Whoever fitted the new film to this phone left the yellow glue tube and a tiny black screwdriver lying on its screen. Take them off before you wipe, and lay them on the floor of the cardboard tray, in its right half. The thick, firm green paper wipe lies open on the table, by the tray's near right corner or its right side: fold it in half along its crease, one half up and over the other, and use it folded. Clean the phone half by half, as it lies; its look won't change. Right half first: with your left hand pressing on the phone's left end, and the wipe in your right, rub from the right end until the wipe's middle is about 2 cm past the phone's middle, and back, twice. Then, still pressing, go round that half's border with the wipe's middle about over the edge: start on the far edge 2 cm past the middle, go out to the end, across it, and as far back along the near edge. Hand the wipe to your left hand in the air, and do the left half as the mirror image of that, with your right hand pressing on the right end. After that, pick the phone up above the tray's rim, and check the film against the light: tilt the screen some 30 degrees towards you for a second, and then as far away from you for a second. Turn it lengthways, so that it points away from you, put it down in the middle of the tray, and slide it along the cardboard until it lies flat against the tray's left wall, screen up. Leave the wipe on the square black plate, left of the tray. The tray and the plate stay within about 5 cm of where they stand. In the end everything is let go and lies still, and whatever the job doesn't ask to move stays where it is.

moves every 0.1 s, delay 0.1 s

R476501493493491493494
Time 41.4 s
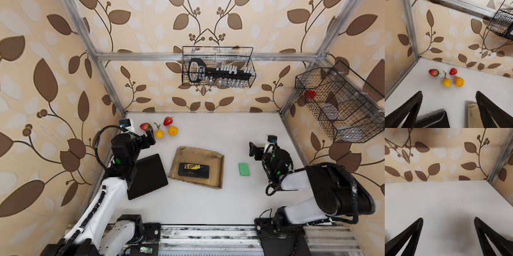C550 R589672369497526597600505502093 L442637362499528596597477508093

R453501486486483486494
R433499481481475481491
R430502480478473477494
R435516476473475474491
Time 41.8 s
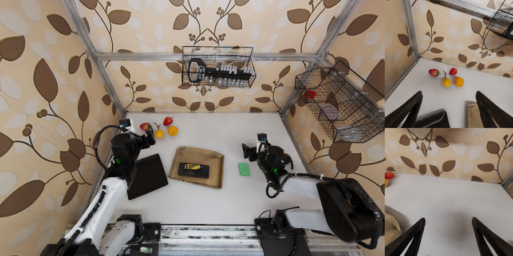C550 R573668367481534592598496521083 L442637362499528596597477508093

R438525471470475471494
R440525468470475470491
R441522468471475470494
R443522467472475470490
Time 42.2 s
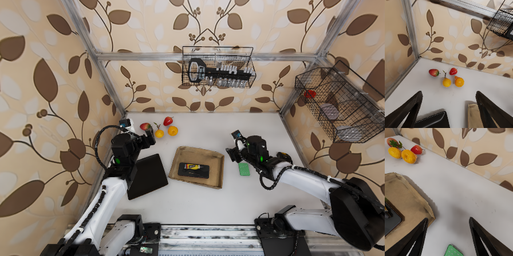C550 R548669362467560573584483552072 L442637362499528596597477508093

R445520465473474470493
R446517465473474470491
R447514465474473470494
R447512463474473470491
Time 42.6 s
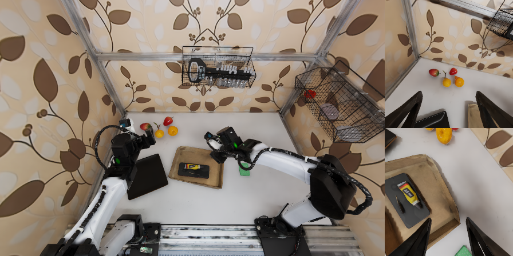C550 R524672356468583546560480577061 L442637362499528596597477508093

R449512461473472470494
R452512458472471470491
R454511456471471470493
R481510460477479476500
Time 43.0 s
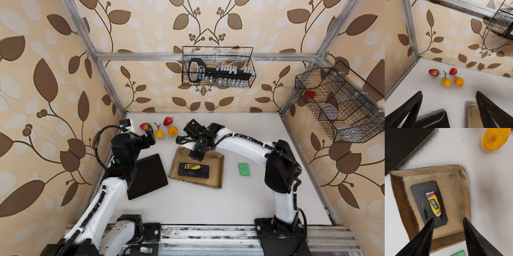C550 R499673352479596521532486594049 L442637362499528596597477508093

R507509465483487482500
R529506469487494485500
R522501480491497490500
R513499488495498494500
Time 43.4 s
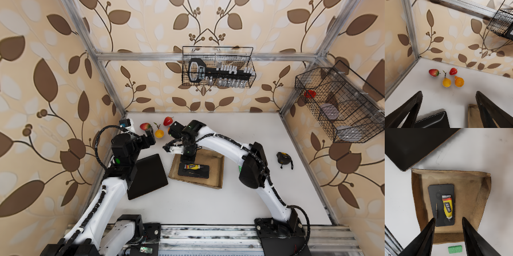C550 R494675345492599506517496598047 L442637362499528596597477508093

R509499491496498496500
R506498494497499498500
R503498497
R500498499
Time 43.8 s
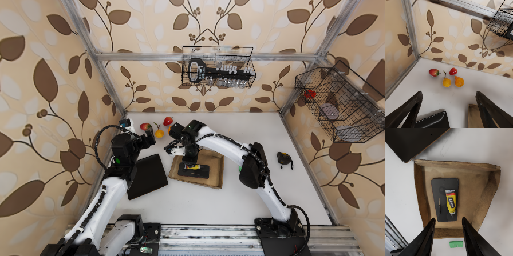C550 R497676343496600502516499599047 L442637362499528596597477508093

R499498500
R498498501
R499498501
R499498501
R499498501
R499499501
R499499501
R499499501
hold
R504513503501498498500
R509527505501496496500
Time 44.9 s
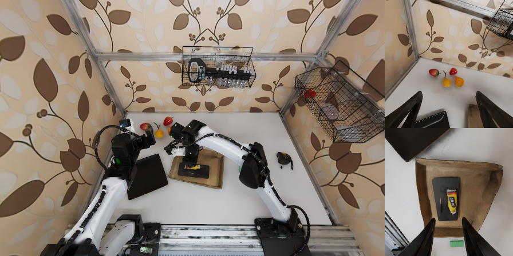C550 R497676342496600501515500599047 L442637362499528596597477508093

R510528504501496496500
R510528506502496496500
R507522509504496498500
R507522510504496498500
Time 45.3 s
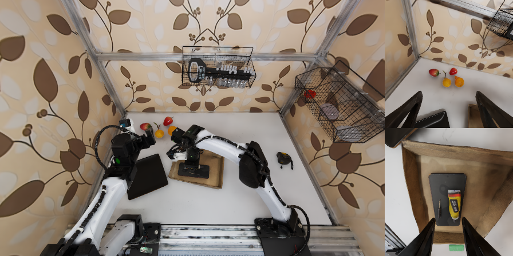C550 R499685342500600498512502599047 L442637362499528596597477508093

R507517508504496498500
R504514508504497499500
R503513506503498499500
R503512504503499499500
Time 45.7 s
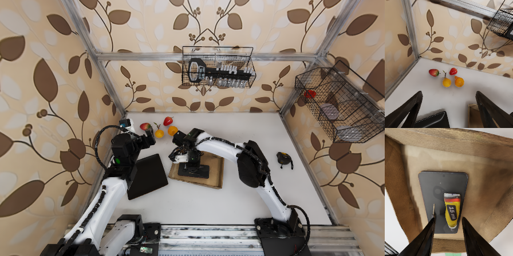C550 R501690343501600500509500600047 L442637362499528596597477508093

R503511504
R504511503
R503511503
R504513502
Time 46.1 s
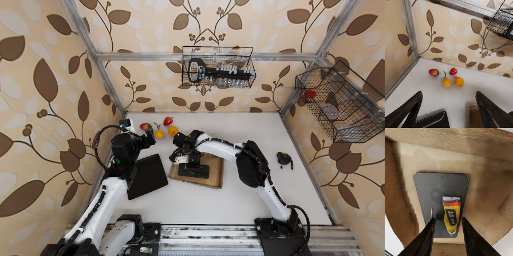C550 R501693343501600501508499600047 L442637362499528596597477508093

R505513502
R505511501
R505509502
R505509501
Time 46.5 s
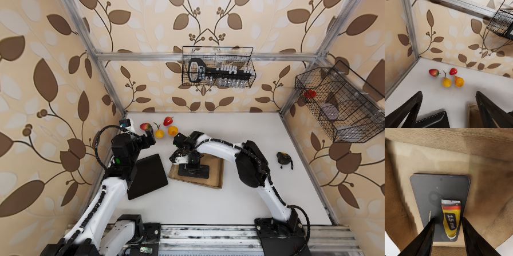C550 R500694343500600501508499600047 L442637362499528596597477508093

R505509501
R506509501
R505509501
R505509501
R505509501
R505508501
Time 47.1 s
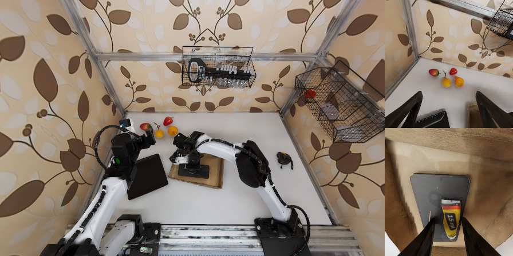C550 R500694343500600502508498600047 L442637362499528596597477508093

R505508501
R505508501
R505508501
R505508501
R505508501500500497472
R505508501500500497472
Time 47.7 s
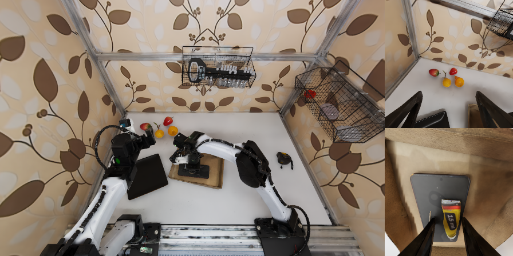C550 R500694343500600501508499600034 L442637362499528596597477508093

R505508502501500497485
R505508503501500497494
R504508503501500497494
R504508503501500497494
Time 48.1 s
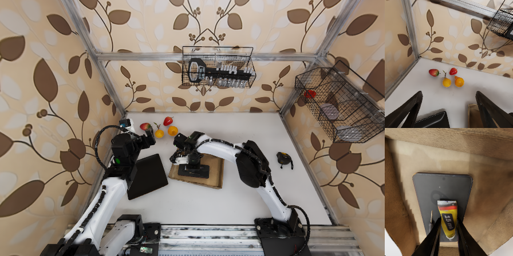C550 R501694343500600501508499600026 L442637362499528596597477508093

R504495503502500499504
R504482503504500501500
R504469503505500503500
R503456503506500505500
R499457502505500507500
R497462499503500507500
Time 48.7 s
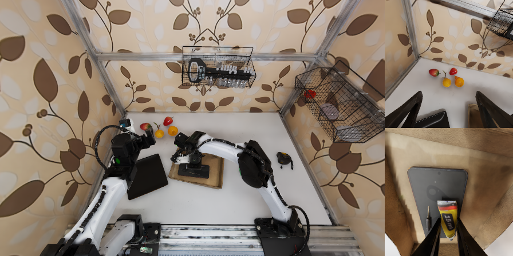C550 R502692345500600506508494600026 L442637362499528596597477508093

R497472496501500505500
R497480495499500504500
R497482495499500503500
R497482495499500504500
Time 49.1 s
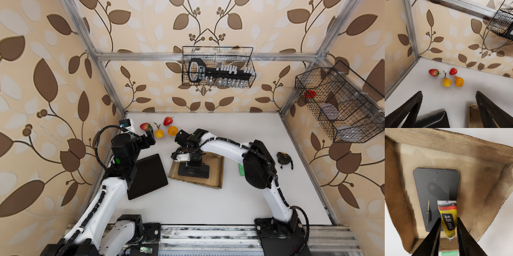C550 R502688345498600508508492599026 L442637362499528596597477508093

R497482496499500504500
R496483498500500504500
R495488498500500503500
R496495499
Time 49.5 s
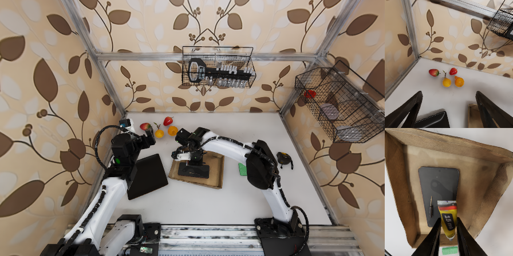C550 R502684345497600508508492599026 L442637362499528596597477508093

R498499499
R499501500
hold
hold
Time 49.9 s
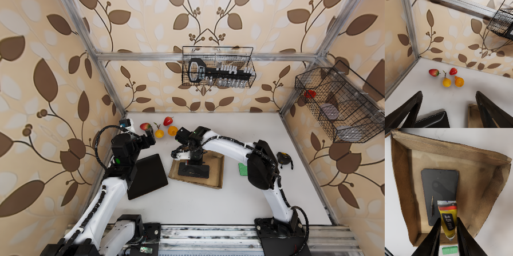C550 R502683345495600508508492599026 L442637362499528596597477508093

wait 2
R500502500
hold
R500502500
R500502500
R506502501499508501500
R512502502499516502500
R517502501498523502500
R518499503499527504500
R515495505500528505500
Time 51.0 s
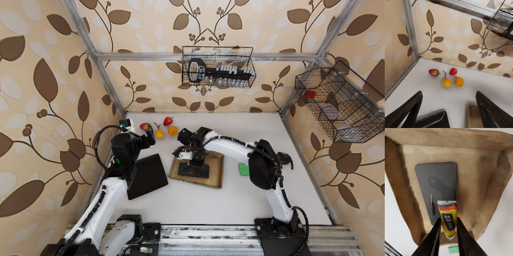C550 R506685344497600506522494597026 L442637362499528596597477508093

R514495504501529505500
R514497504500529505500
R515499503500529505500
R516499504500529505500
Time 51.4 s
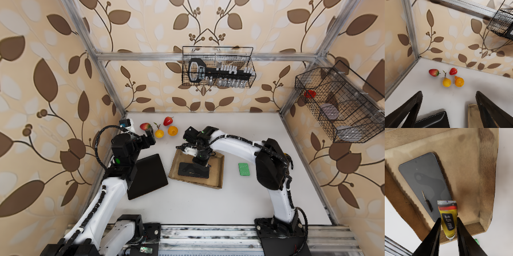C550 R511684345496600507548496587026 L442637362499528596597477508093

R515498504500529505500
R514498505501529505500
R514498505501529505500
R516499504501529505500
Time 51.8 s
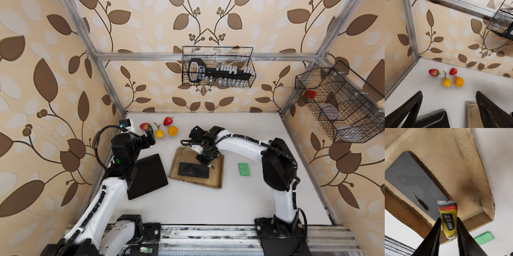C550 R517684345495600508571498570026 L442637362499528596597477508093

R516499505500529505500
R516499505500529505500
R515499505501529505500
R516499504501529504500
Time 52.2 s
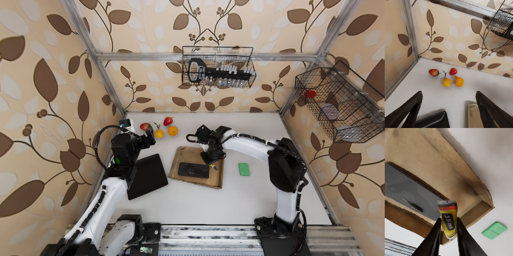C550 R522683346494599508588501547026 L442637362499528596597477508093

R516499504501529504500
R516500505500529504500
R517502505500530503500
R514512504498525500500
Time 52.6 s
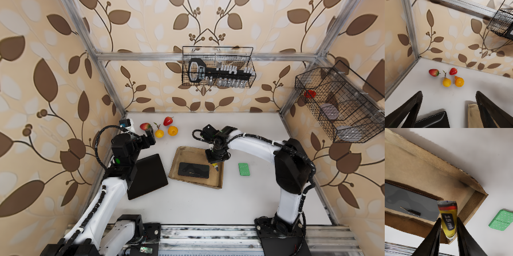C550 R528683347494599509598504517026 L442637362499528596597477508093

R511520503496520497500
R508523502495514496500
R506528501494509495500
R505528500494505494500
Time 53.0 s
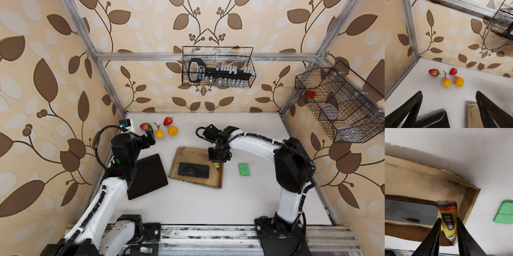C550 R530686347496600507600504501026 L442637362499528596597477508093

R503524501495502494500
R502519501496501495500
R501517502497501496500
R503514500497501496500
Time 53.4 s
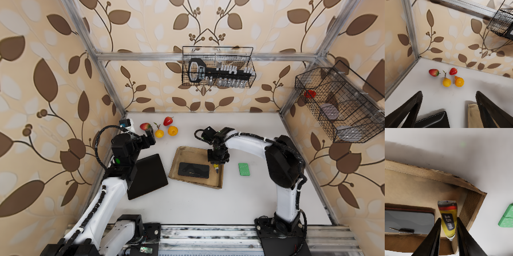C550 R531691347499600503600501498026 L442637362499528596597477508093

R504515499497500496500
R504516499497500495500
R504517499496500495500
R504515499496500495500
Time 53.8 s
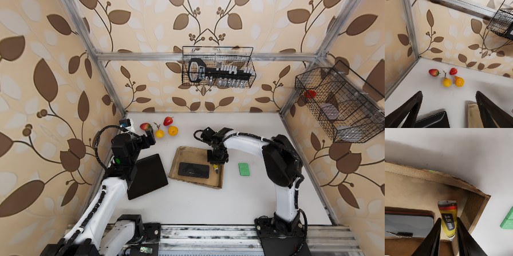C550 R530693348500600501600500498026 L442637362499528596597477508093

R504512499497500496500
R505510498498500497500
R505509498498500497500
R505509498498500497500
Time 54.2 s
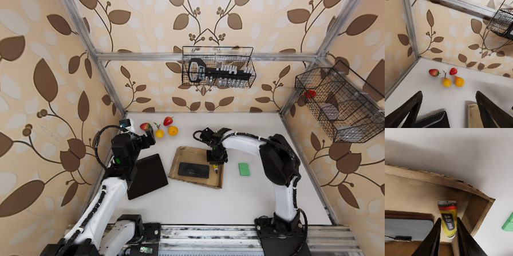C550 R530694348501600500600499498026 L442637362499528596597477508093

R505509498498500497500
R505509498498500497500
R504507498498500497500
R503504499
R502501499
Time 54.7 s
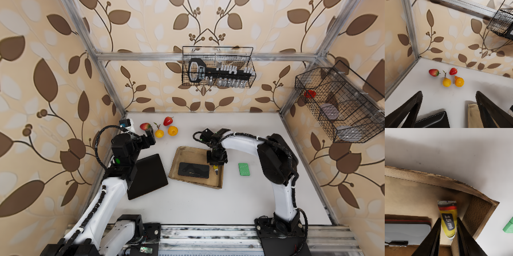C550 R531697347503600498600497498026 L442637362499528596597477508093

hold
hold
hold
hold
hold
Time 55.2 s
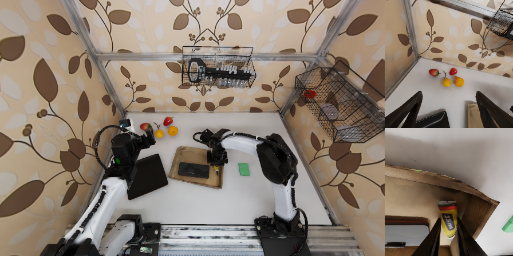C550 R532697347504600497600496498026 L442637362499528596597477508093

hold
hold
hold
hold
R500500500501500500514
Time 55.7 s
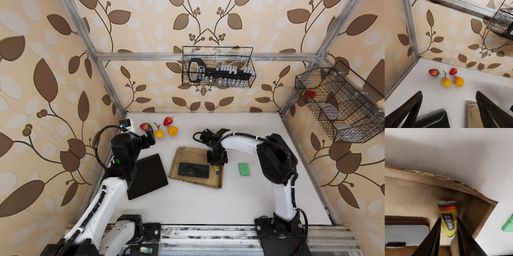C550 R532697347504600498600496498026 L442637362499528596597477508093

R500500500501500500509
R500500501501500500505
hold
hold
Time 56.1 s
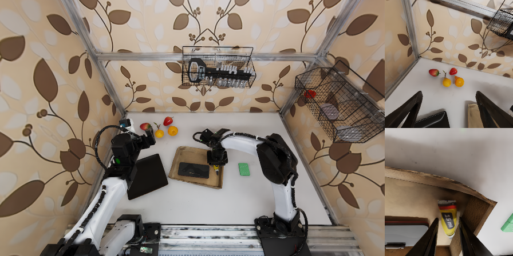C550 R532697347505600498600495498035 L442637362499528596597477508093

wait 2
R500481500
R500461500
R493452496500489501500
R486449492500478502500
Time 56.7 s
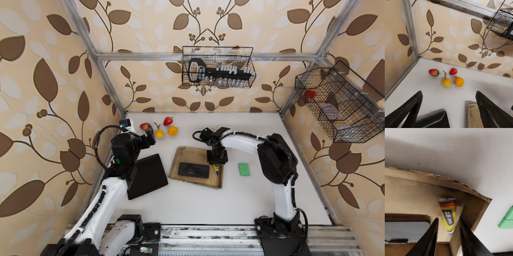C550 R531691349505600499600495498035 L442637362499528596597477508093

R482463485499465501500
R476478477498456500500
R474489475497450499500
R473494477497448499500
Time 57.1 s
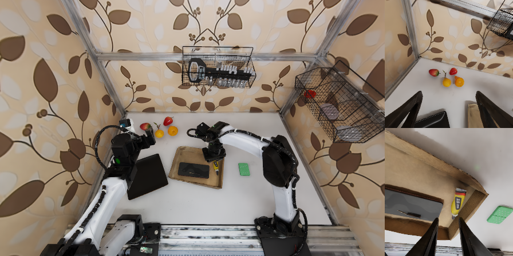C550 R523683345503600501594497533035 L442637362499528596597477508093

R472497481498448500494
R471502481497447499494
R471504480497447499500
R470503480497446499500
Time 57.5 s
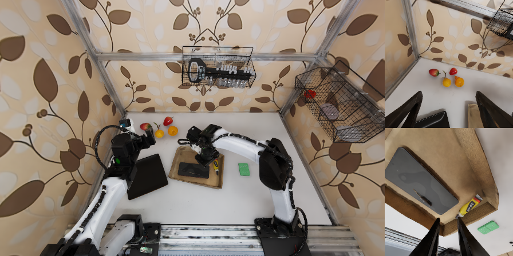C550 R515682342502600502572497569030 L442637362499528596597477508093

R471502479497446499500
R470502479496446499500
R480502483496461499500
R490503488496475499500
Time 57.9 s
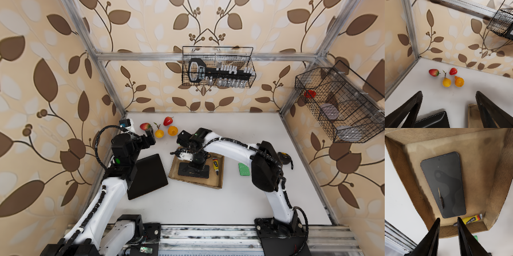C550 R504682337501600503525497597030 L442637362499528596597477508093

R499502491496487499500
R500502493496493499500
R500502493497495499500
R500502494497496499500
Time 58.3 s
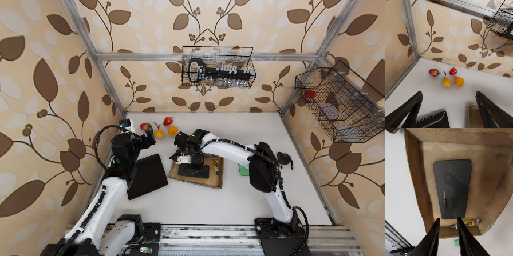C550 R504682337502600502517497599030 L442637362499528596597477508093

R499502494497497500500
R498502495
R498501496
R498500497
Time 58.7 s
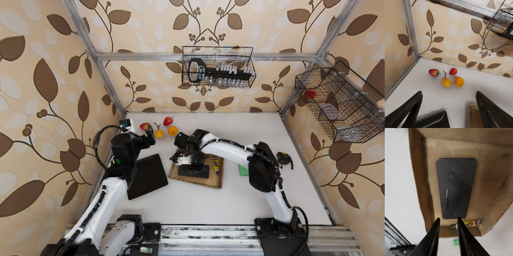C550 R505683336502600500514499599030 L442637362499528596597477508093

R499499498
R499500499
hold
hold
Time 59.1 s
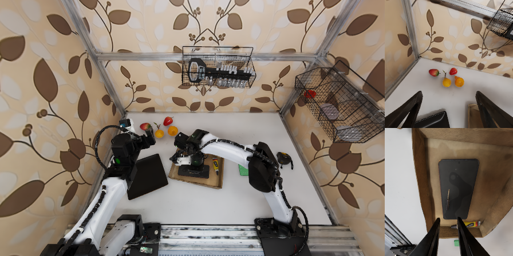C550 R504683335502600499514500599030 L442637362499528596597477508093

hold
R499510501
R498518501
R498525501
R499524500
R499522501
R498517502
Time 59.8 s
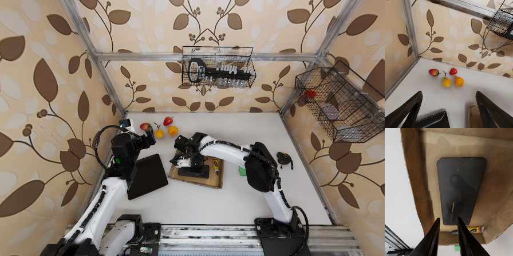C550 R504688335503600499514501599030 L442637362499528596597477508093

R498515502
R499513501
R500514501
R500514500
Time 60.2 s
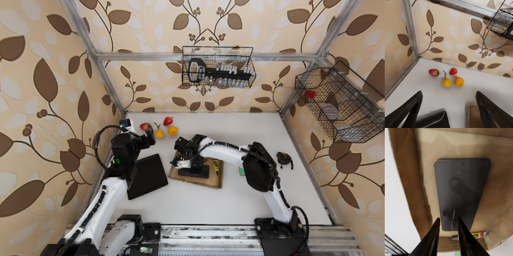C550 R504691335502600500514500599030 L442637362499528596597477508093

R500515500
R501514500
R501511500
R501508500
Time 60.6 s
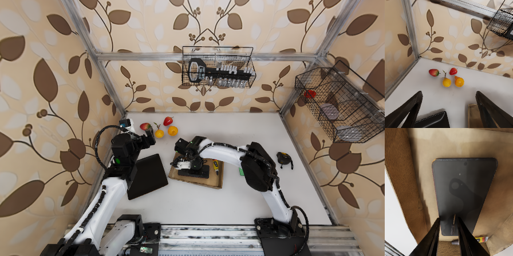C550 R504694335502600500514500599030 L442637362499528596597477508093

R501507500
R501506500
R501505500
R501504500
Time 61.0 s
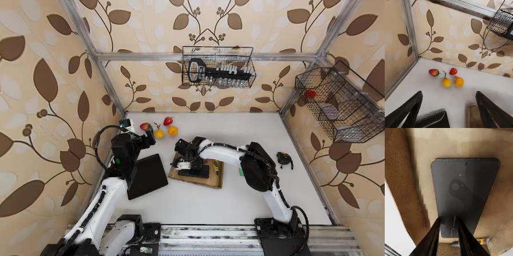C550 R504694335501600500514500599030 L442637362499528596597477508093

R502504499
R502504499
R502504499
R502504499
R502504499
R502504499
R502504499
R502504499
R502487499
R503471499
R508469501
R511470503
R514474504
R515474505
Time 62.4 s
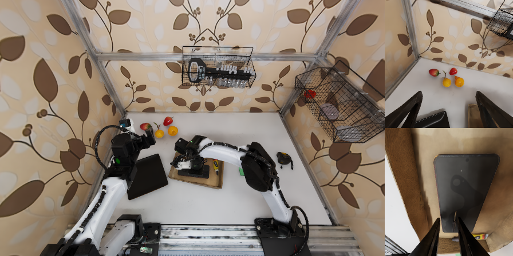C550 R505692334504600498513501599030 L442637362499528596597477508093

R513472506502500503500
R513472507502501503500
R511473507502500503500
R511474505502500503500
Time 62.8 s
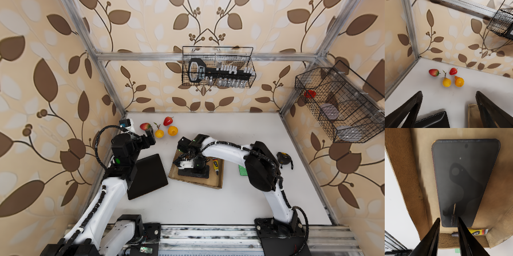C550 R508691335504600498514502599030 L442637362499528596597477508093

R510476504502500503500
R507477504502500503500
R504477505503500503500
R503478505503500503500
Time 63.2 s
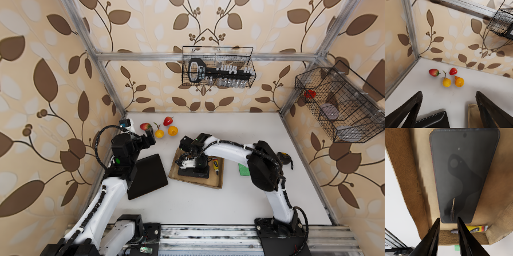C550 R510690335505600497514502599030 L442637362499528596597477508093

R503478505503500503500
R502478505503500503500
R503480504502500503500
R502487503
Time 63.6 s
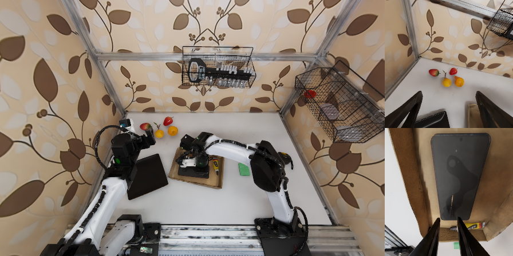C550 R511687335503600499514501599030 L442637362499528596597477508093

R501495502
hold
R498500501
R497500501
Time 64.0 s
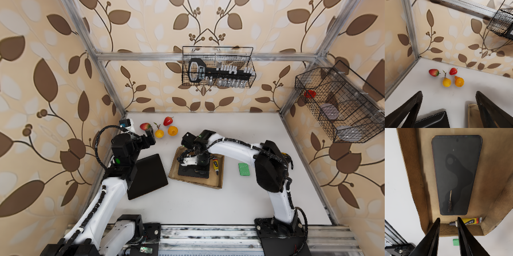C550 R512684336502600499514500599030 L442637362499528596597477508093

R498501501
R498502500
R499502500
R499502500
R499502500
R500503500
R500503500
R501512500
R501519501500499499500
R502525501
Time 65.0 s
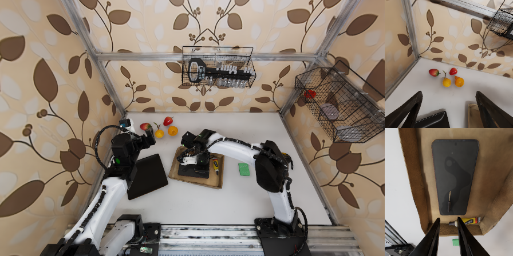C550 R511684336501600500513500599030 L442637362499528596597477508093

R502524501
R502523501
R501521501
R502519501
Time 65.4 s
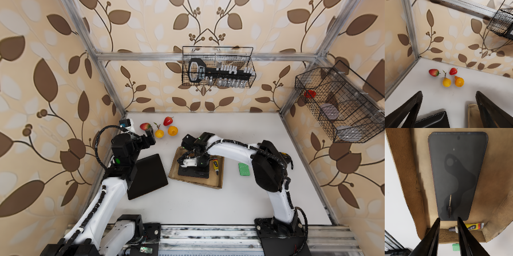C550 R511689336501600500513500599030 L442637362499528596597477508093

R502517501
R502517501
R503517500
R503519500
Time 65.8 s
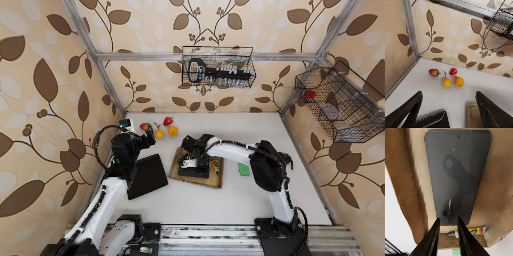C550 R511691337500600500513499599030 L442637362499528596597477508093

R504518499
R503515500
R504512500
R503510500
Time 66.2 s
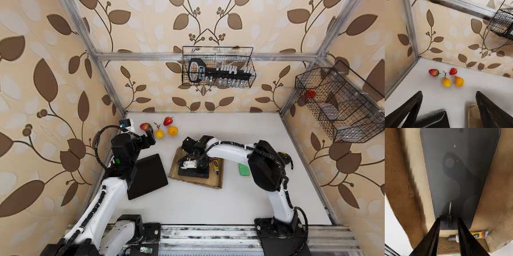C550 R511693337501600500513500599030 L442637362499528596597477508093

R504510499
R504509499
R504508499
R502505500
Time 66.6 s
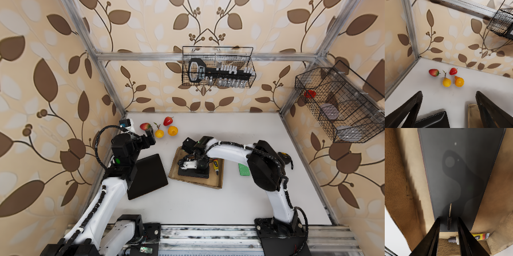C550 R511694336501600500513500599030 L442637362499528596597477508093

R503505500
R503505500
R503505499
R503505499
R503505499
R503505499
R503505499
R503505499
R503505499
R503505499499499499470
R503505499499499499470
R503503498499500499489
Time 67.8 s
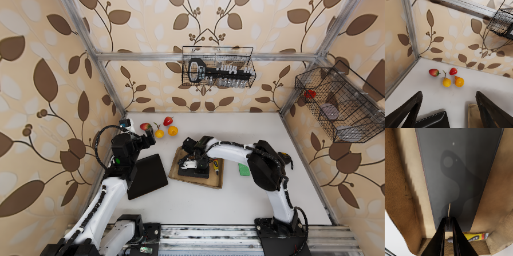C550 R511694337501600501512499599008 L442637362499528596597477508093

R502503497
R503503497
R503503497
R503490497500500500497
R502477497502500502497
R502465498503500505497
R501453498505500507497
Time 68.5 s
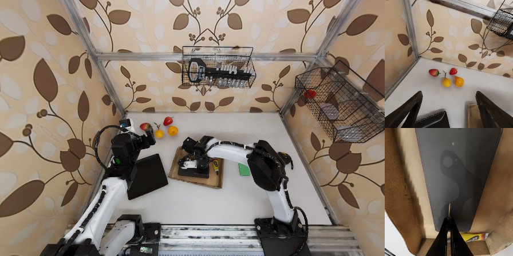C550 R511694337501600501512499599004 L442637362499528596597477508093

R499453499505500507497
R496459501505500507497
R497470500503500505497
R497476500503500504497
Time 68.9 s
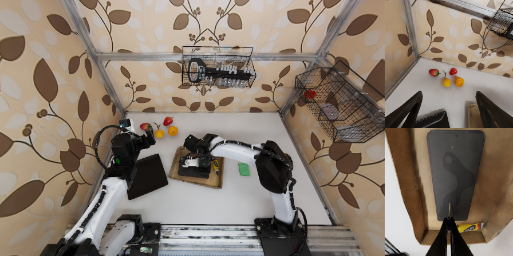C550 R512689336498600502512498599004 L442637362499528596597477508093

R496476500503500504497
R496476501503500504497
R496477501503500504497
R495481502503500504497
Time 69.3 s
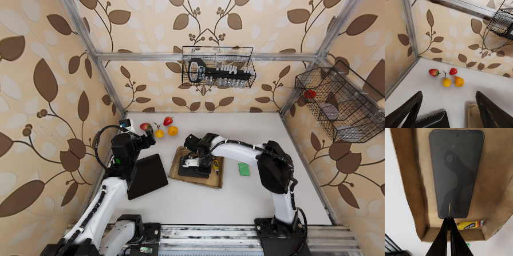C550 R513686336498600503512498599004 L442637362499528596597477508093

R496489502502500503497
R498498501
R500503500
R500503500
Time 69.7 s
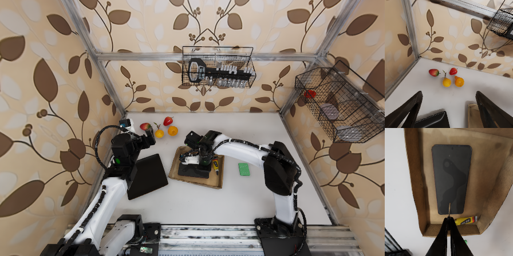C550 R512682337494600505512495599004 L442637362499528596597477508093

R500503500
R499503500
R499503500
R500503500
R500503500
R500503500
R500503499
R511502489500500501497
R523502479502500502497
R527500476502500504497
R523495478504500506497
R515496482505500508497
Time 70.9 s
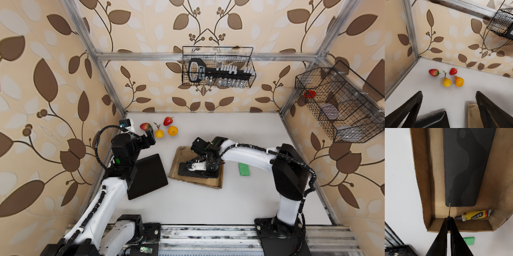C550 R521685330497600504512497599004 L442637362499528596597477508093

R512501485504500506497
R505510490501500502497
R497515496499500500497
R495518497498500498497
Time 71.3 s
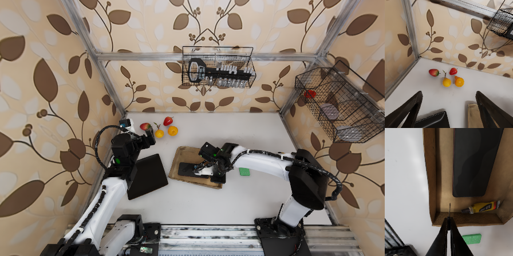C550 R526686326494600506513495599004 L442637362499528596597477508093

R497519496497499497497
R498518495497499496497
R498515496497499497497
R497514496498499497497
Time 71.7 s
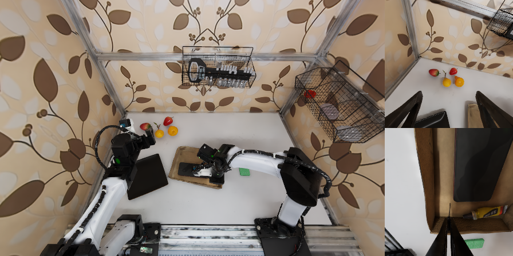C550 R526690325497600503513497599004 L442637362499528596597477508093

R497513497498499497497
R496510498
R496509499499500498497
R495509499499500498497
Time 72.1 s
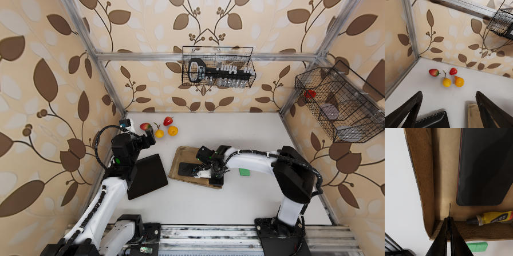C550 R527694325501600501513499599004 L442637362499528596597477508093

R495509499
R495507499
R495504499
R496502499
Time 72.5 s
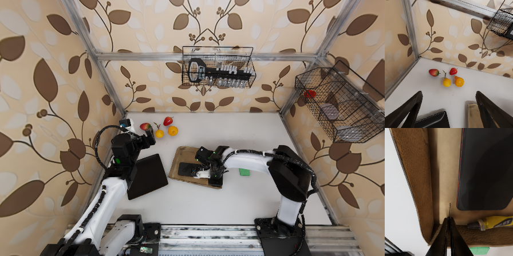C550 R526696325502600500513500599004 L442637362499528596597477508093

R496502499
R496502499
R496502499
R498501500
hold
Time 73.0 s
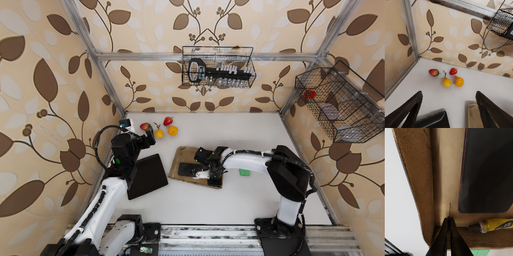C550 R525696324502600500513500599004 L442637362499528596597477508093

hold
hold
R500500501499500500517
R500500500499500500517
R500500500499500500513
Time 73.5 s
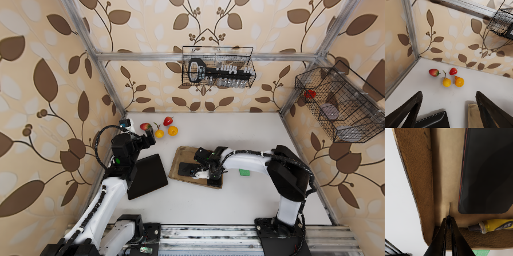C550 R525696325501600500513500599013 L442637362499528596597477508093

R502501500
R502501499
R502501499
R502481499
R502461499
R504444501501503501500
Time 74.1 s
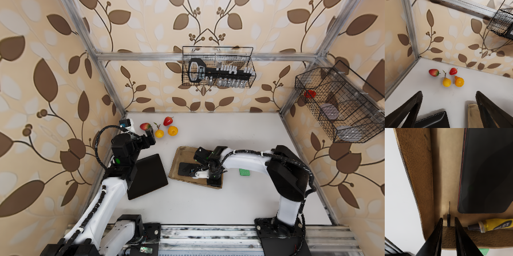C550 R525695325502600500513500599020 L442637362499528596597477508093

R509434501503506503500
R520446500506512505509
R528462501508518506509
R532482503509522507510
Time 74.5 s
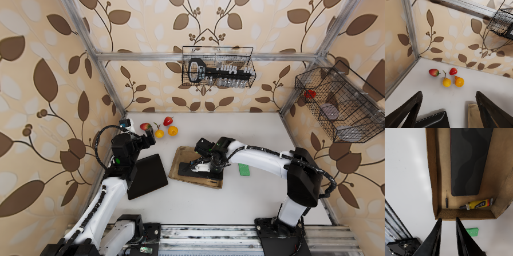C550 R525678326496600504518497598026 L442637362499528596597477508093

R532493505510524507506
R526496510512525509509
R521494514514525512506
R519492517516526513509
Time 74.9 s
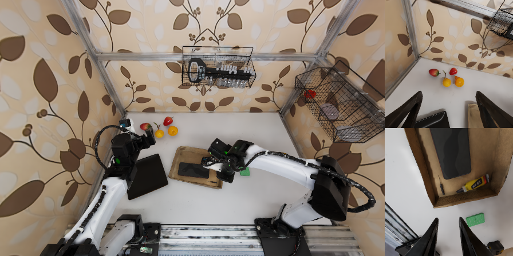C550 R536677325494599511539492591037 L442637362499528596597477508093

R518492518516526513506
R518492518516526513509
R519492518516526513507
R520492518517526513510
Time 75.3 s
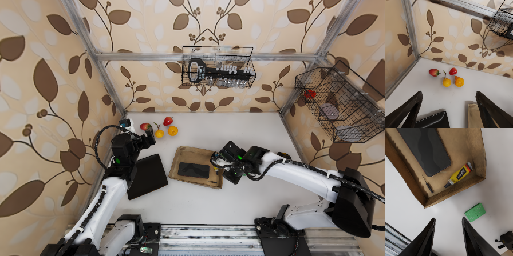C550 R545676327489596527564486576050 L442637362499528596597477508093

R520491519517526513506
R520491520518527513509
R520491520518527513506
R521491519518527513509
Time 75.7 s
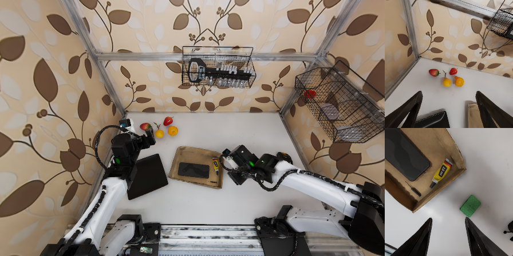C550 R551676330489591539579484559060 L442637362499528596597477508093

R522491519518527513506
R522494520518527513507
R521497519518527513500
R519502518517526513500
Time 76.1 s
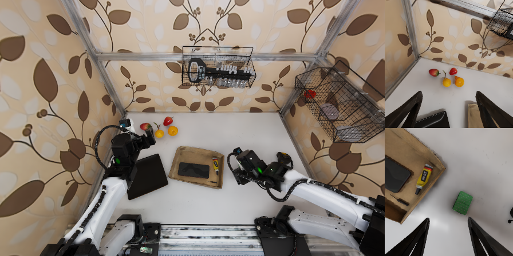C550 R558677332493585552592486537070 L442637362499528596597477508093

R516503518517524512500
R512502517516521511500
R509499517515518510500
R506496516515515510500
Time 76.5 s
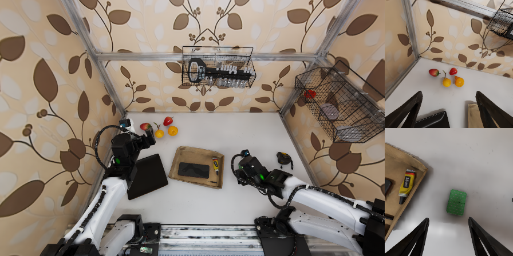C550 R564682333499580560598489516071 L442637362499528596597477508093

R505496514513513509500
R505497513512512507500
R505497512511511507500
R506498511511511506500
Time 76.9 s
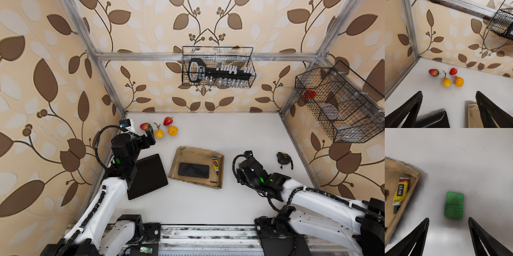C550 R565684335501576565600494506071 L442637362499528596597477508093

R506499510510510505500
R504496509509508504500
R503494508508506504500
R502492508507504503500
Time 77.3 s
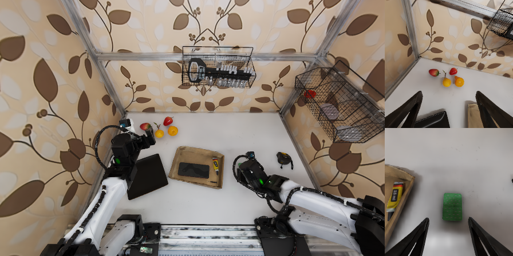C550 R567686336504574568600496499071 L442637362499528596597477508093

R502493506506504503500
R502493506506503502500
R502494506506503502500
R502494505505503502500
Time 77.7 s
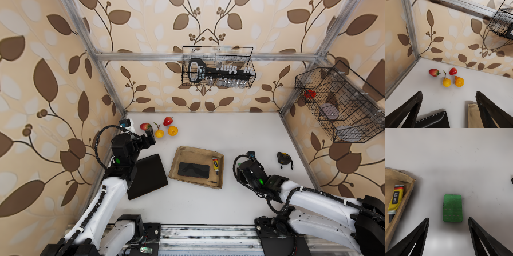C550 R567685337504572569600497498071 L442637362499528596597477508093

R501495504504502501500
R500496502503501501500
R500498501
hold
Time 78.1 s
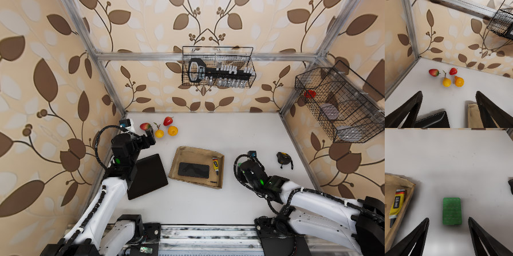C550 R567684338504569572600499495071 L442637362499528596597477508093

hold
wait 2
R503511499
R505519500
R505524499499498500500
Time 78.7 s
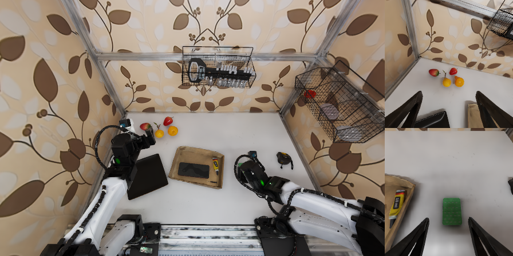C550 R568685338505569572600499495071 L442637362499528596597477508093

R502517501
R497511503501496502500
R494509504501496502500
R494511503500496501500
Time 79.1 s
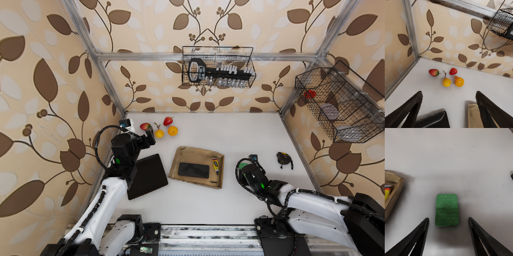C550 R570691337506569572600498494071 L442637362499528596597477508093

R495511502499497501500
R495507502500497501500
R495507501500497501500
R495508501499497501500
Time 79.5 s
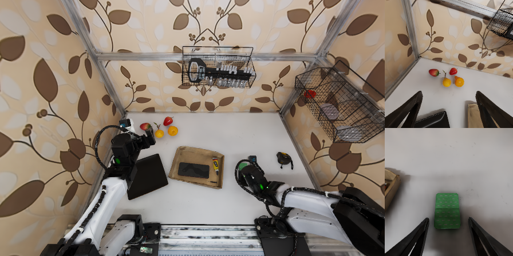C550 R570694337505569572600498495071 L442637362499528596597477508093

R496510500499497501500
R496507500499497501500
R496505500
R495502501
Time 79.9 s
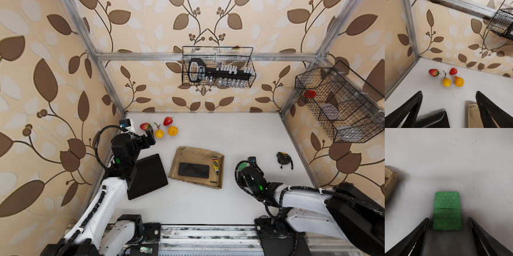C550 R570696337505569573600498495071 L442637362499528596597477508093

R496503500
R497503499498497500500
R497504499498497500500
R498503499
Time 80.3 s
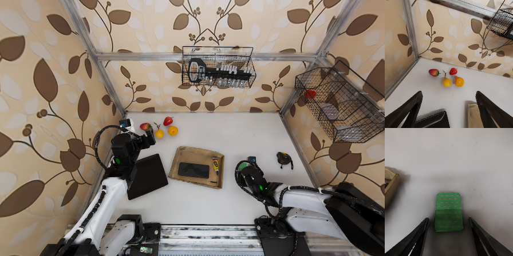C550 R570696338504568573600499495071 L442637362499528596597477508093

R498502499
hold
hold
hold
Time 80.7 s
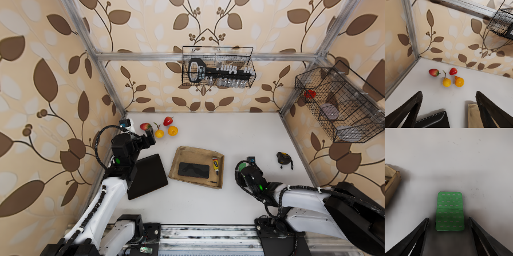C550 R569697338502569572600499497071 L442637362499528596597477508093

hold
R501500500500501500485
R502500500500501499485
R502500500500501500480
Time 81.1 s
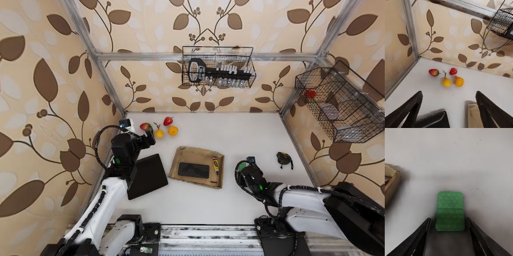C550 R569697337502569572600499498060 L442637362499528596597477508093

R502500500500501500488
R502500500500501500493
R501500500500500500494
R501500500500500500494
R501495497491500500504
R500491493483500500500
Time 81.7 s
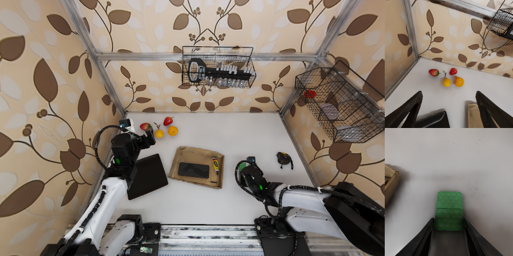C550 R569697338503570572600499497051 L442637362499528596597477508093

R500491492476500500500
R500496490472499500500
R503504487467498499500
R503507484465498498500
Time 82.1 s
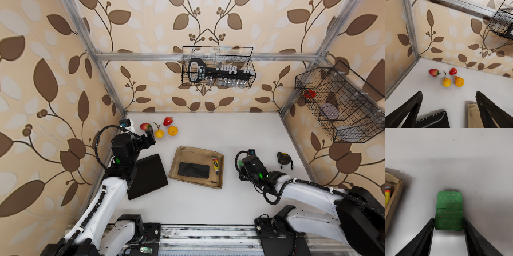C550 R569692340502581559600501495051 L442637362499528596597477508093

R500504485465497499500
R499500485467496500500
R499500486467496501500
R500500485466496501500
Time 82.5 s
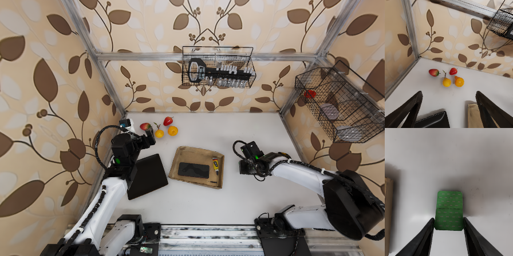C550 R569691340502595532600500494051 L442637362499528596597477508093

R500501485466497501500
R500502484466497501500
R500502483466497501500
R500501483466497501500
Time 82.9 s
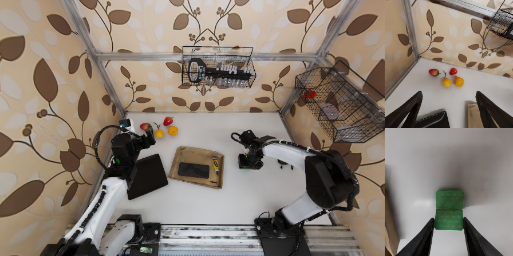C550 R569692342501600505600500495051 L442637362499528596597477508093

R500501485465497501500
R500501487465498501500
R500504487473498501500
R500508487482498500500
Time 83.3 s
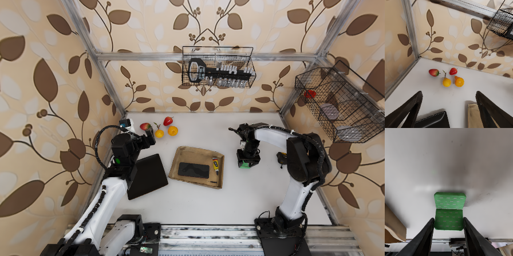C550 R569692344499597476600500495051 L442637362499528596597477508093

R500509488489498500500
R501509493492499499500
R501497495502499499500
R500488496510499499500
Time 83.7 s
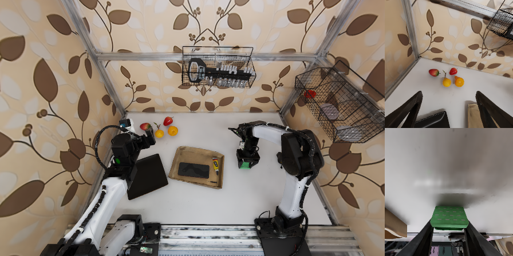C550 R569693343498595469600500496051 L442637362499528596597477508093

R501484495518500499500
R500481496522500498500
R497484499525500498500
R497491502526500498500
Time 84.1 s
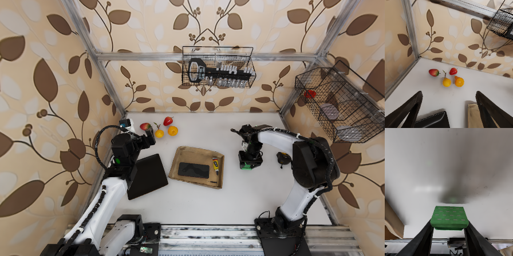C550 R570690341499599486600501497051 L442637362499528596597477508093

R498498502526500498500
R498499504526501499500
R497498507528501499500
R497497510529502499500
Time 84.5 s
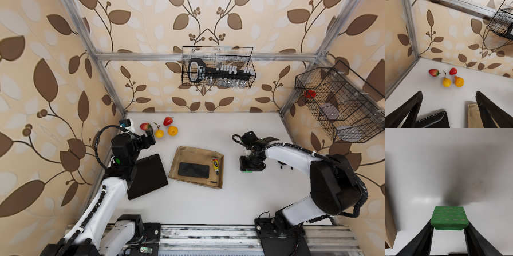C550 R570690338501600509600499498051 L442637362499528596597477508093

R496497511530502500500
R496496512530502500500
R497498511526502500500
R497499511521502500500
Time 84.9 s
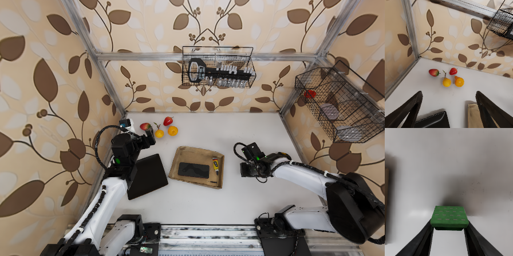C550 R570692337502594534600498499051 L442637362499528596597477508093

R498500510516503501500
R497499508514502501500
R497499506512502501500
R497498505512501501500
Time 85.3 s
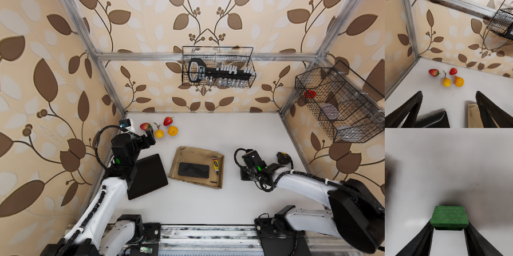C550 R571695337503589546600498498051 L442637362499528596597477508093

R497499504511502501500
R498499503509501501500
R498499502506501501500
R499498502503501500500
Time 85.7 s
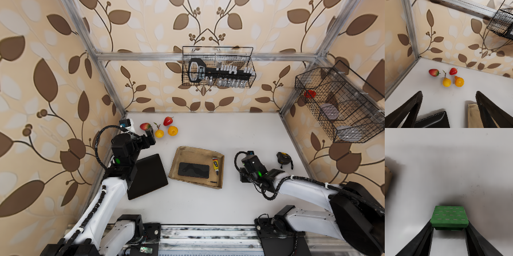C550 R570696337502584554600499497051 L442637362499528596597477508093

R499498501
R499498501
R499498500
hold
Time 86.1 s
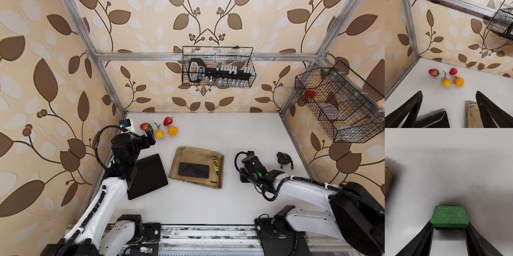C550 R570696337502584555600499497051 L442637362499528596597477508093

hold
hold
hold
hold
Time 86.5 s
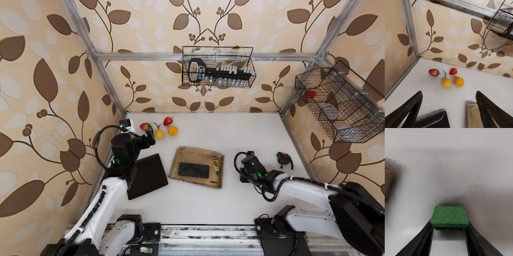C550 R570695337503583555600498497051 L442637362499528596597477508093

hold
R499499500500500500514
R499499500500500500514
R500499501500500500510
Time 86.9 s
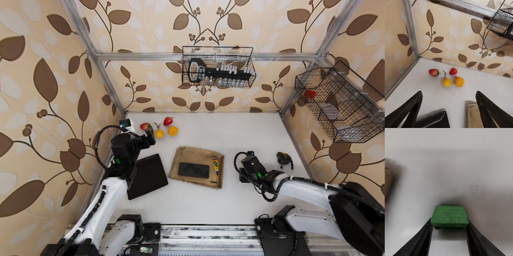C550 R570695337503583555600498497059 L442637362499528596597477508093

hold
hold
hold
R501489499
R502479496
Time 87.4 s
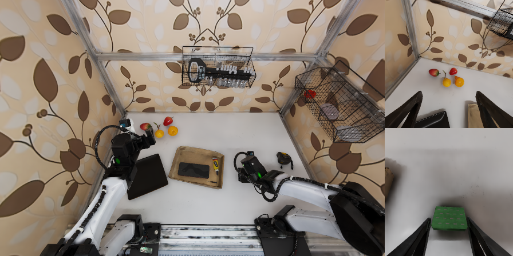C550 R570695337503583555600498497064 L442637362499528596597477508093

R501466502 L507508497493504498492
R500462506 L515515494487507497492
R501478511497500498494 L521521491481510495486
R501495512496499498494 L525523490479512494490
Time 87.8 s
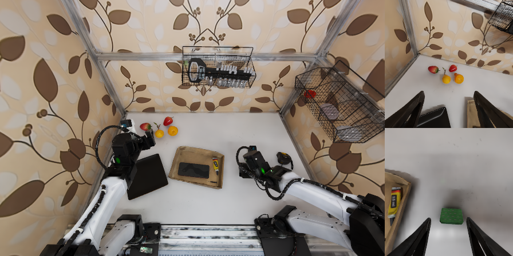C550 R568683340501581559600501496063 L444640361502534594597477506084

R505514505495499497476 L527528488477513493486
R504522500495498498480 L528532486475513493491
R500519497498498500479 L528532485474513492487
R499518495499498501489 L528530485474513492491
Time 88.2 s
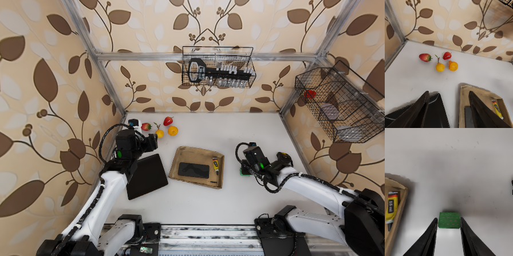C550 R570685342504582556600498495034 L452647358517555582596472499065

R497517493499498501494 L527529484475513492487
R497516492 L528529483475513492491
R497517492 L528528482475513492487
R497519491 L528526482475514492491
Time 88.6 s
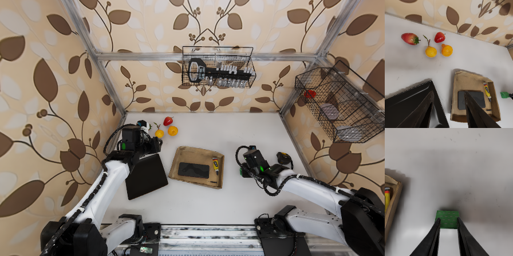C550 R571688340504583556600498496028 L458654356528569567594466496050

R497518493 L528525481475514492486
R497517495 L528525481476514493491
R497512498 L529525479476515493487
R498508500 L528524479476515493491
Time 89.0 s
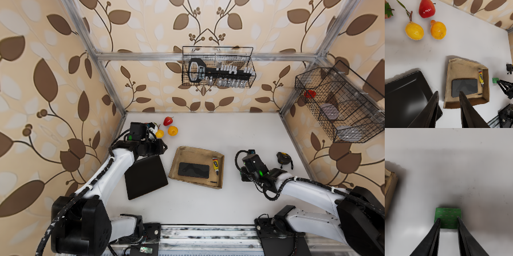C550 R570693337503583555600498497028 L466662353541581543590458494031

R498502500 L527523479475514493486
R499500499 L527522479475514493491
R499499497500500500526 L527522478475514492487
R499498497500500500526 L525521477476514492492
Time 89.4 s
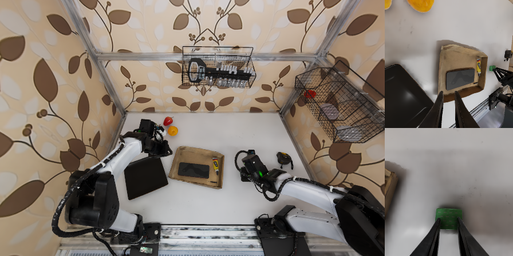C550 R570693338503583556600499496034 L473669350548585522588452493016

R499498497500500500514 L519514479481511494500
R500500498499500500523 L517510480483509494491
R500501498499500500522 L515507482485508494491
R500501499500500500512 L515508484485508495500
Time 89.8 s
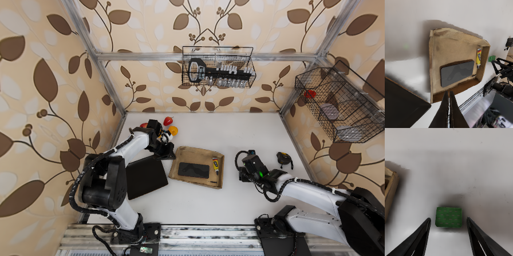C550 R570692337503583556600499496070 L478674347553585503585447492001

R499501499 L513509484485507495500
L510506484488506496500
R499504499 L507502486491504497500
R500507499 L504499488493503497500
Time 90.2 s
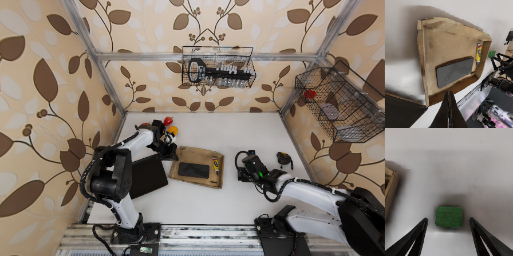C550 R570692337503583556600499496076 L481677346555583493583445492000

R501510499 L504499490494502498500
R501513499 L503499490494502498500
R501513499 L503500490494501498500
R500509500 L503500492494501498500
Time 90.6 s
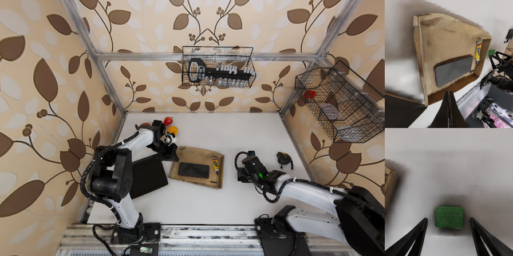C550 R570694337503583556600499496076 L481677345556583491582444492000

R500505501 L502500494496501499500
R500504500 L501500497
R501505499 L500500498
R501505499
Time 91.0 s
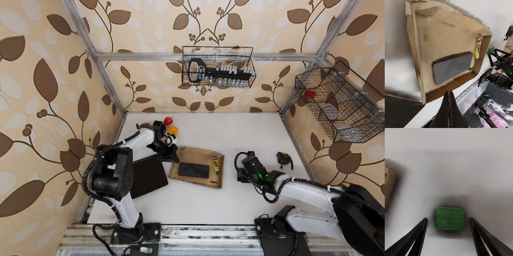C550 R570695337502583556600500496076 L482677343556582487582443494000

R501505499
R500503500
hold
hold
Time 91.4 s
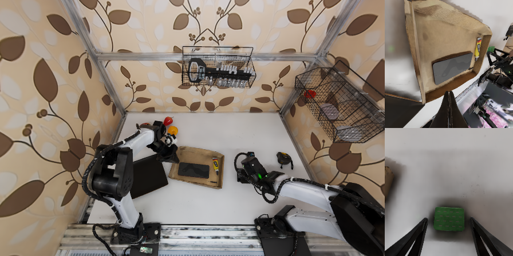C550 R570696337503583556600499496076 L482677343556581487582442494000

hold
hold
hold
R501500501499500499486
R501500504499500499486
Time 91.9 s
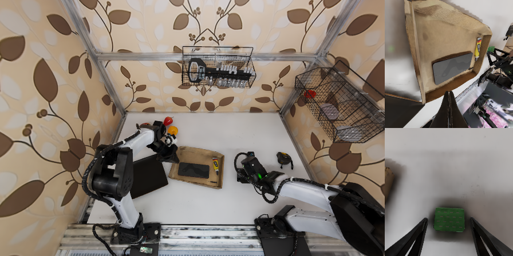C550 R570696337503583556600499496073 L482677343556581487582442494000

R500500504499500500492
R500498505
R498495505
R497495505
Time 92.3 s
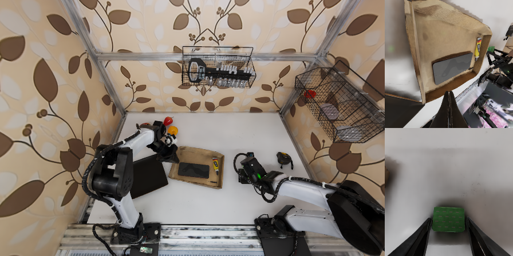C550 R570697337504584555600498496062 L482677343556581487582442494000

R497495505
R498495505
R498495505
R498496504
R498498502
hold
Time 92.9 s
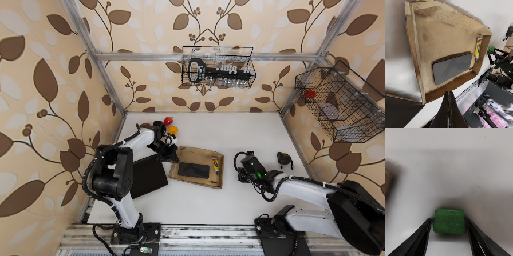C550 R570696338503583556600499496062 L482677344557581487582442494000

hold
hold
hold
R500500500500500500478 L502512499
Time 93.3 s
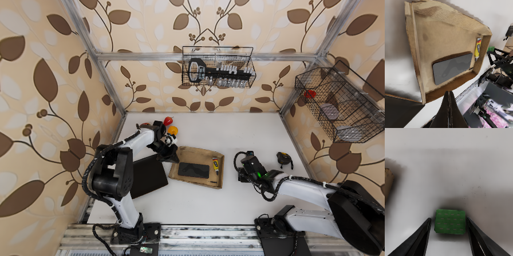C550 R569696338502583555600499497062 L482677344557581487582442494000

R500500500500500500478 L505524498500499501500
R500485500500500500488 L506532496
R500470500501500500490 L507535497
R500465500501500500490 L505529501500498502500
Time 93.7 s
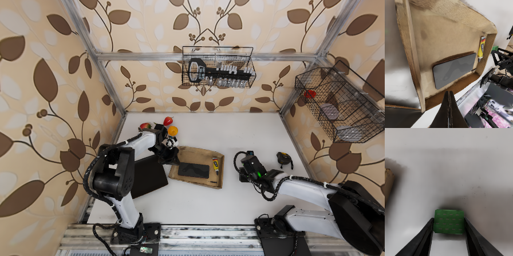C550 R569694338502583556600500497051 L483682342556581487581442493000

R501463497499500499490 L502523503500497502500
R504468491496500496490 L500518503500497502500
R505474489494500496490 L498516502
R492481489495498496490 L497516500
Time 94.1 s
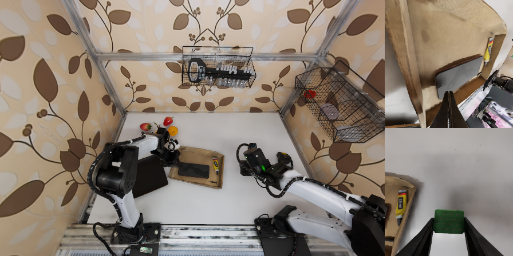C550 R567680341500581559600502497051 L484688343556582489582443493000

R478488488495496496490 L496516499
R472494489496495496490 L496515499
R469499492497496496490 L496514498
R469502494499498497490 L496514498
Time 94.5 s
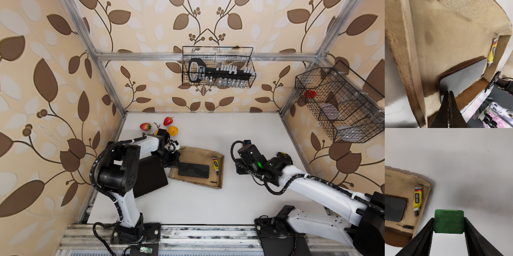C550 R559674339496582557600501505051 L484691343556582489582443493000

R465504495499497497490 L495514498
R463504497500497498490 L495512498
R462502499501497499490 L495510498
R461501500502497499490 L495510497
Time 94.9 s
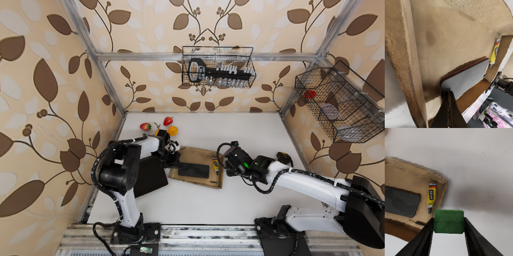C550 R546676338494584554599499512051 L484692343556582489582443493000

R459500501503497500490 L495510497
R457500501503497500490 L495510496
R458501501503497500490 L495510496498500502500
R462509501503497500490 L495509496498500503500
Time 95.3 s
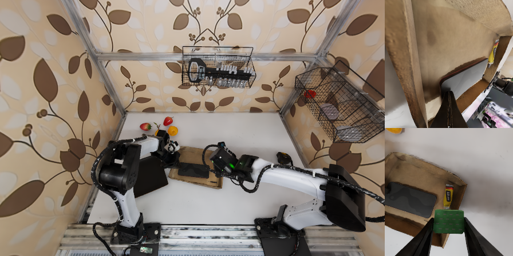C550 R530677338490584553598499520051 L484692343558581489581441494000

R469515501503498500490 L495509496498500503500
R476518501502498500490 L495509496498500504500
R485518501 L496509496499501504500
R490516502503501501490 L495509497499501504500
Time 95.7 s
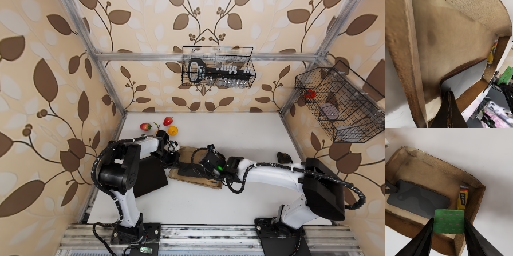C550 R523682337489585552597498524051 L484692343559580489580441494000

R494515501503501501490 L495509496499501504500
R498517499 L495509496498501504500
R502518498 L495509496498500504500
R503515497 L495509497499500504500
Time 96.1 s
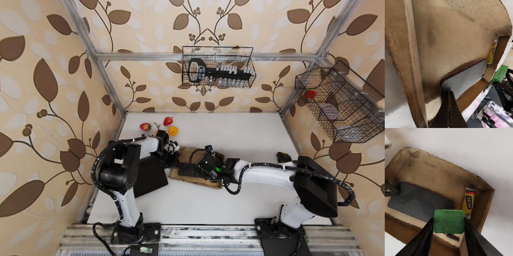C550 R520685339487583554597500524051 L484692343559580489580440494000

R503514497 L496509497499500504500
R503514497 L495509496498500505500
R504516497 L495509496498501505500
R504516497501501497490 L495509496499501505500
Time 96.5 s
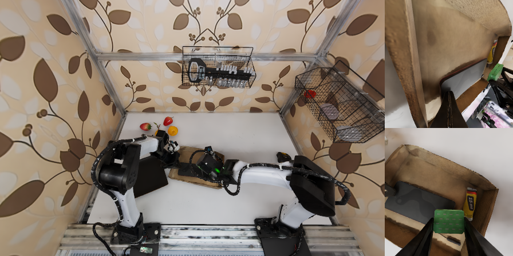C550 R520687339486583554597501524051 L484692343559580489580440494000

R505514496501501497490 L495509497499500505500
R504510497 L496509498499500505500
R504509497 L496509497499501505500
R504508497 L495509496498501505500
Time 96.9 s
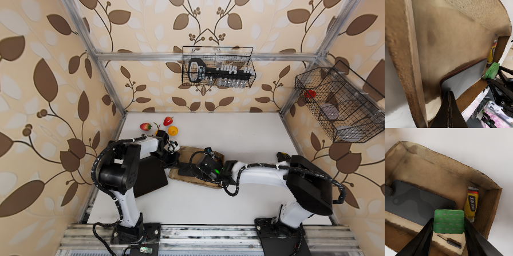C550 R520689339486583554597501524051 L484692343559580489580440494000

R505508496501501497490 L495509496498500505500
R505508496501501497490 L495509497499500505500
R505507497 L496509497499501505500
R504505498 L495509497499501505500
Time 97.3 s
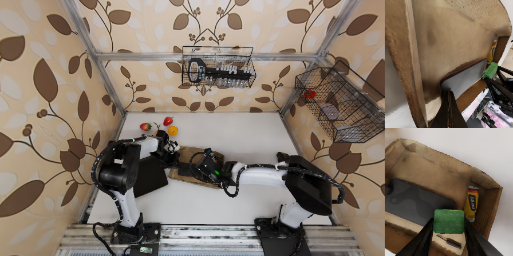C550 R520690338487583554597499524051 L484692343559580489580440494000

R502502500 L495509497499500505500
L496509497499500505500
L495509497499500505500
L495509496498501505500
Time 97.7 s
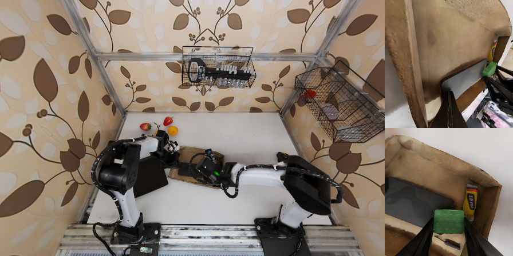C550 R521691338489583555597498523051 L484692343559580489580440494000

L495509496498501505500
R499507499 L495510497499500505500
R499513500 L496511498499500505500
R499516498 L496511497499501505500
R500514498 L495511496498500505500
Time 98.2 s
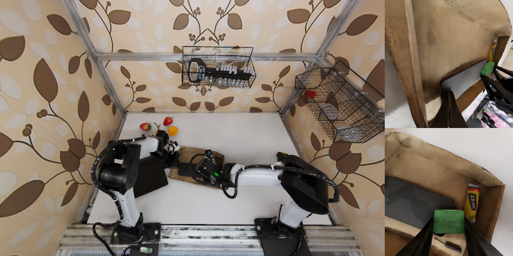C550 R521692338488582556597498523051 L484692343559580489580440494000

R491512496498497499490 L495511496498500505500
R482511496497495498490 L495511496498501505500
R469510496496493498490 L495511496499501505500
R461510495495492498490 L495511496499500505500
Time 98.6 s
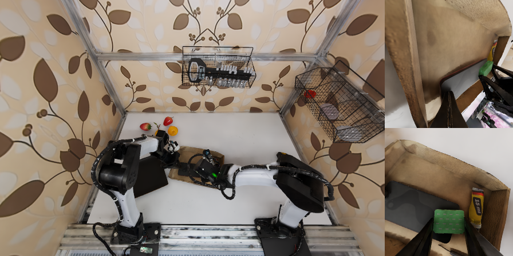C550 R517692340487580559597499523051 L484692343559580489580440494000

R458509494494491497490 L495511496498500505500
R458509494494491496490 L495511496498501505500
R474509493494493496490 L495511496498501505500
R480509492494493495490 L495511496498501505500
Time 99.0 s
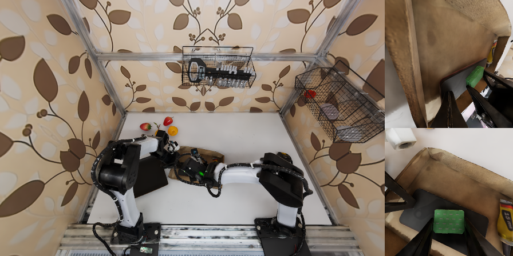C550 R502692341482579558596501528051 L484692343559580489580440494000

R482509493494492495490 L495511497499501505500
R499507491495495495490 L495511497499501505500
R520505488495497496490 L495511497499501505500
R541505487495500495490 L495511496498501505500
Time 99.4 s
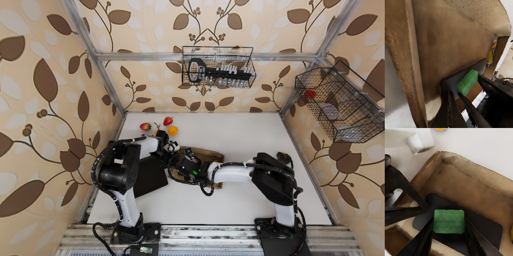C550 R496692342480579558595501531051 L484692343559580489580440494000

R552505487494502495490 L495511496498501505500
R554505490494503496490 L495511496498501505500
R554504493495504497490 L495511497499501505500
R549504494495504497490 L495511497499501505500
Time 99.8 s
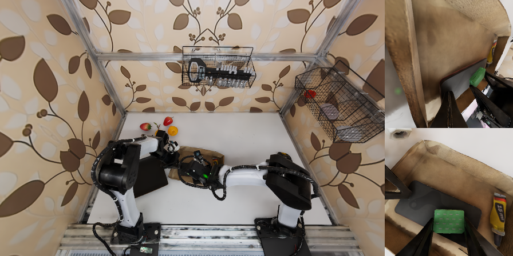C550 R509693338483580557596500529051 L484692343560580489580440494000

R543503494496504497490 L495511497499501505500
R514506497496501498490 L495511496498500505500
R490509499496498498490 L495511496498501505500
R471509501496495498490 L495511496499501505500
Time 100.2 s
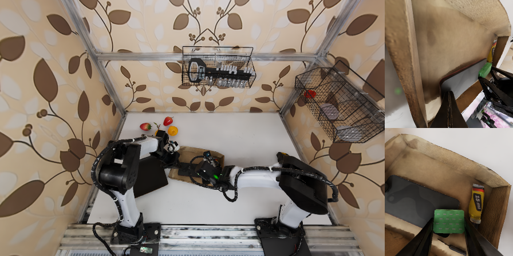C550 R518693338486581557597499525051 L484692343560580489580440494000

R462508502496494498490 L495511496499501505500
R459508497495493497490 L495511496498500506500
R459508495495492496490 L495511496498501506500
R474508493495493496490 L495511496498501506500
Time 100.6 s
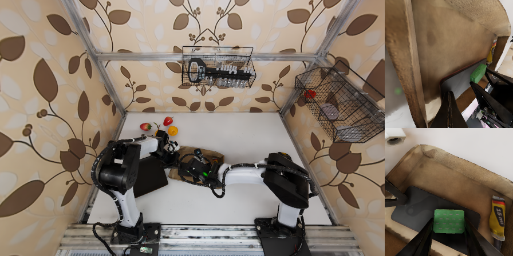C550 R505693341483580558596501527051 L484692343560579489579440494000

R479508493495493496490 L495511496499501506500
R481508494495493496490 L495511497499500506500
R497506492495495496490 L495511497499500506500
R519504489495498496490 L495511496498501506500
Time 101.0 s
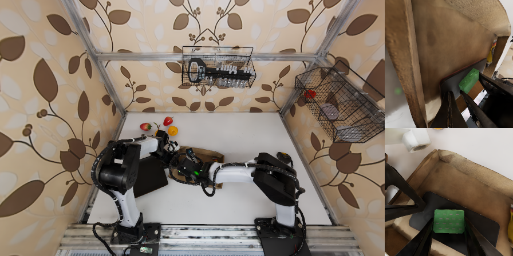C550 R497693342481580557595500531051 L484692343560579489579440494000

R541504488495501496490 L495511496498501506500
R552504488494502495490 L495511496498500506500
R554504491495503496490 L495511497499500506500
R553504494495504497490 L495511497499501506500
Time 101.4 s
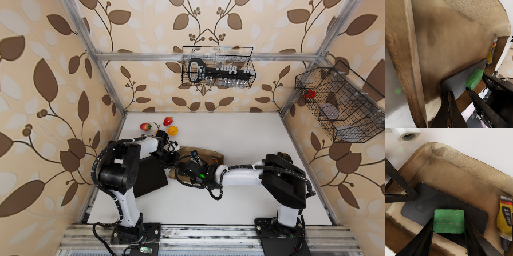C550 R506693338482580557595500530051 L484692343560579489579440494000

R548503494496505498490 L495511496498500506500
R543502494496504498490 L495511496498500506500
R525492498496503498490 L495511496498500506500
R512481504496501498490 L495511496498501506500
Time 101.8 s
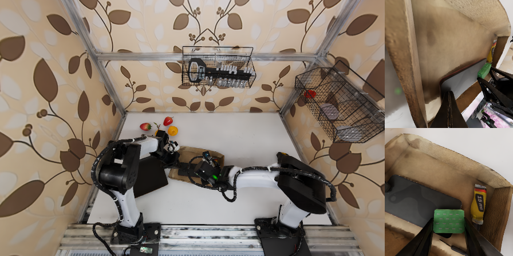C550 R519693337486581557597499525051 L484692343560579489579440494000

R493481508496498499490 L495511496498500506500
R480481511497496501490 L495511497499500506500
R469486514498494501490 L495511497499501506500
R465496516497493499490 L495511496498501506500
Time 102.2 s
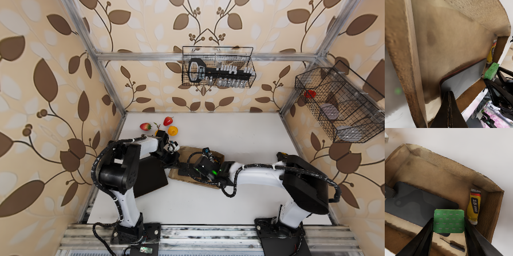C550 R516688340486581557597499525051 L484692343560579489579440494000

R475502511497494498490 L495511496498500506500
R475500512497494498490 L495511496499500506500
R475498512497495499490 L495511497499500506500
R472496514498495499490 L495511496498501506500
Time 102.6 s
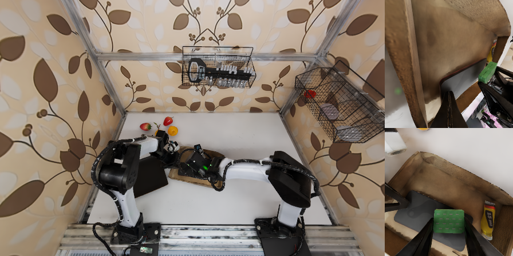C550 R507688344485582556596498529051 L484692343560579489579440494000

R477497512498495499490 L495511496498501506500
R484498509497495499490 L495511496498500506500
R487499508497495499490 L495511497499500506500
R488499506497495499490 L495511497499501506500
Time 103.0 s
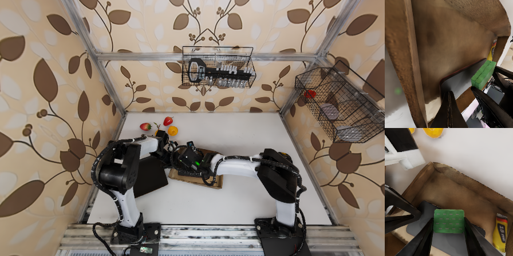C550 R499688348483582555595499532051 L484692343560579489579440494000

R491499505497496499490 L495511496498501506500
R495502504497497499490 L495511496498500506500
R499505502497497499490 L495511497499500506500
R500507501498498500490 L495511497499501506500
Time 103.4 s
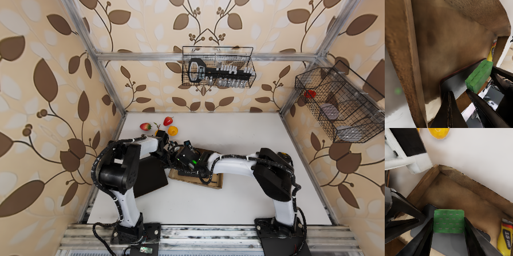C550 R496688349482582554594498534051 L484692343560579489579440494000

R500508502 L495511496498500506500
R500508502 L495511496498500506500
R500507502 L495511496498501506500
R500505502 L495511496498501506500
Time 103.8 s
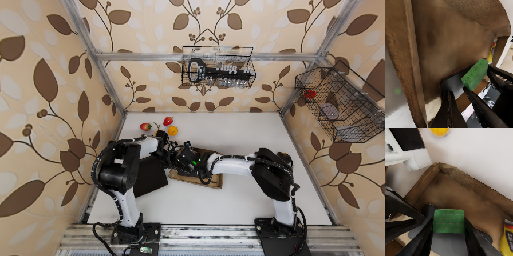C550 R496690349482582554594498535051 L484692343560579489579440494000

R500503502 L495511496499500506500
R500502502 L495511497499500506500
R501502501 L495511497499501506500
R501502501 L495511496498500506500
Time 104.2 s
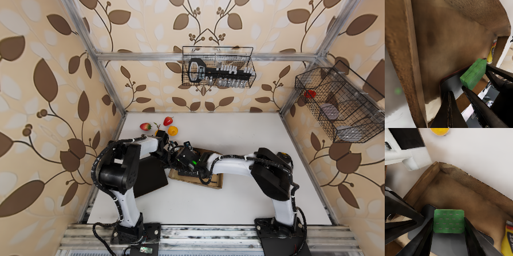C550 R496690349481582554594499535051 L484692343560579489579439494000

L495511496498501506500
L495511496498500506500
L495511496499500506500
L495511497499501506500
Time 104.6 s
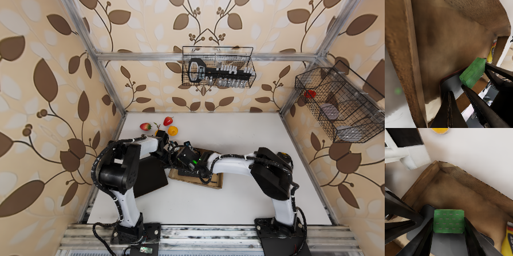C550 R496691349481583553593499536051 L484692343560579489579439494000

L495511496498500506500
L495511496498500506500
L495511496498500506500
R500505500 L495511496498501506500
R499510499 L495511496498500506500
R499513498 L495511497499500506500
R499513497 L495511497499500506500
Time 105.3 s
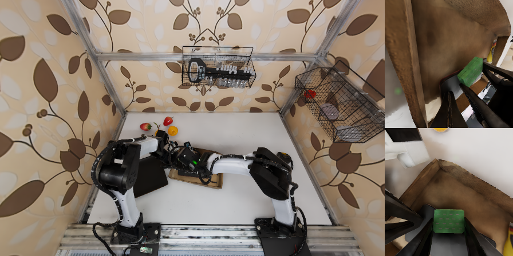C550 R496692350481583553593499536051 L484692343560579489579439494000

R515507494499502499490 L495511496498501506500
R531504491499504498490 L495511496498501506500
R547504489498505497490 L495511496498500506500
R556504488497506496490 L495511497499500506500
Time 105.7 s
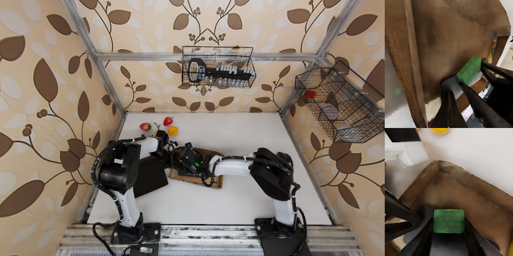C550 R498693349478581555594501535051 L484692343560579489579439494000

R542504492497505496490 L495511497499501506500
R540503493497505496490 L495511496498501506500
R541503491497505497490 L495511496498500506500
R538503491497505497490 L495511497499500506500
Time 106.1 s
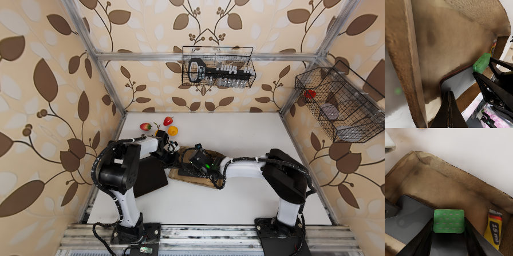C550 R510693348481581556595501531051 L484692343560579489579439494000

R535502492497505497490 L495511497499500506500
R530502494497505497490 L495511496498500506500
R525502486497506497490 L495511496498500506500
R519501480497507497490 L495511496498501506500
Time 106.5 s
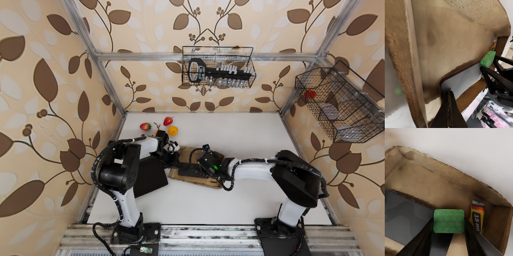C550 R519693347484581556596501527051 L484692343560579489579439494000

R512501470497508497490 L495511496498500506500
R509501461497508496490 L495511496498501506500
R507501453497508497490 L495511497499501506500
R508501452497509497490 L495511497499500506500
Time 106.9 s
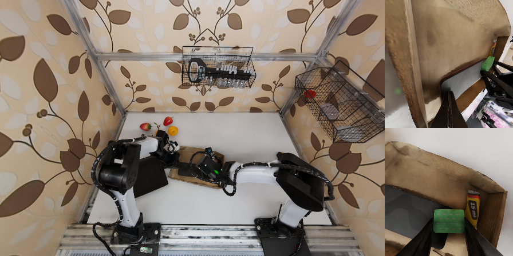C550 R520693340488581557598500520051 L484692343560579489579439494000

R509502461497510497490 L495511497499500506500
R509503470497510497490 L495511496498500506500
R500505483497509497490 L495511496498501506500
R489506491497507497490 L495511496498500506500
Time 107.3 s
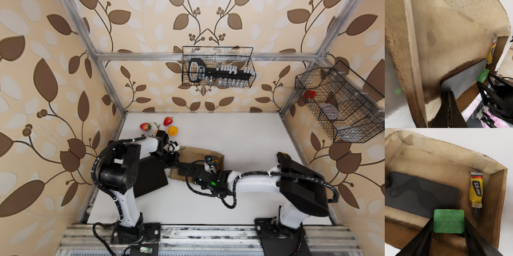C550 R519693331491581558599501514051 L484692343560579489579439494000

R475506496497506497490 L495511496498500506500
R466506496497504497490 L495511497499500506500
R475506493496502497490 L495511496498500506500
R474506492496502497490 L495511496498501506500
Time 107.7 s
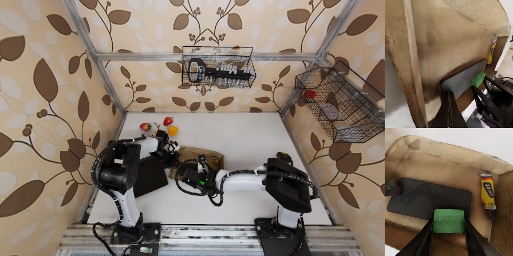C550 R509693333495580559600500508051 L484692343560579489579439494000

R473506493496502497490 L495511496498500506500
R474505493496502497490 L495511496499500506500
R478505492496502497490 L495511497499501506500
R482505491496502497490 L495511496498501506500
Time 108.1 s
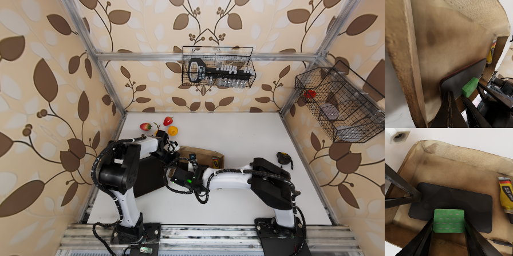C550 R499693334496581559600500506051 L484692343560579489579439494000

R487505491496502497490 L495511496498500506500
R495506490497501497490 L495511496499501506500
R509492490497500497490 L495511497499501506500
R516479490497500497490 L495511496498501506500
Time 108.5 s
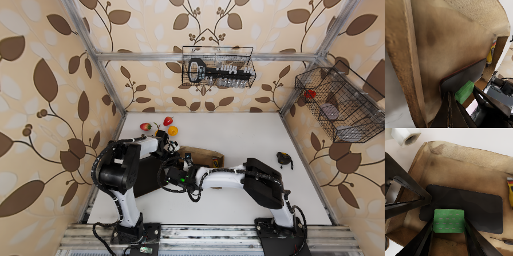C550 R495693334497581559600500505051 L484692343560579489579439494000

R519474490497500497490 L495511496498501506500
R523460495500500503490 L492493496495498504500
R524449502503500509490 L490475496492496503500
R520452508506501516490 L491460498487493500514
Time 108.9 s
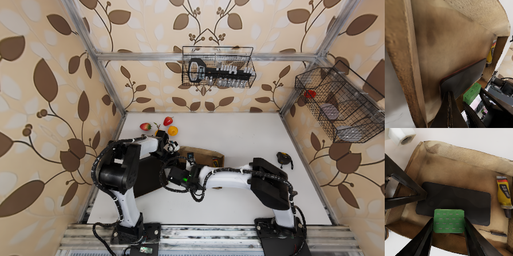C550 R499688332498582557600499505051 L484692343559580488580440495000

R511459514508501521490 L494447501485490496507
R502473512507500517490 L500453501488492495500
R497479512508500519490 L508457499485491492500
R494477513509499522490 L514461498482489490505
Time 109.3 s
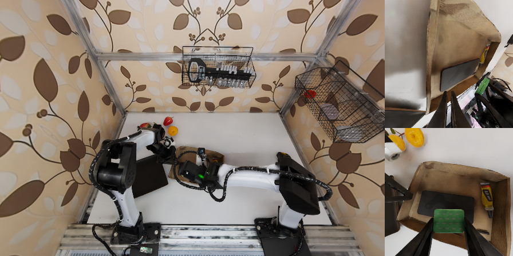C550 R506680335487578561599513504051 L480683345559579484581442507005

R497473515511500526490 L518462504479486487512
R495467519512500529490 L519465506478484486511
R491463521513500531490 L520466507477484486512
R489463520514500532490 L521465507477484486508
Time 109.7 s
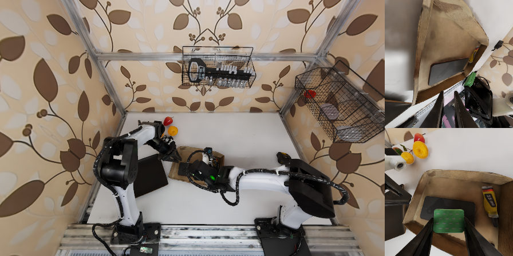C550 R509680338474570566595530505051 L483678347566572478575439526019

R489463520514500532490 L521464509478483486511
R490461519514499532490 L521463509477483486508
R490459520515499533490 L521463509477483486512
R490456519515499533490 L521463510477483485508
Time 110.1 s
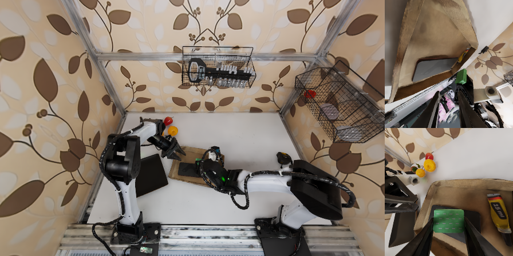C550 R510678343461557573586551507051 L488673350575561475564441548033

R491454518515499534490 L521463510477483485511
R491455518515499534490 L522463511476483485508
R491463513512499526490 L517467509482488488500
R492468511511499524490 L517468510484489488508
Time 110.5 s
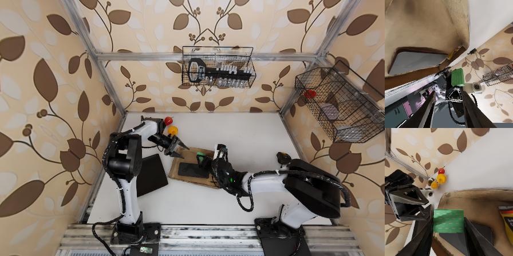C550 R510673349450537578571570513051 L492669353584549476551448569046

R494469509510499522490 L517469509486490488507
R496471509510499522490 L517469509486490489500
R498475507507499517490 L514472507490492490500
R497475505507499516490 L513473506491493491508
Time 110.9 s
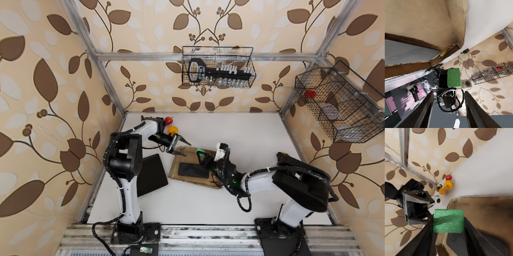C550 R510670352446523581559579518051 L494666355588542479540455580053

R497475505507499516490 L513474504492494491508
R498479505507499516490 L514473503491494490505
R500482506506499515490 L514472502491494490500
R500480505506499515490 L514469503492494490500
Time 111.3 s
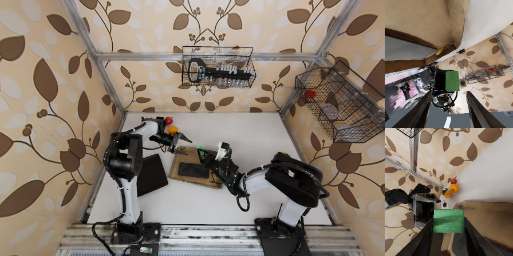C550 R510667354444514582551583521051 L495666357591537482533461586060

R498479503505499513490 L511469502495496491500
R498481500504499510490 L509467500499498492500
R498484499503499507490 L508467499501500493500
R498487499503499506490 L507468497502500493500
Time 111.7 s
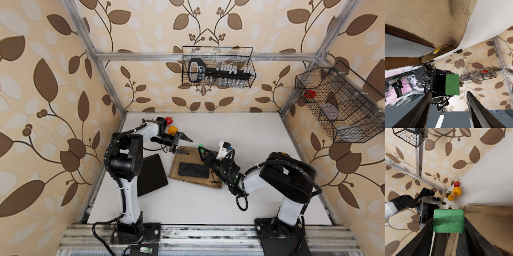C550 R510665355444507582545586523051 L497666359592534483529466590060

R498489499502499505490 L507468497502500493500
R498490499502499504490 L507468497502500493500
R498493499501499503490 L506472497502501494500
R499494499 L504481498501501496500
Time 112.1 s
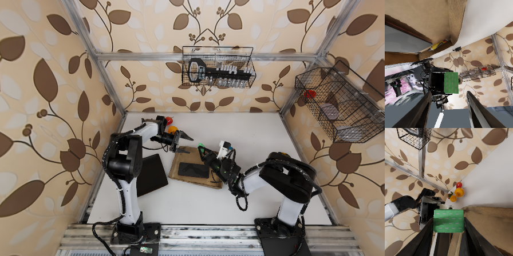C550 R510663355443504582542587525051 L498662358594531484527465589060

R499496499 L502492499
R499497500 L501497500
R500497500 L500499501
R500497500
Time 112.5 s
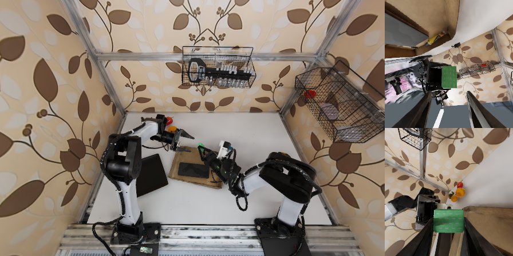C550 R510663355443503582541588525051 L498658358594529483527464589060

R500498500
R500498500
R500498500 L500502500
R500498500 L500502500
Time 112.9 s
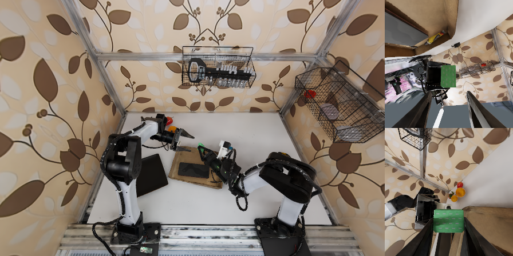C550 R510663355443503582541588525051 L498658358594529483527464589060

R500498500 L500502500
R500498500 L500502500
R500498500 L500502500
R500498500 L500502500
L500502500
L500502500
L500502500
L500502501
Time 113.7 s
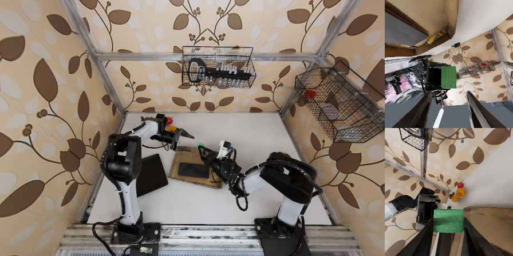C550 R510662355443503582540588525051 L499658358594529483527464589060

L500502500
L507504499
L514506498
L519507496
L518503497
L514499500
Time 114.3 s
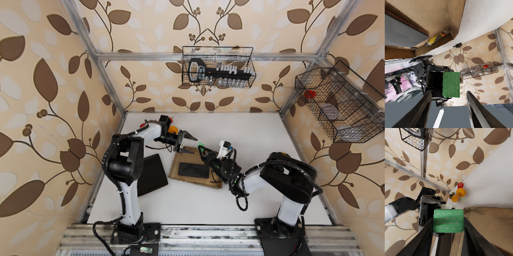C550 R510662355443503582540588525051 L503661356594528481528465590060

L507497503
L505498503
L505499502500498501500
L507500499
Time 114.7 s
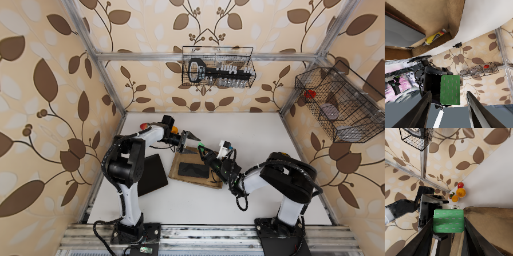C550 R510662355443503582540588525051 L506661356594528482527465590060

L508500498
L508499499
L505498500
L502497501
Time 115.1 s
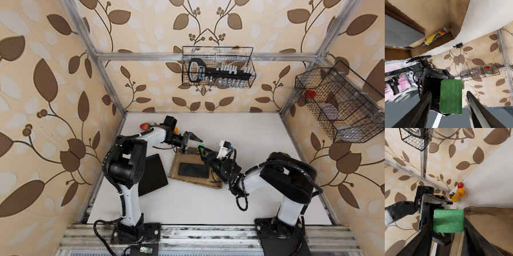C550 R510662355443503582540588525051 L509662356594528481528467590060

L500497501
L499497501
L499498500
L499498499
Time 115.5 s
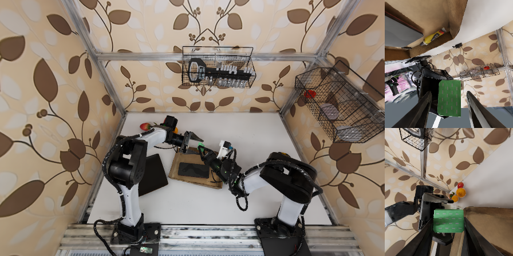C550 R510662355443503582541588525051 L510662356594528482527467590060

L499498499
hold
hold
hold
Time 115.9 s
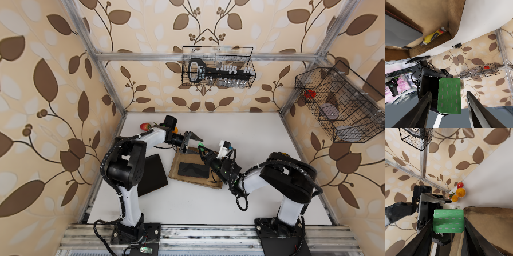C550 R510662355443503582541588525051 L510661356594529483527465590060

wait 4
L498500501
L497500501
L498500501
hold
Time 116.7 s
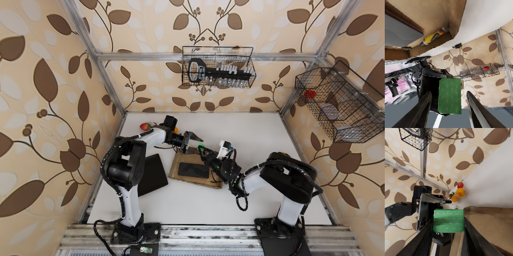C550 R510662355443503582541588525051 L509661356594529483527466590060

hold
hold
hold
hold
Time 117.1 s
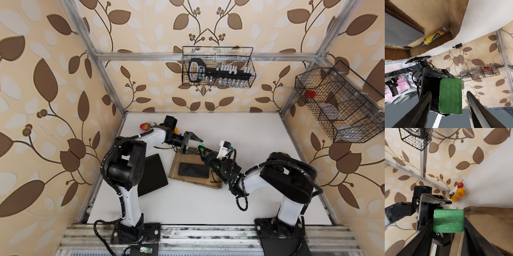C550 R510662355443503582541588525051 L509661355594529483527467590060

L500499502
L500499502
L500499502
hold
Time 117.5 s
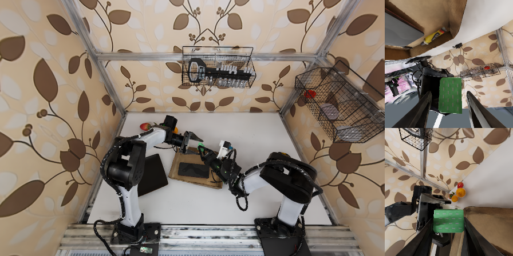C550 R510662355443503582541588525051 L509661355594529483527466590060

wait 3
L498501501
L497501501
L497501501
L497502501
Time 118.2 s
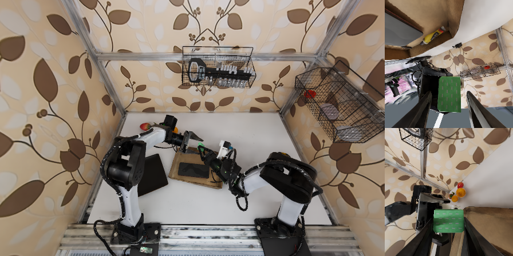C550 R510662355443503582541588525051 L509660356594530483527465590060

L498502500
L499502500
L499502501
L499502501
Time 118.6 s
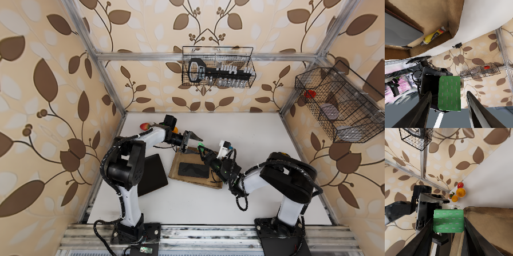C550 R510662355443503582541588525051 L509660356594530483527465590060

L499502500
hold
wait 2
L500501499500501499466
L500501500500501500466
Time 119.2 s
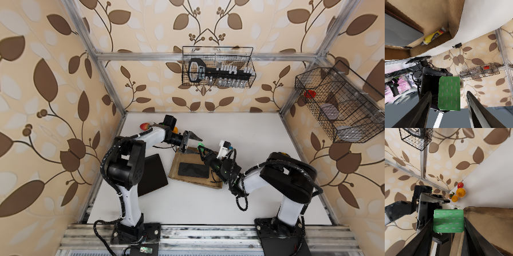C550 R510662355443503582541588525051 L509660356594529483527465590053

L500501500500500500482
L500500500500500500492
L500500500500500500492
L500500499500500500492
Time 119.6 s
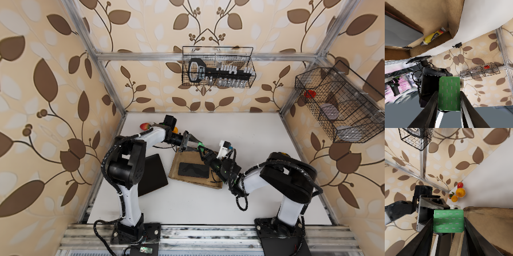C550 R510662355443503582541588525051 L509661356594529482528465590035

R500499500500500500526
R500499500500500500526
R500499500500500500518
hold
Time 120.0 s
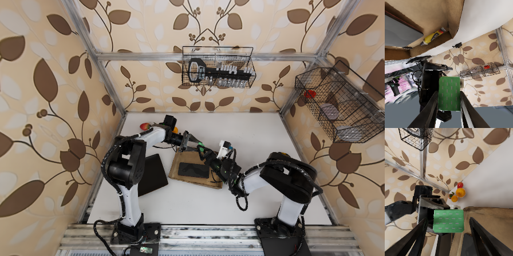C550 R510662355443503582541588525075 L509661356594529482528465590035

hold
hold
R510498496
R520495492
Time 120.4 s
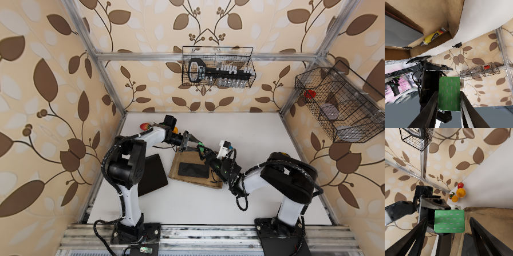C550 R510662355443503582540588525076 L509661356594529482528465590035

R519505487489493492485 L486504505
R514519485478487485485 L473508511
R507532483468481478476 L471511506510505509490
R502549478461478473484 L476513495521511517490
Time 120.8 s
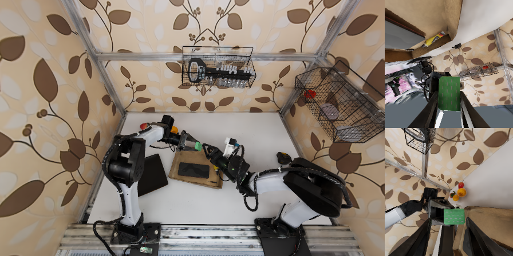C550 R516656353439509579542588523058 L504662359594529484527464589035

R500561474456476469476 L484513481530517524490
R503566469454475468484 L485514477535519529490
R508566465453475468477 L484510478539520531490
R511561462454475468484 L482507480541521531490
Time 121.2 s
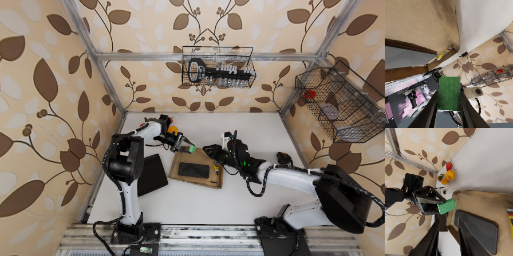C550 R515662351431546556558581505027 L498667356584551483545451574035

R512560459453475468476 L480509483541520532490
R515559456453475468484 L478514487540520533490
R516547460464481476500 L477515491541519533490
R517534465475488484500 L477513496543519533490
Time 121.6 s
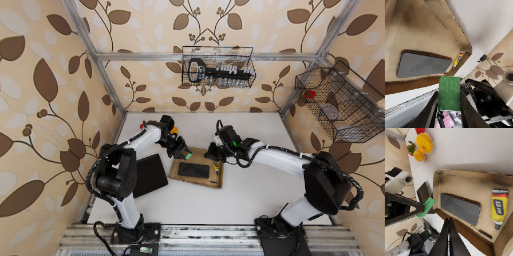C550 R515672347439577519577563493000 L494669347564576491572445543035

R516523471484493491500 L477510500544518532490
R510516481490496494500 L478507503545518532490
R506513489493498496500 L478504506546518532490
R505511492494499497500 L478502509547517532490
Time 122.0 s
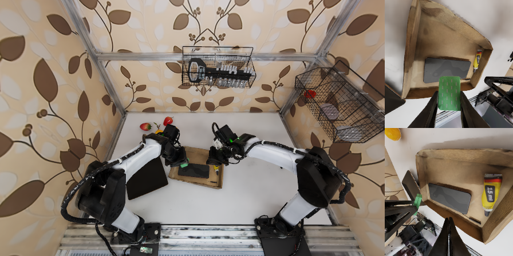C550 R518677341445583504583555491000 L489675339540591510591459508035

R503510494495500498500 L478499511547517531490
R502508496497500498500 L478496513548516530490
R501505498 L484490519537510521490
R501503499 L491484523527504513490
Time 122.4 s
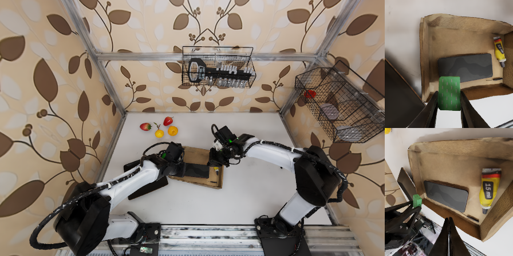C550 R519679339447585500584553490000 L484681333520591537596488477035

L497480527519500506490
L499483521514499503490
L499486516511499502490
L499487513509499502490
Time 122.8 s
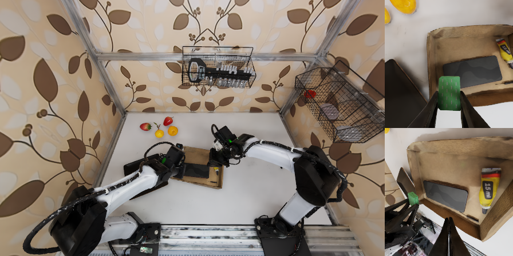C550 R519679339447585500584553489000 L483679336516587547596497472035

L499489510507499501490
L500491507505499501490
L501493504503499500490
L501496502
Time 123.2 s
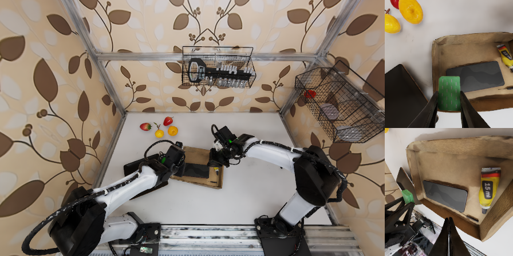C550 R519679339447585500584553489000 L482677339514584553596501473035

L502497501
L502497501
L502498501
L502498501
L502498500
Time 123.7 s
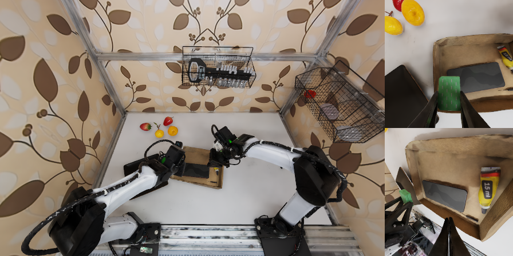C550 R519679339447585500584552489000 L482677339514583554596501474035

hold
hold
hold
hold
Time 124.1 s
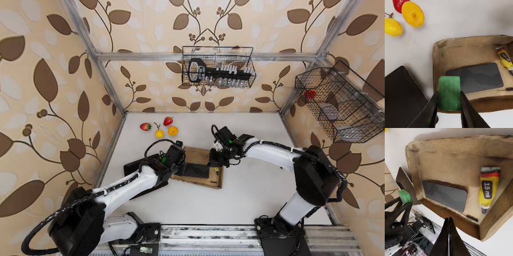C550 R519679339447585500584552489000 L482676340514583554596501473035

R499514501 L499514500
R499525502 L499524501
R499527501499500499500 L499528501
R499523503 L498534498
R497516505 L498531498
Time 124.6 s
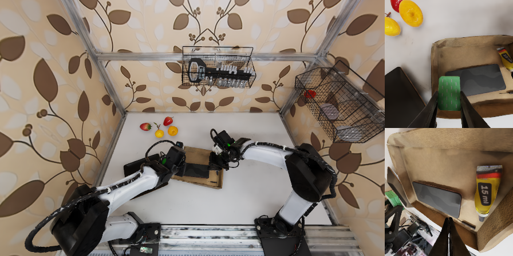C550 R520687338449586498586550488000 L483680340515582555596501473035

R497514505503500501500 L498527499
R498511504 L498522499
R499509504 L497521499
R499507504 L497521498
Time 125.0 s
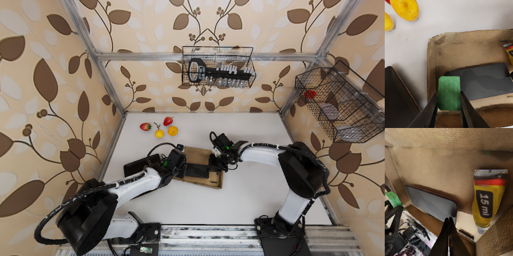C550 R519692338449586498586550488000 L483684341515582555596500473035

R500507502 L496523496
R501507502 L495520495497501502490
R502507502 L495517495
R503509501 L495514496
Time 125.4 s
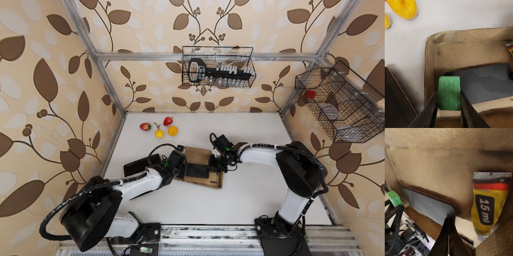C550 R519694339448586499585551489000 L484687341516582556596500473035

R504509500 L494514495497500502490
R504509499 L494515494497500502490
R504509499 L493515494497500502490
R505509498 L494513495497500502490
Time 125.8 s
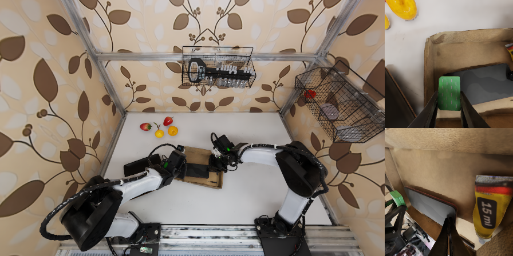C550 R519694339446584500584554489000 L484688341516582555596500473035

R505509498 L496508498
R505509498 L499502500
R505509498499500497500
R505509498499500497500
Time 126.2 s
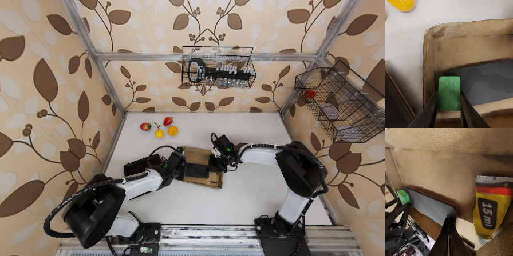C550 R519694339446584500584554490000 L482690340515583554596500473035

R505509498499500497500
R505509498499500497500
R505508498499500497500
R505508498499500497500
R505508498499500497500
R505509498498500497500
R505509498498500497500 L499504501
R505511498498501497500 L499509501
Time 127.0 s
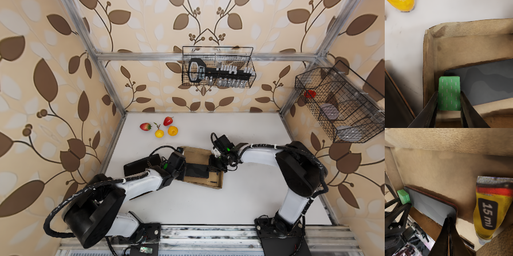C550 R519694339446584500584554490000 L482690340515583554596500473035

R505511498499501497500 L499512500
R505511498499501496500 L500514498
R506511497498501496500 L511510495499504501490
R506511497498501496500 L522508492497509502490
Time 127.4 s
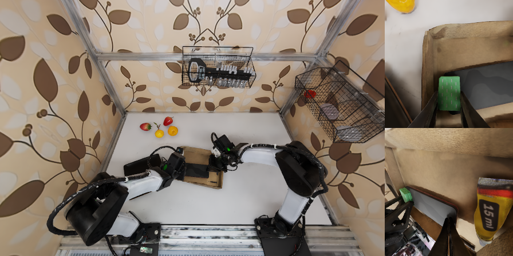C550 R518694340445583500583555491000 L483691341516581556596500473035

R506511497498501496500 L533508490496512503490
R506511497498501496500 L544509488495515502490
R506511496498501496500 L548509486495516502490
R507511496498501495500 L547509486495515501490
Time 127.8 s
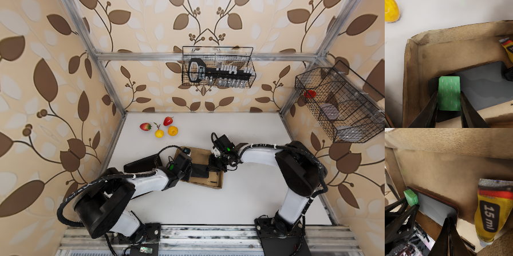C550 R518694340444583500583556491000 L492691341520580556593502464035

R507511496498501495500 L541509487495515501490
R508511496497501495500 L536508488495515501490
R509511495497501495500 L509507489495507501490
R508511495497501495500 L485505489495500501490
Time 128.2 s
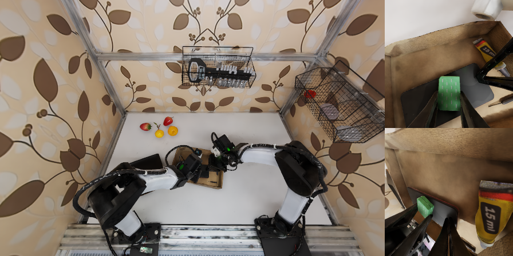C550 R518694340444583501582556491000 L503692340527580553588502453035

R508511494497501495500 L467505490495494501490
R508511494497501495500 L456506491495490502490
R508511494497501494500 L451506495496487503490
R509511494497501494500 L451506496496486503490
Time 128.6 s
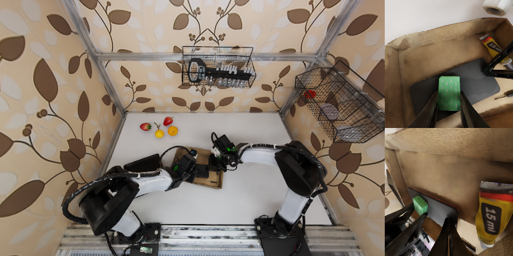C550 R518694341444583501582556491000 L496691339526581553590500457035

R509511494497501494500 L455506495496486502490
R510511495497501494500 L459507494496485502490
R510511494497501494500 L487508494496494503490
R509511494497501494500 L511510495496501503490
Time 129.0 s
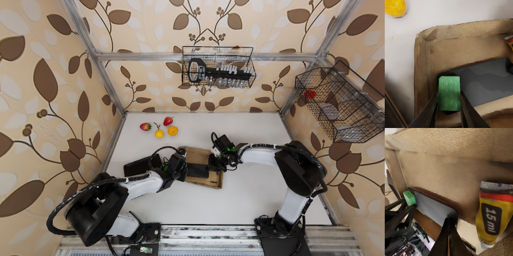C550 R518694341443582501582556491000 L485691340520580556595499468035

R509511494497501494500 L530510493496507503490
R509511494497501494500 L540509492496511503490
R510511494497501494500 L545509488495513501490
R510511494497501494500 L545509487494513501490
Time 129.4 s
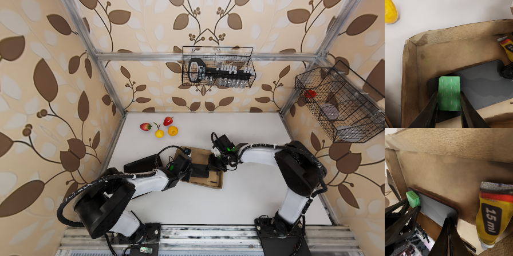C550 R518694341443582501582556491000 L492692341521580556593502463035

R510511494497501494500 L541508487494514501490
R510511494497501494500 L537508488495514501490
R510511494497501494500 L508507488495507502490
R510511494497501494500 L483505489495499502490
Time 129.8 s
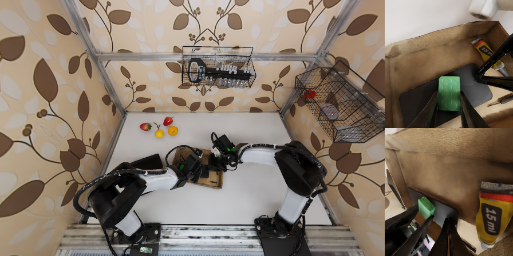C550 R518694341443582501582556491000 L504692340527580553588502452035

R509511494497501494500 L466505491495493502490
R509511494497501494500 L455506492495489502490
R509511494497501494500 L451506495495487502490
R510511494497501494500 L451506496496486502490
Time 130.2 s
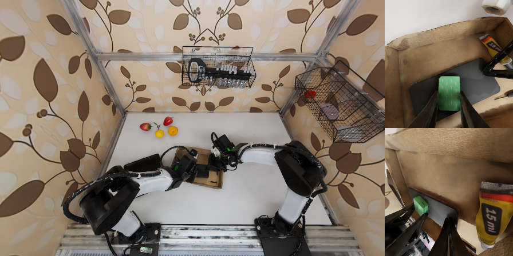C550 R518694341443582501582556491000 L496692339525581553590501456035

R510511494497501494500 L455507495496486502490
R510511494497501494500 L460508493496486502490
R510511494497501494500 L475496497496489502490
R510511494497501494500 L487485500495493502490
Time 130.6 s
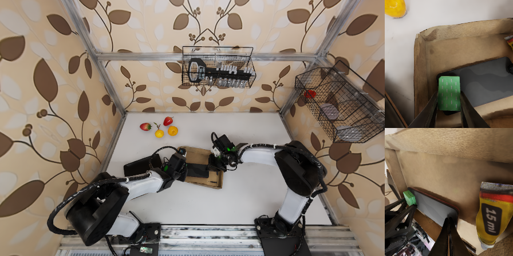C550 R518694341443582501582556491000 L485691340519581556595500468035

R510511494497501494500 L506483502496500502490
R509511494497501494500 L522482506498505501490
R509511494497501494500 L535486509500509500490
R509511494497501494500 L543493510499511501490
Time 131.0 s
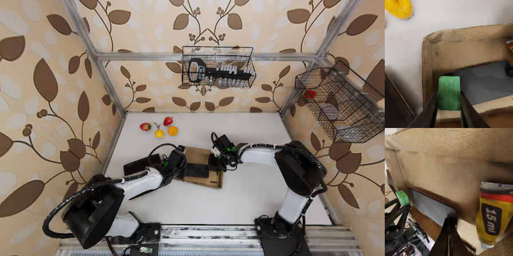C550 R518694341443582501582556491000 L485687342517582554595500469035

R510511494497501494500 L536497508498510501490
R510511494497501494500 L536497509499510500490
R510511494497501494500 L535496508500510500490
R510511494497501494500 L534496508500509500490
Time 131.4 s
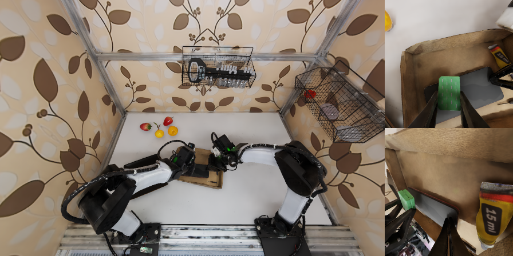C550 R518694341443582501582556491000 L496687344522583551592501460035

R510511494497501494500 L532496507500510500490
R509511494497501494500 L527496506500510500490
R509511494497501494500 L524496505500510500490
R509511494497501494500 L520497503500508500490
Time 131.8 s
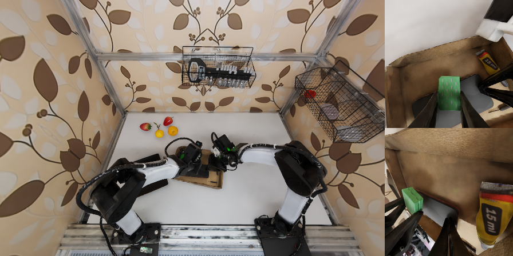C550 R518694341443582501582556491000 L504687347526583549588501452035

R510511494497501494500 L514500501500506500490
R510511494497501494500 L509503500500504500490
R510511494497501494500 L506505500
R510511494497501494500 L505506500
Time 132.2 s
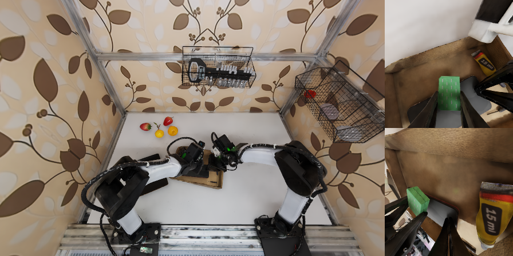C550 R518694341443582501582556491000 L506688347528584547586501448035

R509511494497501494500 L503508499
R509511494497501494500 L502508498
R509511494497501494500 L503507498
R510511494497501494500 L504503499
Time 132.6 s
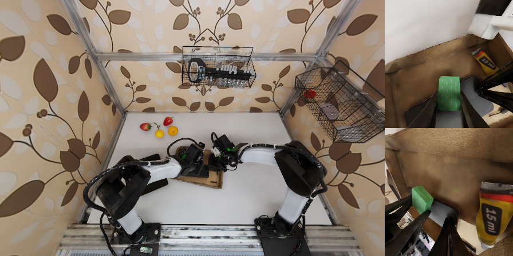C550 R518694341443582501582556491000 L506690347528583547585501447035

R510511494497501494500 L504502500
R510511494497501494500 L504502499
R510511494497501494500 L504502499
R510511494497501494500 L503502499
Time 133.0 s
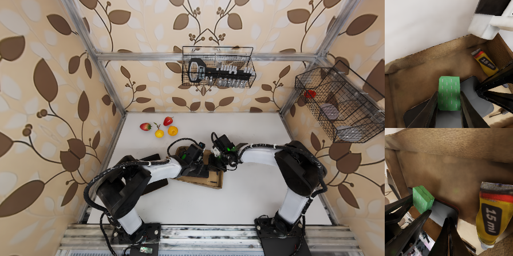C550 R518694341443582501582556491000 L506690347529583547585501447035

R509511494497501494500 L502502499
R509511494497501494500
R509511494497501494500
R510511494497501494500
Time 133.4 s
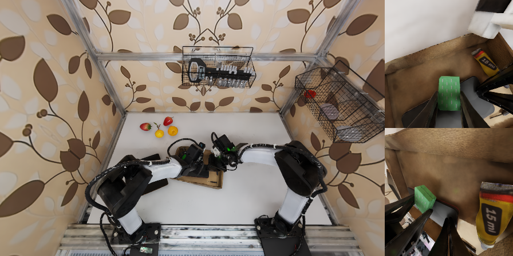C550 R518694341443582501582556491000 L506690347529583547585500447035

R510511494497501494500
R510511494497501494500
R510511494497501494500
R509511494497501494500 L500505500
R509511494497501494500 L501510500
R510511494497501494500 L500513498
R510511494497501494500 L500513497
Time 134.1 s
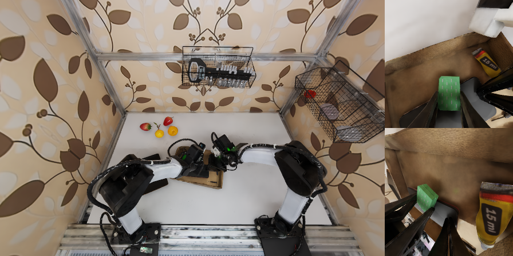C550 R518694341443582501582556491000 L507692347529583548585500447035

R510511494497501494500 L485508494499496500490
R510511494497501494500 L471505492498492501490
R510511494497501494500 L456505492497488502490
R510511494497501494500 L445505493495484503490
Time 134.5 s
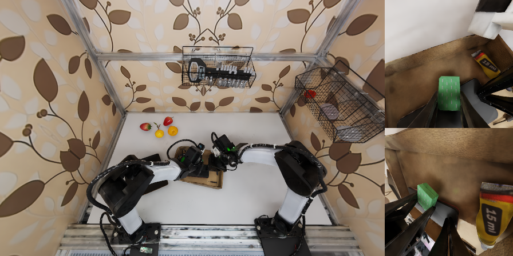C550 R518694341443582501582557492000 L506692347532580551585500448035

R510511493496501494500 L440506497495482504490
R509510494497501494500 L440506498495482504490
R509510493497501494500 L455506496495487504490
R509510493496501494500 L462507494495487503490
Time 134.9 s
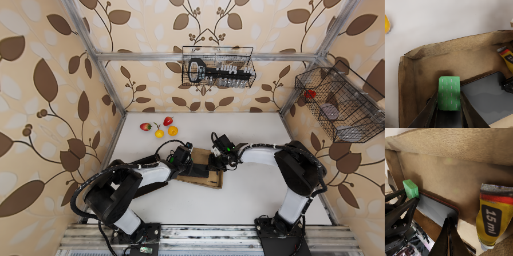C550 R518694341443582502582557492000 L491691349524580554592499460035

R510510493496501494500 L467506493495486503490
R510510493496501494500 L473506486496486503490
R510510493496501494500 L478506481496487503490
R510510493496501494500 L483506470496489503490
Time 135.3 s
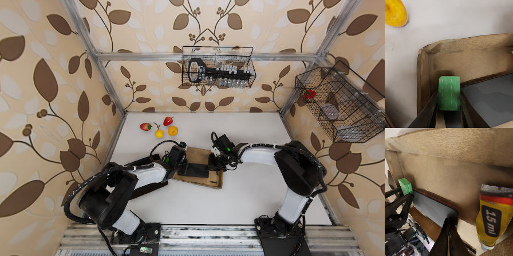C550 R518694341443582502582557492000 L485691349520580556595499469035

R510510493496501494500 L485507462495491503490
R510510493496501494500 L487507456495492503490
R510510492496501494500 L487507455495491503490
R510510492496501494500 L487507463495491503490
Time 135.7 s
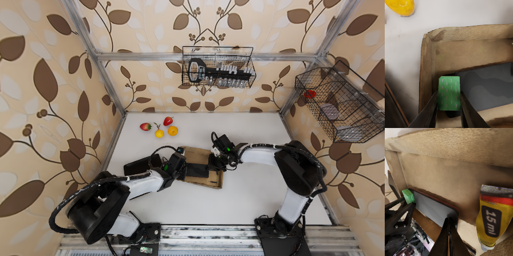C550 R518694341443582502582557492000 L484691340516580558596499474035

R510510492496501494500 L486507470495490503490
R510510493496501494500 L495508482495492503490
R510510493496501494500 L506510488495494503490
R510510493496501494500 L520510489495496503490
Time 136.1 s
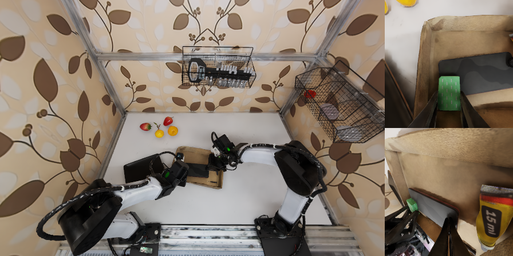C550 R518694341443582502582557492000 L485691334512580559598501479035

R510510492496501494500 L532509488495498502490
R510510492496501494500 L524509486494498501490
R510510492496501494500 L523509485494498501490
R510510493496501494500 L525509485494497501490
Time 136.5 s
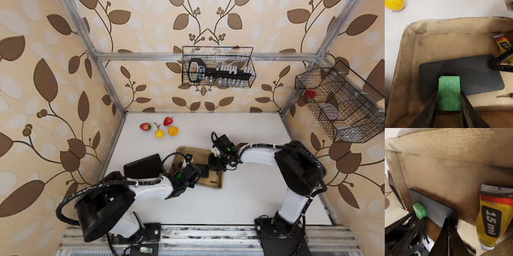C550 R518694341443582502582557492000 L495691333513579559597501478035

R510510493496501494500 L522509487494498502490
R510510493496501494500 L520508487494498502490
R510510493496501494500 L514508488494498502490
R510510492496501494500 L508508489494498502490
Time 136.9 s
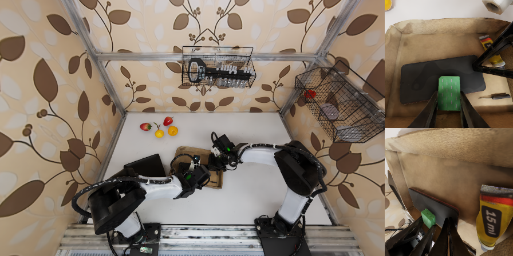C550 R518694341443582502582557492000 L504692331513580559597501477035

R510510492496501494500 L502508490495498502490
R510510492496501494500 L491494491495498502490
R510510493496501494500 L485480491495498503490
R510510493496501494500 L483473491495498502490
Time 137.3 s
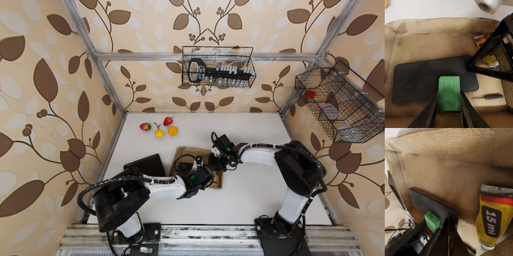C550 R518694341443582502582557492000 L506692330513581558597501477035

R512491493498498494500 L476458496497499501490
R515472493501495494500 L469450501
R514462492503492494514 L458460505500500501490
R510452493506489497506 L452476505501503502490
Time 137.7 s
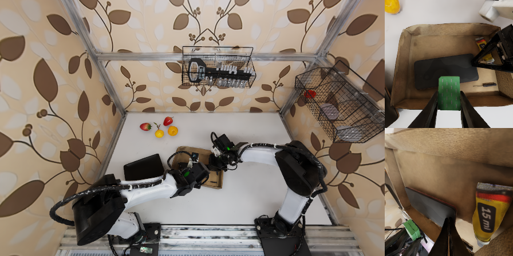C550 R520694340448585500585552494001 L499681329513582556597499478035

R501442500509488503500 L450492502500505504490
R494447504509490506500 L463502497498505505490
R490455505511489508508 L467501499499506503490
R488463503511487507509 L467498502500507502490
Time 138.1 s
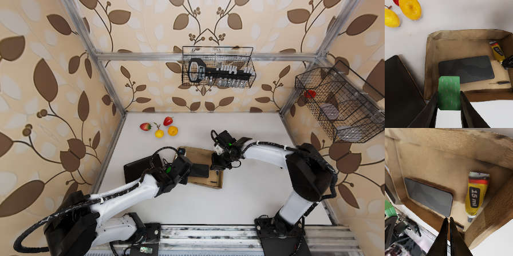C550 R524688338454589498589546503004 L486678331513582556597501476035

R485464503513485508505 L456498504501506501490
R484464506512488509500 L471495503502506500490
R482465507513487510509 L474496502502508500490
R479467506514486510509 L471497503502509500490
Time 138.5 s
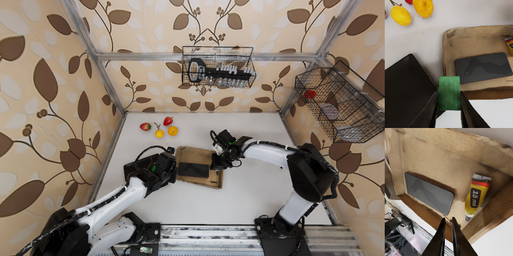C550 R524687338455589498588545514013 L473678333514582555597501474035

R476467506515484510505 L461497505503508500490
R477467506514487510500 L473495503503507500490
R475468507514486511510 L477495503503510500490
R475469508515485511510 L474496503503510499490
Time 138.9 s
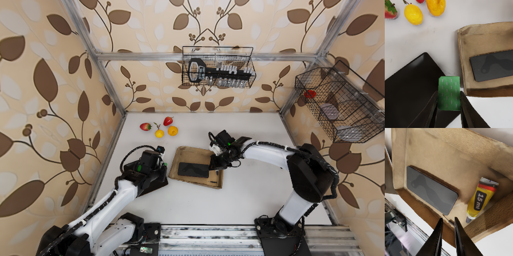C550 R523687338455589499586543527021 L462679335515582555596502472035

R473470508516483511505 L463497505503509499490
R475471508514486510500 L476496502503508499490
R473472508515485510510 L482502500502511499490
R472474508516483510510 L480510499501511499490
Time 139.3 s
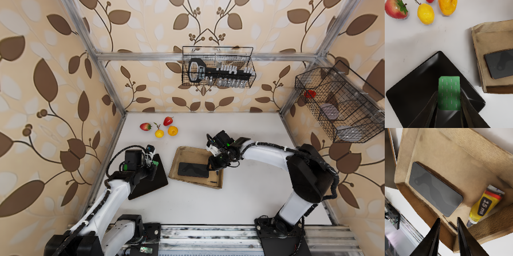C550 R521686338455589500581541541031 L450679336516582556595502470035

R472474508515483510505 L477513498500508499490
R471475508516481511509 L482520496499507499490
R470474508517479511509 L491522496499507499490
R472474507515482511505 L494517497500505499490
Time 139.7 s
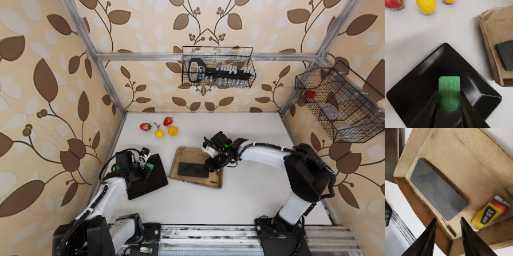C550 R519687338454589502574537556044 L442685335519584551594500465035

R470474507516481511510 L498512499502504499490
R469474508518479511510 L500506502504503499490
R466474508520476511515 L501507502504502499490
R465474507520474511510 L501509501503501498490
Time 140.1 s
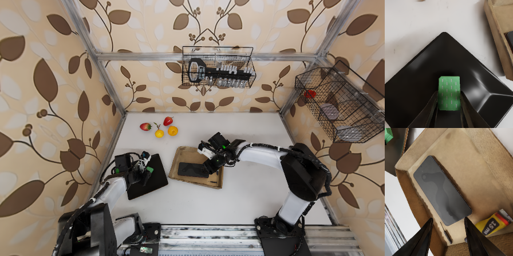C550 R516688339453588502563531571058 L441691334520584550593500462035

R465474507521473511514 L501504502503501498490
R465473507521473511509 L500499503503500498490
R466473507520475511514 L500497502
R467473507518477511510 L501497500
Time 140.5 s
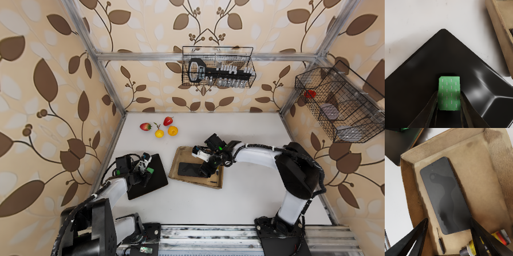C550 R511690339452588503544520588076 L441694334521584551592500462035

R469472507517479511506 L501498499
R470472506516481511510 L501498499
R470472505515481511509 L501498500
R470472505515481511505 L501497501
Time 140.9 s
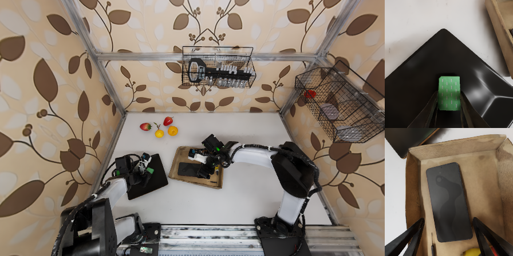C550 R508691339451587504527510596090 L441694334522583551592499462035

R472472505512485511500 L501497501
R475471505509489511500 L500498501
R477470504506493511500
R478470504505495511500
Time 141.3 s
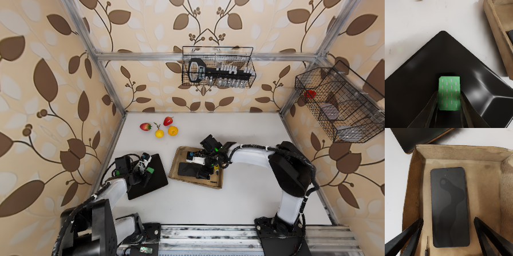C550 R506691340450587505515504599092 L441693334522583551592499461035

R478470504504496511500
R479470503504496511500
R481473502503497510500
R487479499502497508500
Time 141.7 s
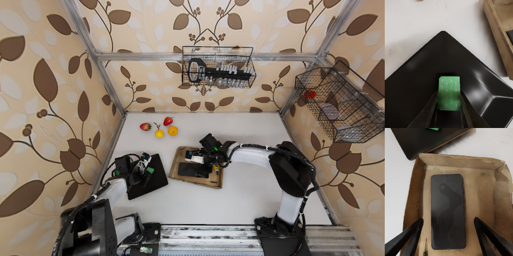C550 R503688341447584506513501599092 L441693334522583551592499462035

R493484499501498505500
R496488500501499504500
R498491501
R500496501
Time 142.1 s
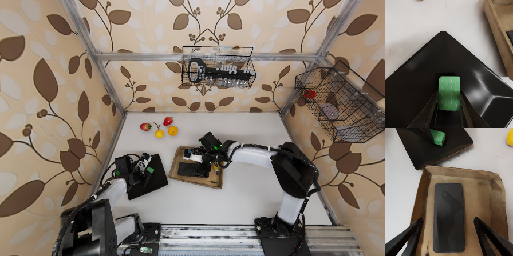C550 R501685341442581506511501599092 L441693334522583551592499462035

hold
R502502500
R502502501
R502502500
R502502500
R502502501
R502502500
R502502500
R502502500
R502502500
R501510500 L500500500500500501518
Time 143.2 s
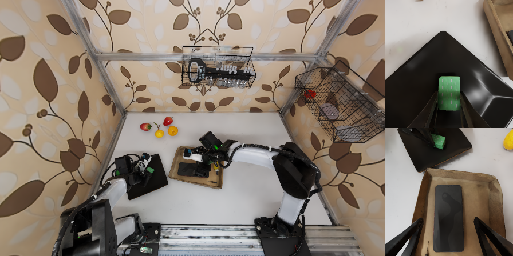C550 R500684341441581506511501599092 L441693334522583551592499462035

R499518500 L500500500500500500518
R499524500500499499500 L500485500500500500514
R497528500 L500471500
R498530500 L500457500
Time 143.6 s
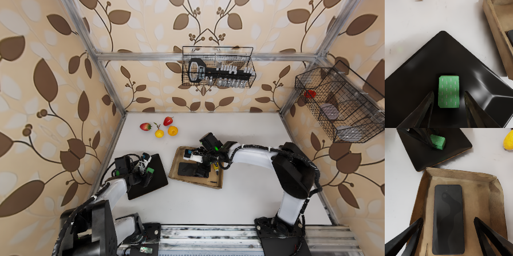C550 R500685341440580507510499599092 L441692334522583552592499462052

R499530499498499497500 L500452501
R499526498498499497500 L511472505495505495487
R499523498 L522491510491510490487
R500523498 L532504516490515486479
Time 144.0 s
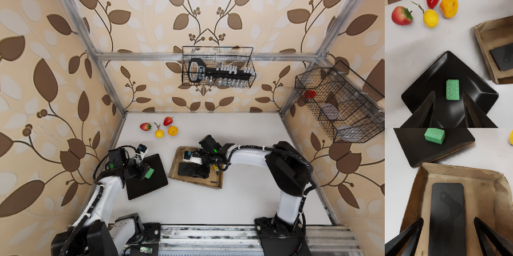C550 R499690342440580507510499600092 L441677338523580555592501461044

R501525497498500498500 L537504521492518484486
R501523497498500497500 L528497516497514488493
R502520496497500497500 L527493518500513489487
R501516497497500497500 L526494516500513490487
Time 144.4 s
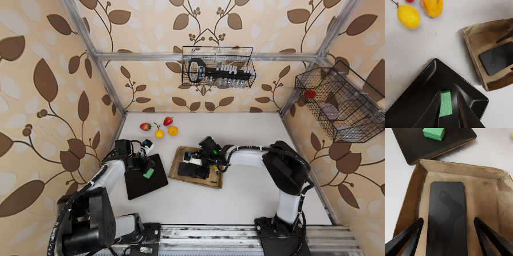C550 R499692342440580507510499600092 L448680343539581544586485451024

R501515497498500497500 L527496518499514490492
R501515497498500497500 L520497513499511492500
R501515497497500497500 L518496510500509493486
R501514497498500497500 L517496508500509493487
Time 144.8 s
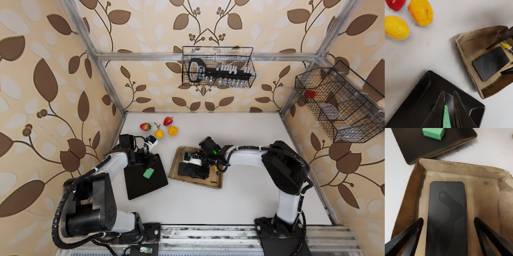C550 R499693342440580507510499600092 L453680348548578539580478444009

R501509498 L518497508499509493500
R500502498 L517498508499509494500
R500502499 L516498506499508494500
R500502499 L515498505498508495500
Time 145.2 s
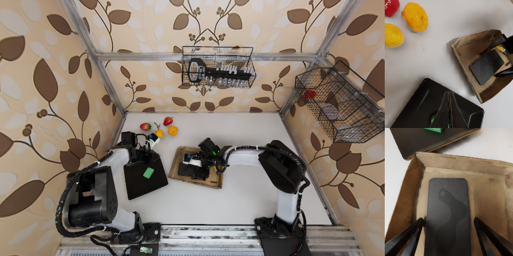C550 R500696341441581505510500600092 L456679351554576537576475441000

R500502499 L515499504498508495500
R501502499 L514499504498507495500
R501502499 L512499501498506496500
R501502499 L510499499498505496500
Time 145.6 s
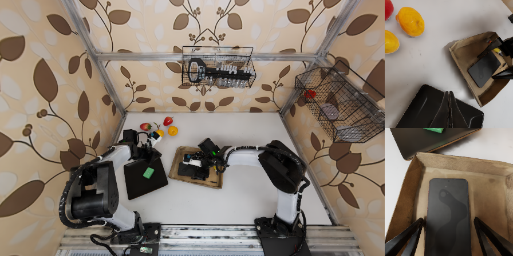C550 R499696341441581506510500600092 L458679353557574535573472438000

L509499498499505497500
R501502499 L508500498499504497500
L508500498499504498500
R501502499 L507500498499504498500
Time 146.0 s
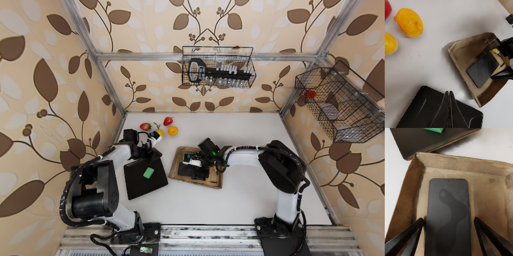C550 R499696341441581506510500600092 L458679353559573534572471437000

L506500499499503498500
L504500499
L502500499
hold
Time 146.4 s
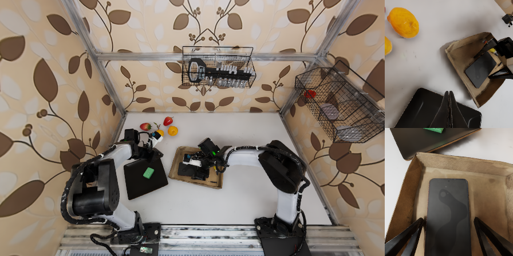C550 R499696341441581506510500600092 L460679353561573532570470436000

hold
hold
hold
R501501499499500500470
R501501499499500500470
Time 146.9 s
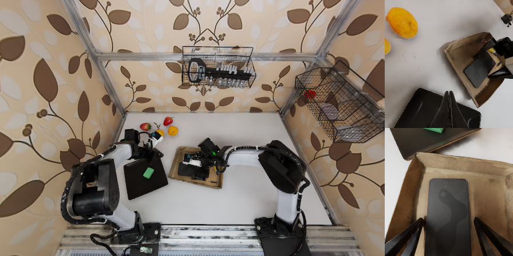C550 R499696341441581505509500600085 L460679353561573532570469435000

R502501501500500500484
R503501502500500500487
R503501502500500500487
R503501502500500500487
R503486502
R502471502
R501455501501500499490
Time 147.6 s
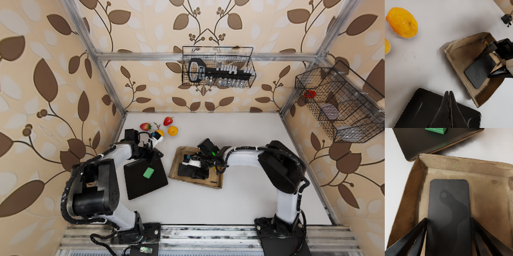C550 R499696340441581504509501600076 L460679353561573532570469435000

R501440502503500500490
R500438505512500502490
R498438510520500505490
R498447510526499505490
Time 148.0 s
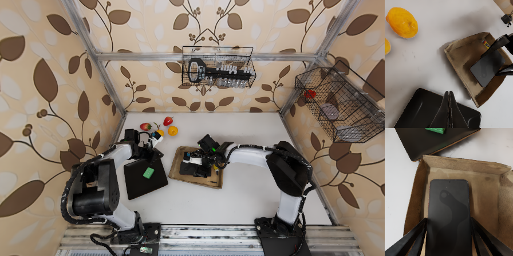C550 R502688340447585507510499599076 L460679353561573532570469435000

R498457508528498504490
R497462510530498505490
R494459516531498506490
R492454519533498508490
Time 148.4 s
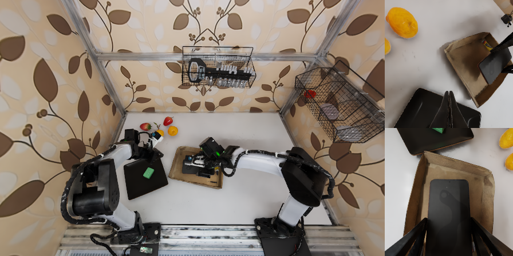C550 R506685340452585522507478597076 L460679353561573532570469435000

R490449520534498509490
R488452517527499510490
R485455515520499511490
R484458514514499512490
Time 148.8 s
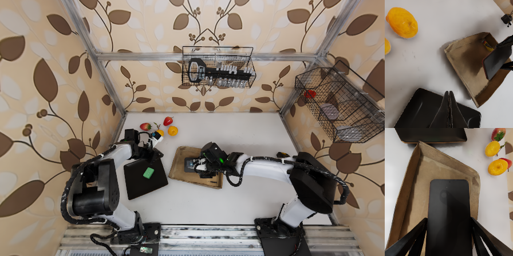C550 R507682342453579539503458591076 L460679353561573532570469435000

R485461510511499512490
R486463507509499511490
R486463507508499511490
R487466506507499510490
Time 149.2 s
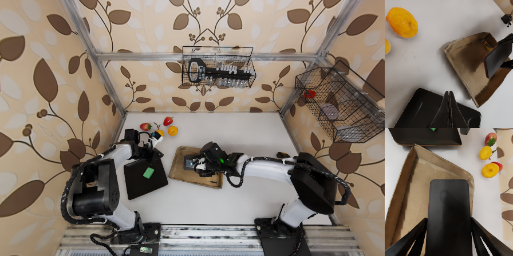C550 R507679344451576543504453588076 L460679353561573532570469435000

R489476504505499508490
R492487502502499504490
R495494501
R497497501
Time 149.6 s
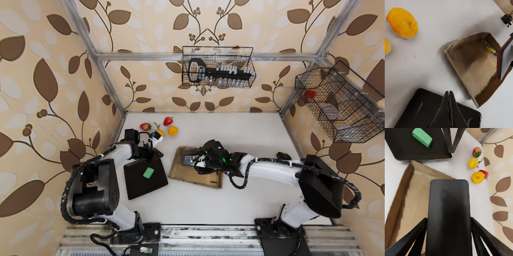C550 R504673345446570547507448585076 L460679353561573532570469435000

hold
R500502499
R501504499
R501503499
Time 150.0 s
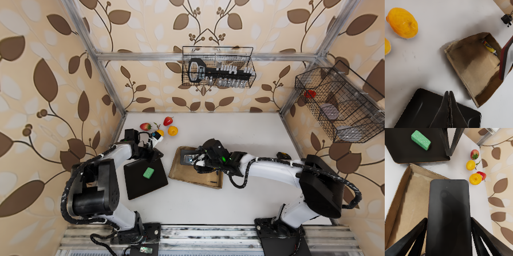C550 R503671345445569547507448585076 L460679353561573532570469435000

R501503499
R501503499
R501504499
R501504499
R501503499
R501503499
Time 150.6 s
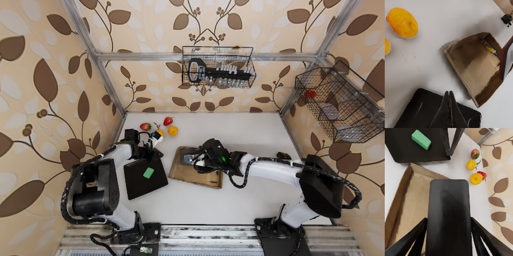C550 R503671345445569547507448585076 L460679353561573532570469435000

R501503500
R501503500492500501490
R501503500485500501490
R501504501478501502490
R503505501474502502490
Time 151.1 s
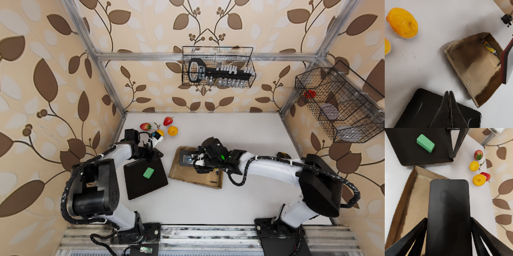C550 R502671345444572541506454589076 L460679353561573532570469435000

R506509498471501501490
R506512493470500500490
R506512491469500500490
R506511489469500500490
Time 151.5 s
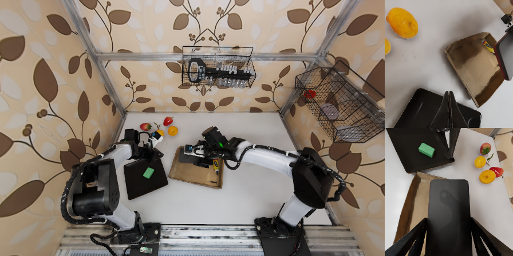C550 R502671348442578525508476597076 L460679353561573532570469435000

R506510489468500500490
R507509488468500501490
R507508488467500501490
R507508486467499501490
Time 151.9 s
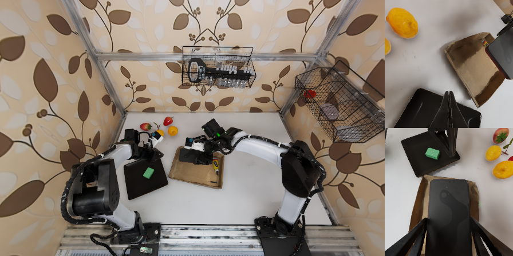C550 R502672348440580504509501600076 L460679353561573532570469435000

R506507486467499501490
R507506485467499501490
R507505485466500501490
R507503485466500501490
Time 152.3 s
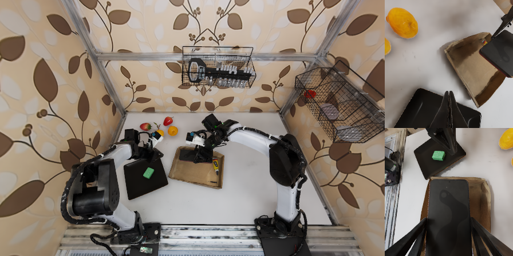C550 R502673349439577484509527596076 L460679353561573532570469435000

R507502485473500500490
R507501484480500500490
R507500484486499500490
R506500487490499500490
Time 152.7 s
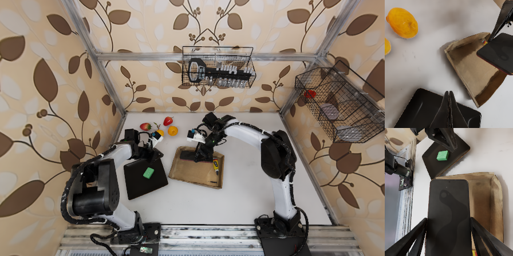C550 R503674348438572470509545589076 L460679353561573532570469435000

R505501490492500500490
R505502492493500500490
R504502493494500500490
R503503494496500499490
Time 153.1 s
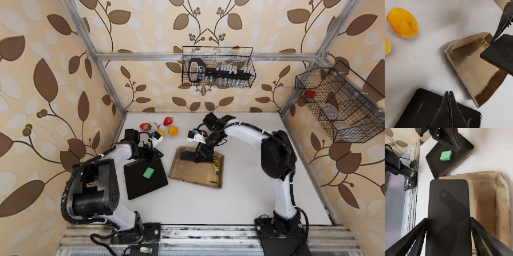C550 R503673346437570466508549587076 L460679353561573532570469435000

R502504496
R502504498
R502504499
R502503500
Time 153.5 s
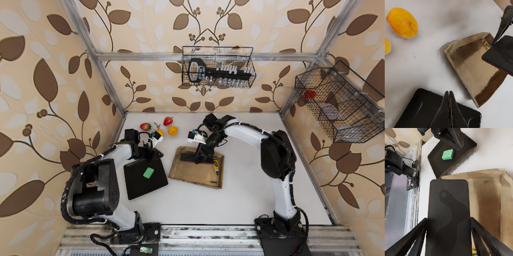C550 R503673345438570465508551586076 L460679353561573532570469435000

hold
hold
hold
R500501501502507498490
R499502501503515496490
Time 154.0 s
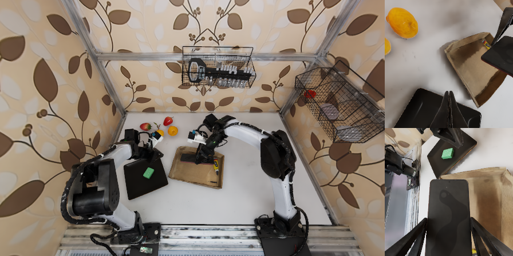C550 R504674345438570464509552585076 L460679353561573532570469435000

R499499503506521494490
R495486511512525495490
R489478516516526496490
R487479517516527496490
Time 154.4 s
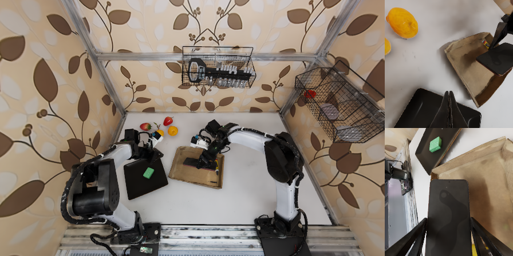C550 R507679342440575473529552580076 L460679353561573532570469435000

R489484518515529495490
R491486518514530494490
R492485519515531495490
R492482520516531495490
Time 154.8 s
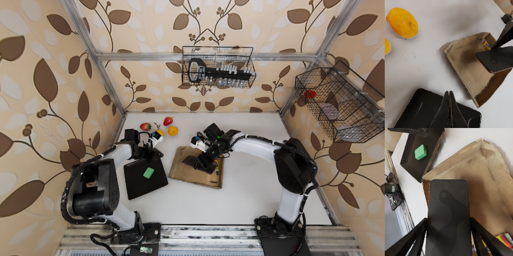C550 R506680341444583492552542574076 L460679353561573532570469435000

R493481521516531496490
R493480522516531496490
R495480521516532497490
R496479520516532497490
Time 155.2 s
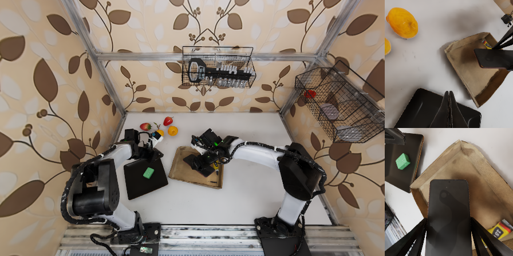C550 R506681342454588511572530562076 L460679353561573532570469435000

R497478519517532497490
R496476520517532497490
R497476520517532497490
R497476520517533497490
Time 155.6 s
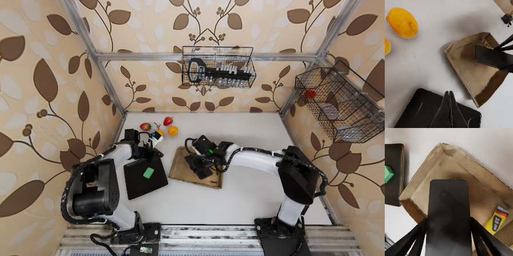C550 R505682342467590527587518545076 L460679353561573532570469435000

R498479520517533496490
R500485518516533494490
R503487516515533493490
R504486515515533493490
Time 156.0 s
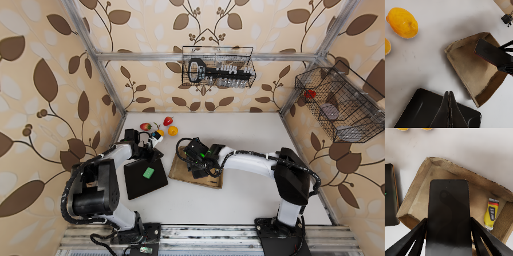C550 R504681344483589542597509522076 L460679353561573532570469435000

R505485514516533494490
R506485513516532493490
R507490511515525494490
R508493510513519496490
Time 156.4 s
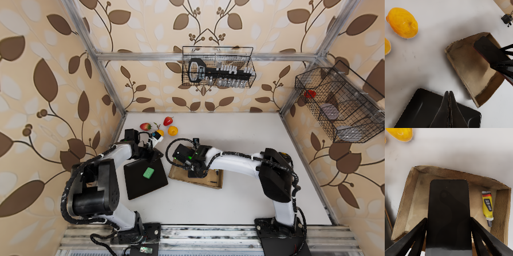C550 R503681345502587549600500496076 L460679353561573532570469435000

R509494509512513497490
R505493510511510498490
R501493510511507499490
R499493510511506499490
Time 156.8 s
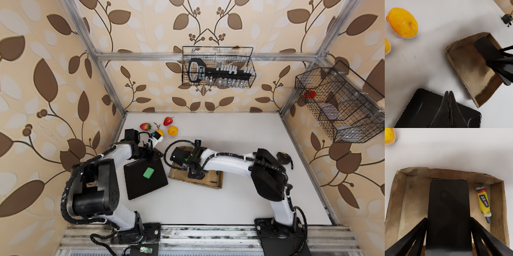C550 R506684345511586550599496485076 L460679353561573532570469435000

R497493510512506499490
R497491509512505500490
R496488509511504500490
R496484510511503501490
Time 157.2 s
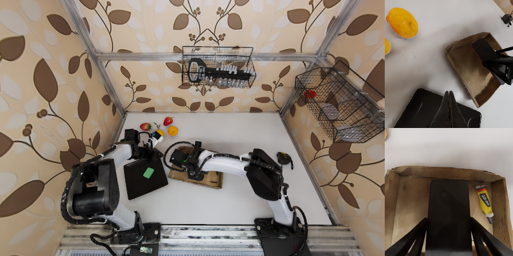C550 R506687345514586550598495482076 L460679353561573532570469435000

R497484510511502500490
R496484510511502500490
R497484510511502500490
R497485509510502500490
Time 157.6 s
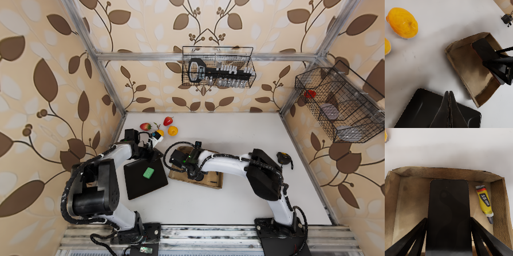C550 R506686345514585551598495481076 L460679353561573532570469435000

R498488508508501500490
R500492507506501500490
R500495505504501500490
R500496503
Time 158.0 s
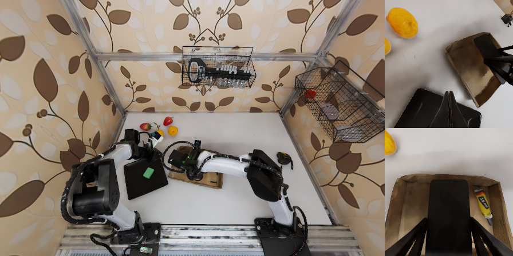C550 R506684347515581557598496480076 L460679353561573532570469435000

R499498501
hold
hold
hold
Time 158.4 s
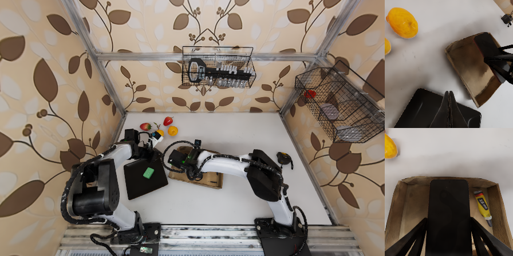C550 R506683347516580558598496479076 L460679353561573532570469435000

R499508500 L509512499
R499515501 L516522498500501500500
R499519500 L518525498
R502525499 L516522502
R504529498498500497490 L512516506
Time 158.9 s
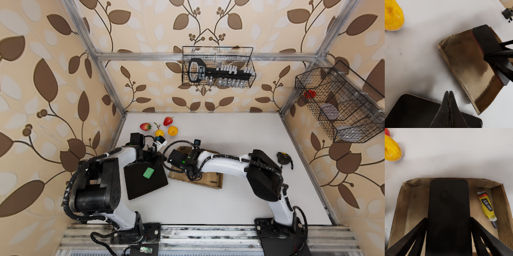C550 R504684348513579559598500479076 L465685350562573528568468435000

R505529498497500497490 L511512507503499501500
R504525498498500497490 L510511507
R505520498498500498490 L507508506
R505519498498500498490 L506505505
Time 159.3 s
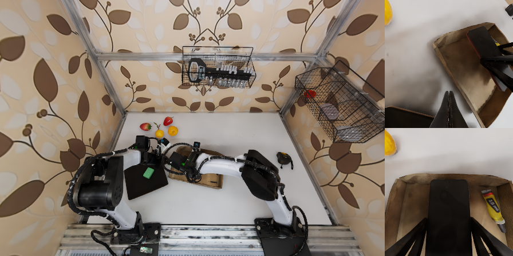C550 R504689348513580559598499479076 L468690351561573529568469434000

R506519498498500497490 L506504503
R506519498497500497490 L508503503
R506521498497500497490 L505503502
R507522497497500497490 L503502502
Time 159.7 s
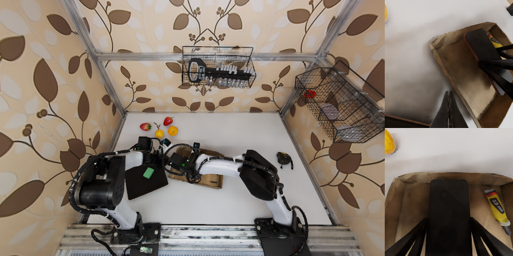C550 R503691348513579559598500479076 L471691351561573530569470434000

R508521497497500497490 L500502503
R508518497497500497490 L500502502
R507516497497500497490 L500502502
R507514497497500497490 L500502501
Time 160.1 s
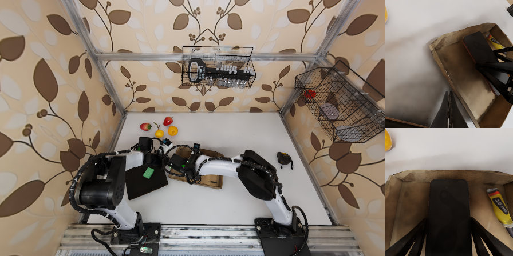C550 R503693348513579559598500479076 L471691351561573530569470434000

R507514497497500497490
R507512497497500497490
R505508498
R503505499
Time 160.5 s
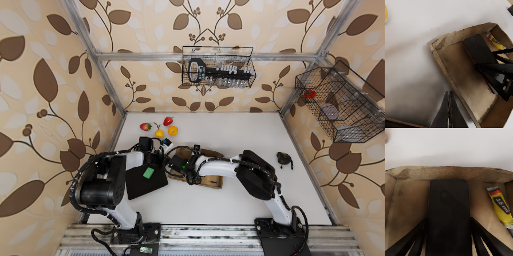C550 R504695348514580559598498479076 L471691351561573531569470434000

R503505499
R502505498
R502505498
R502504498
R502504498
R502504498
R502504498
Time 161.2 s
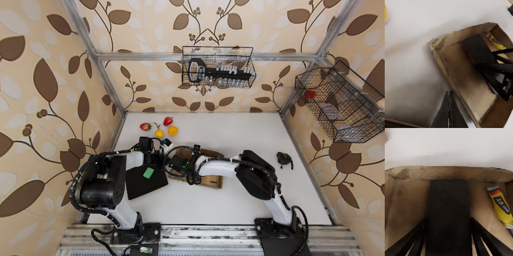C550 R504695348514580558598498479076 L471691351561573531569470434000

R502503498
R502503498
R502503499
R502503499
R502503499
R502502499
R502502499
R501502499
R501502500
R502502500
R501502500
R501502499
R501502499
R501502500
R501502500
R501502500
R497501501500500499514
R493501502500500499511
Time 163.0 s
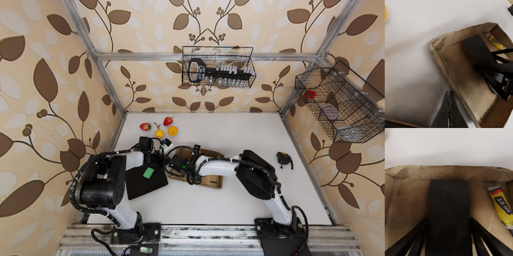C550 R505695348514580558598498479076 L471691351561573531569470434000

R491489501502500508508
R488480499502499517500
R491477497503499525500
R491472497504499529500
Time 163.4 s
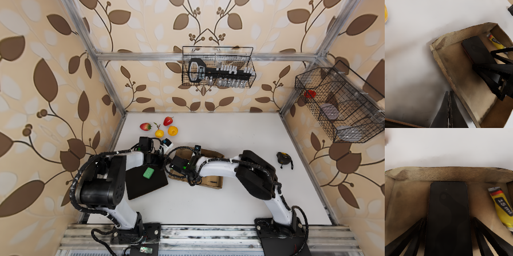C550 R505696348512579560598501479086 L471691351561573531569470434000

R482470499504499533500
R472469503505500536500
R461478507505500532486
R453486507504500528486
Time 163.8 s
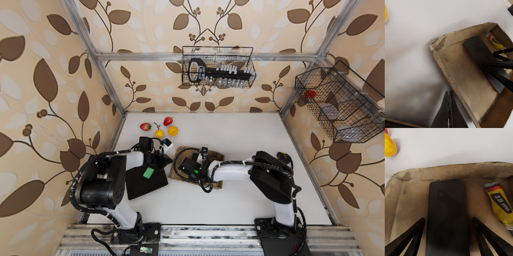C550 R508694346498578563596518480083 L471691351561573531569470434000

R452488507503500525492
R454491507501500520481
R455494503499499517482
R457495501498498515491
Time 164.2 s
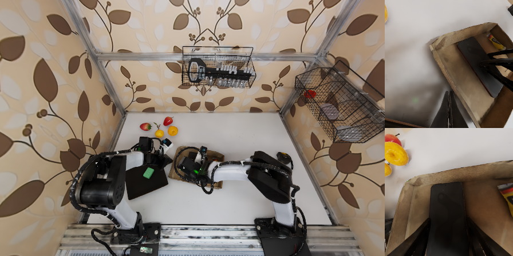C550 R502694349492574567594529480059 L471691351561573531569470434000

R461495498497498514494
R465495496497497513494
R466495495497497512500
R469495494497497511500
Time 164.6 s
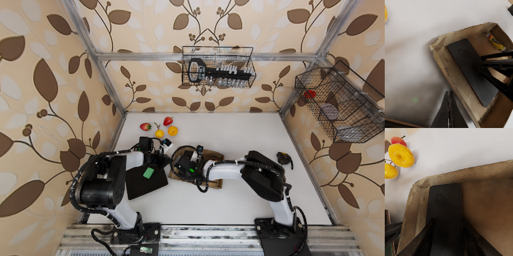C550 R497694351490573568592532479049 L471691351561573531569470434000

R469495493496497510500
R470495493496497510500
R470495493496497509500
R474496492496497509500
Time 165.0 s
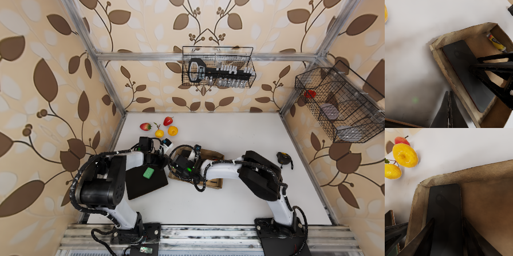C550 R493694352489572568592534479049 L471691351561573531569470434000

R477496491496497508500
R480496491496497508500
R480496491496497508500
R480496490496497508500
R480495490496497508500
R480496491496497508500
R480496491496497508500
R480496491496497508500
R480495491496497508500
R480495491496497508500
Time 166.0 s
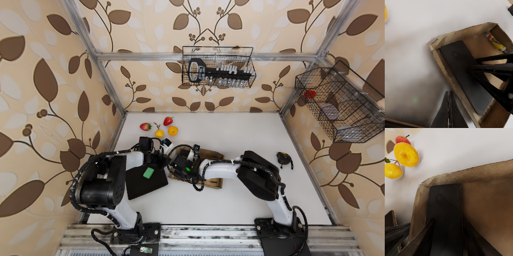C550 R492694353489572568592534479049 L471691351561573531569470434000

R480496491496497508500
R480495490497497508500
R480495491497497509500
R500500500500500500500
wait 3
R496500498499500502500
R493500498498499503500
R490500497498499504500
R488499497498499505500
R485499496497499506500
R483498496497498506500
R483498496497498506500
R484498496497498507500
R485498495497498507500
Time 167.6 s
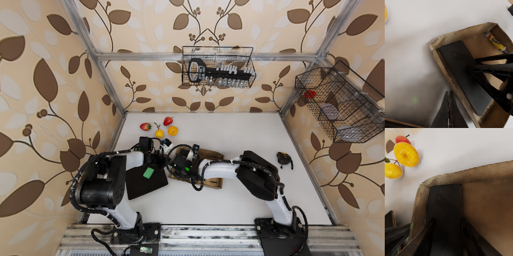C550 R492694353489572568592533479049 L471691351561573531569470434000

R485498495497498507500
R485498495497498507500
R485498495497498507500
R485498495497498507500
R485498495497498507500
R485498495497498507500
R485498495497498507500
R485498495497498507500
R485498495497498507500
R485498495497498507500
R482498496497498507500
R479498496497498507500
R479498496497498507500
R478498495497498507500
R477498494497498506500
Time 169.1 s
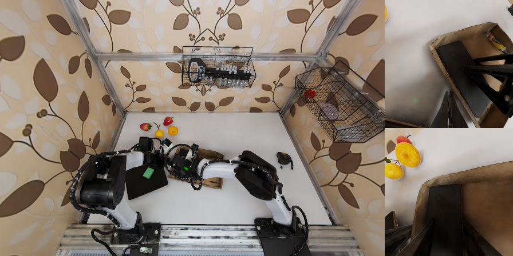C550 R491694354489572568592533479049 L471691351561573531569470434000

R477498494497498507500
R479498494497498507500
R482498493497498507500
R482498492497497507500
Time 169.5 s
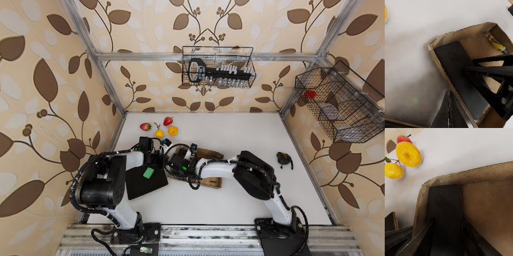C550 R489694354490572569592533479049 L471691351561573531569470434000

R482498493497497508500
R482498493497498508500
R482498492497498508500
R482498493497498508500
R482498493497498508500
R482498493497498508500
R482498493497498508500
R482498493497497508500
R482498493497497508500
R482498493497498508500
R494489488496497508500
R505481484495497509500
R506480484495496509500
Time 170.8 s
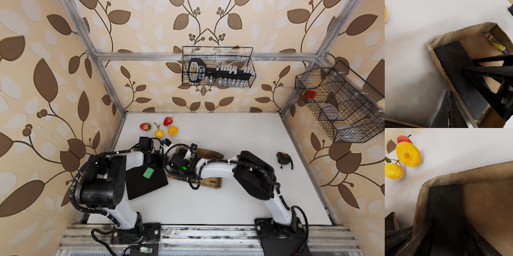C550 R490694354489572569592534479049 L471691351561573531569470434000

R510469484495497507513
R511457489497498506513
R509457493498499506508
R512445497496499505516 L489488502500500500514
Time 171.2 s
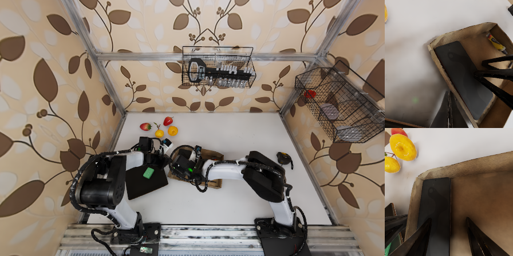C550 R495693348486577562593532480061 L471691351561573531569470434000

R512430500495499505516 L479477504500500500507
R521415500494498504524 L473462507501500499519
R513421504498498506516 L480463508504501499513
R519420500497497505508 L483457505504503499510
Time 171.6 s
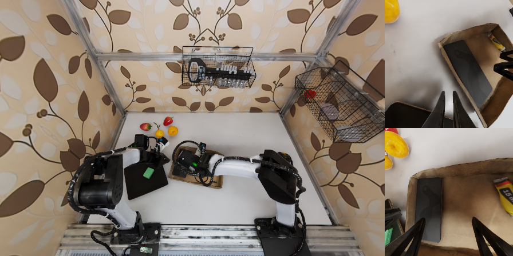C550 R502684345489584553594526478088 L465688352560575530571468437017

R512441499498497505500 L489464500503504499519
R506452500500498505500 L488467501502503499519
R498459502503499507500 L490472501503502499510
R494461505505499508500 L493475500503502499500
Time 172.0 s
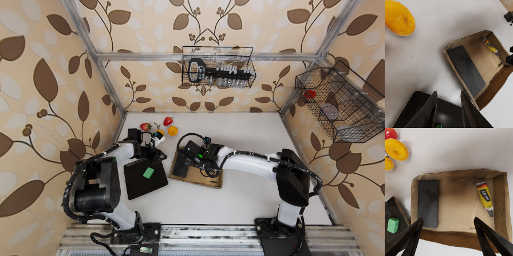C550 R508677343491588546595521478092 L461680354560575529570468436040

R491459507507500510500 L494477501504502499500
R490458508508500511500 L494476503505502499500
R491460508507501510500 L494475504505501499500
R493469507506501508500 L493475505505501499500
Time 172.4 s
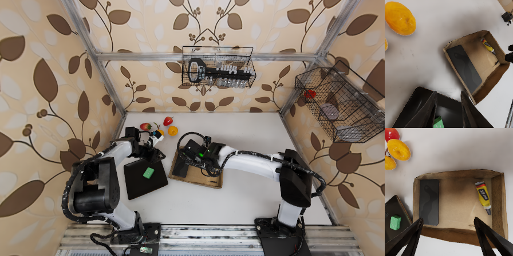C550 R507673343488587547595524479092 L460678353560575527570467436040

R496484505504501504500 L494476505506501499500
R500498502 L495479504506501499500
R501504502 L497482504506501499500
R501504502 L498483504506501499500
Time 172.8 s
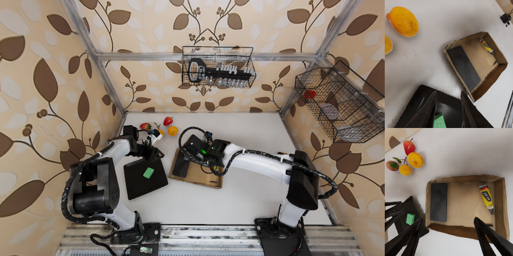C550 R505666345483585550593530480092 L459675353560575527570467437040

R501504502 L498483505506501499500
R500504501 L498483505506501499500
R500504500 L498485505505501499500
R500505500 L499490504504501499500
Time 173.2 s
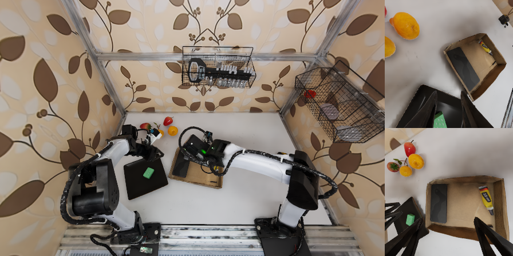C550 R506666345484584551593530480092 L458673353561574529569468435040

R501505500 L500497501
R501505500
R501505499
R501504499
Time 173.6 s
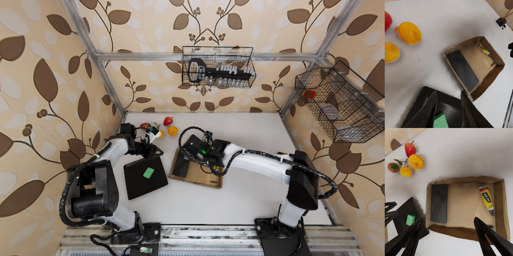C550 R505666345484584552593530480092 L458671354562572530568469434040

R500504499
R500503499
R500502499
hold
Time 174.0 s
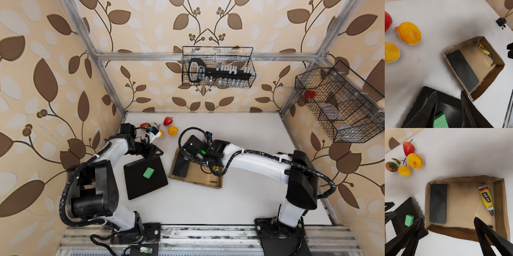C550 R506667345484584551593530480092 L458671354562572530568469434040

hold
hold
hold
hold
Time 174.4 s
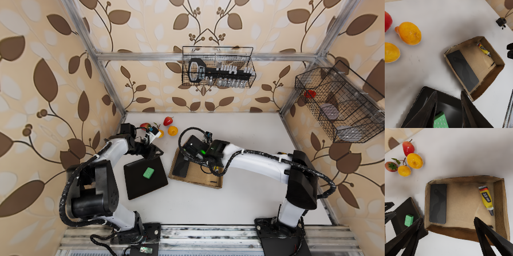C550 R506667345484584551593529480092 L458671354562572530568469434040

hold
hold
hold
hold
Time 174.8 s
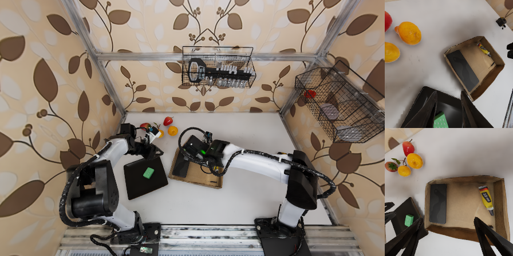C550 R506667345484584551593530480092 L458671354562572530568469434040

hold
hold
hold
hold
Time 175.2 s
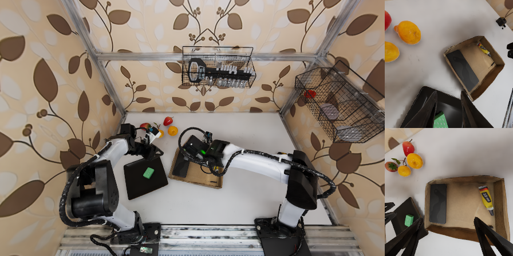C550 R506667345484584551593530480092 L458671354562573530568469434040

done
